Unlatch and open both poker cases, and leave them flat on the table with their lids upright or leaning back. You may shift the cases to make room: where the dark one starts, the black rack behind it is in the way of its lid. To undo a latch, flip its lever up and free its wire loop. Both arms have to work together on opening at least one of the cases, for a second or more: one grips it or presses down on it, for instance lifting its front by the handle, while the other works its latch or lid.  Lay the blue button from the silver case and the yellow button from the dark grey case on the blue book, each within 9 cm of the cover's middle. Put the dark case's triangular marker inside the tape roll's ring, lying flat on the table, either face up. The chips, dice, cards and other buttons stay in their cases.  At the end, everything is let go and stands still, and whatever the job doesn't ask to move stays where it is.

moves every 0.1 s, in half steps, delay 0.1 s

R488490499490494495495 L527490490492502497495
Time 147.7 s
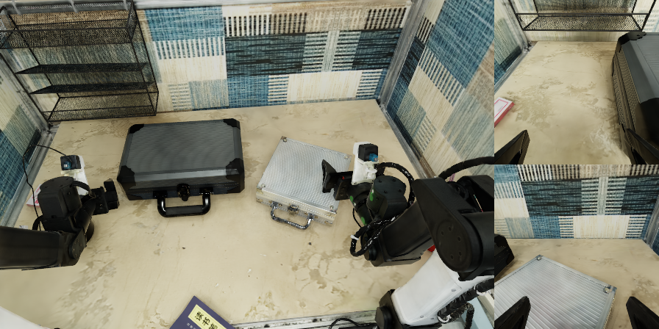C550 R552645377485507599598510515094 L398654372480538590598500522093

R478482498483490491495 L552480478484506495495
R472472498479488490490 L562468475482506495490
R449480510475484488490 L568470479482504495490
R431514517465484485490 L570490481478500496490
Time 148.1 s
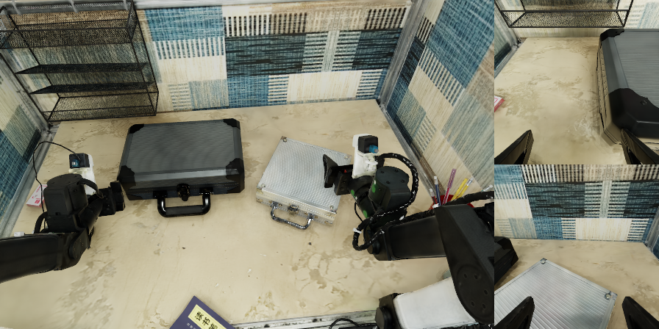C550 R550639377482510598598508517083 L406651370485543589599499517083

R418532522459482485490 L576508478474498496490
R449528514469490488490 L546510479480494497490
R455524517473494486490 L542500481484492497490
R446522520473494486490 L547492484486492497490
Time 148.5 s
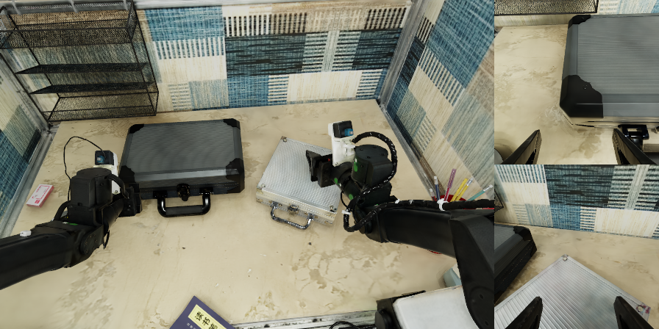C550 R538640380473524593596506526068 L420653367490553584599499512068

R424512528473490486490 L569484485486496497490
R446504522481494489490 L549482492492496497494
R452504520481494489490 L543490489490492497490
R448510520477494486490 L547498486486492499490
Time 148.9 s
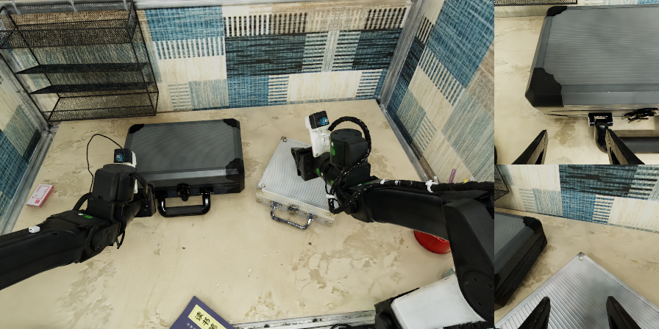C550 R528641383470537588595504531051 L431652365493559581599497510053

R426506528475490486490 L569496485482496497490
R444502520483492489490 L551496490488496499492
R446506518481494489490 L535500489488492499495
R445512518477494486490 L531504486488492501500
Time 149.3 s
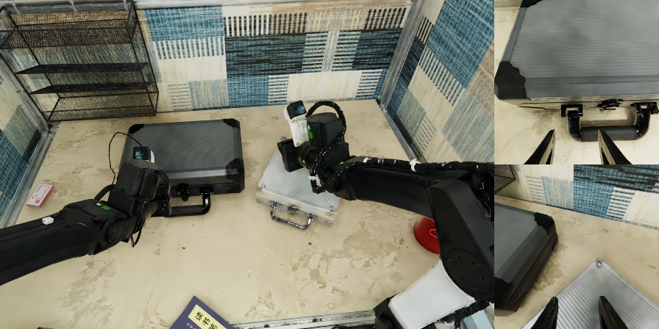C550 R518641387467546583593502536038 L442651364497564577600496508042

R426504527475490486491 L539500489488494501500
R418502526475488488490 L539496493490496499500
R420504522473488486490 L524496496492494501500
R424512520471490486493 L514498497494494502500
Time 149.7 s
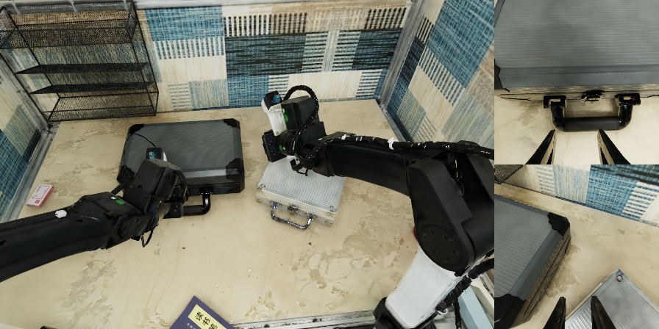C550 R506640392465556575591501542023 L449652362498568573600495508041

R422514518469490486490 L508498497496494504500
R425516516467490485491 L506496498498494502500
R431516513469490486493 L504494502
R452516502475492488495 L502492504
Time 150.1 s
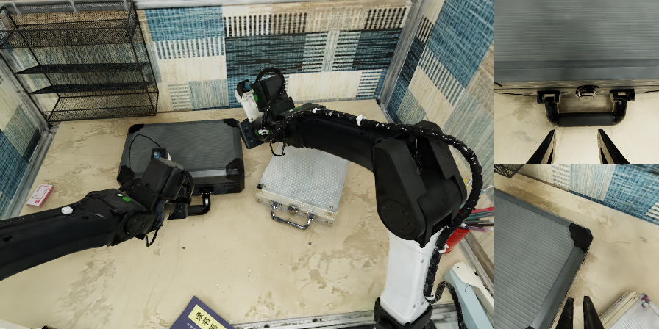C550 R493640398464566566588500547010 L451653361498570571600495508041

R462520495475494488495 L500492504
R466518493477494490495 L498492506
R462512499481494493500 L498492506
R464514495482492495500 L498492506
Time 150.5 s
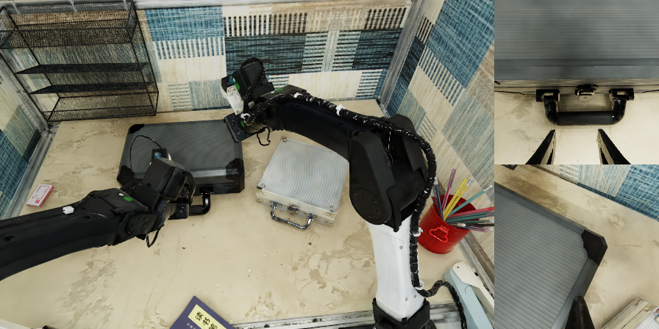C550 R486640401466573559587500550000 L451653361497571571599495509041

R469514492482494495500 L498492506
R473512492484494495505 L498496502
R475510492486496495500
R477510492488496497500
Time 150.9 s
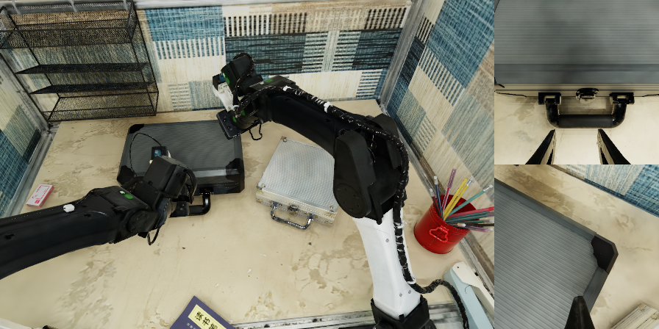C550 R482641402467577554586501552000 L451652361495570572599496511041

R477510492488496497500
R479510492490496497500
R483510493492496499500
R487510489492496499500
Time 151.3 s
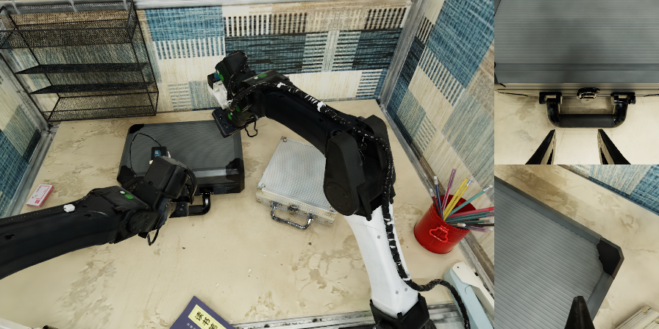C550 R480641402467579552585501553000 L450652361495570571599496511041

R489508491494498500500
R488506493
R488506495
R488506495
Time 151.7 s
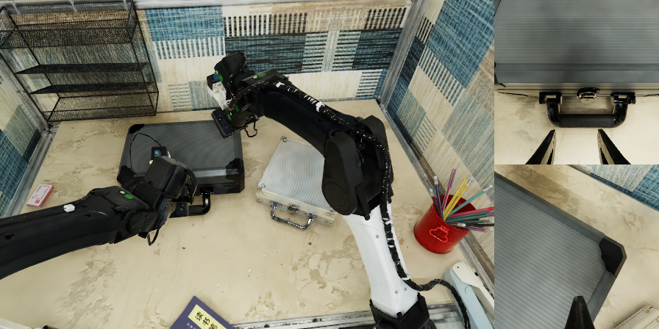C550 R480641402467580550585501553000 L450652361495570571599496511041

R490506495
R494504496
hold
hold
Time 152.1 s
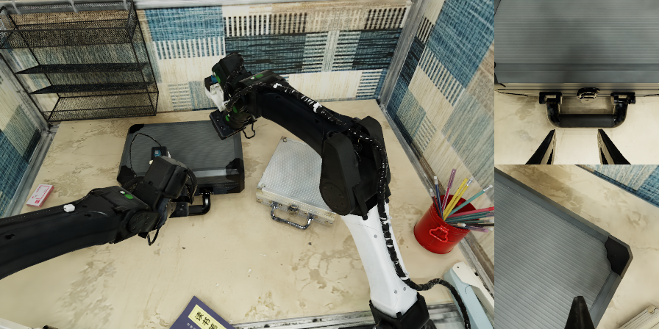C550 R478642401467581549584502554000 L450652361495570571599496511041

hold
hold
R514518499498502498500 L506520521496502500500
R526538496496504498500 L513542541492502499500
R528542496494504496500 L515542543492502499500
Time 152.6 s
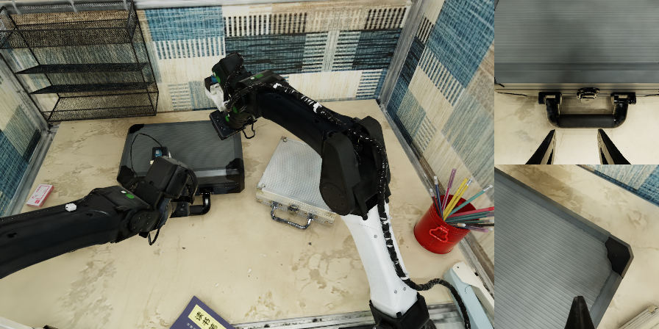C550 R478643401467581548584502553000 L451654362495571571599497511041

R528534498 L514542549492502497500
R519506509504504502500 L514530549494502496500
R519506509506504504500 L514524549496502494500
R524518502 L509524539496504494500
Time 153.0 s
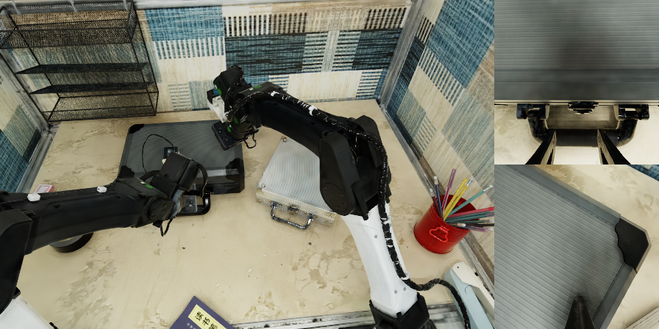C550 R480650399469583546585502553000 L453662369493575566599498512041

R526530496 L504520526498504496500
R529536494 L502514522
R529544492496504496500 L503506516
R531548490494504494500 L503500514
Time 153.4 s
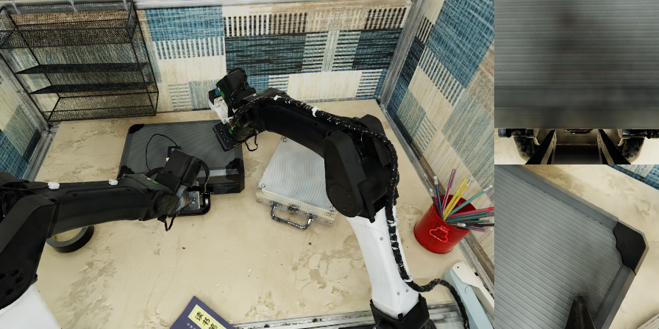C550 R480650399466580550584503553000 L454666372494576565599498511041

R533554488492504493500 L501496510
R535560485491504491500 L501496510
R535564483489504489500 L499498508
R538570481487504489500 L499498508
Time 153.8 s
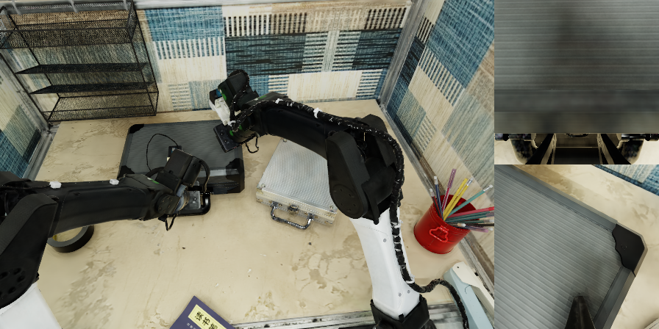C550 R479650400464577552584503554000 L454666373495576565599497511041

R538570481485504487500 L500500506
R538568479483504487500 L502500504
R538570479481504487500
R538570479481504487500
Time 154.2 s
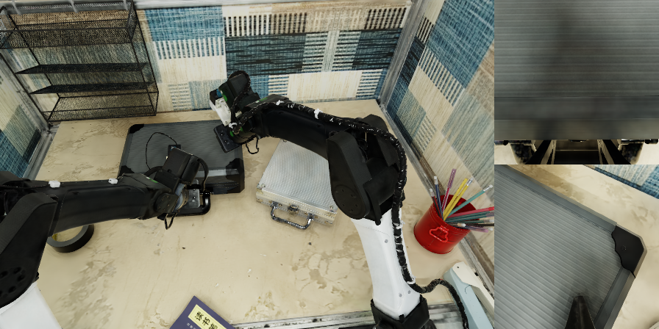C550 R479650400463576553584503554000 L454666373496576565599496510041

R538570479481504487500
R538570479481504485500
R538570479481504485500
R538570479481504485500
R538568479483504485500 L498500500498500500495
R538568479481504485500 L498500500498500500495
R538570479481504485500 L498500500498500500490
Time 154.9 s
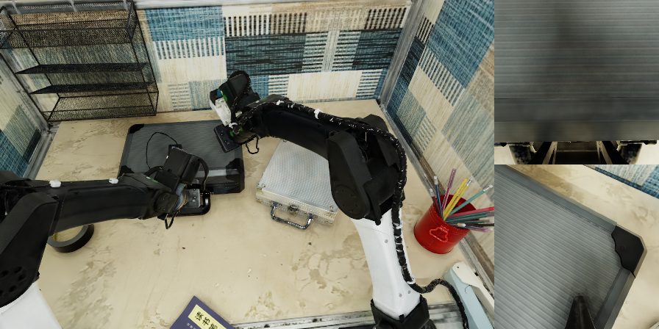C550 R479650400463576553584503554000 L454665374497575566599496510036

R540570479481504485500 L498502498498500500490
R538568479483504485500 L498504496498500502490
R538570479481504485500 L498504496498500502490
R540570479481504485500 L500502494486500499490
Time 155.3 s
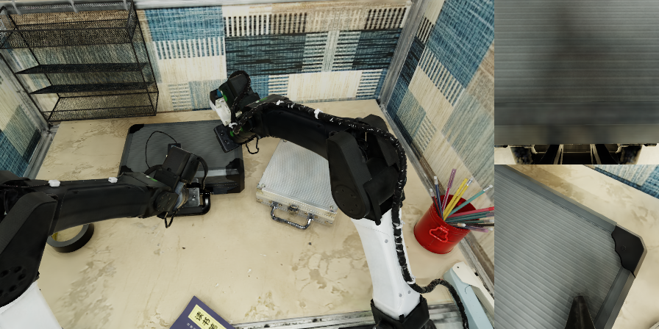C550 R479650400463576553584503554000 L454665374496576565599496510026

R540568479481504485500 L500502494474500498490
R538570479481504485500 L503500492464500497495
R538568479481502485500 L503498490462500497495
R536568477481502485500 L501496490464500497495
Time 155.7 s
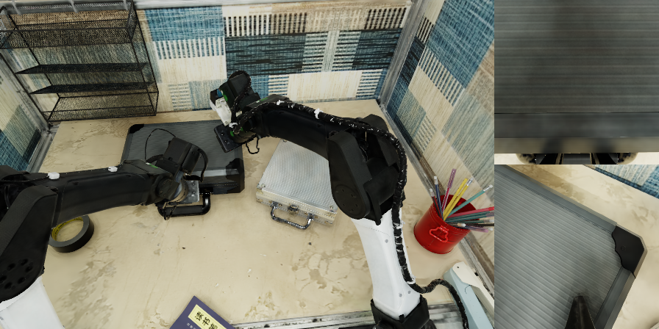C550 R479650400463576553584504554000 L454666374497585553599497511024

R536568479481502485500 L501494490466500497505
R536568477483502485500 L501490490474500498500
R536568479483502485500 L501486490482500499500
R536568479483502485500 L501482492494500500500
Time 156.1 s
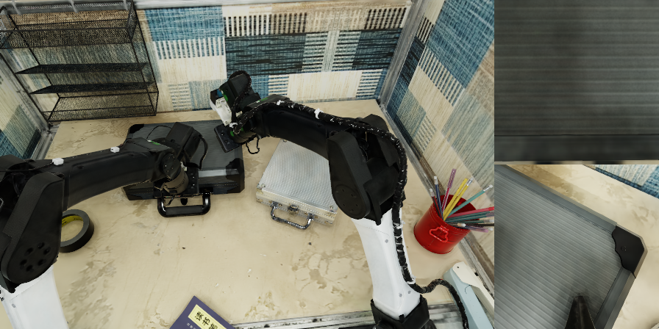C550 R479650400463576553584504554000 L454666374498591541599497512024

R536568477481502485500 L502480494
R536568477481502485500 L502478496510500501500
R536568479481502485500 L502476496518500501500
R538568479481504485500 L498478494534500503500
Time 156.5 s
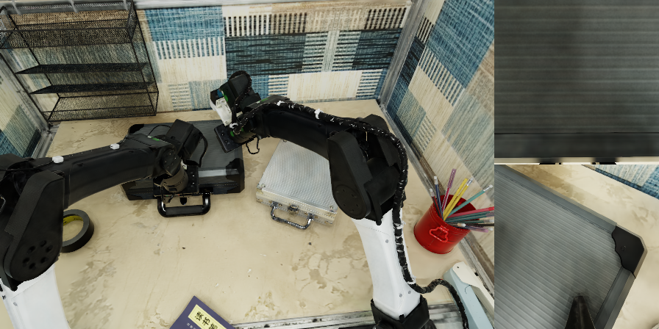C550 R479650400462576553584504554000 L454666373498592539599497512024

R538568479481504485500 L498480494550498504500
R536568479481504485500 L499480492558498504500
R536568477481502485500 L498480494558498504500
R536568479481504485500 L498482494558498504500
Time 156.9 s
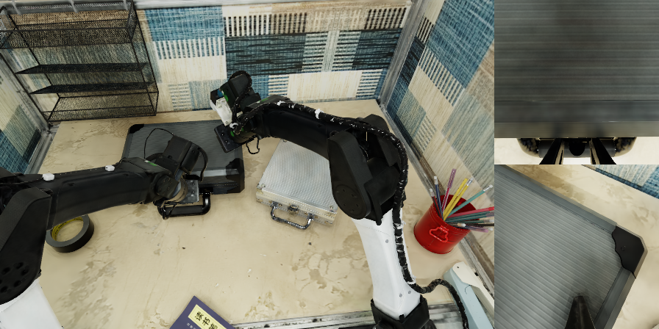C550 R479650400462576553584504554000 L454664372497581558599496511025

R536568477481504485500 L498484494558500504500
R531540484481504485500 L498484494554500504500
R527510492481502485500 L498484496546500503500
R520480500483504485500 L498484496542500503500
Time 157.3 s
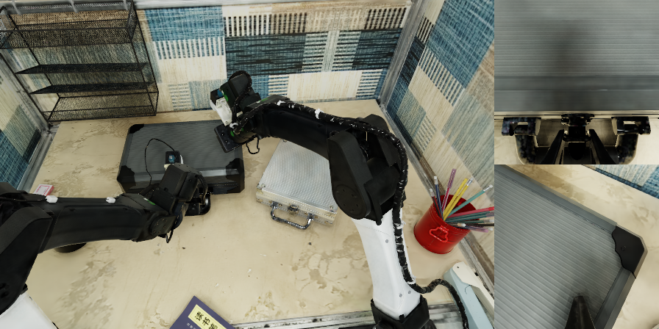C550 R479650400463577552584504554000 L454663371495563578599496510025

R520478500485502487500 L498484496532500502500
R536462481493510491514 L497486482522498502500
R551448464500516496506 L496490468514498501500
R555440460504518498500 L497494462508498501500
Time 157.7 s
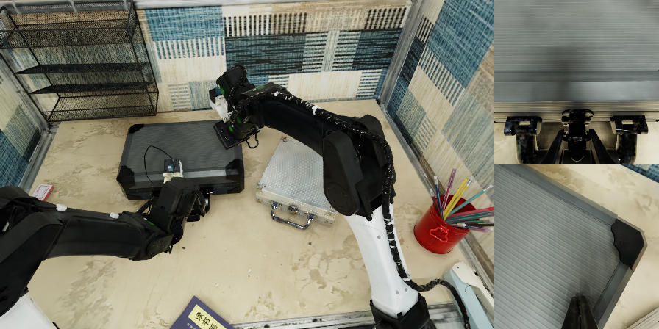C550 R482650398469584545586504552009 L454661370495551586600495509025

R560440448510528499500 L495500433
R556446444516536503506 L495504409
R545452457518534505506 L493506411
R533452458523536508508 L491510405
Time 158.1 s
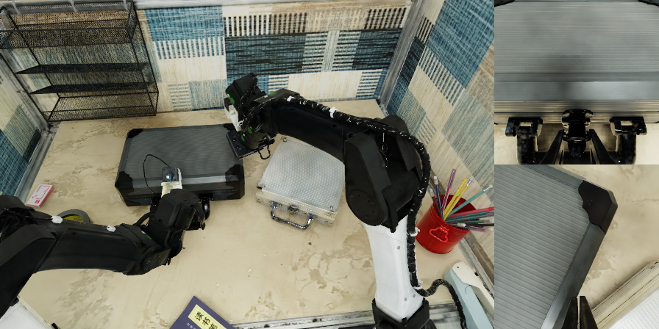C550 R493651387480587545592500539006 L454661361495548587600495508025

R529452464529540510506 L489512405
R526456470527536510500 L488512417
R530456468527540510505 L485514427
R532458468529544512505 L485514437
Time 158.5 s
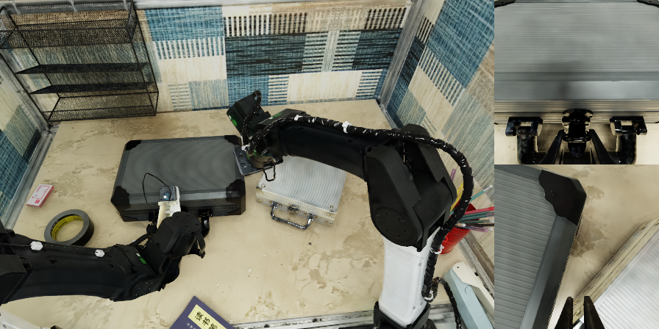C550 R497652379489585552597498525014 L455661351496548588600495507025

R532462470527540510500 L484514447
R535466465527542510505 L483514457
R537468465529544510505 L482514469
R536468469525540510500 L484512475
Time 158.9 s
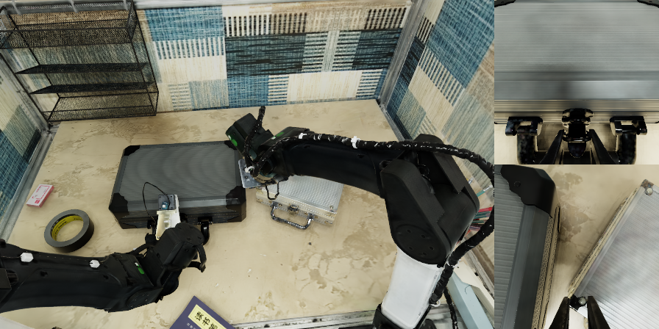C550 R502654372498582557599496510020 L455661348496548588600495507025

R539472465525542510505 L484514477
R543476461527544510505 L484514477
R541480463523540508500 L484512477
R543484457524542506510 L484512477498498502514
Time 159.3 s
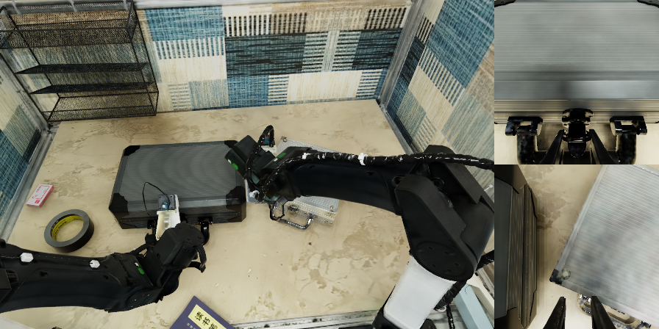C550 R508657363509579560599496490026 L455661348496548588600495507025

R545484459523544508510 L484512477498496502508
R547486457522540506506 L484510479
R547486459520538503500 L487500491
R543482467522534504500 L490496497
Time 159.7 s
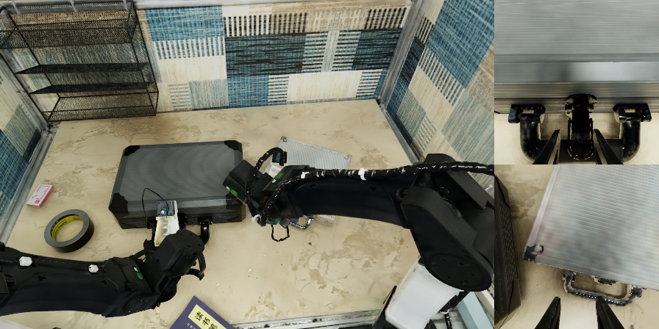C550 R512659357518577561597497475035 L454663345496550587600495508033

R538482473520530503500 L490498499
R534480478518524503500 L492492505494498504500
R527476488516520503500 L493486510488500503500
R523476492516514503500 L497482510484500505500
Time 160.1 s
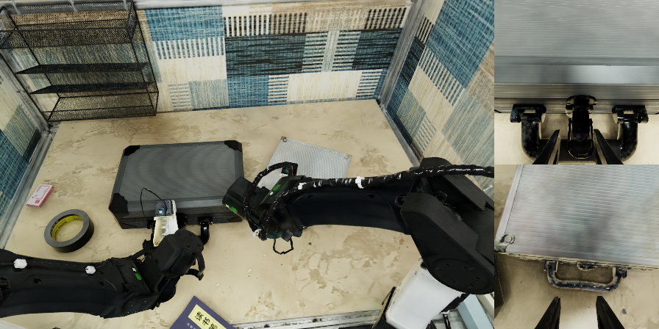C550 R516661352526575561593498463036 L454662345496550587599494508033

R521476494514510501500 L497486512482500503500
R516476495514508501500 L499494512480502502500
R514474499514506501500 L501496512478502502500
R512474501512504501500 L501494514478502500500
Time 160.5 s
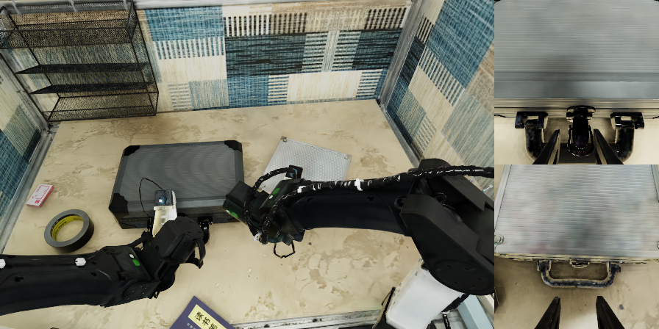C550 R518661351528574561591500458036 L454659346495555583599495509033

R514474501512504499500 L503494512478502500500
R512472501512502499500 L503500508484502501500
R510472503512502499500 L504502504488502499500
R510474503510502499500 L504502502492502499500
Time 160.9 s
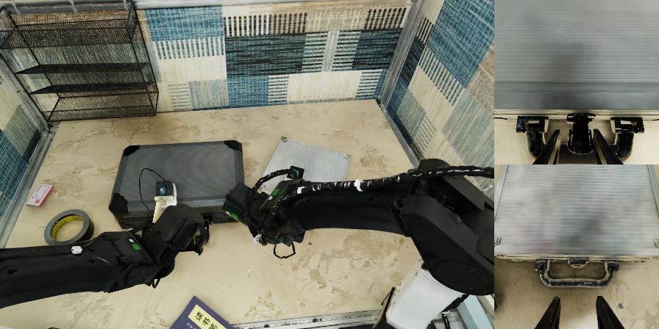C550 R518661351529574561590501457036 L454659348495561579599496509033

R510474503510500499500 L504502504
R508476503510500499500 L504500506
R506484502506500500500 L504500506
R504494500 L504500506
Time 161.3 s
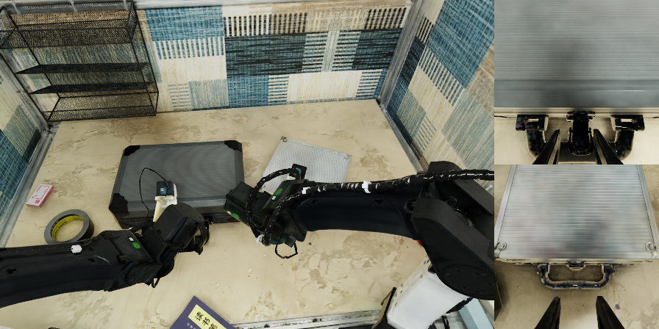C550 R519658351529571564590503457036 L454659348495563578600496509033

L504500504
L504500504
hold
hold
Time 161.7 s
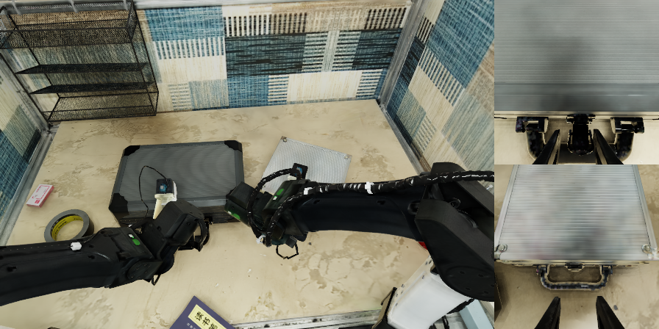C550 R519658351529571565590502457036 L454659349495564577599496510033

hold
hold
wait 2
R505518516496500502500 L504500504494502500495
R508530527494500504500 L504502506488502499495
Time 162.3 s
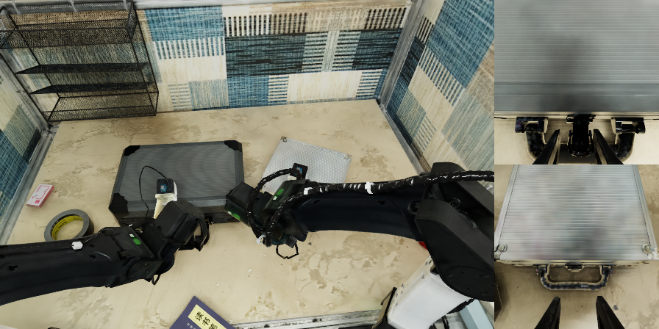C550 R519658351529571565590502457036 L454659349495564577599496509032

R510538533492500503500 L502502506484502499490
R502540532490498505500 L500504502484502499490
R494540528490496505500 L498508498484502501494
R491534519492494503500 L498508498488502501495
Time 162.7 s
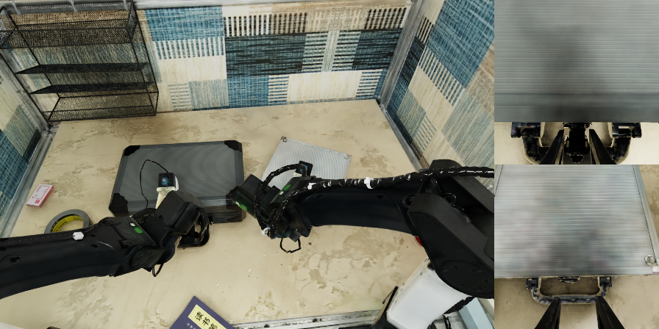C550 R523662356530573562589502454036 L455659351496569572599495509025

R491530517492494501500 L498510498490502501495
R491528515494496502500 L498512500492502501505
R495530516494496502500 L498512502492502501500
R495528516494496502500 L500512504492502501500
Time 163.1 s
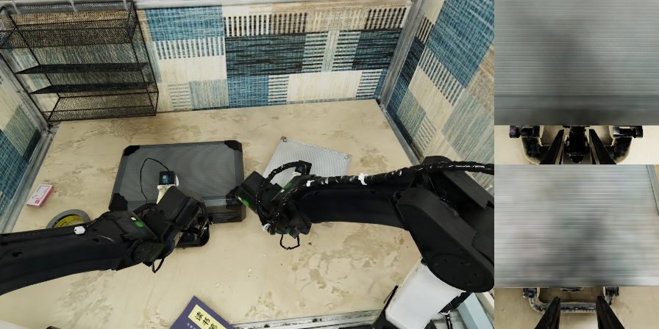C550 R523664357529574561589502455036 L455660351497572569599495510025

R497528516496496502500 L500512504492502501500
R495526514496498502500 L500510504492502501500
R493524510 L500506502
R492518505 L500504498
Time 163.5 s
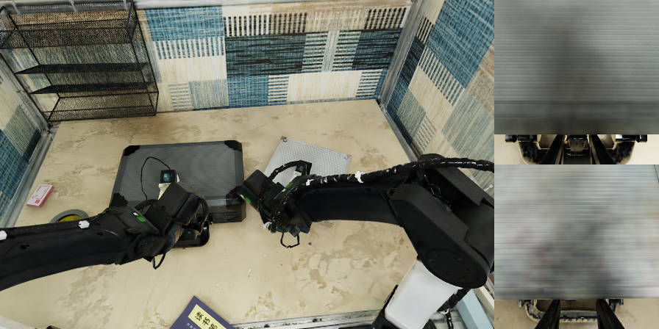C550 R523666359529574561589502455036 L455662352497574567599496510025

R494516506 L500504496
R494514504 L500504496
R494514504496496502495 L498502496
R496512504496498502495 L498502496
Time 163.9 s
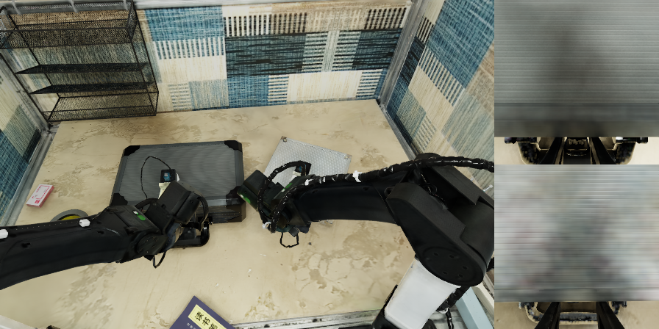C550 R523667359529574561589502455035 L455662352497574567599496510025

R496512502496498502490 L500502496
R498512500496500500490 L500502496
R502512500496500500490 L498502496
R506512498494500498490 L498502496
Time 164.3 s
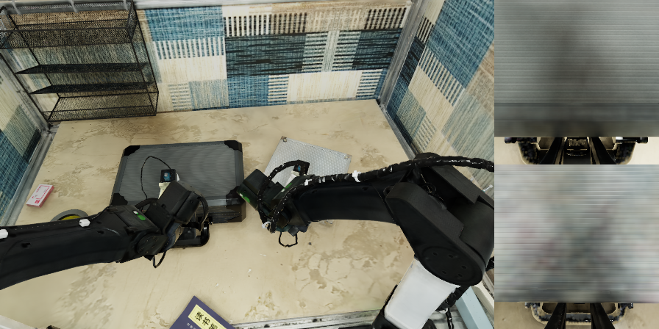C550 R522667360527574562590504456023 L455662352497574567599496510025

R504512496494500498490 L498502496
R504512496494500498490
R504512496494500500493
R504510496496500500494
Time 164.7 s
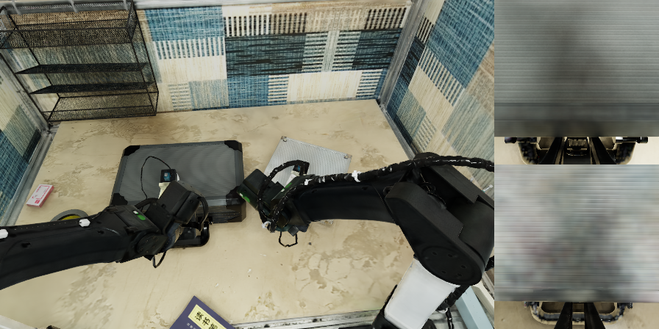C550 R522667360527574561590503457009 L455662352497574567599496510025

R504510496496502498495
R506510496496502498495 L498502496
R504510496496502498495
R504510496496502498505
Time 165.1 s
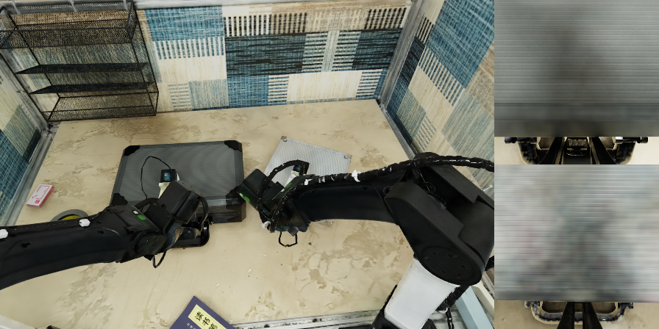C550 R522667360527574561590503457009 L455662352497574567599496510025

R506510496
R504510496
R502506496496502498527 L501504490508500501500
R500500496496502498527 L501508484516500501500
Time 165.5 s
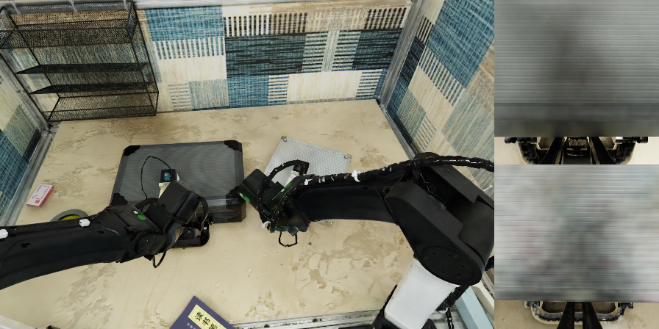C550 R521667360526574562590504457014 L455662352497574567599496510025

R504500494496502498518 L498516476522500502500
R515502489494502494500 L498522472526498502500
R515504489494502494500 L498526474520498502500
R515504489494502494500 L498532474510498501500
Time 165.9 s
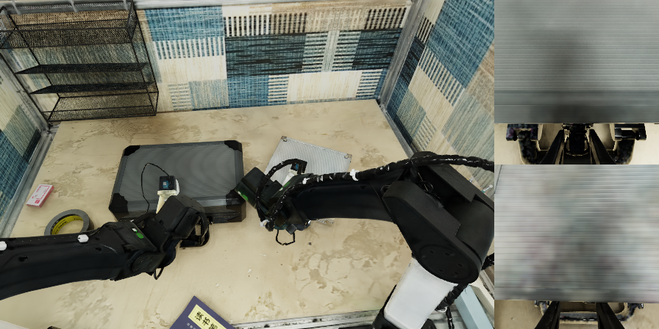C550 R520667361524575562590506457036 L455661350496565576600495509024

R515506489496502494500 L498532478
R517508491496502494500 L498532478
R517510493496502494500 L498532480494500500514
R517512491494502494500 L498532480492500499513
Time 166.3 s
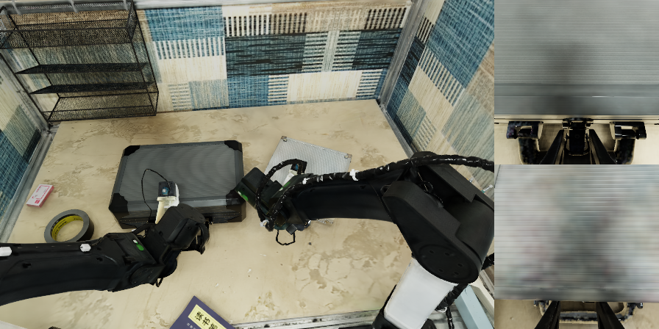C550 R520667361525575561590505457036 L455661349496561579600496509026

R517510493496502494500 L497526484494498500508
R512500495 L504504500502496494500
R506492496 L507484509507494490500
R504492496 L507474515507494490500
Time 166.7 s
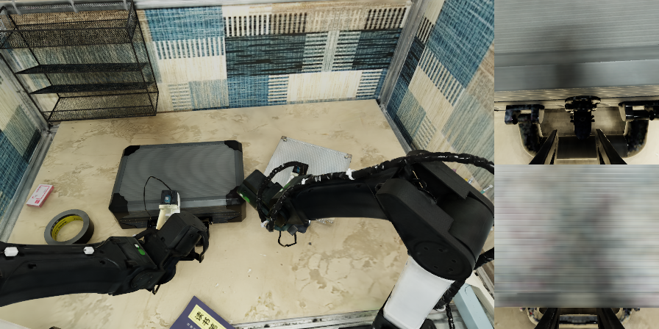C550 R522670360527576559590502456036 L454666346495565575600500507037

R502490498 L505466516507496492500
R502490498 L505462518507496492500
R502490498 L508458521509496493500
R502490498 L508456523509496491500
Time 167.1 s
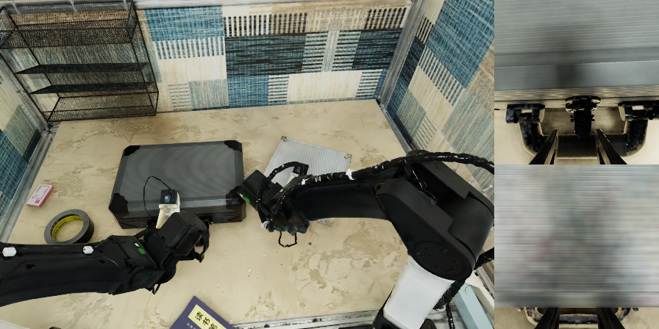C550 R522670360527576559590501456036 L454665346495566575600500507037

R502490500 L506456525509496493500
R502490502 L504456524507496492500
R502492502 L504460522507498492500
R500496502 L505466518507498492500
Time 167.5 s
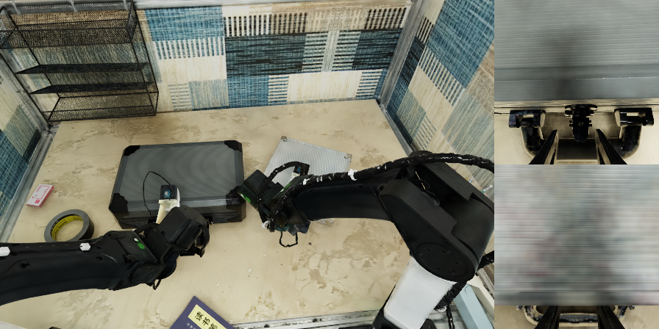C550 R522669360527576559590502456036 L454663347495566575600499508037

L503470514508498495500
L505472514508498495500
L505472516508498495500
L505470516508498495500
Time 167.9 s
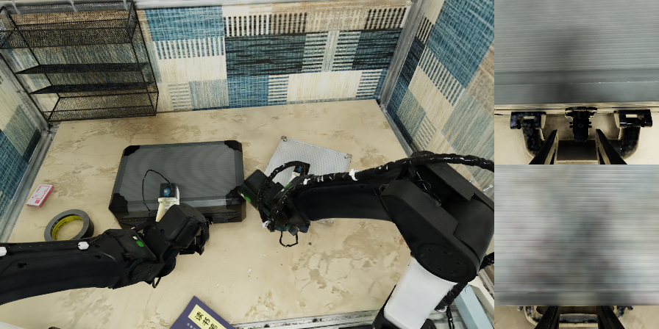C550 R523668360528575560590502456036 L454662347495566575600499508037

L505472514508498495500
L503480512506498494500
L500490506
L500498504
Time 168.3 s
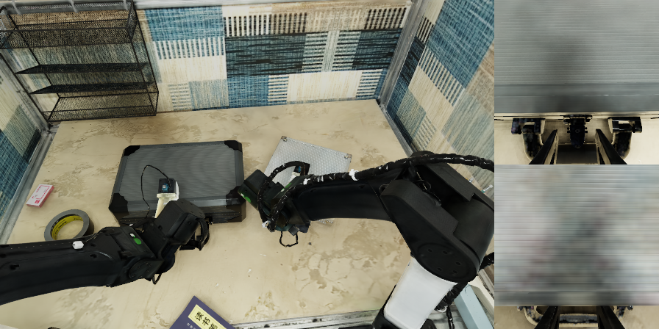C550 R523668360528575560590502456036 L455659349496564577600496508037

hold
hold
hold
hold
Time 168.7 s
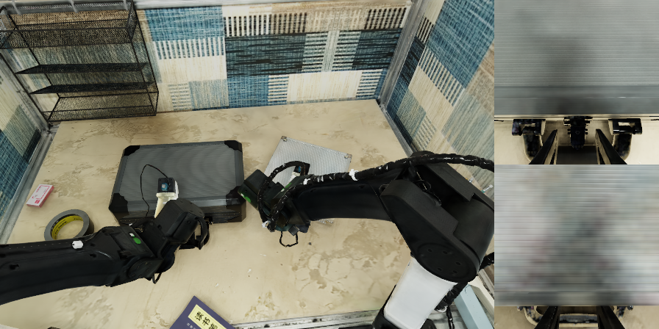C550 R523668360528575560590502456036 L455659349496564577600496508037

hold
hold
hold
L498506504492500501495
R498500502 L497510508484500501495
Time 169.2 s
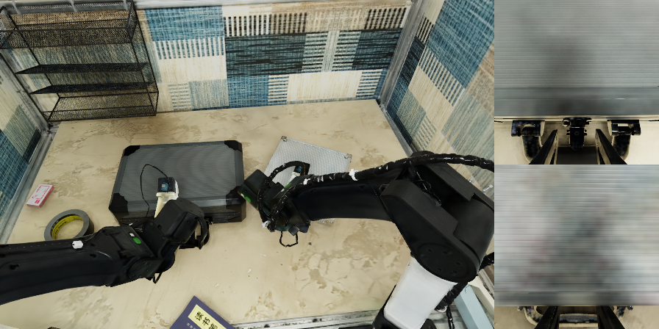C550 R523668360528575560590502456036 L455659349497563577600495508036

L498512506482500501490
R498500502500500500495 L500524502474504500490
R498500502500500500495 L498536494468506502490
R498500500500500500490 L496536494470504502494
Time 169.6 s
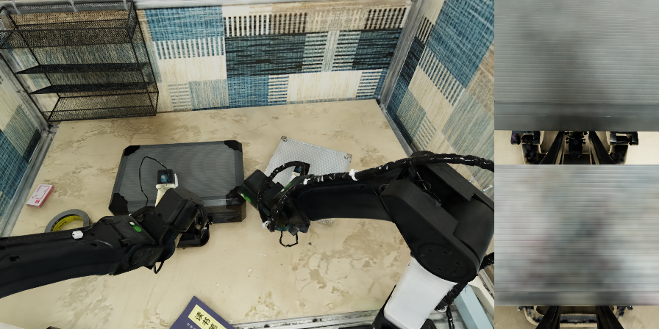C550 R523668360528575560590502456033 L455658352497567574599494510023

R498500500500500500490 L498528494478504502500
R500500500498500498490 L496522494486502503500
R504500498498500498490 L498516494490502501500
R504500498498500498495 L498514494492502501500
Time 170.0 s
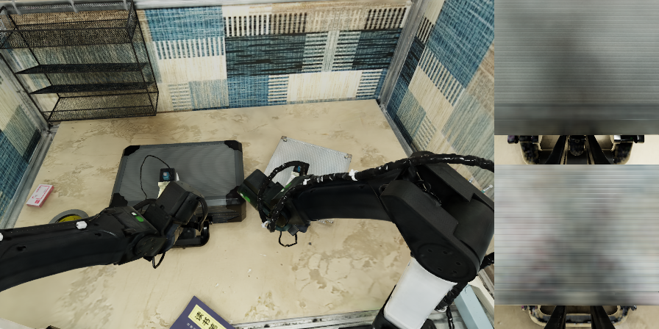C550 R522668360527575560590503456024 L455660352497573569599495509018

R502500498498500498495 L498514494492502501495
R502500500498500498495 L500512494494502502495
R502500500498500498505 L500508494496502502492
L502504496498502500493
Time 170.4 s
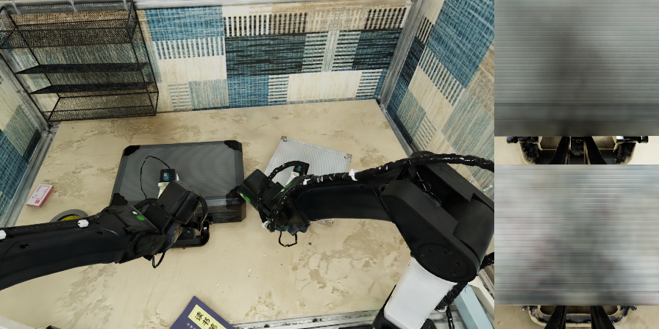C550 R522668360527575560590503456024 L455662352497574567599496509012

L500502496498502500495
L498502498500500502495
L498502496500500502495
L498502498500500502495
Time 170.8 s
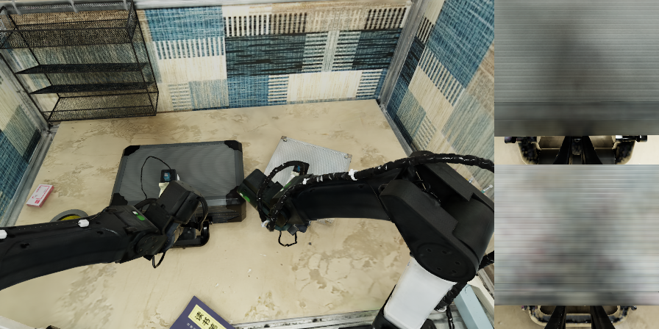C550 R522668360527575560590503456024 L455662352497574567600496509009

L498502498500500502505
L498502498
L498502498
L496502498
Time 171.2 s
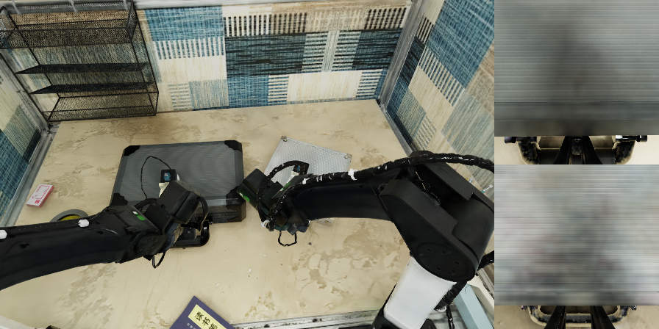C550 R522668360527576560590503456024 L455662352497574567600496509009

L496502498
L496502498
L496502498
L496502498
L496502498
L496502498
L496502498
L496502500
L496502500
L496502498
L496502498
L496502500
L496502500
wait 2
R500498500485500507500 L498490500
R500498498469500514500 L498478500
R498498496454500521500 L498452504
R496496496450500522500 L497426510
R496494494454500521500 L498402520504500500500
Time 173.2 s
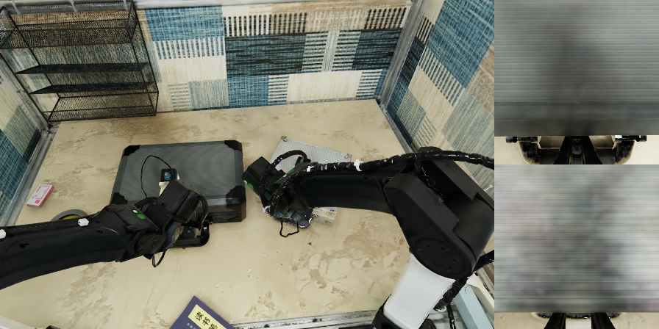C550 R522668360522585547590501456024 L455661352497575566600497509009

R496492494458500519500 L498386526506500498500
R498492496467500518500 L498382530510500495500
R498490496475500512500 L497378540513498493500
R498488498483500509500 L496372550515498493500
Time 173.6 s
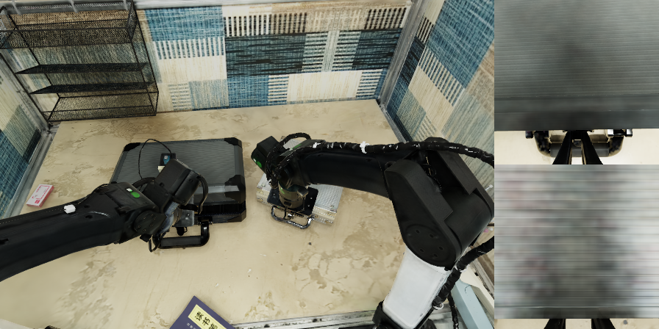C550 R522667360514595528590499456024 L455651354495577564600500507009

R496490500489502507500 L498366558517496493500
R496494500494502506500 L498390552517496493500
R496496500502502502500 L498400556517496493500
R496494500508502499500 L497408562514498495500
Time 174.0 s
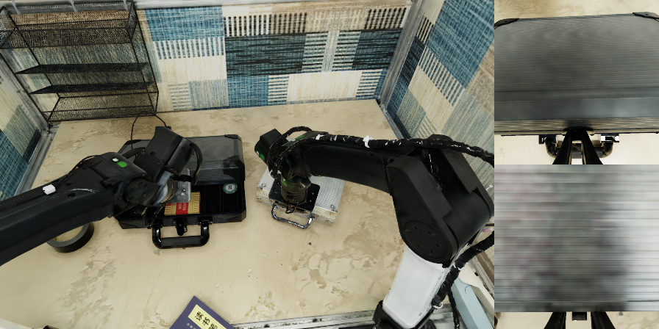C550 R522666360513596523590499456024 L455638360496576565600499507009

R496492500514502497500 L496392576517496493500
R500492502514502497500 L497402570521496494500
R498494500523502494500 L496404580517496491500
R498494500531502490500 L495408588513494491500
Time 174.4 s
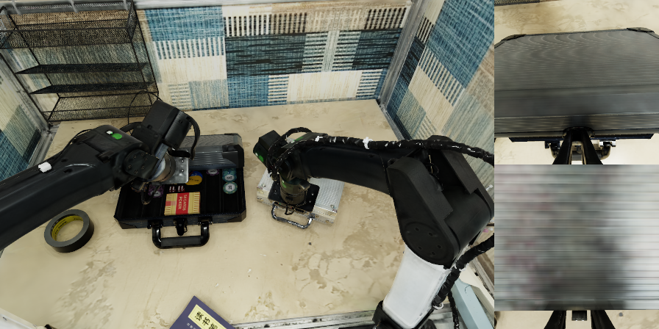C550 R522666360514595526590499456024 L454630366496577563600500506009

R498494500537502489500 L494400604509494491500
R498494500529502490500 L495416590513494491500
R498496500529502492500 L495430588511496491500
R498496500531502490500 L495440588505496492500
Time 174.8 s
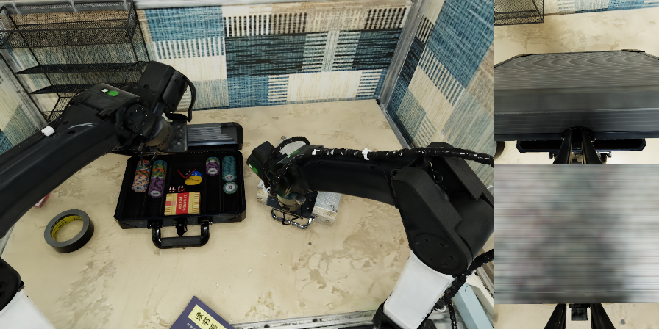C550 R522666359519590538590499456024 L454621376496579561600500507009

R498498498537502489500 L496434604503496492500
R498498500531502492500 L495446590507496492500
R498498500531502492500 L496458586513498493500
R498498500531502492500 L495464588519500493500
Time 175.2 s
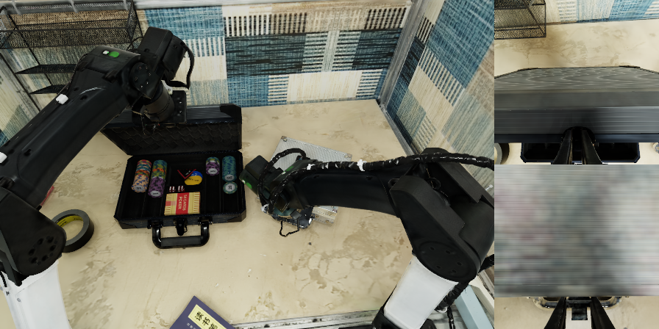C550 R522666359525583550590500456024 L453616387496581558600499508009

R498498500537502491500 L494460610525498494500
R498496500531502492500 L496464600526498496500
R498498500537502491500 L496470608534496497500
R498502498543502487500 L493474614540496497500
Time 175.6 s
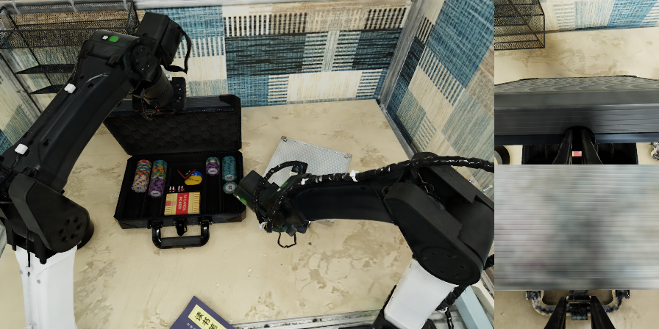C550 R521666358530573562590501456024 L452613395497581559600498507009

R496506498551502484500 L495478624544496497500
R496508498554502482500 L494482634548496500500
R498508500539502489500 L495488622542496499500
R498504500524500496500 L494494602532498498500
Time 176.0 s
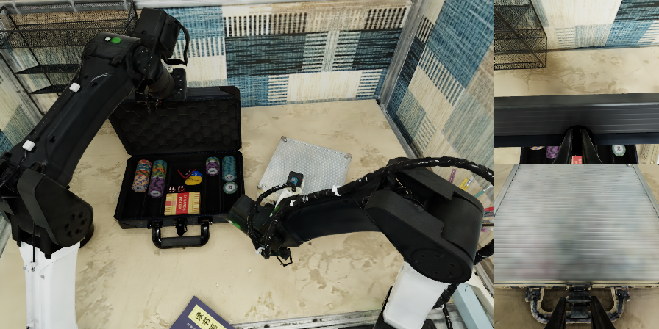C550 R521667357535555576590501457024 L452611404497573568600497507009

R498500500514500501514 L496496576522498498500
R498498500510500503510 L498498554516498497500
R498500500508502505506 L499498546514498497526
R496506500505502508500 L499498540512498497526
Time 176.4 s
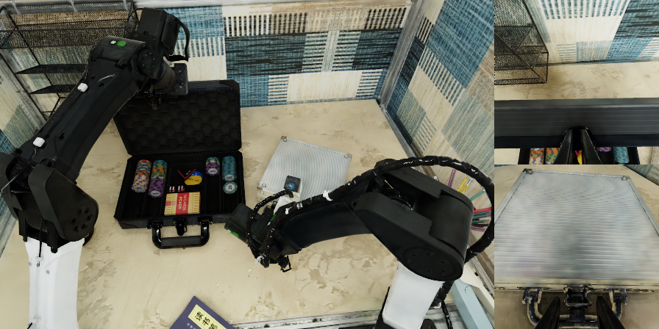C550 R522666357537549579591498458035 L451610411496568573600498508018

R496504502505504510500 L504498504506500496525
R498500504503504512500 L513492467503502492509
R500498506501504514500 L517482435501504492500
R499496508501504514500 L514448441507502488500
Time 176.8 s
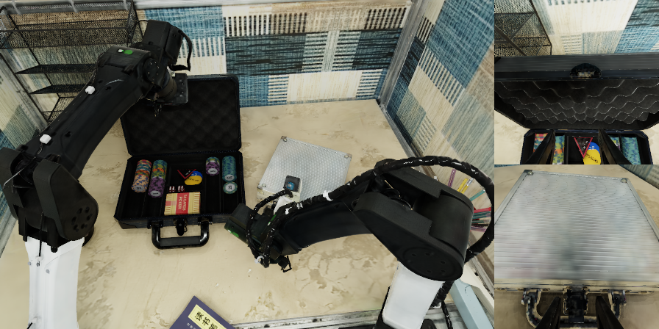C550 R522666357537548579591497459035 L449621408491574567599504509042

R499498510501502514495 L522444451511502485506
R501500512499504516495 L519476457505500482506
R499500514499504518494 L516524453493500485500
R495500510498502520500 L518520469495500486500
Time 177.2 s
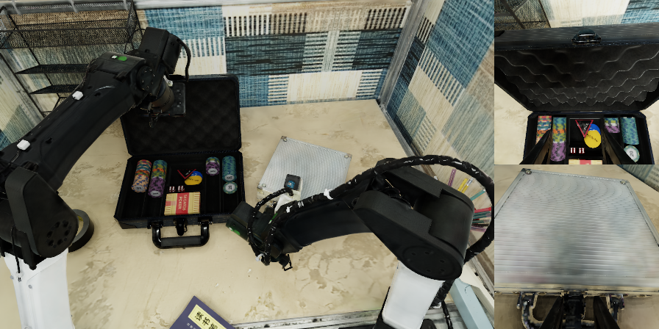C550 R523667358538549578591495458029 L448622399491576564599503510048

R495500510500502520490 L525522484497500484512
R495500508500504520491 L527524492497502482512
R495502508501504518494 L527542492493502481507
R496502506501504518500 L527528494497502482500
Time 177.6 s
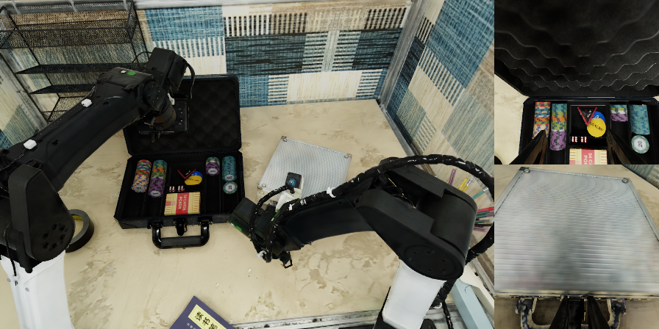C550 R523667359538550578591496459019 L448631396490581558599504510060

R496500506501504518500 L526534498495502482500
R496500504501504518500 L526546500493502481500
R496500504501504518500 L526560498489500483500
R496500504501502516500 L526558500491500483500
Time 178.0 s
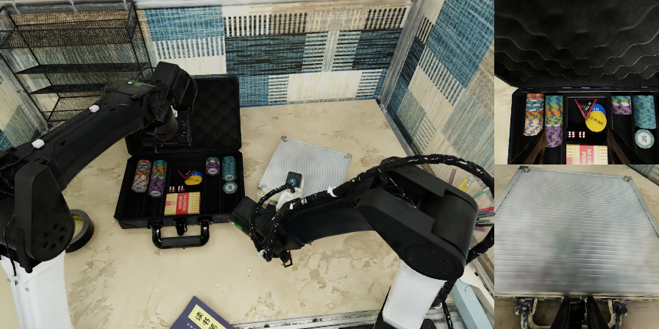C550 R523667359537551577591497458018 L449639394492585553599503510060

R496500502503502512500 L524556502491500485500
R494500502503502508500 L524550504491500485500
R494498502 L522540506493500483500
R496498500 L520536505495500484500
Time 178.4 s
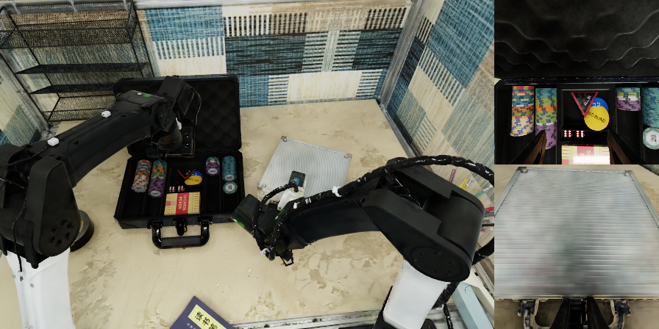C550 R523667360535553577590502457018 L450649392493588546600503509060

L518530505495500486500
L517524507497498486500
L519520507497498486500
L518518505497498488500
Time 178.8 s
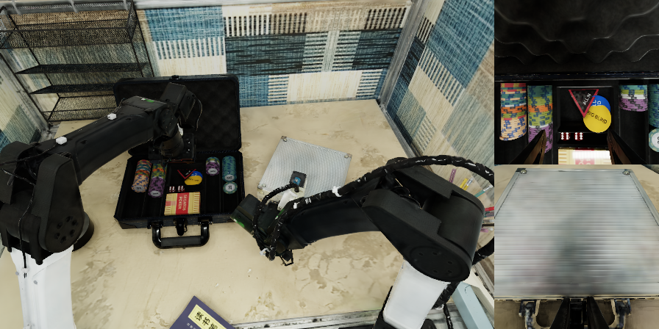C550 R523667360535553577590503457018 L450655392494590543600502509060

L518520505497498488500
L516520505497498488500
L516516505499500488500
R500498502500500498495 L516510505499500488500
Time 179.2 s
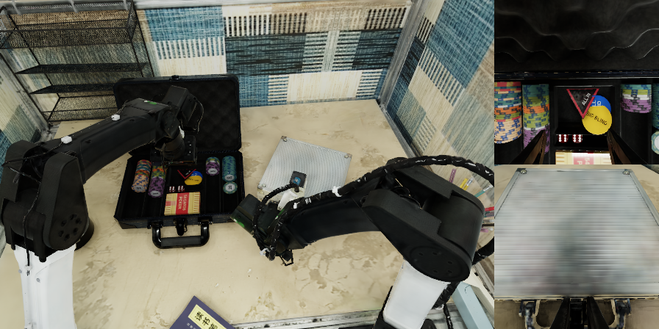C550 R523667360535553577590503457018 L450657391494591541600502509060

R500498502500500498495 L516506507501498488500
R500498500500500498493 L516502507501500488500
R500498500500500498494 L516502507501500488500
R504500498498500496495 L516502507501498488500
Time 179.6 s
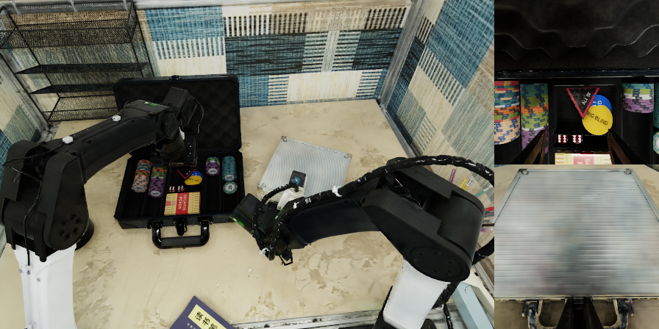C550 R522667360534553577590505457009 L451658391495591541600501509060

R504500498498500496495 L514502507501498490500
R504500498500500496495 L510502505501498492500
R502500500500500498495 L506498502
R502498500500500498505 L502496502
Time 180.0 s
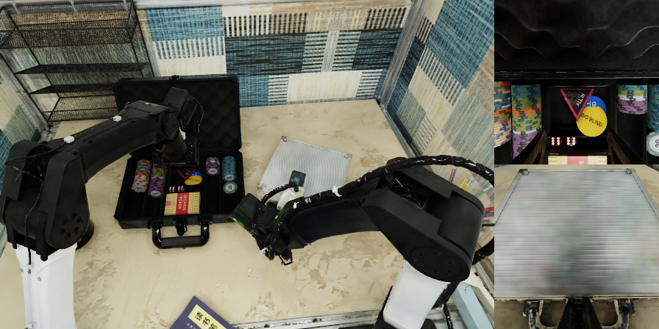C550 R522667360534553577590505457009 L452659392499591541599497510060

L500496502
L500496502
L500496500
L498496500
L498496500
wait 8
R502492500 L497514510490502501500
R502486500498500500500 L497532520480502500500
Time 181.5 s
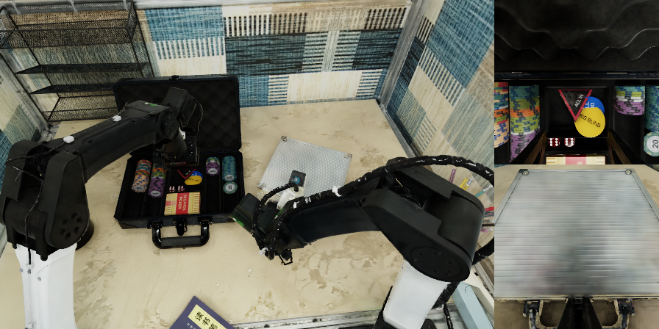C550 R522666360534553577590504457009 L452659392499591540599496510060

R504464500494500502500 L496550530470502500500
R502444502490500503500 L496570524460502499500
R504424506490498505500 L498574498464504499500
R505416508487498507500 L502564480472506500500
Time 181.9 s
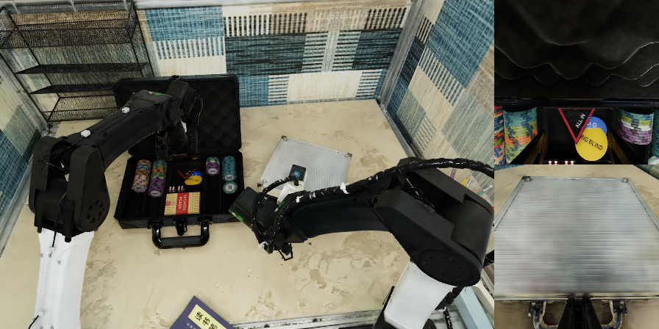C550 R523659361535555576590502457009 L451666401499595531599497513060

R506436506490498505500 L502544468480506500500
R505436510492498505500 L506526478488506499500
R507434515492498505500 L505526480490504499500
R507434517494498506500 L505524482490504499500
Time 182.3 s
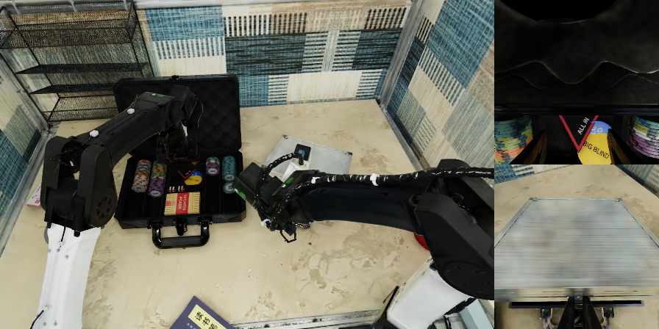C550 R523650363535557574590502456009 L451669399500596527599497512060

R510424525496498506500 L505520486492504499500
R514422531498498506500 L507516488494504500500
R513422535500496506500 L507516488494504500500
R519420544 L505516490494502500500
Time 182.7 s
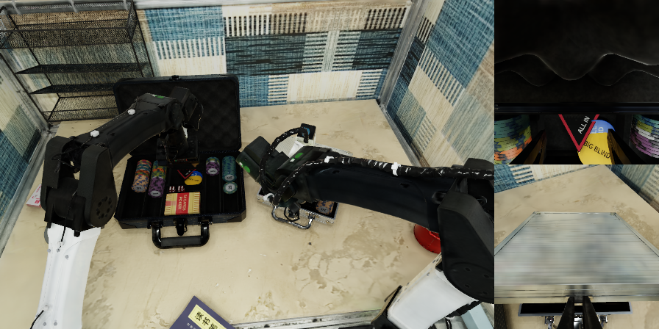C550 R525640368535560572590501456009 L451670398500597526599497511060

R520420550 L505512492
R522420552 L502510494
R526424560500498504500 L500522496
R525430566496498504500 L498532498
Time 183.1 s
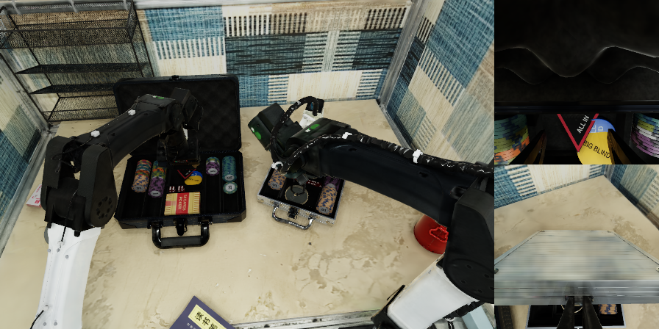C550 R529630375534562571590502456009 L451670397500597524599497511060

R523438570494498506500 L498536502
R523446574491496507500 L502532506
R522452576489496509500 L503522510
R522456578489496509500 L503516508
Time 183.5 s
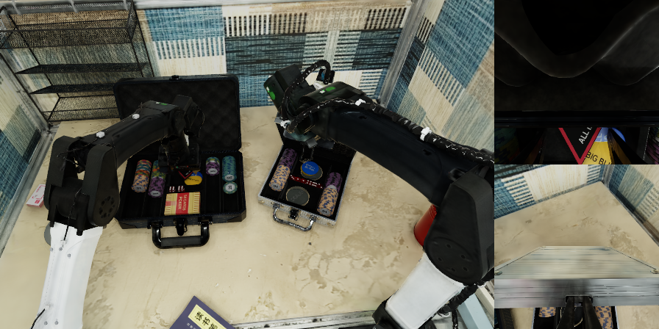C550 R534621386533567566589500455009 L451676397500597523599497511060

R526462582489496511500 L502514504
R526470584487494511500 L500512504
R522476578489494511500 L500508504
R524482578489494513500 L500508504
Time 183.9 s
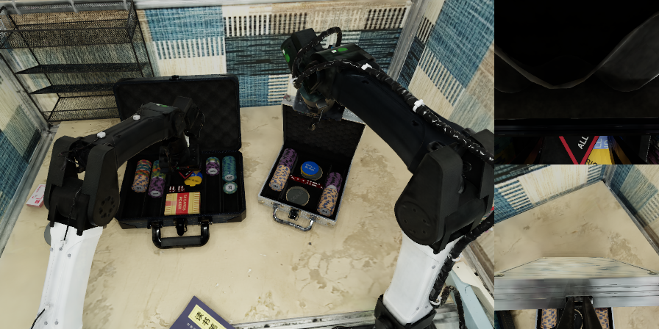C550 R539617399531574560589499455009 L451676397500597523599497511060

R522486576487496513500 L502508504
R522492576493496512500 L502508504500500500495
R521496572499496510500 L502508502500500500495
R511498545503496508500 L500508502500500502490
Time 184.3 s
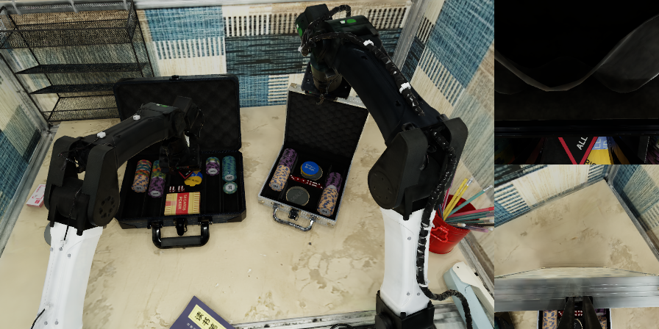C550 R544616409529579554589498455009 L452676397501597523599496510056

R504496530504496506500 L498508502500500502490
R500496522506496506521 L494508500500500504490
R498496520506496506521 L494508498500500504490
R484492493506498506522 L496506496498500504495
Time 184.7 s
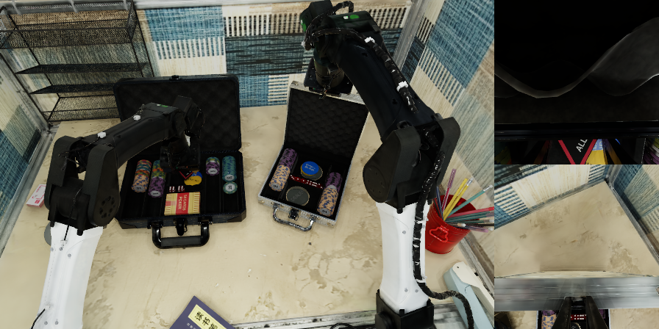C550 R545616410529579553589497455022 L452676398502597524599496510049

R465490465505496508509 L494504496498500504495
R452486440507496509505 L494502494496500504495
R449510434507496511507 L495502492496500504505
R450530450515498511507 L495500492
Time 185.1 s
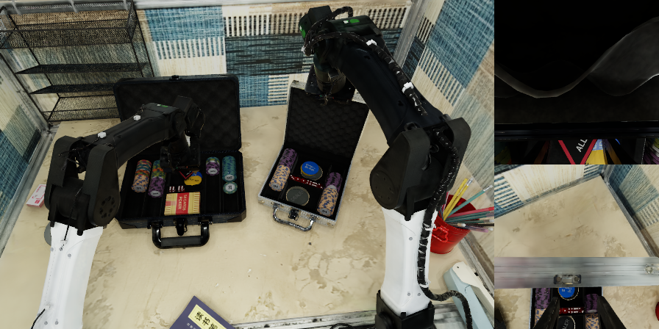C550 R544617403531580551590494456039 L452676398501597524599496510049

R458550469517502511500 L495498492
R461562489521502512512 L495484488
R460564503525502514512 L495470486498500502500
R461564507525500514506 L493456481
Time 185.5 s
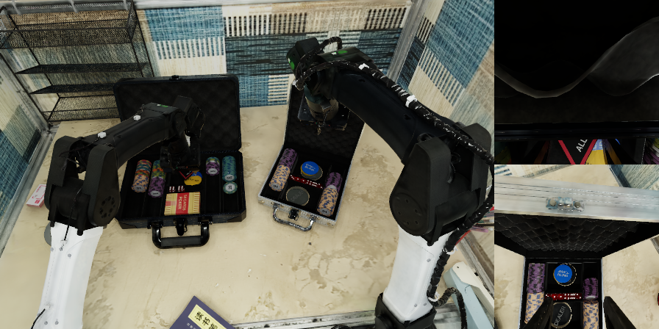C550 R541630393533580551590491457055 L452676398501597524599496510049

R465534515525500516500 L495456486
R465532515527500516500 L494434479504498502500
R463538511527500516500 L492410473508498503500
R464558499523500514500 L492390469512498503500
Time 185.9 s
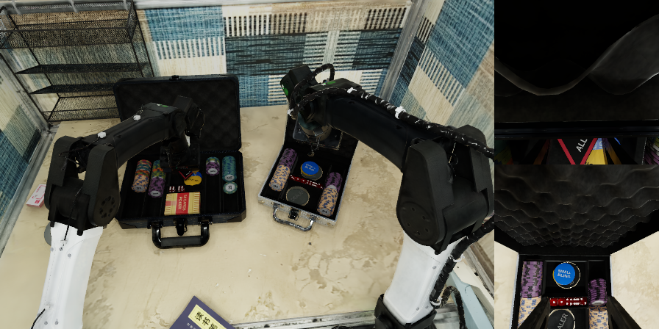C550 R540639392533578554590492456056 L451676397501597523599497510049

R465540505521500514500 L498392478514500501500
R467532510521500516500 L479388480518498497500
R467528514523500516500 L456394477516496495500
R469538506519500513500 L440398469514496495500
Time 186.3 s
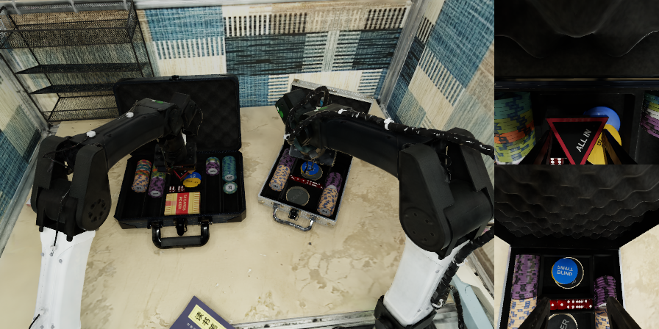C550 R539649389533576556590493456056 L449670392498597523600500510049

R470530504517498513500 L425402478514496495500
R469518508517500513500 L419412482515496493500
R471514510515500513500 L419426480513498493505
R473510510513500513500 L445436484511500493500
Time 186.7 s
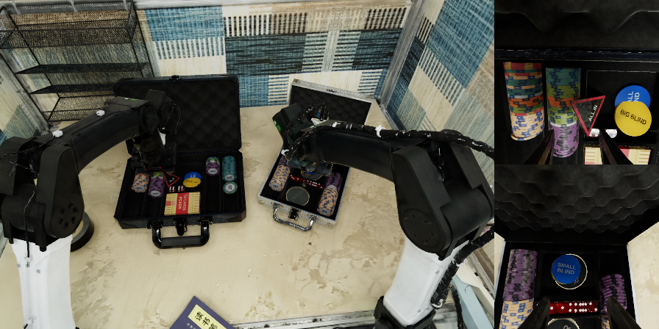C550 R537654388533574559590494456056 L436664386496597523599501514043

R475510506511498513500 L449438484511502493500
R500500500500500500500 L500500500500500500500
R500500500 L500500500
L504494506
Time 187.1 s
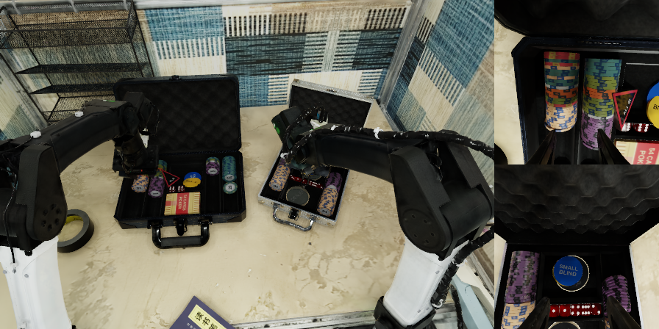C550 R538655388534573560589495455056 L428665383495598520599502515041

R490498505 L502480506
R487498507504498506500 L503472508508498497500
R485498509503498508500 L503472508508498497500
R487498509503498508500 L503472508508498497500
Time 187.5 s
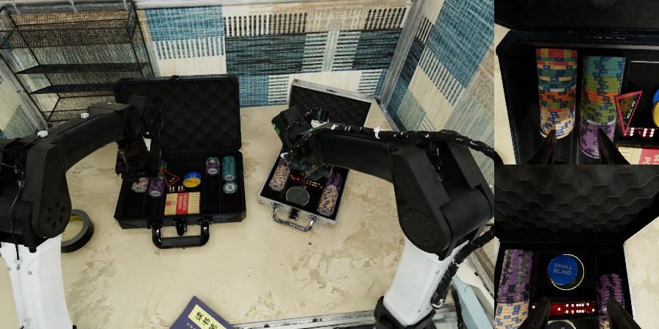C550 R538655387536573558589492455056 L428667383494598518599503515041

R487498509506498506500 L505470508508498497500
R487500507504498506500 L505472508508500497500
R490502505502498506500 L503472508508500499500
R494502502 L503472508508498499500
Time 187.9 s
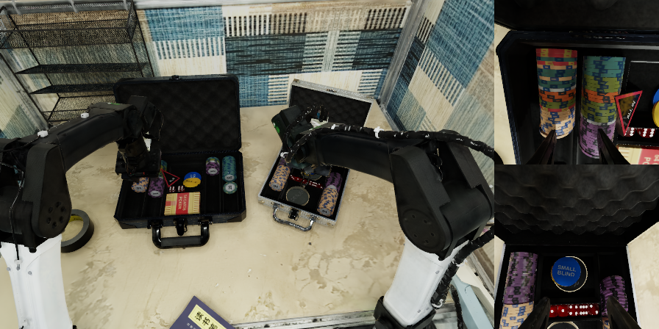C550 R538654389534572560589495455056 L428667383494598518599503515040

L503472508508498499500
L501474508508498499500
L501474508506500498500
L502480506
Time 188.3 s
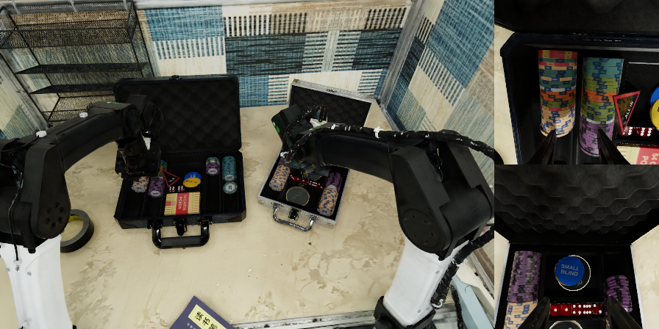C550 R537655389533573560590496456056 L428665384495598520599502515040

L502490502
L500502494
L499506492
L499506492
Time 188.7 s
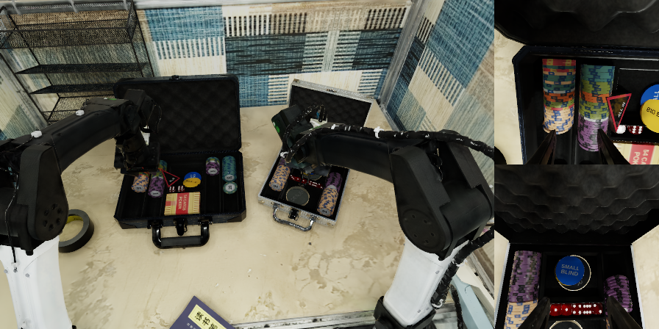C550 R537655389533573560590496456056 L429663385495597523599501515040

L498506494
L500506498
L500504500500500500500
L500504502
L500504502
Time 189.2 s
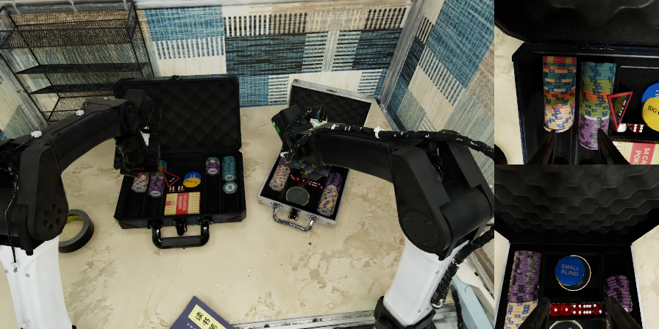C550 R537655389533573560590496456056 L429663385495597522599502515040

L500504502
L502504502
L502504502
L500504502
L500504502
L500504502
L500504500
L500504498
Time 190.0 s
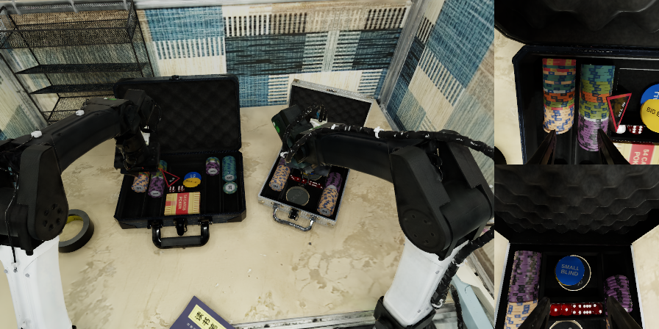C550 R537655389533573560590496456056 L429663385495597523599501515040

L500506498
L500504498
hold
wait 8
R503522516503500508500 L506500500498516502514
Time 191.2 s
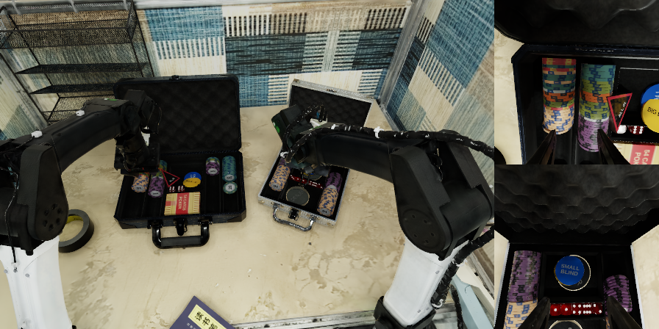C550 R537655389533573560590496456056 L429663385495597523599502515040

R508544533507500517500 L512498501496532504500
R509564545510500525500 L516496501492544505500
R510584549508498527500 L522494504492552505494
R499578534506496521500 L526496504490558503500
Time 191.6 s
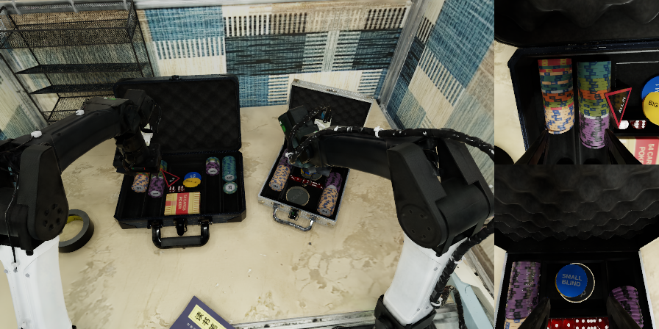C550 R539659393529573562589503454056 L429662385496597522600504504053

R488562525507494515500 L526504500488560505500
R485536515507494511500 L526508496486560505508
R487522509506494506500 L526508496486560505508
R490516503504494504500 L528506496486562505509
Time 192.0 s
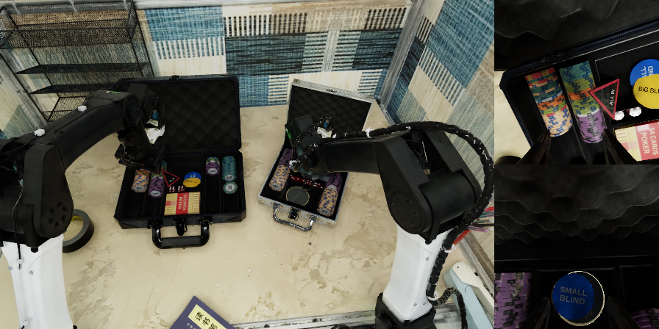C550 R539666396524573564588510454056 L434660387498598520597507475056

R494516500 L528506498486562505505
R496518496 L526508496486562505513
R496518496 L525510494486562505510
R500528500 L525512494486562505505
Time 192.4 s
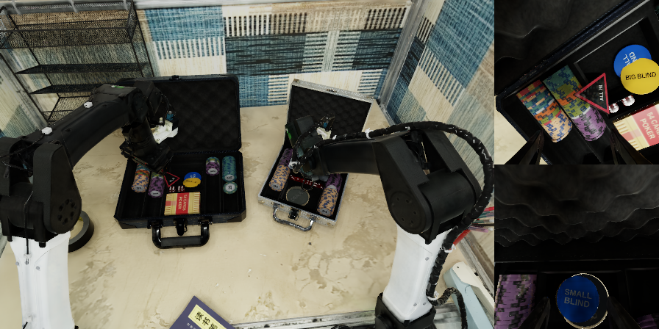C550 R539666396523573565589512455056 L438660388500599516587508452067

R501536508 L525512494486560505500
R503536508 L526512496486560503500
R506530506 L525514494484560503500
R506514506 L525518492484562503500
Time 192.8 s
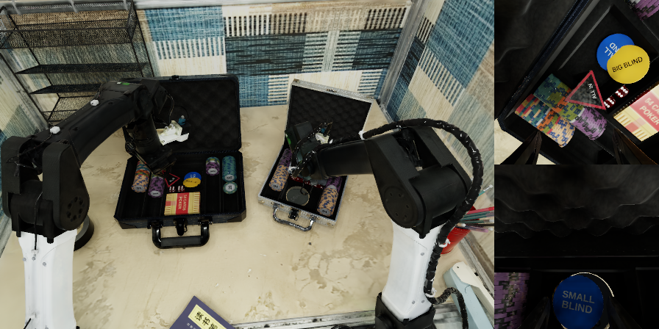C550 R538671397522573564589511457056 L441660388500599512571509430070

R504508504 L523520492484562505500
R506508500 L523524490484562505500
R506510498 L523524490484560503500
R506508498 L521524490484560503500
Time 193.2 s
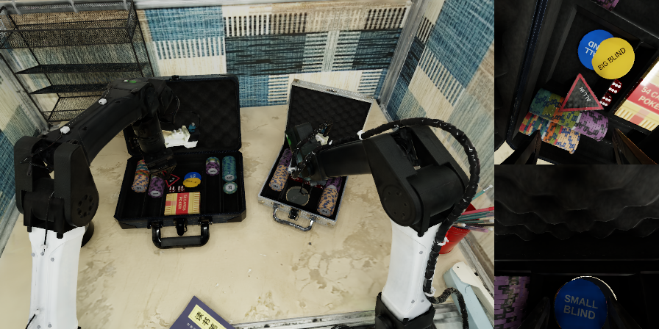C550 R538672398521572565589512457056 L445662388500600508546507412070

R506508496 L519526491484560503500
R506508496496502500495 L519524491486556503500
R506510496496502500495 L517524489486550503500
R504508494496502500490 L515520489488540503500
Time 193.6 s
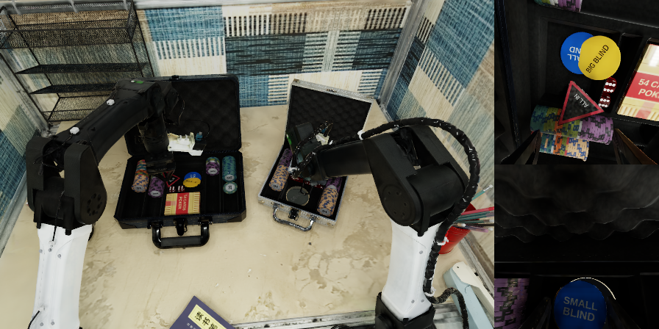C550 R539672398522572566589513457052 L447664387499600504525504403070

R500508494496500500490 L513518491490532501500
R500508494496500500490 L509516493490522501500
R500508494496500500490 L507516492490516501500
R500508496496500500495 L507516492492510499500
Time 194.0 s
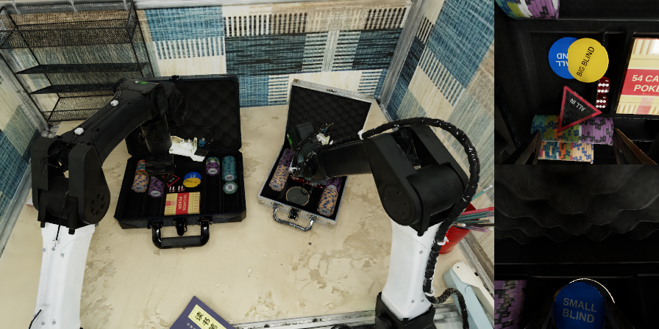C550 R539672398522572566589512456047 L449665386498600503512503401070

R500508494496500500495 L505516490492508499500
R498486494496500500495 L505514490492506499500
R498464494496500500505 L505514490492506499500
R489442483 L505514490492504499500
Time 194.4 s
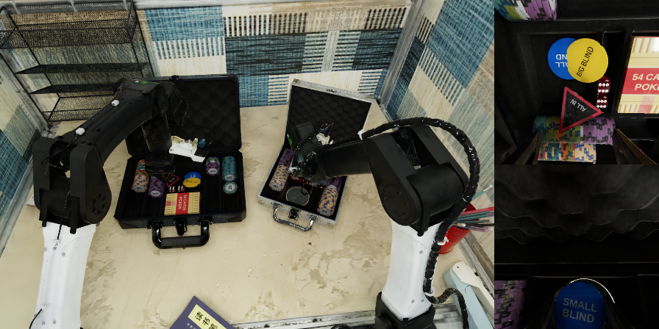C550 R539672398522573565589512456047 L449665386498600502510502400070

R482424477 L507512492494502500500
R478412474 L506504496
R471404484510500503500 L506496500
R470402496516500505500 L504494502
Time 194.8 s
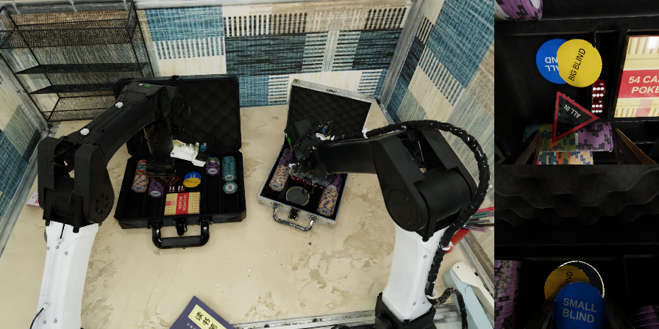C550 R539670393523578558589506456047 L449667385497600499508499400070

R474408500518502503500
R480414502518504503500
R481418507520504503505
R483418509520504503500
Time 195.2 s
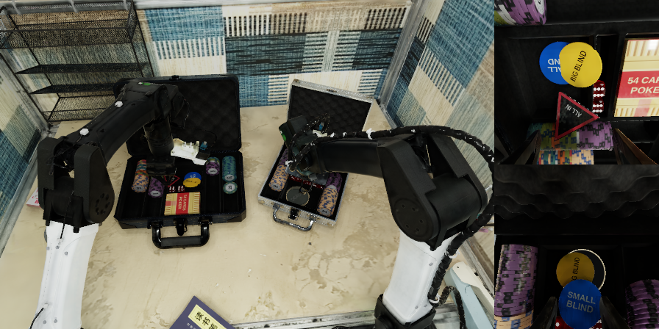C550 R536665390523579558590506456041 L450666385498600499508499400070

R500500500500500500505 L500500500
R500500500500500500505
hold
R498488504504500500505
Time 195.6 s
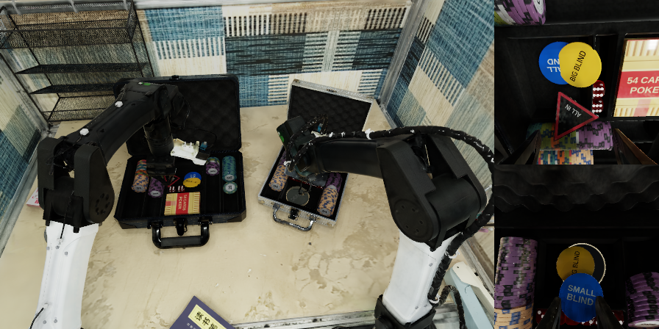C550 R535666388523580555590504456034 L450666385498600499508499400070

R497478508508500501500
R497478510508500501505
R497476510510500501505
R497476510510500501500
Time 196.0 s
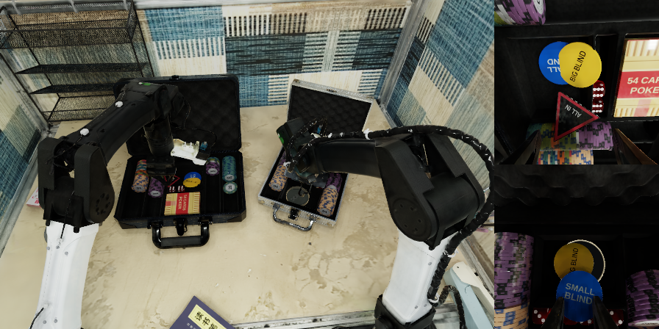C550 R535667388523581554590504456027 L450666385498600499508499400070

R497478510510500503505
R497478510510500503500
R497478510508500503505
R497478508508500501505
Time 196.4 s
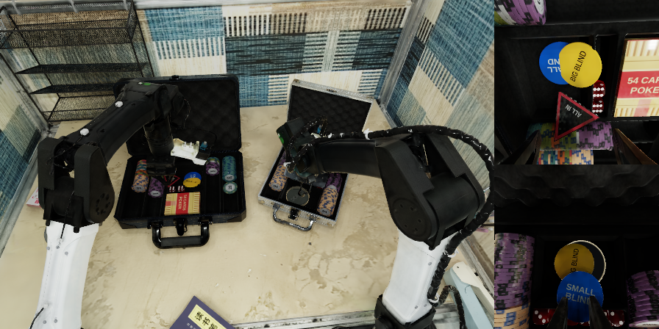C550 R535667388523580555590504456021 L450666385498600499508499400070

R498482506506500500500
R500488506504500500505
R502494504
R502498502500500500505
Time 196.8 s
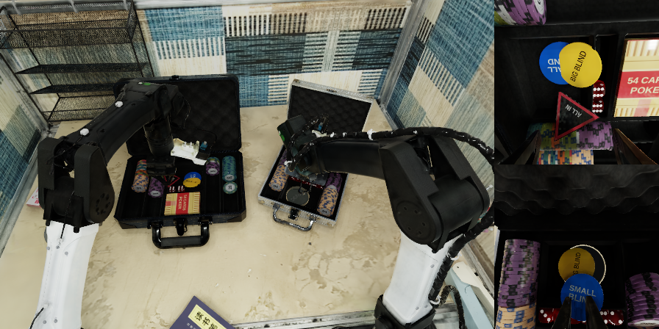C550 R535665389522579557590506456013 L450666385498600499508499400070

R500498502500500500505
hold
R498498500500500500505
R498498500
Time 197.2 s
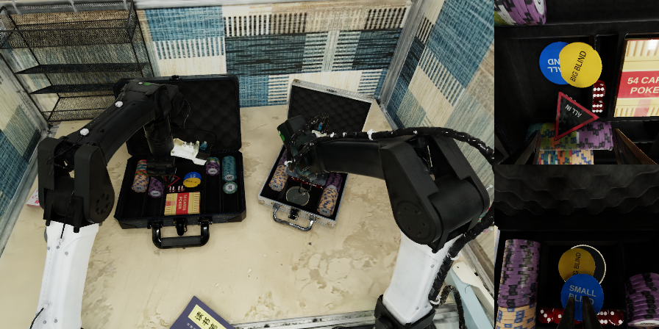C550 R535665389522579557590506456008 L450666385498600499508499400070

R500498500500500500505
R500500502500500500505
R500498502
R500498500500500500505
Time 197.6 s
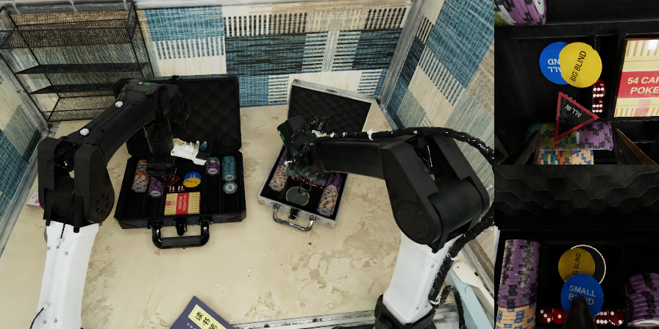C550 R535665389522579557590506456001 L450666385498600499508499400070

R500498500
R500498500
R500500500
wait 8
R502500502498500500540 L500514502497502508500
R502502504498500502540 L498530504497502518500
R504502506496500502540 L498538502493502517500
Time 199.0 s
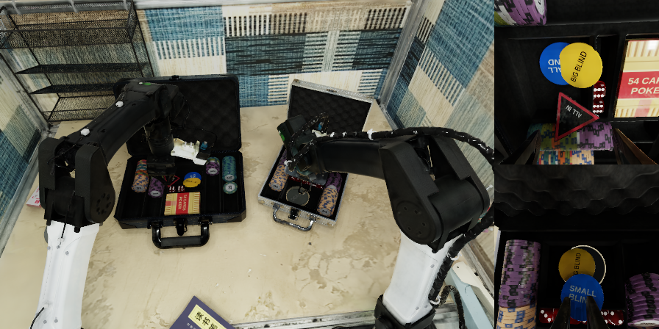C550 R535664389522579558590507456039 L450668386497600499508499400070

R506506506494500502521 L492542495491502515500
R506510506492500501512 L488528493493500510500
R504516504490500501500 L486516495495500508500
R502522498490498501500 L488506497
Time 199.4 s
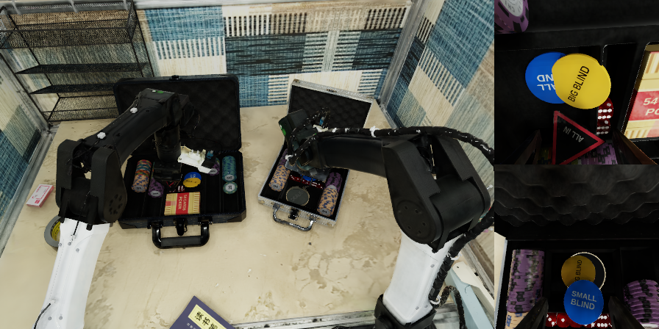C550 R536661391522578558589507456060 L451674385492600495507495400070

R502528494490498501500 L488504497
R503532492490498501500 L490504497
R503532492490498501500 L490502497
R503548490486498499500 L490500499500500504495
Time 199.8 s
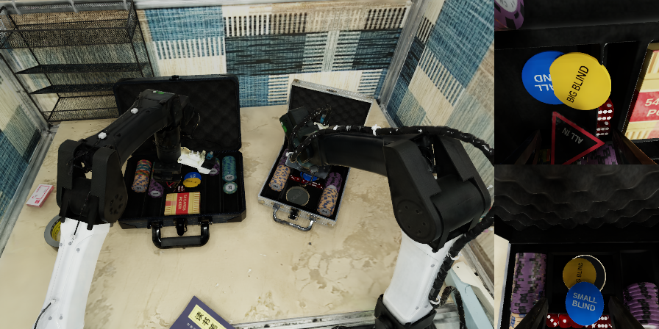C550 R536661392522579558589508456060 L451675385491599494507495400070

R503562486482498497500 L490500499500500504495
R503560486482500495500 L492500499500500502490
R503548486486500495500 L494500498500500502490
R503530490492500497500 L496500498500500500490
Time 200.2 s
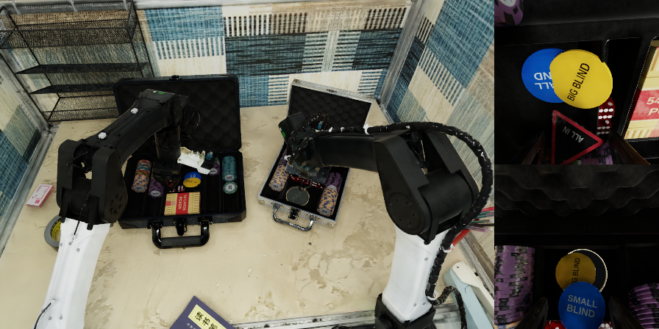C550 R536668391523582553590503456060 L450675385490599494507495400060

R500518494 L498502498498500500490
R500512496 L500480500504500498490
R500512496 L502460504508500497490
R500512496496500500495 L504432506516500495495
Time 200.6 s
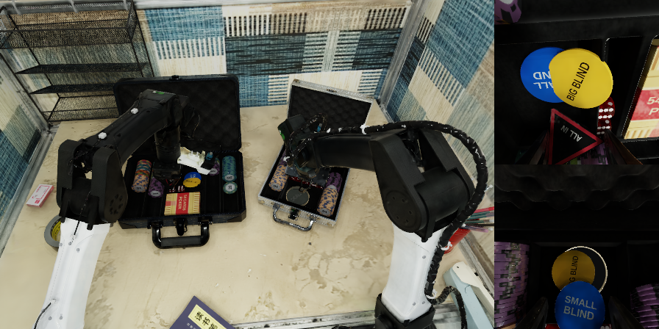C550 R536669390523583551590502456060 L450675385490599494507495400053

R500512496496500500495 L503402510523500492495
R500510496498500500490 L503400510523500492495
R500504498498500500490 L493386508527494488505
R500502498500500500490 L484386501527490486500
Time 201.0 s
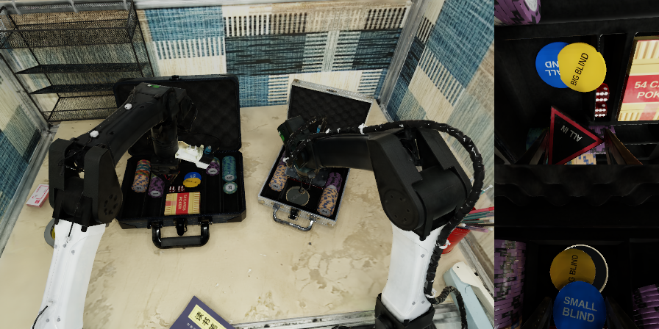C550 R536670390524583550590501456048 L450665386492600501507502400053

R500502498500500500490 L480400497523488486500
R500502498500500500495 L460416493522476480500
R500502498500500500495 L445436486516468475500
R500502498500500500495 L432454477510460471500
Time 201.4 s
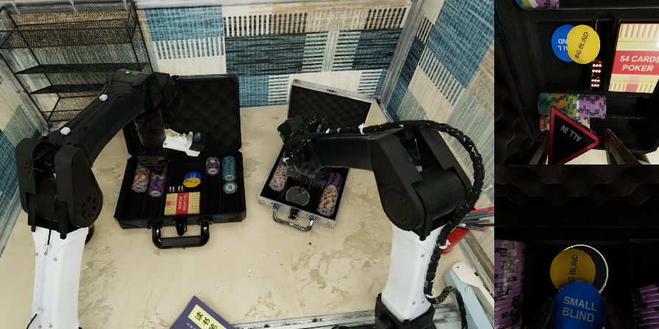C550 R536670390524583550590501456047 L445656383495600506514507401053

R500502498500500500505 L427458480512456469500
R500484500504500502500 L435460481514456469500
R498466504508500505500 L441462480515456467500
R495436508516500507500 L447466480515456467500
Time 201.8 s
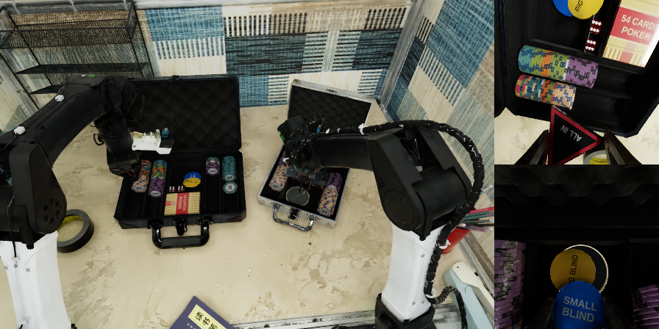C550 R536670390523583551590501456047 L428653377505600504539502408053

R495408512523500512500 L448470478515456467500
R495412512523500510500 L471472490514470475500
R497412510523500510500 L475476488516470475500
R498424506519500507500 L471480484516468475500
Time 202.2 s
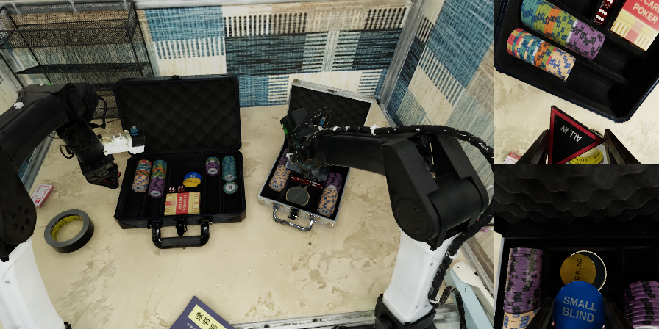C550 R536662391520580557590508457047 L418653372514599506556497417053

R500432504517500507500 L460486469514462471500
R500434506517500507500 L446482470514456471500
R500446504514500505500 L450486472516456471500
R500458504512500505500 L458490473516458471500
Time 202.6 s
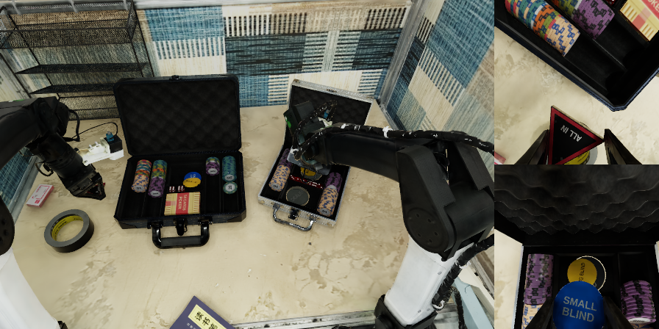C550 R535654391518577562589513457047 L408655364523597509573489433053

R500468504508500503500 L462498469516458471500
R500470504508500503500 L462502471516458471500
R500470504508500503500 L466504473516460473500
R500470504508500503500 L473502482518466477500
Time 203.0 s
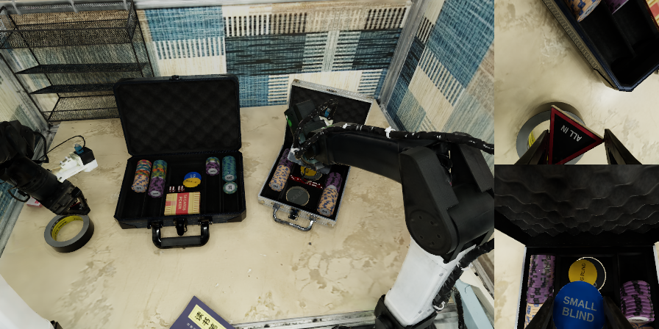C550 R535654391518577562589514457047 L399660355532593515585478452053

R500470504508500503500 L481498491517472481500
R500472504508500503500 L492490503519482487500
R500478502 L491486507519484489500
R500488502 L494486506519486491500
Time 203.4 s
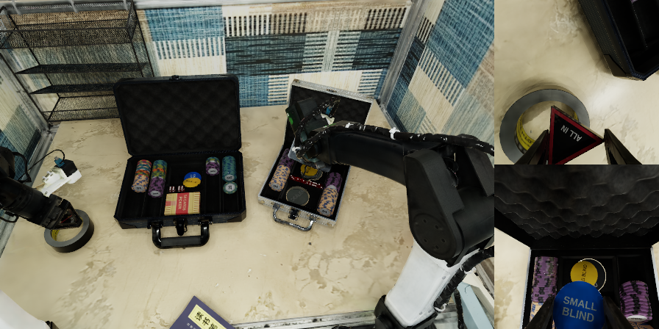C550 R535651391517575564589516458047 L395663351537591519588472462053

L490486503517486491500
L492486503515488493500
L492484505515490493500
L494486504515490493500
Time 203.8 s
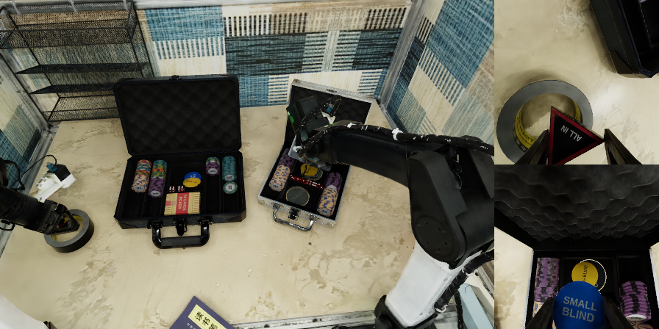C550 R535650391517575564589516458047 L393665349538590522590470468053

L494486504515490493500
L494486504514490495500
L497482510514492497500
L499478514514496497500
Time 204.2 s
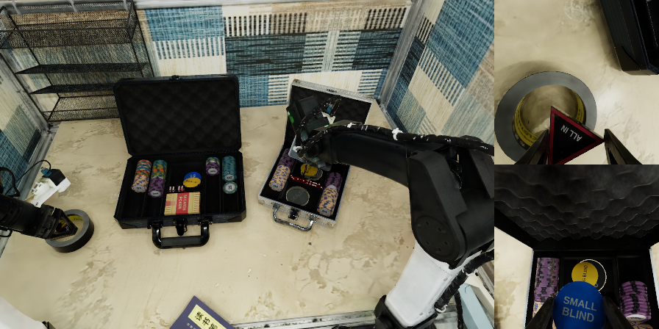C550 R535650391517575564589516458047 L392667347539589524590468472053

L499476516516498499500
L501476516514498499500
L499476514514498499500
L501476514514498499500
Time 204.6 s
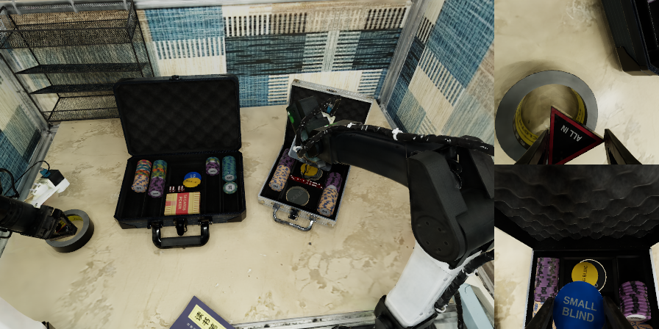C550 R535650391517575564589516458047 L391666347539588525591467473053

L501480512512498499500
L501488508508500499500
L502496504
hold
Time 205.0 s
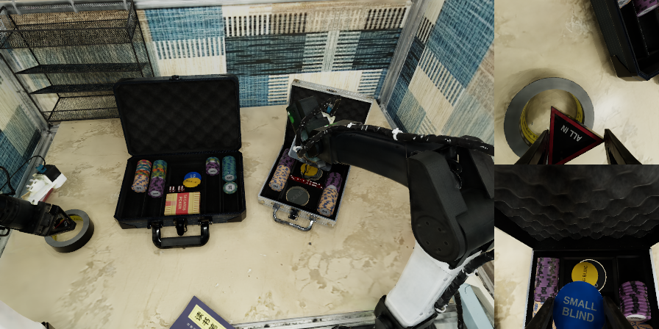C550 R535650391517575564589516458047 L392663349539587530591469472053

hold
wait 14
R475502482500490500500 L498508506
R453504462500480498500 L497512512502502502500
R436504443500472498500 L497516518504504504500
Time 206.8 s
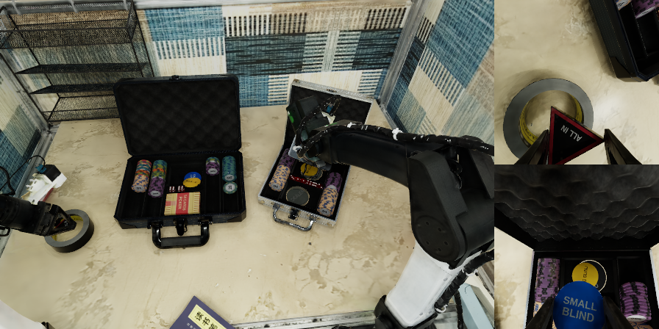C550 R534650391516574565590516459047 L392663349540586530590468472053

R448506446500474498500 L499512518506504504500
R450504446500474498500 L499512514504502502500
R448506446500472498500 L501514508500502500500
R435510433498468496500 L504518504
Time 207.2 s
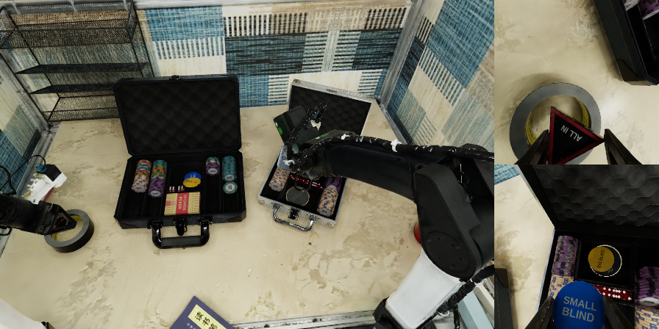C550 R525650384508573568595516471047 L391665351539586532591469471053

R446508444498474498500 L504514502
R450508444498474498500 L504508502
R452510440500472498500 L506506502
R443512426498468496500 L506506502
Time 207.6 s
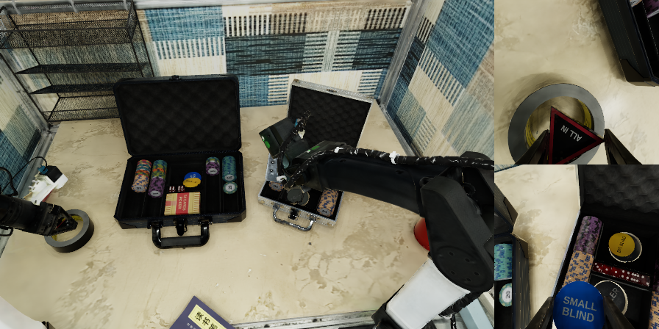C550 R516650376500573569598514485047 L390666351540586531591469472053

R454510440498474498500 L506506502
R458508441498474498500 L506504500
R459512437498472498500 L504504500
R450516420498466496500
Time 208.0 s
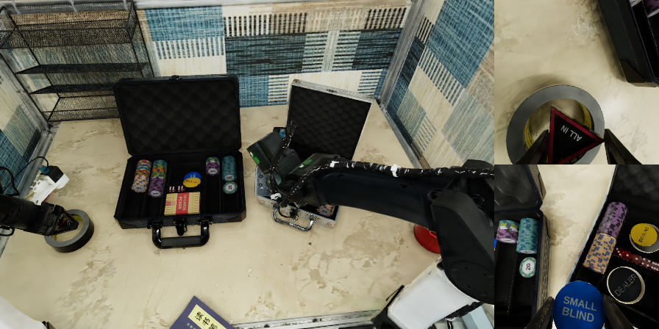C550 R507650367491572568599513499047 L391667351540586531590469471053

R459512435498474498500
R463512437498474498500 L500504500498500500500
R463512433498474498500 L500510500496500498500
R456516416498468496500 L500514500
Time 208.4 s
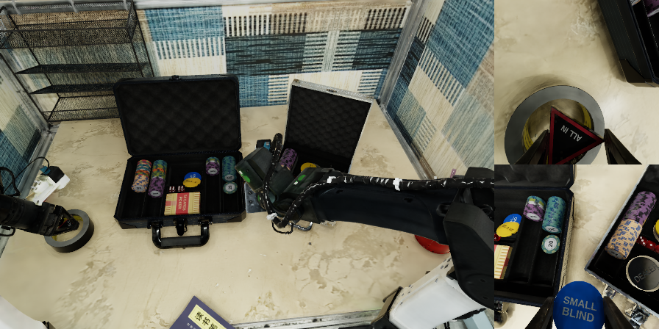C550 R500650357482572567598512513047 L391667351540586531590469471053

R467514433498474498500 L500510500
R471514436498474498500 L498508502498500500500
R469514433498474496500 L498508502
R458516417498468496500 L498512500496500498500
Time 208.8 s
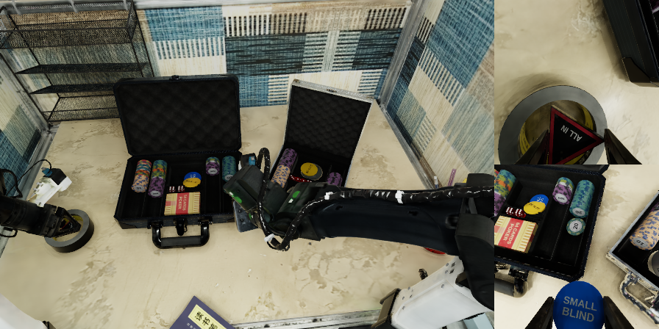C550 R493651347474572564596510527047 L391669351541586529590467471053

R469514431498474496500 L498510500
R477516434498474496500 L498504500
R475516432500472496500
R466518417500466496500 L498496502
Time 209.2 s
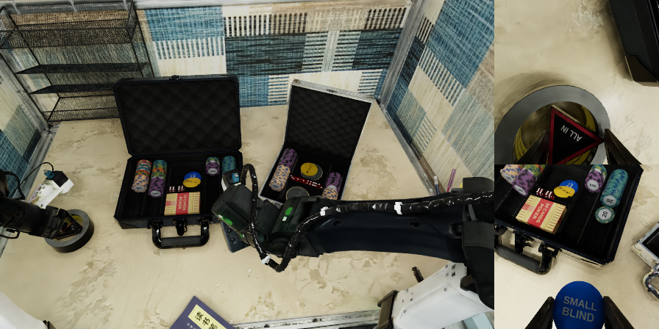C550 R486652335465572560590509543047 L391672351542586527589465472053

R463520409500462496500 L498496504
R467524411500464496500 L498496502
R472526418498466494500 L498496502
R474530416498464494500 L494496504502498502500
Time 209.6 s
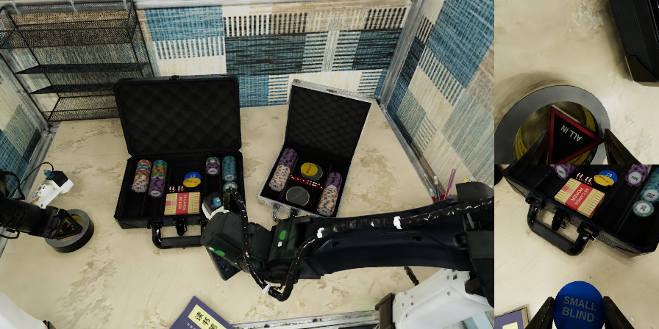C550 R479653321455572553580507559047 L391672351542586527589465472053

R474534414498462494500 L487496507
R480540418497462492500 L485498507504498504500
R482546414497460490500 L483498509506496504500
R483548412497460490500 L481498511506496504500
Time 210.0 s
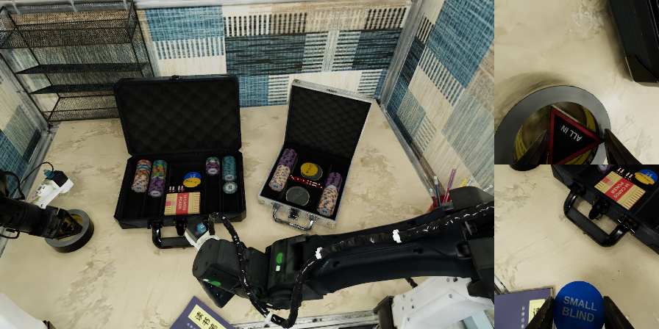C550 R475654310447571546570506571047 L391671351542586528590466472053

R484548415497462490500 L481498509504496504500
R485552413497462492500 L484498505
R485554413499464492500 L488498503
R487556413499464492500 L488498503
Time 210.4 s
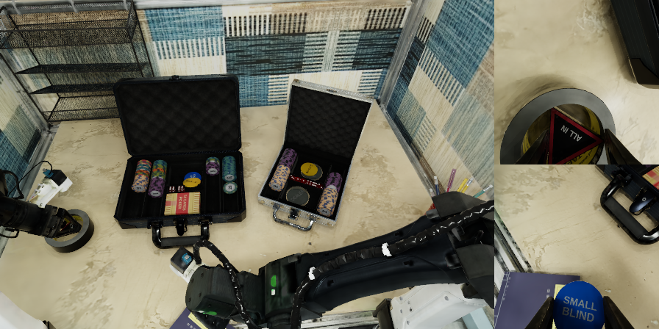C550 R471658297441572537556504583047 L390671352541586529590467471053

R489564413499470492500 L488498503
R492570419496478494500 L488498501
R497564436496484494500 L490498503
R505562456496492496500 L492504503
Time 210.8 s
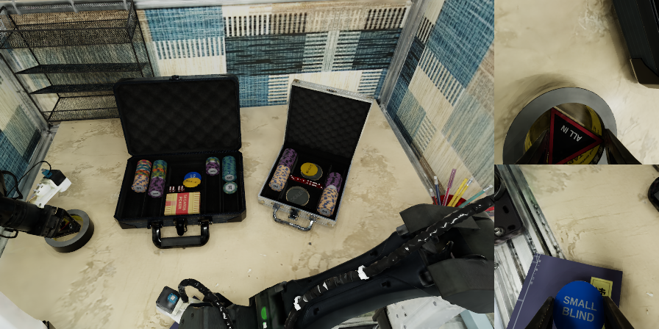C550 R468665284438574528543502590047 L390671352540586530590467472053

R508556477 L496510502498500500500
R509544487 L498512502
R513534491 L498510502
R513522493 L498510500
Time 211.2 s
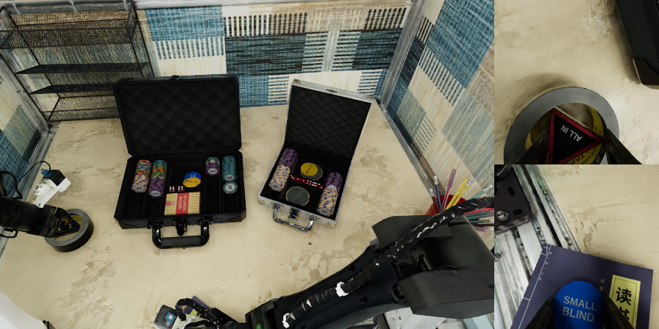C550 R467671281438574526540502591047 L389672352541586530590467472053

R515520493 L498510498
R517522493498500496514 L498510498
R519522493498500494514 L498510498
R510494495496500502509 L498510498
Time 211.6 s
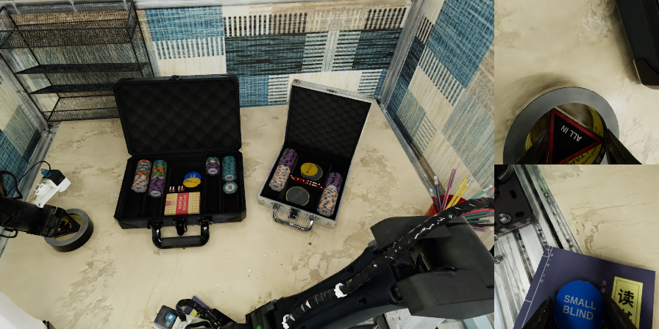C550 R468672280437574526540502591060 L389672352541586530590467472053

R498462496495502512500 L498510498
R503434510495504518500 L498510498
R510410523494508524500 L498508496
R518412531494510522500 L498508496
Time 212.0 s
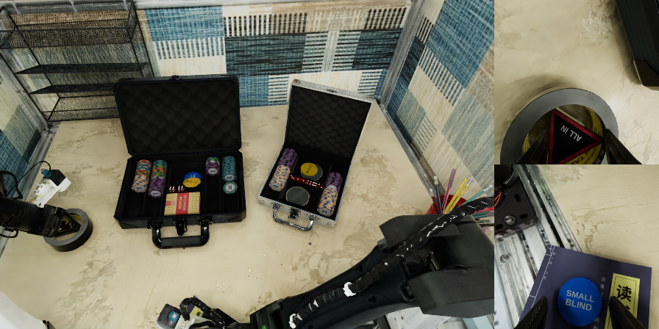C550 R468665280432569525541507591060 L389672353541586530590467472053

R534442551495516508500 L500506494
R553476568496520494500 L500506494
R568496579495522486500 L500506494
R560504559495516486500 L502506494
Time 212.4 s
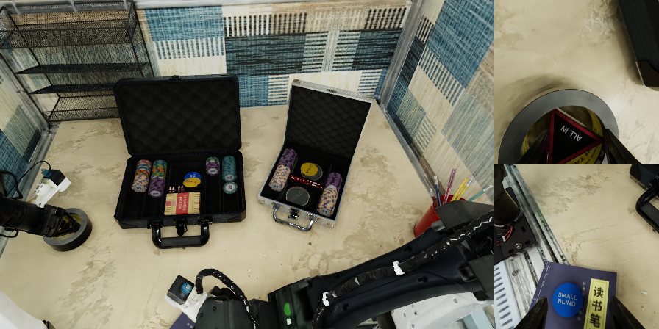C550 R471656287430566529548511587060 L389672353540586530590468472053

R558500555495516488500 L502504494
R558498555493516487500 L502504494
R567496565493518485500 L502504494
R556496552493514487500 L502504494
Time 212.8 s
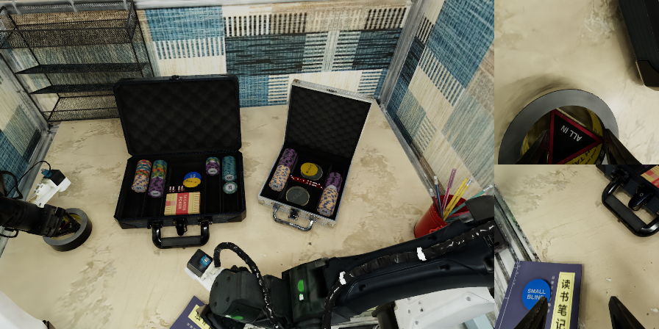C550 R478655298437569536557510581060 L389672353540586530590468472053

R557498546493512487500 L502504494
R561502549493512485500 L502504494
R567498563493516485500 L502504494
R557496546495510488500 L502504494
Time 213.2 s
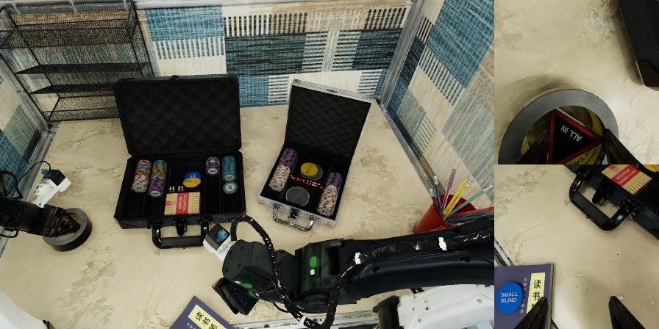C550 R486654310445572542568510573060 L389672353540586530590468472053

R555496542495510488500 L502504494
R555494546493510487500 L502504494
R562490559493514487500 L502504494
R549484548495510492500 L502504494
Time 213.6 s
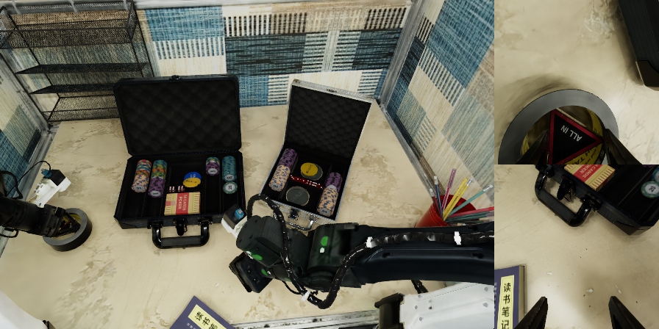C550 R495655320455577545576507565060 L389672353540586530590468472053

R541476543496506494500 L502504494
R543474547496508494500 L502504494
R550472560494512494500 L502504494
R541474547496508496500 L502504494
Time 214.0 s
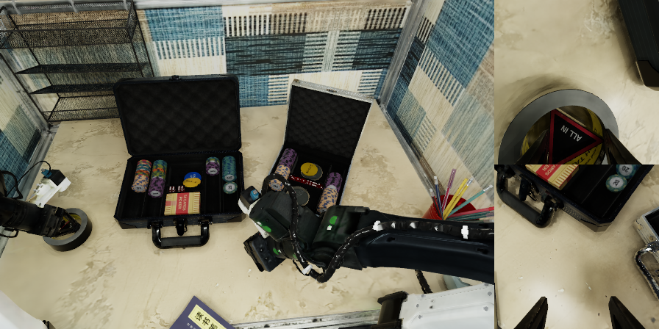C550 R502653329462579548582505557060 L389672353540586530590468472053

R533478537496504496500 L502504494
R528482528496502496500 L502504494
R528482528496502496500 L502504494
R522482528496502496500 L502504494
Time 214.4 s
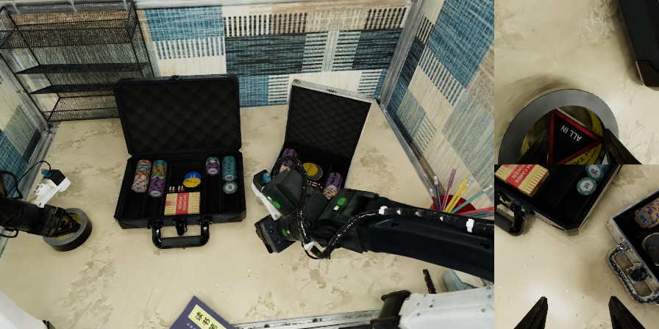C550 R507652335466580549585504552060 L389672353540586530590468472053

R516484521496500496500 L502504494
R513488515496500496500 L502504494
R513488513 L502504494
R513488513496500498500 L502504494
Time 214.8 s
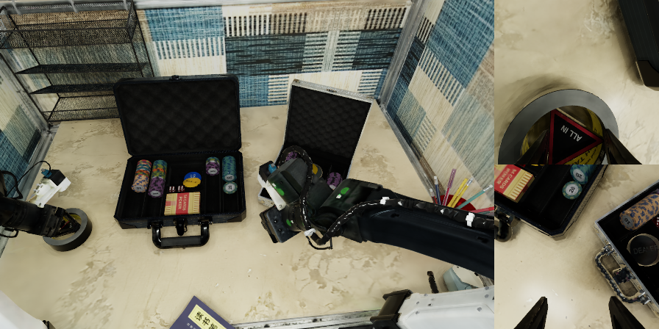C550 R510651339470581550587502549060 L389672353540586530590468472053

R513488515 L502504494
R511488513496500498500 L502504494
R507488509 L502504494
R504488504 L502504494
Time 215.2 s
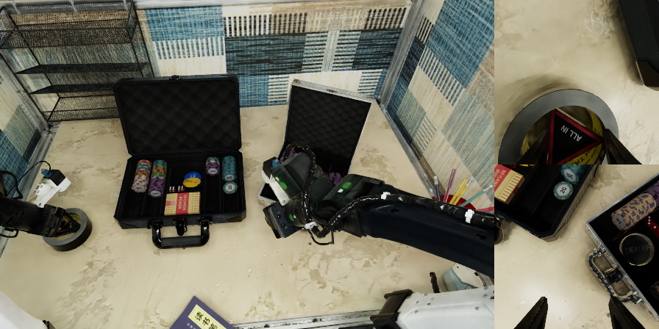C550 R511651342472582550588501547060 L389672353540586530590468472053

R502488502 L502504494
R500490500 L502504494
R500490500 L502504494
R500488502 L502504494
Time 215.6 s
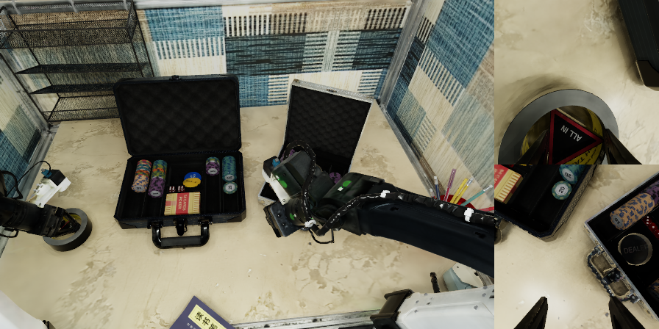C550 R512651342472582550588501547060 L389672353540586530590468472053

R500490502 L502504494
R500494500 L502504494
L502504494
L502504494
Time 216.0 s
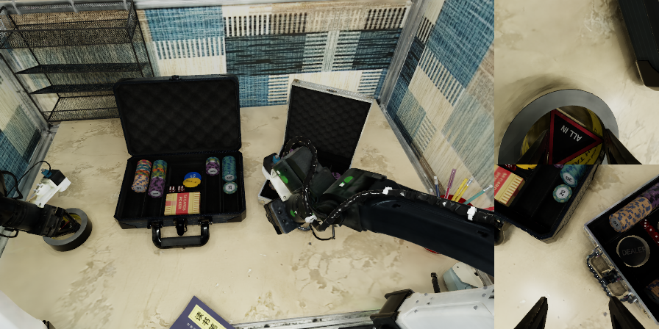C550 R512649342472582549588502548060 L389672353540586530590468472053

L502504494
L502504494
L502504494
L502502496498500498514
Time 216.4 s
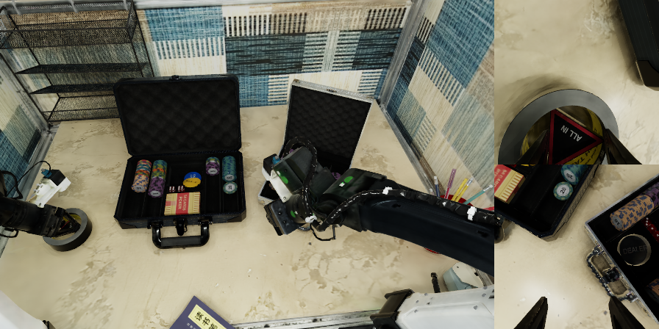C550 R512650342472583549587501549060 L389672353540586530590468472053

L502502496498500498506
L502502496
L500502494
L500500496
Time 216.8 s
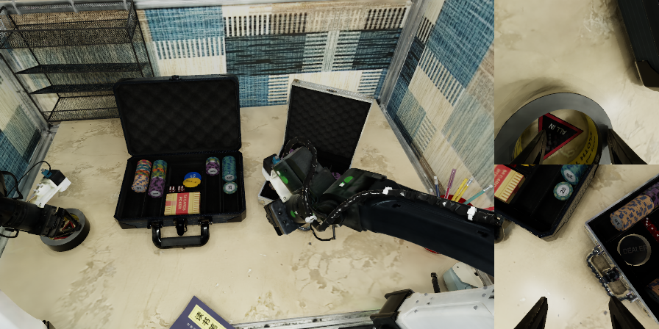C550 R512650342472583549587501549060 L389673353541586530590467472060

L502500496
L498486500502500504500
L496470502508500507500
L493440508517500513500
L491412511525500518500
L504380522534502523507
L522360534540506523507
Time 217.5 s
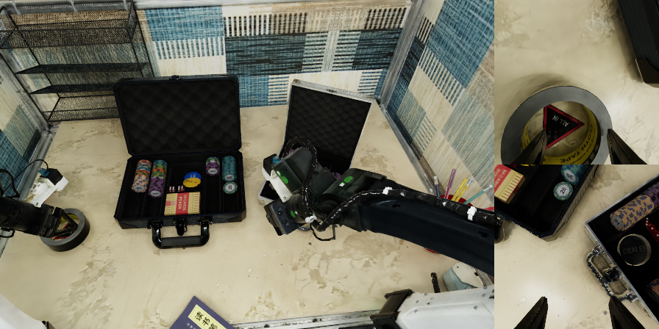C550 R512650342472583549587501549060 L387668353535587533592473472061

L553386542531512514500
L579420548518518505500
L588448551508518497500
L586456551504518494500
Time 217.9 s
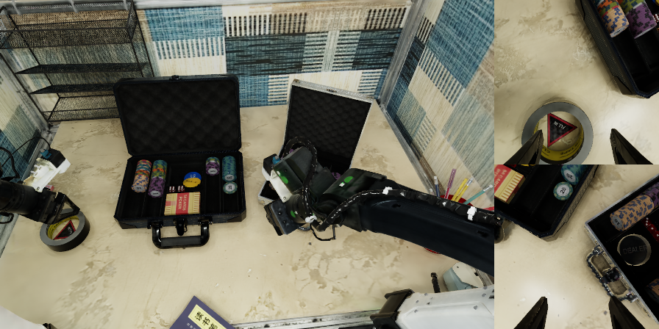C550 R512650342472583549587501549060 L396655358531587540591486461066

L584458552502516494500
L584462552500516494500
L588464551500516494500
L590464551501516492500
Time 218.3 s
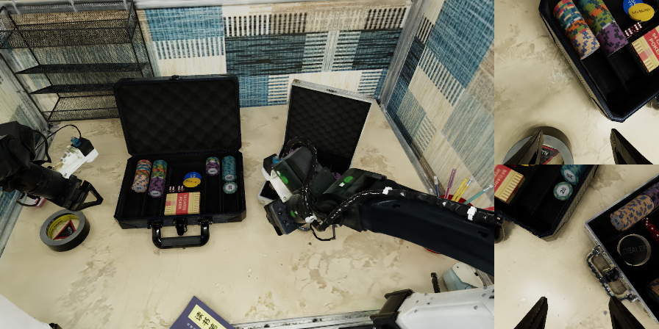C550 R512650342472583549587501549060 L407655364534587534587484454066

L589466549501514492500
L591470549501516492500
L591474547499516492500
L593476547499516492500
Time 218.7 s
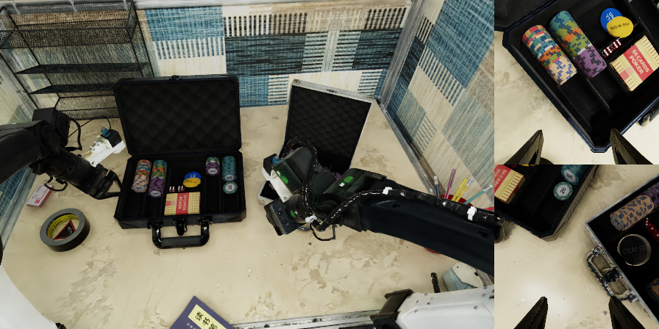C550 R512650342472583549587502549060 L420655370538588527582481446066

L593478547499516490500
L593482545499516490500
L593484543499516490500
L595484543499516490500
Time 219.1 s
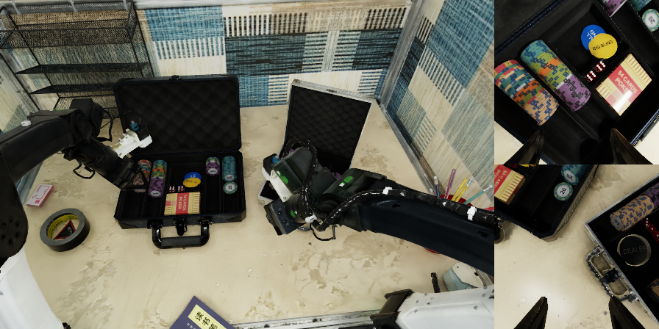C550 R512649342471583549587502549060 L433658377541589519576478440066

L595484541499516490500
L591482539499516490500
L570478527501512490500
L562476523501510490500
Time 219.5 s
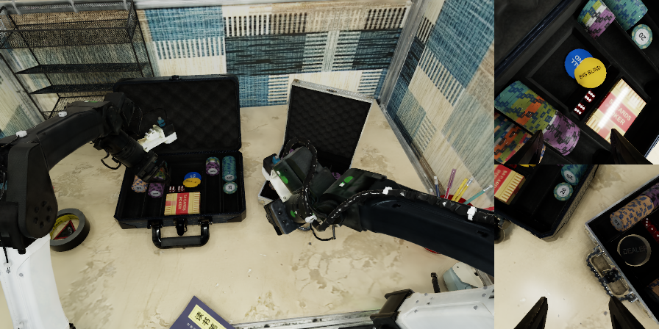C550 R512649342471582549587502549060 L446661383543589513571475434066

L557474518499508488500
L559472520501508488500
L557474516501510488500
L553474510501508488500
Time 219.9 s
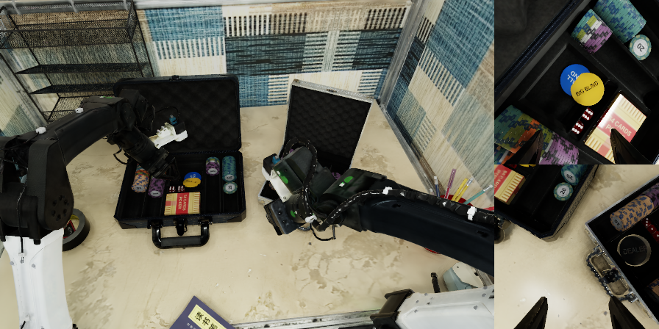C550 R512649342471582549587502549060 L451663386543590509568474431066

L549470510501508488500
L545470509501506488500
L545468509501506488500
L546470507501506486500
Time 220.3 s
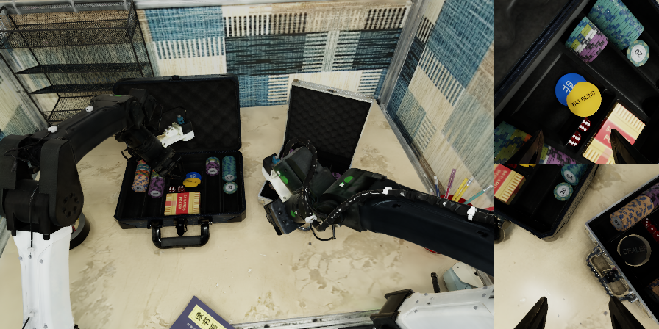C550 R512649342471582549587502549060 L454664387543590507567473430066

L546470507501506486500
L542468505503506486500
L538466503503504486500
L534464501503504486500
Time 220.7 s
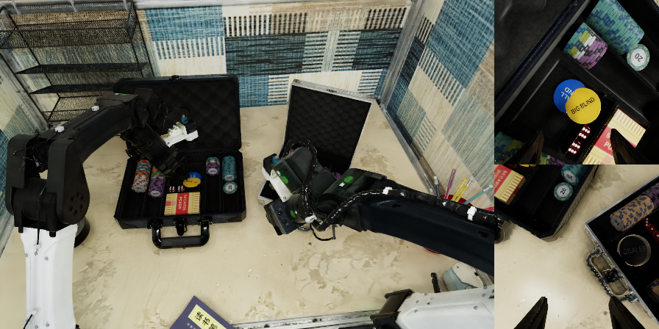C550 R512649342471582549587502549060 L456665388543590506566473430066

L534464503503504486500
L534464503503504486500
L534464503505504486500
L530468502503504488500
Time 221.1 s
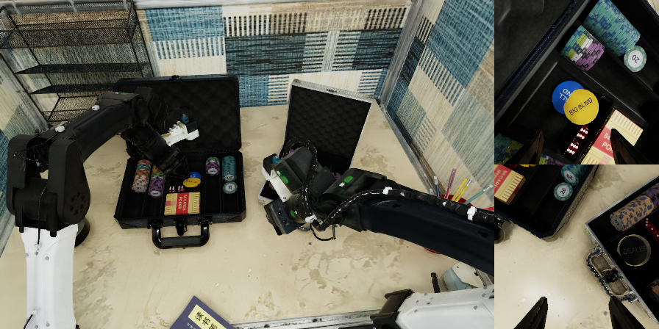C550 R512649342471582549587502549060 L457664388544589505565472429066

L520478500503502492500
L510482503
L502492500
L498494500
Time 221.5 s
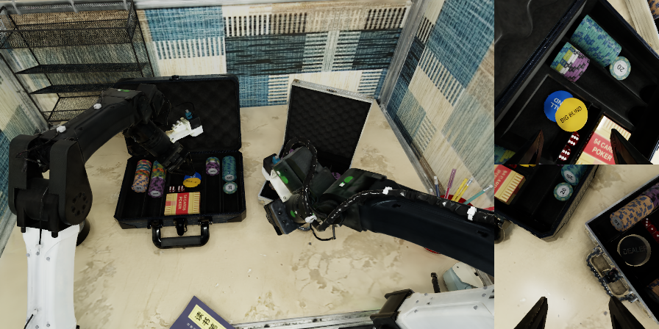C550 R512649342471582549587502549060 L460661388548587505563470428066

L498494502
L498494500
L496494502
L498494500
L498496500
L498496500
L498494500
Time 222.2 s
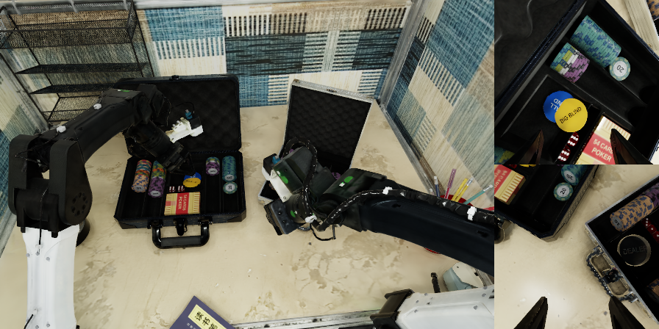C550 R512649342471582549587502549060 L461661388549587505563469428066

L498494502
L498496502
hold
hold
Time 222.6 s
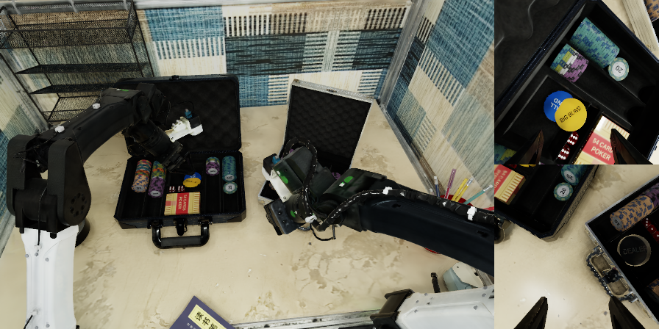C550 R512649342471582549587502549060 L461660388549587506563470428066

hold
L508522499500500500495
L518542495500500500495
L516552495
L514548499
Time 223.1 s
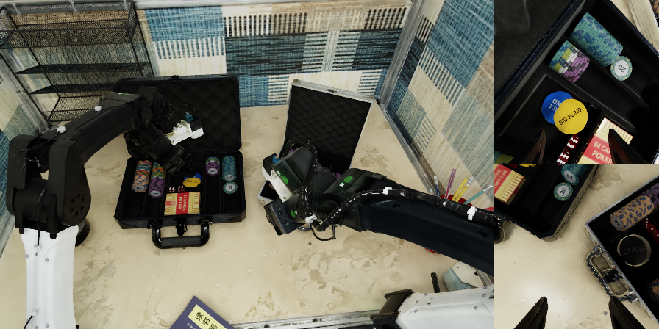C550 R512649342471582549587502549060 L461664387549587505563469429061

L509528509
L503518510
L503512508
L502512502
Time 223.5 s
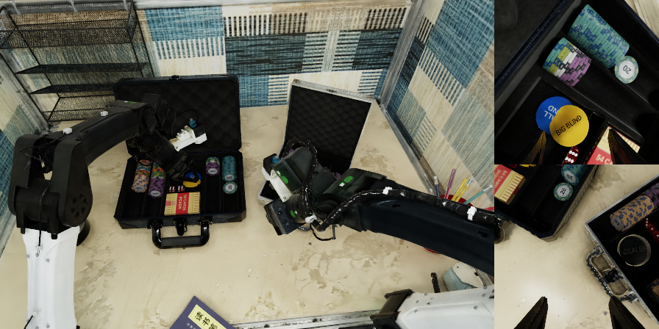C550 R512649342471582549587502549060 L463667388549587507562470428061

L500514500
L500514498
L500522498
L500532498
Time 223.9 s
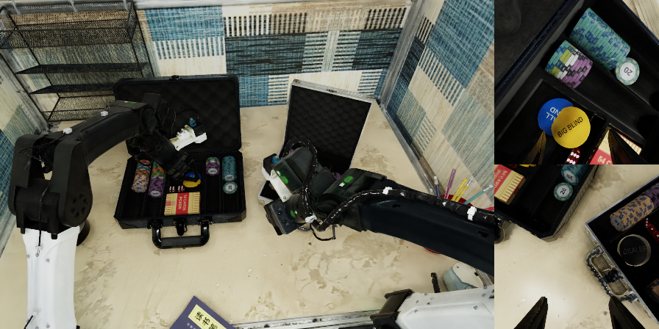C550 R512649342471582549587502549060 L463667388549587507563471428061

L500536498
L502540498
L502540500
L502540500
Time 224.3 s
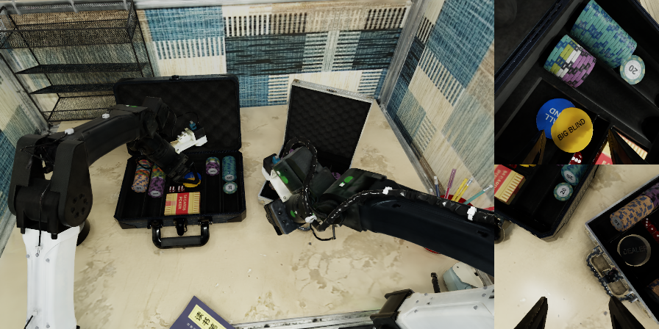C550 R512649342471582549587502549060 L462670388549587508563471428061

L502534500
L502532498
L500530498494500502500
L500530496494500502500
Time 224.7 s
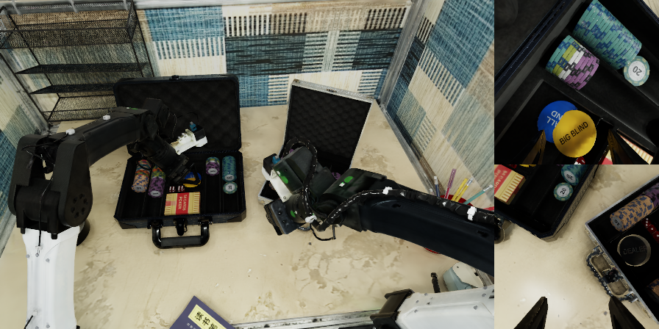C550 R512649342471582549587502549060 L463670388549587509563472427061

L500530494492500501495
L500530494492500501495
L500526494494500502490
L500514496496500502490
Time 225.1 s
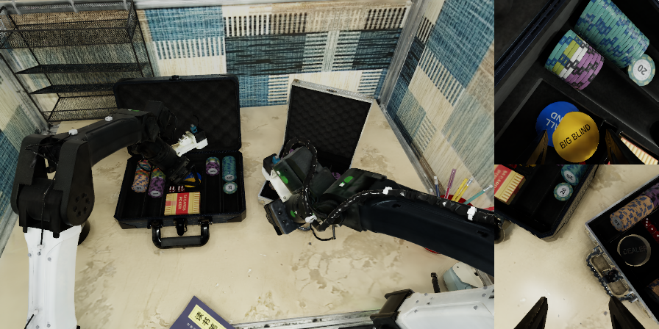C550 R512649342471582549587502549060 L463673388549587507563471428055

L502504498498500502490
L500504498498500500490
L500504498498500500490
L500504498498500500490
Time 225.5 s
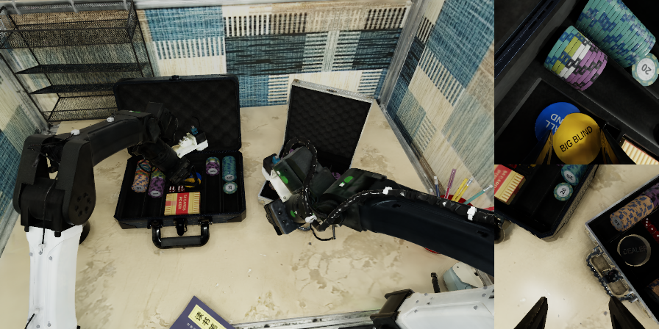C550 R512649342471582549587502549060 L463674388549587507563470428047

L500486500502500500495
L502468504508500499495
L502438506514500497495
L503408510520500496505
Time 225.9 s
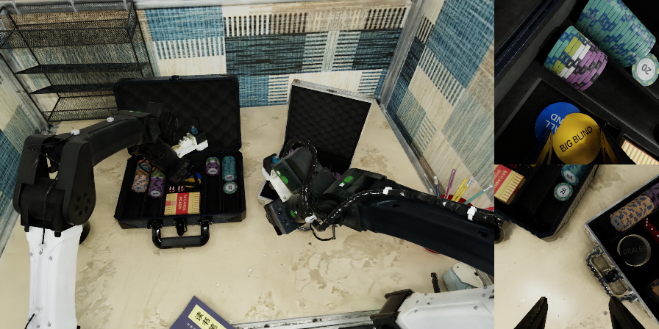C550 R512649342471582549587502549060 L463674388549587507563470428047

L503374512529502494500
L503344514537500493500
L501364514533500492500
L501398510527500494500
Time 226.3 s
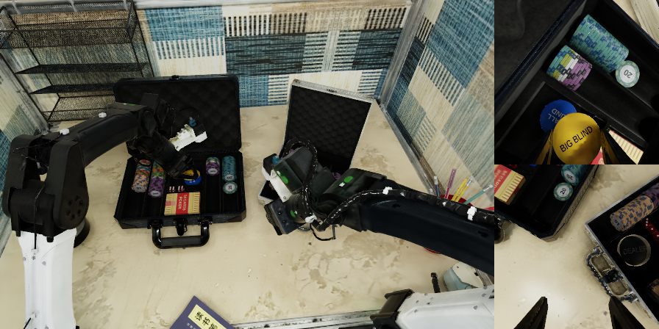C550 R512649342471582549587502549060 L463663389550586513563475426047

L500440506516500497500
L500460506510500497500
L500462506510500497500
L500462506510500497500
L500464504510500497500
L500466504510500497500
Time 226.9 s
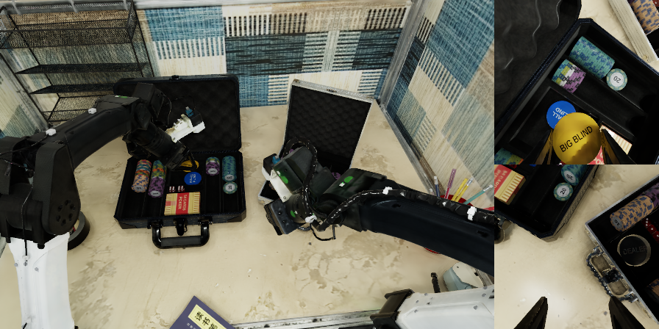C550 R512649342471582549587502549060 L463657389551584518562478425047

L500472504508500499500
L500488504
L500504502
L500510502
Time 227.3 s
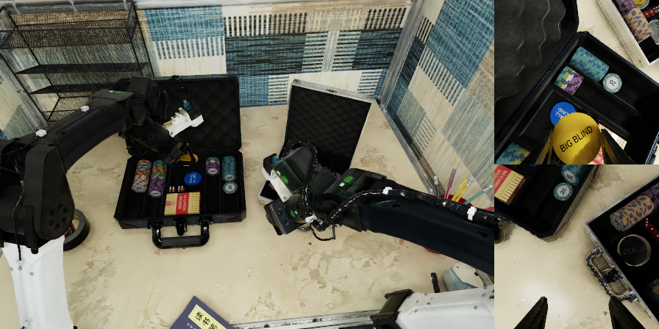C550 R512649342471582549587502549060 L463651390552583521562481424047

L500510502
L500510502
L500510500
L500510500
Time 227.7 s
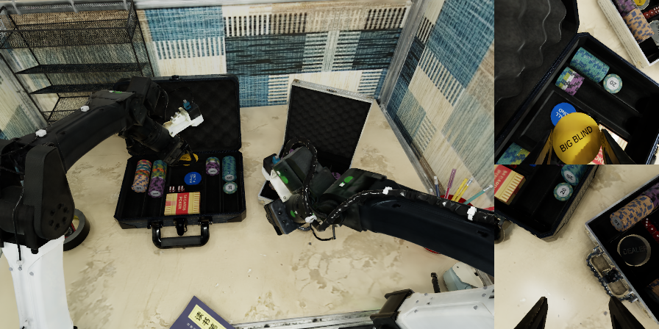C550 R512649342471582549587502549060 L463652390552583522562481424047

L500510500
L500510500
L500510500
L500508500
L500508500
L498508500
L498506500
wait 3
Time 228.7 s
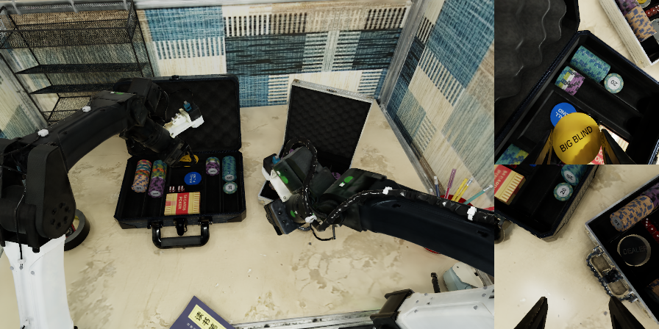C550 R512649342471582549587502549060 L463652390551583521562481424047

hold
L505470464502504500500
L509440429502506500500
L511432403504508500500
L517416401512510499500
L517422407514510497500
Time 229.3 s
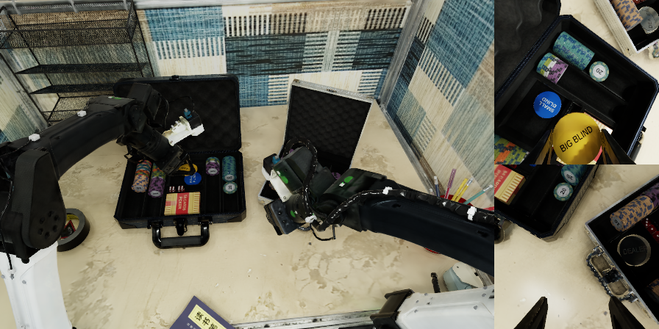C550 R512649342471582549587502549060 L464651380551584517560479423047

L511448439512506499500
L510472441508504499500
L511484435508506501500
L514486417510506499500
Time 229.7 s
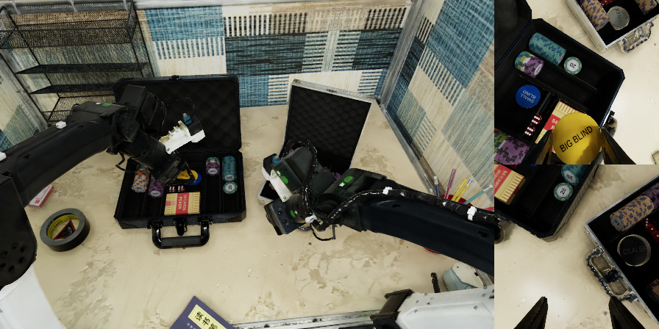C550 R512649342471582549587502549060 L467646366552584516557480420047

L514472441512504497500
L516470445516504497500
L518478445516504497500
L520492425512506499500
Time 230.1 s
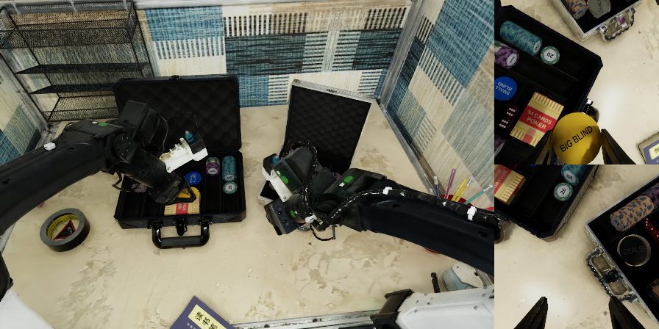C550 R512649342471582549587502549060 L469646354552584516554483417047

L516488445510504497500
L518486451512502495500
L520492447514502495500
L521502429512502497500
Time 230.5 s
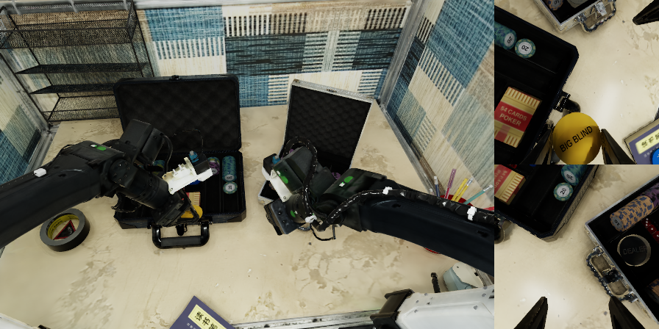C550 R512649342471582549587502549060 L472647344552584515551484415047

L520492449512502497500
L517492455512500495500
L520496453514500495500
L521506433512502497500
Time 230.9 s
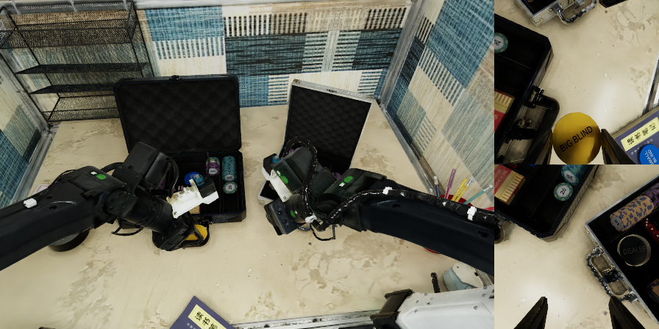C550 R512649342471582549587502549060 L475650333553584515547485413047

L520496451510502495500
L519496457512498495500
L519502455512498495500
L523510436512500495500
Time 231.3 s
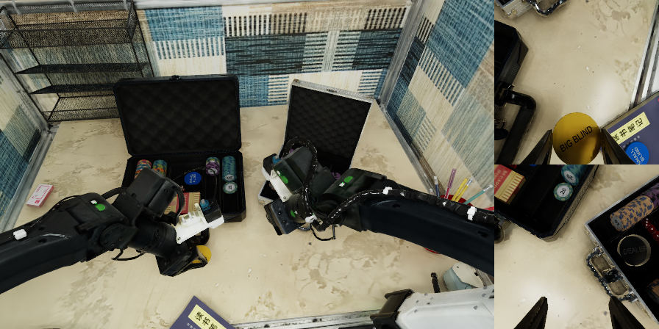C550 R512649342471582549587502549060 L478653322553584514544487411047

L517500455511500493500
L517500461511496493500
L521502457513496493500
L525512438513500493500
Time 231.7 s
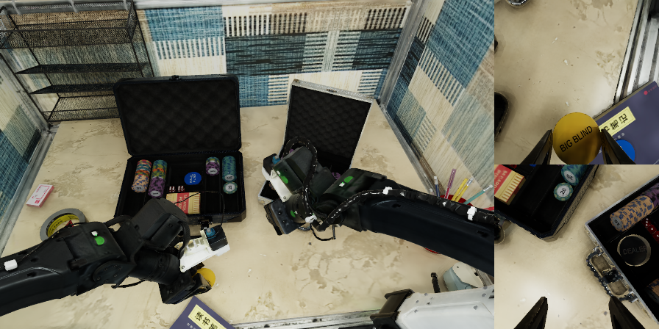C550 R512649342471582549587502549060 L481657310552584514540490409047

L517504457511498493500
L517502463511494491500
L521504459511494491500
L527510440511498491500
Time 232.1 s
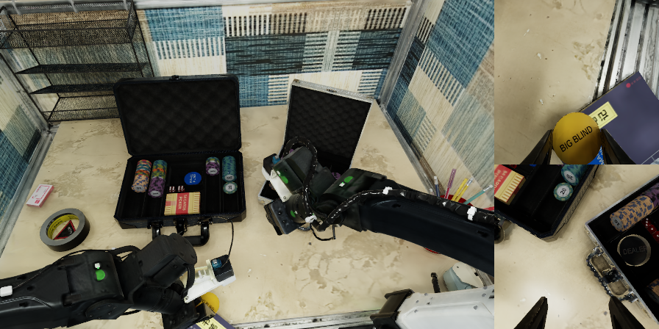C550 R512649342471582549587502549060 L484661298552584513536492407047

L521504461509496491500
L521504467509492489500
L523508462509492489500
L526516446509496489500
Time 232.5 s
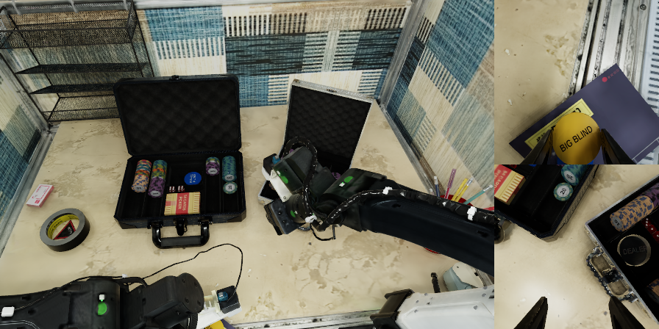C550 R512649342471582549587502549060 L486665288553584513532494405047

L526526446507494490500
L526534452507490488500
L524522470505488488500
L523516488505488486500
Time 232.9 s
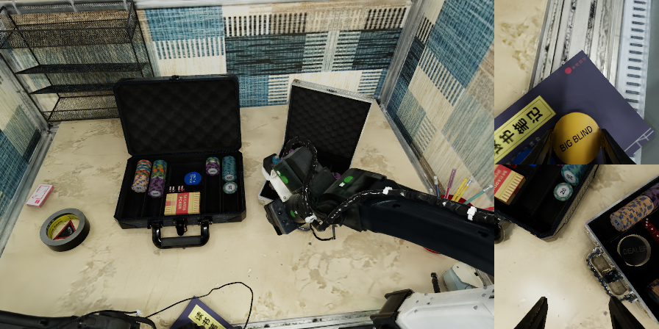C550 R512649342471582549587502549060 L487672277551585512528496404047

L524510500503486484500
L520504505503490484500
L514498505503492488500
L510496507503494492500
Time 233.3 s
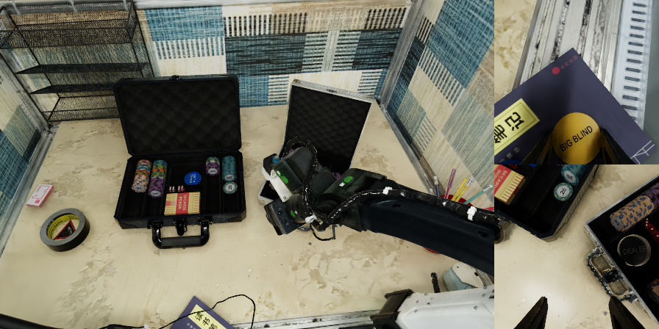C550 R512649342471582549587502549060 L489674276554583514531496405047

L506496506502496494500
L504496506502496494514
L502496506502496496514
L508476505503496488510
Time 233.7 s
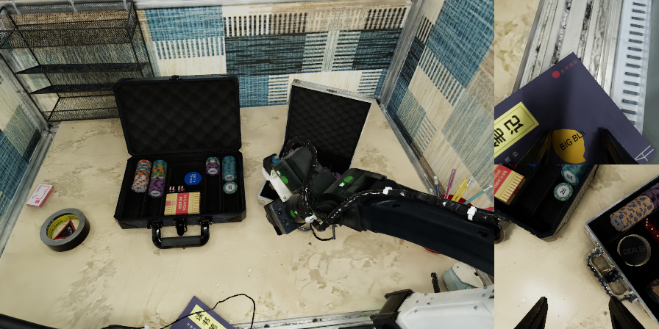C550 R512649342471582549587502549060 L490674276555582515532495405060

L514456503502498480500
L520428502498498468500
L524408500497500462500
L513406509498500472500
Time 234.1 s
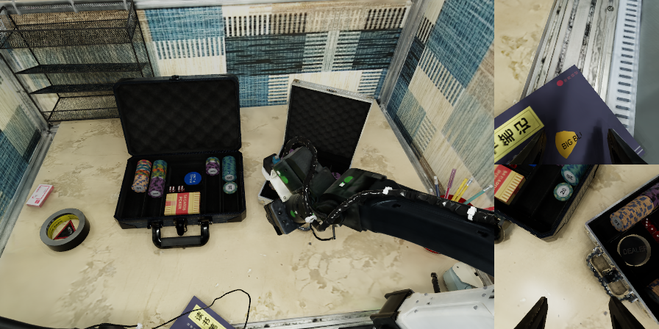C550 R512649342471582549587502549060 L492666276565574515533491406060

L501412518499500484500
L495440516
L499460508
L498482498500506502500
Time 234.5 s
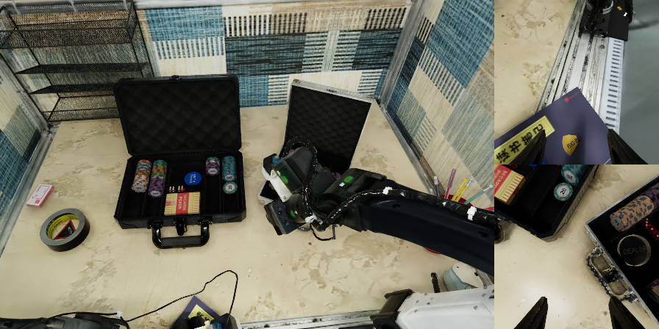C550 R512649342471582549587502549060 L492655279570569517534488407060

L500490496500506502500
L504484496
L506482496
L508482499
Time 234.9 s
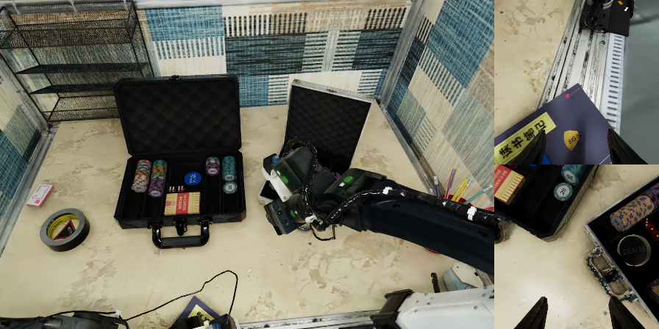C550 R512649342471582549587502549060 L491656279569571516533489406060

L506484498
L504490498
L502494498
hold
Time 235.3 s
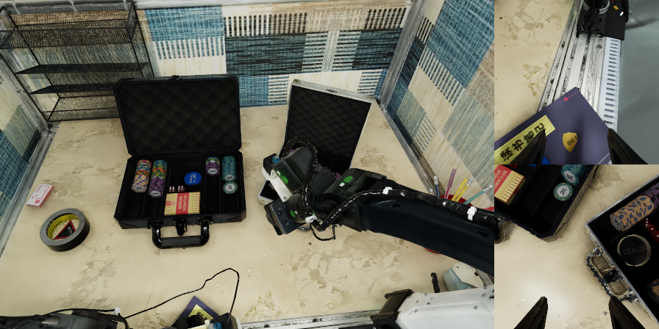C550 R512649342471582549587502549060 L492654278570570515532488406060

hold
hold
hold
hold
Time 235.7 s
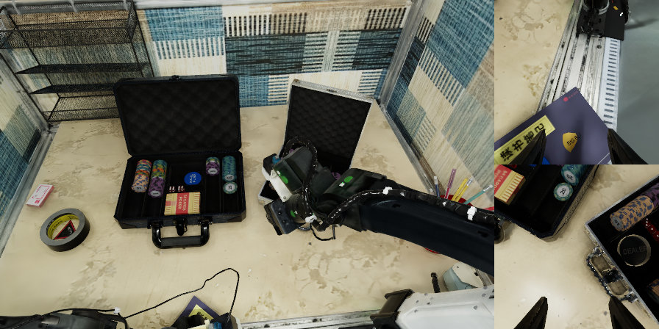C550 R512649342471582549587502549060 L492654278570570515532488406060

hold
hold
hold
hold
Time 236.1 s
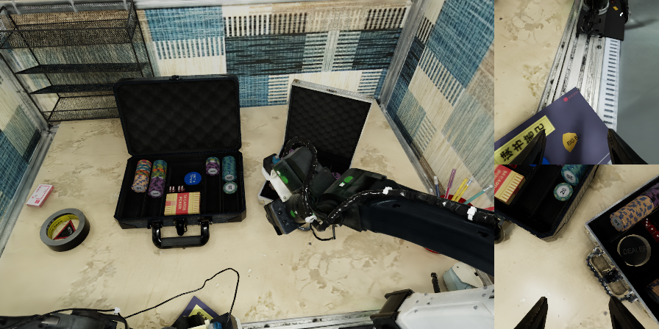C550 R512649342471582549587502549060 L492654278570570515532488406060

hold
hold
hold
hold
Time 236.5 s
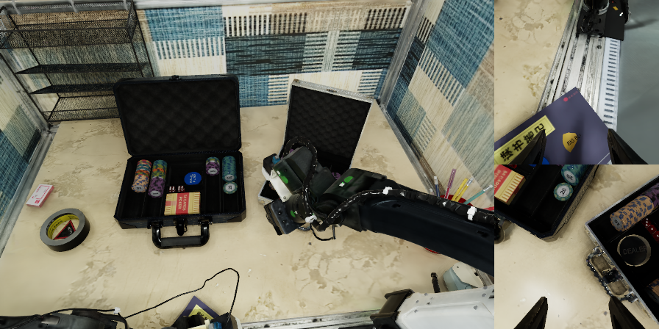C550 R512649342471582549587502549060 L492654278570570515532488406060

done
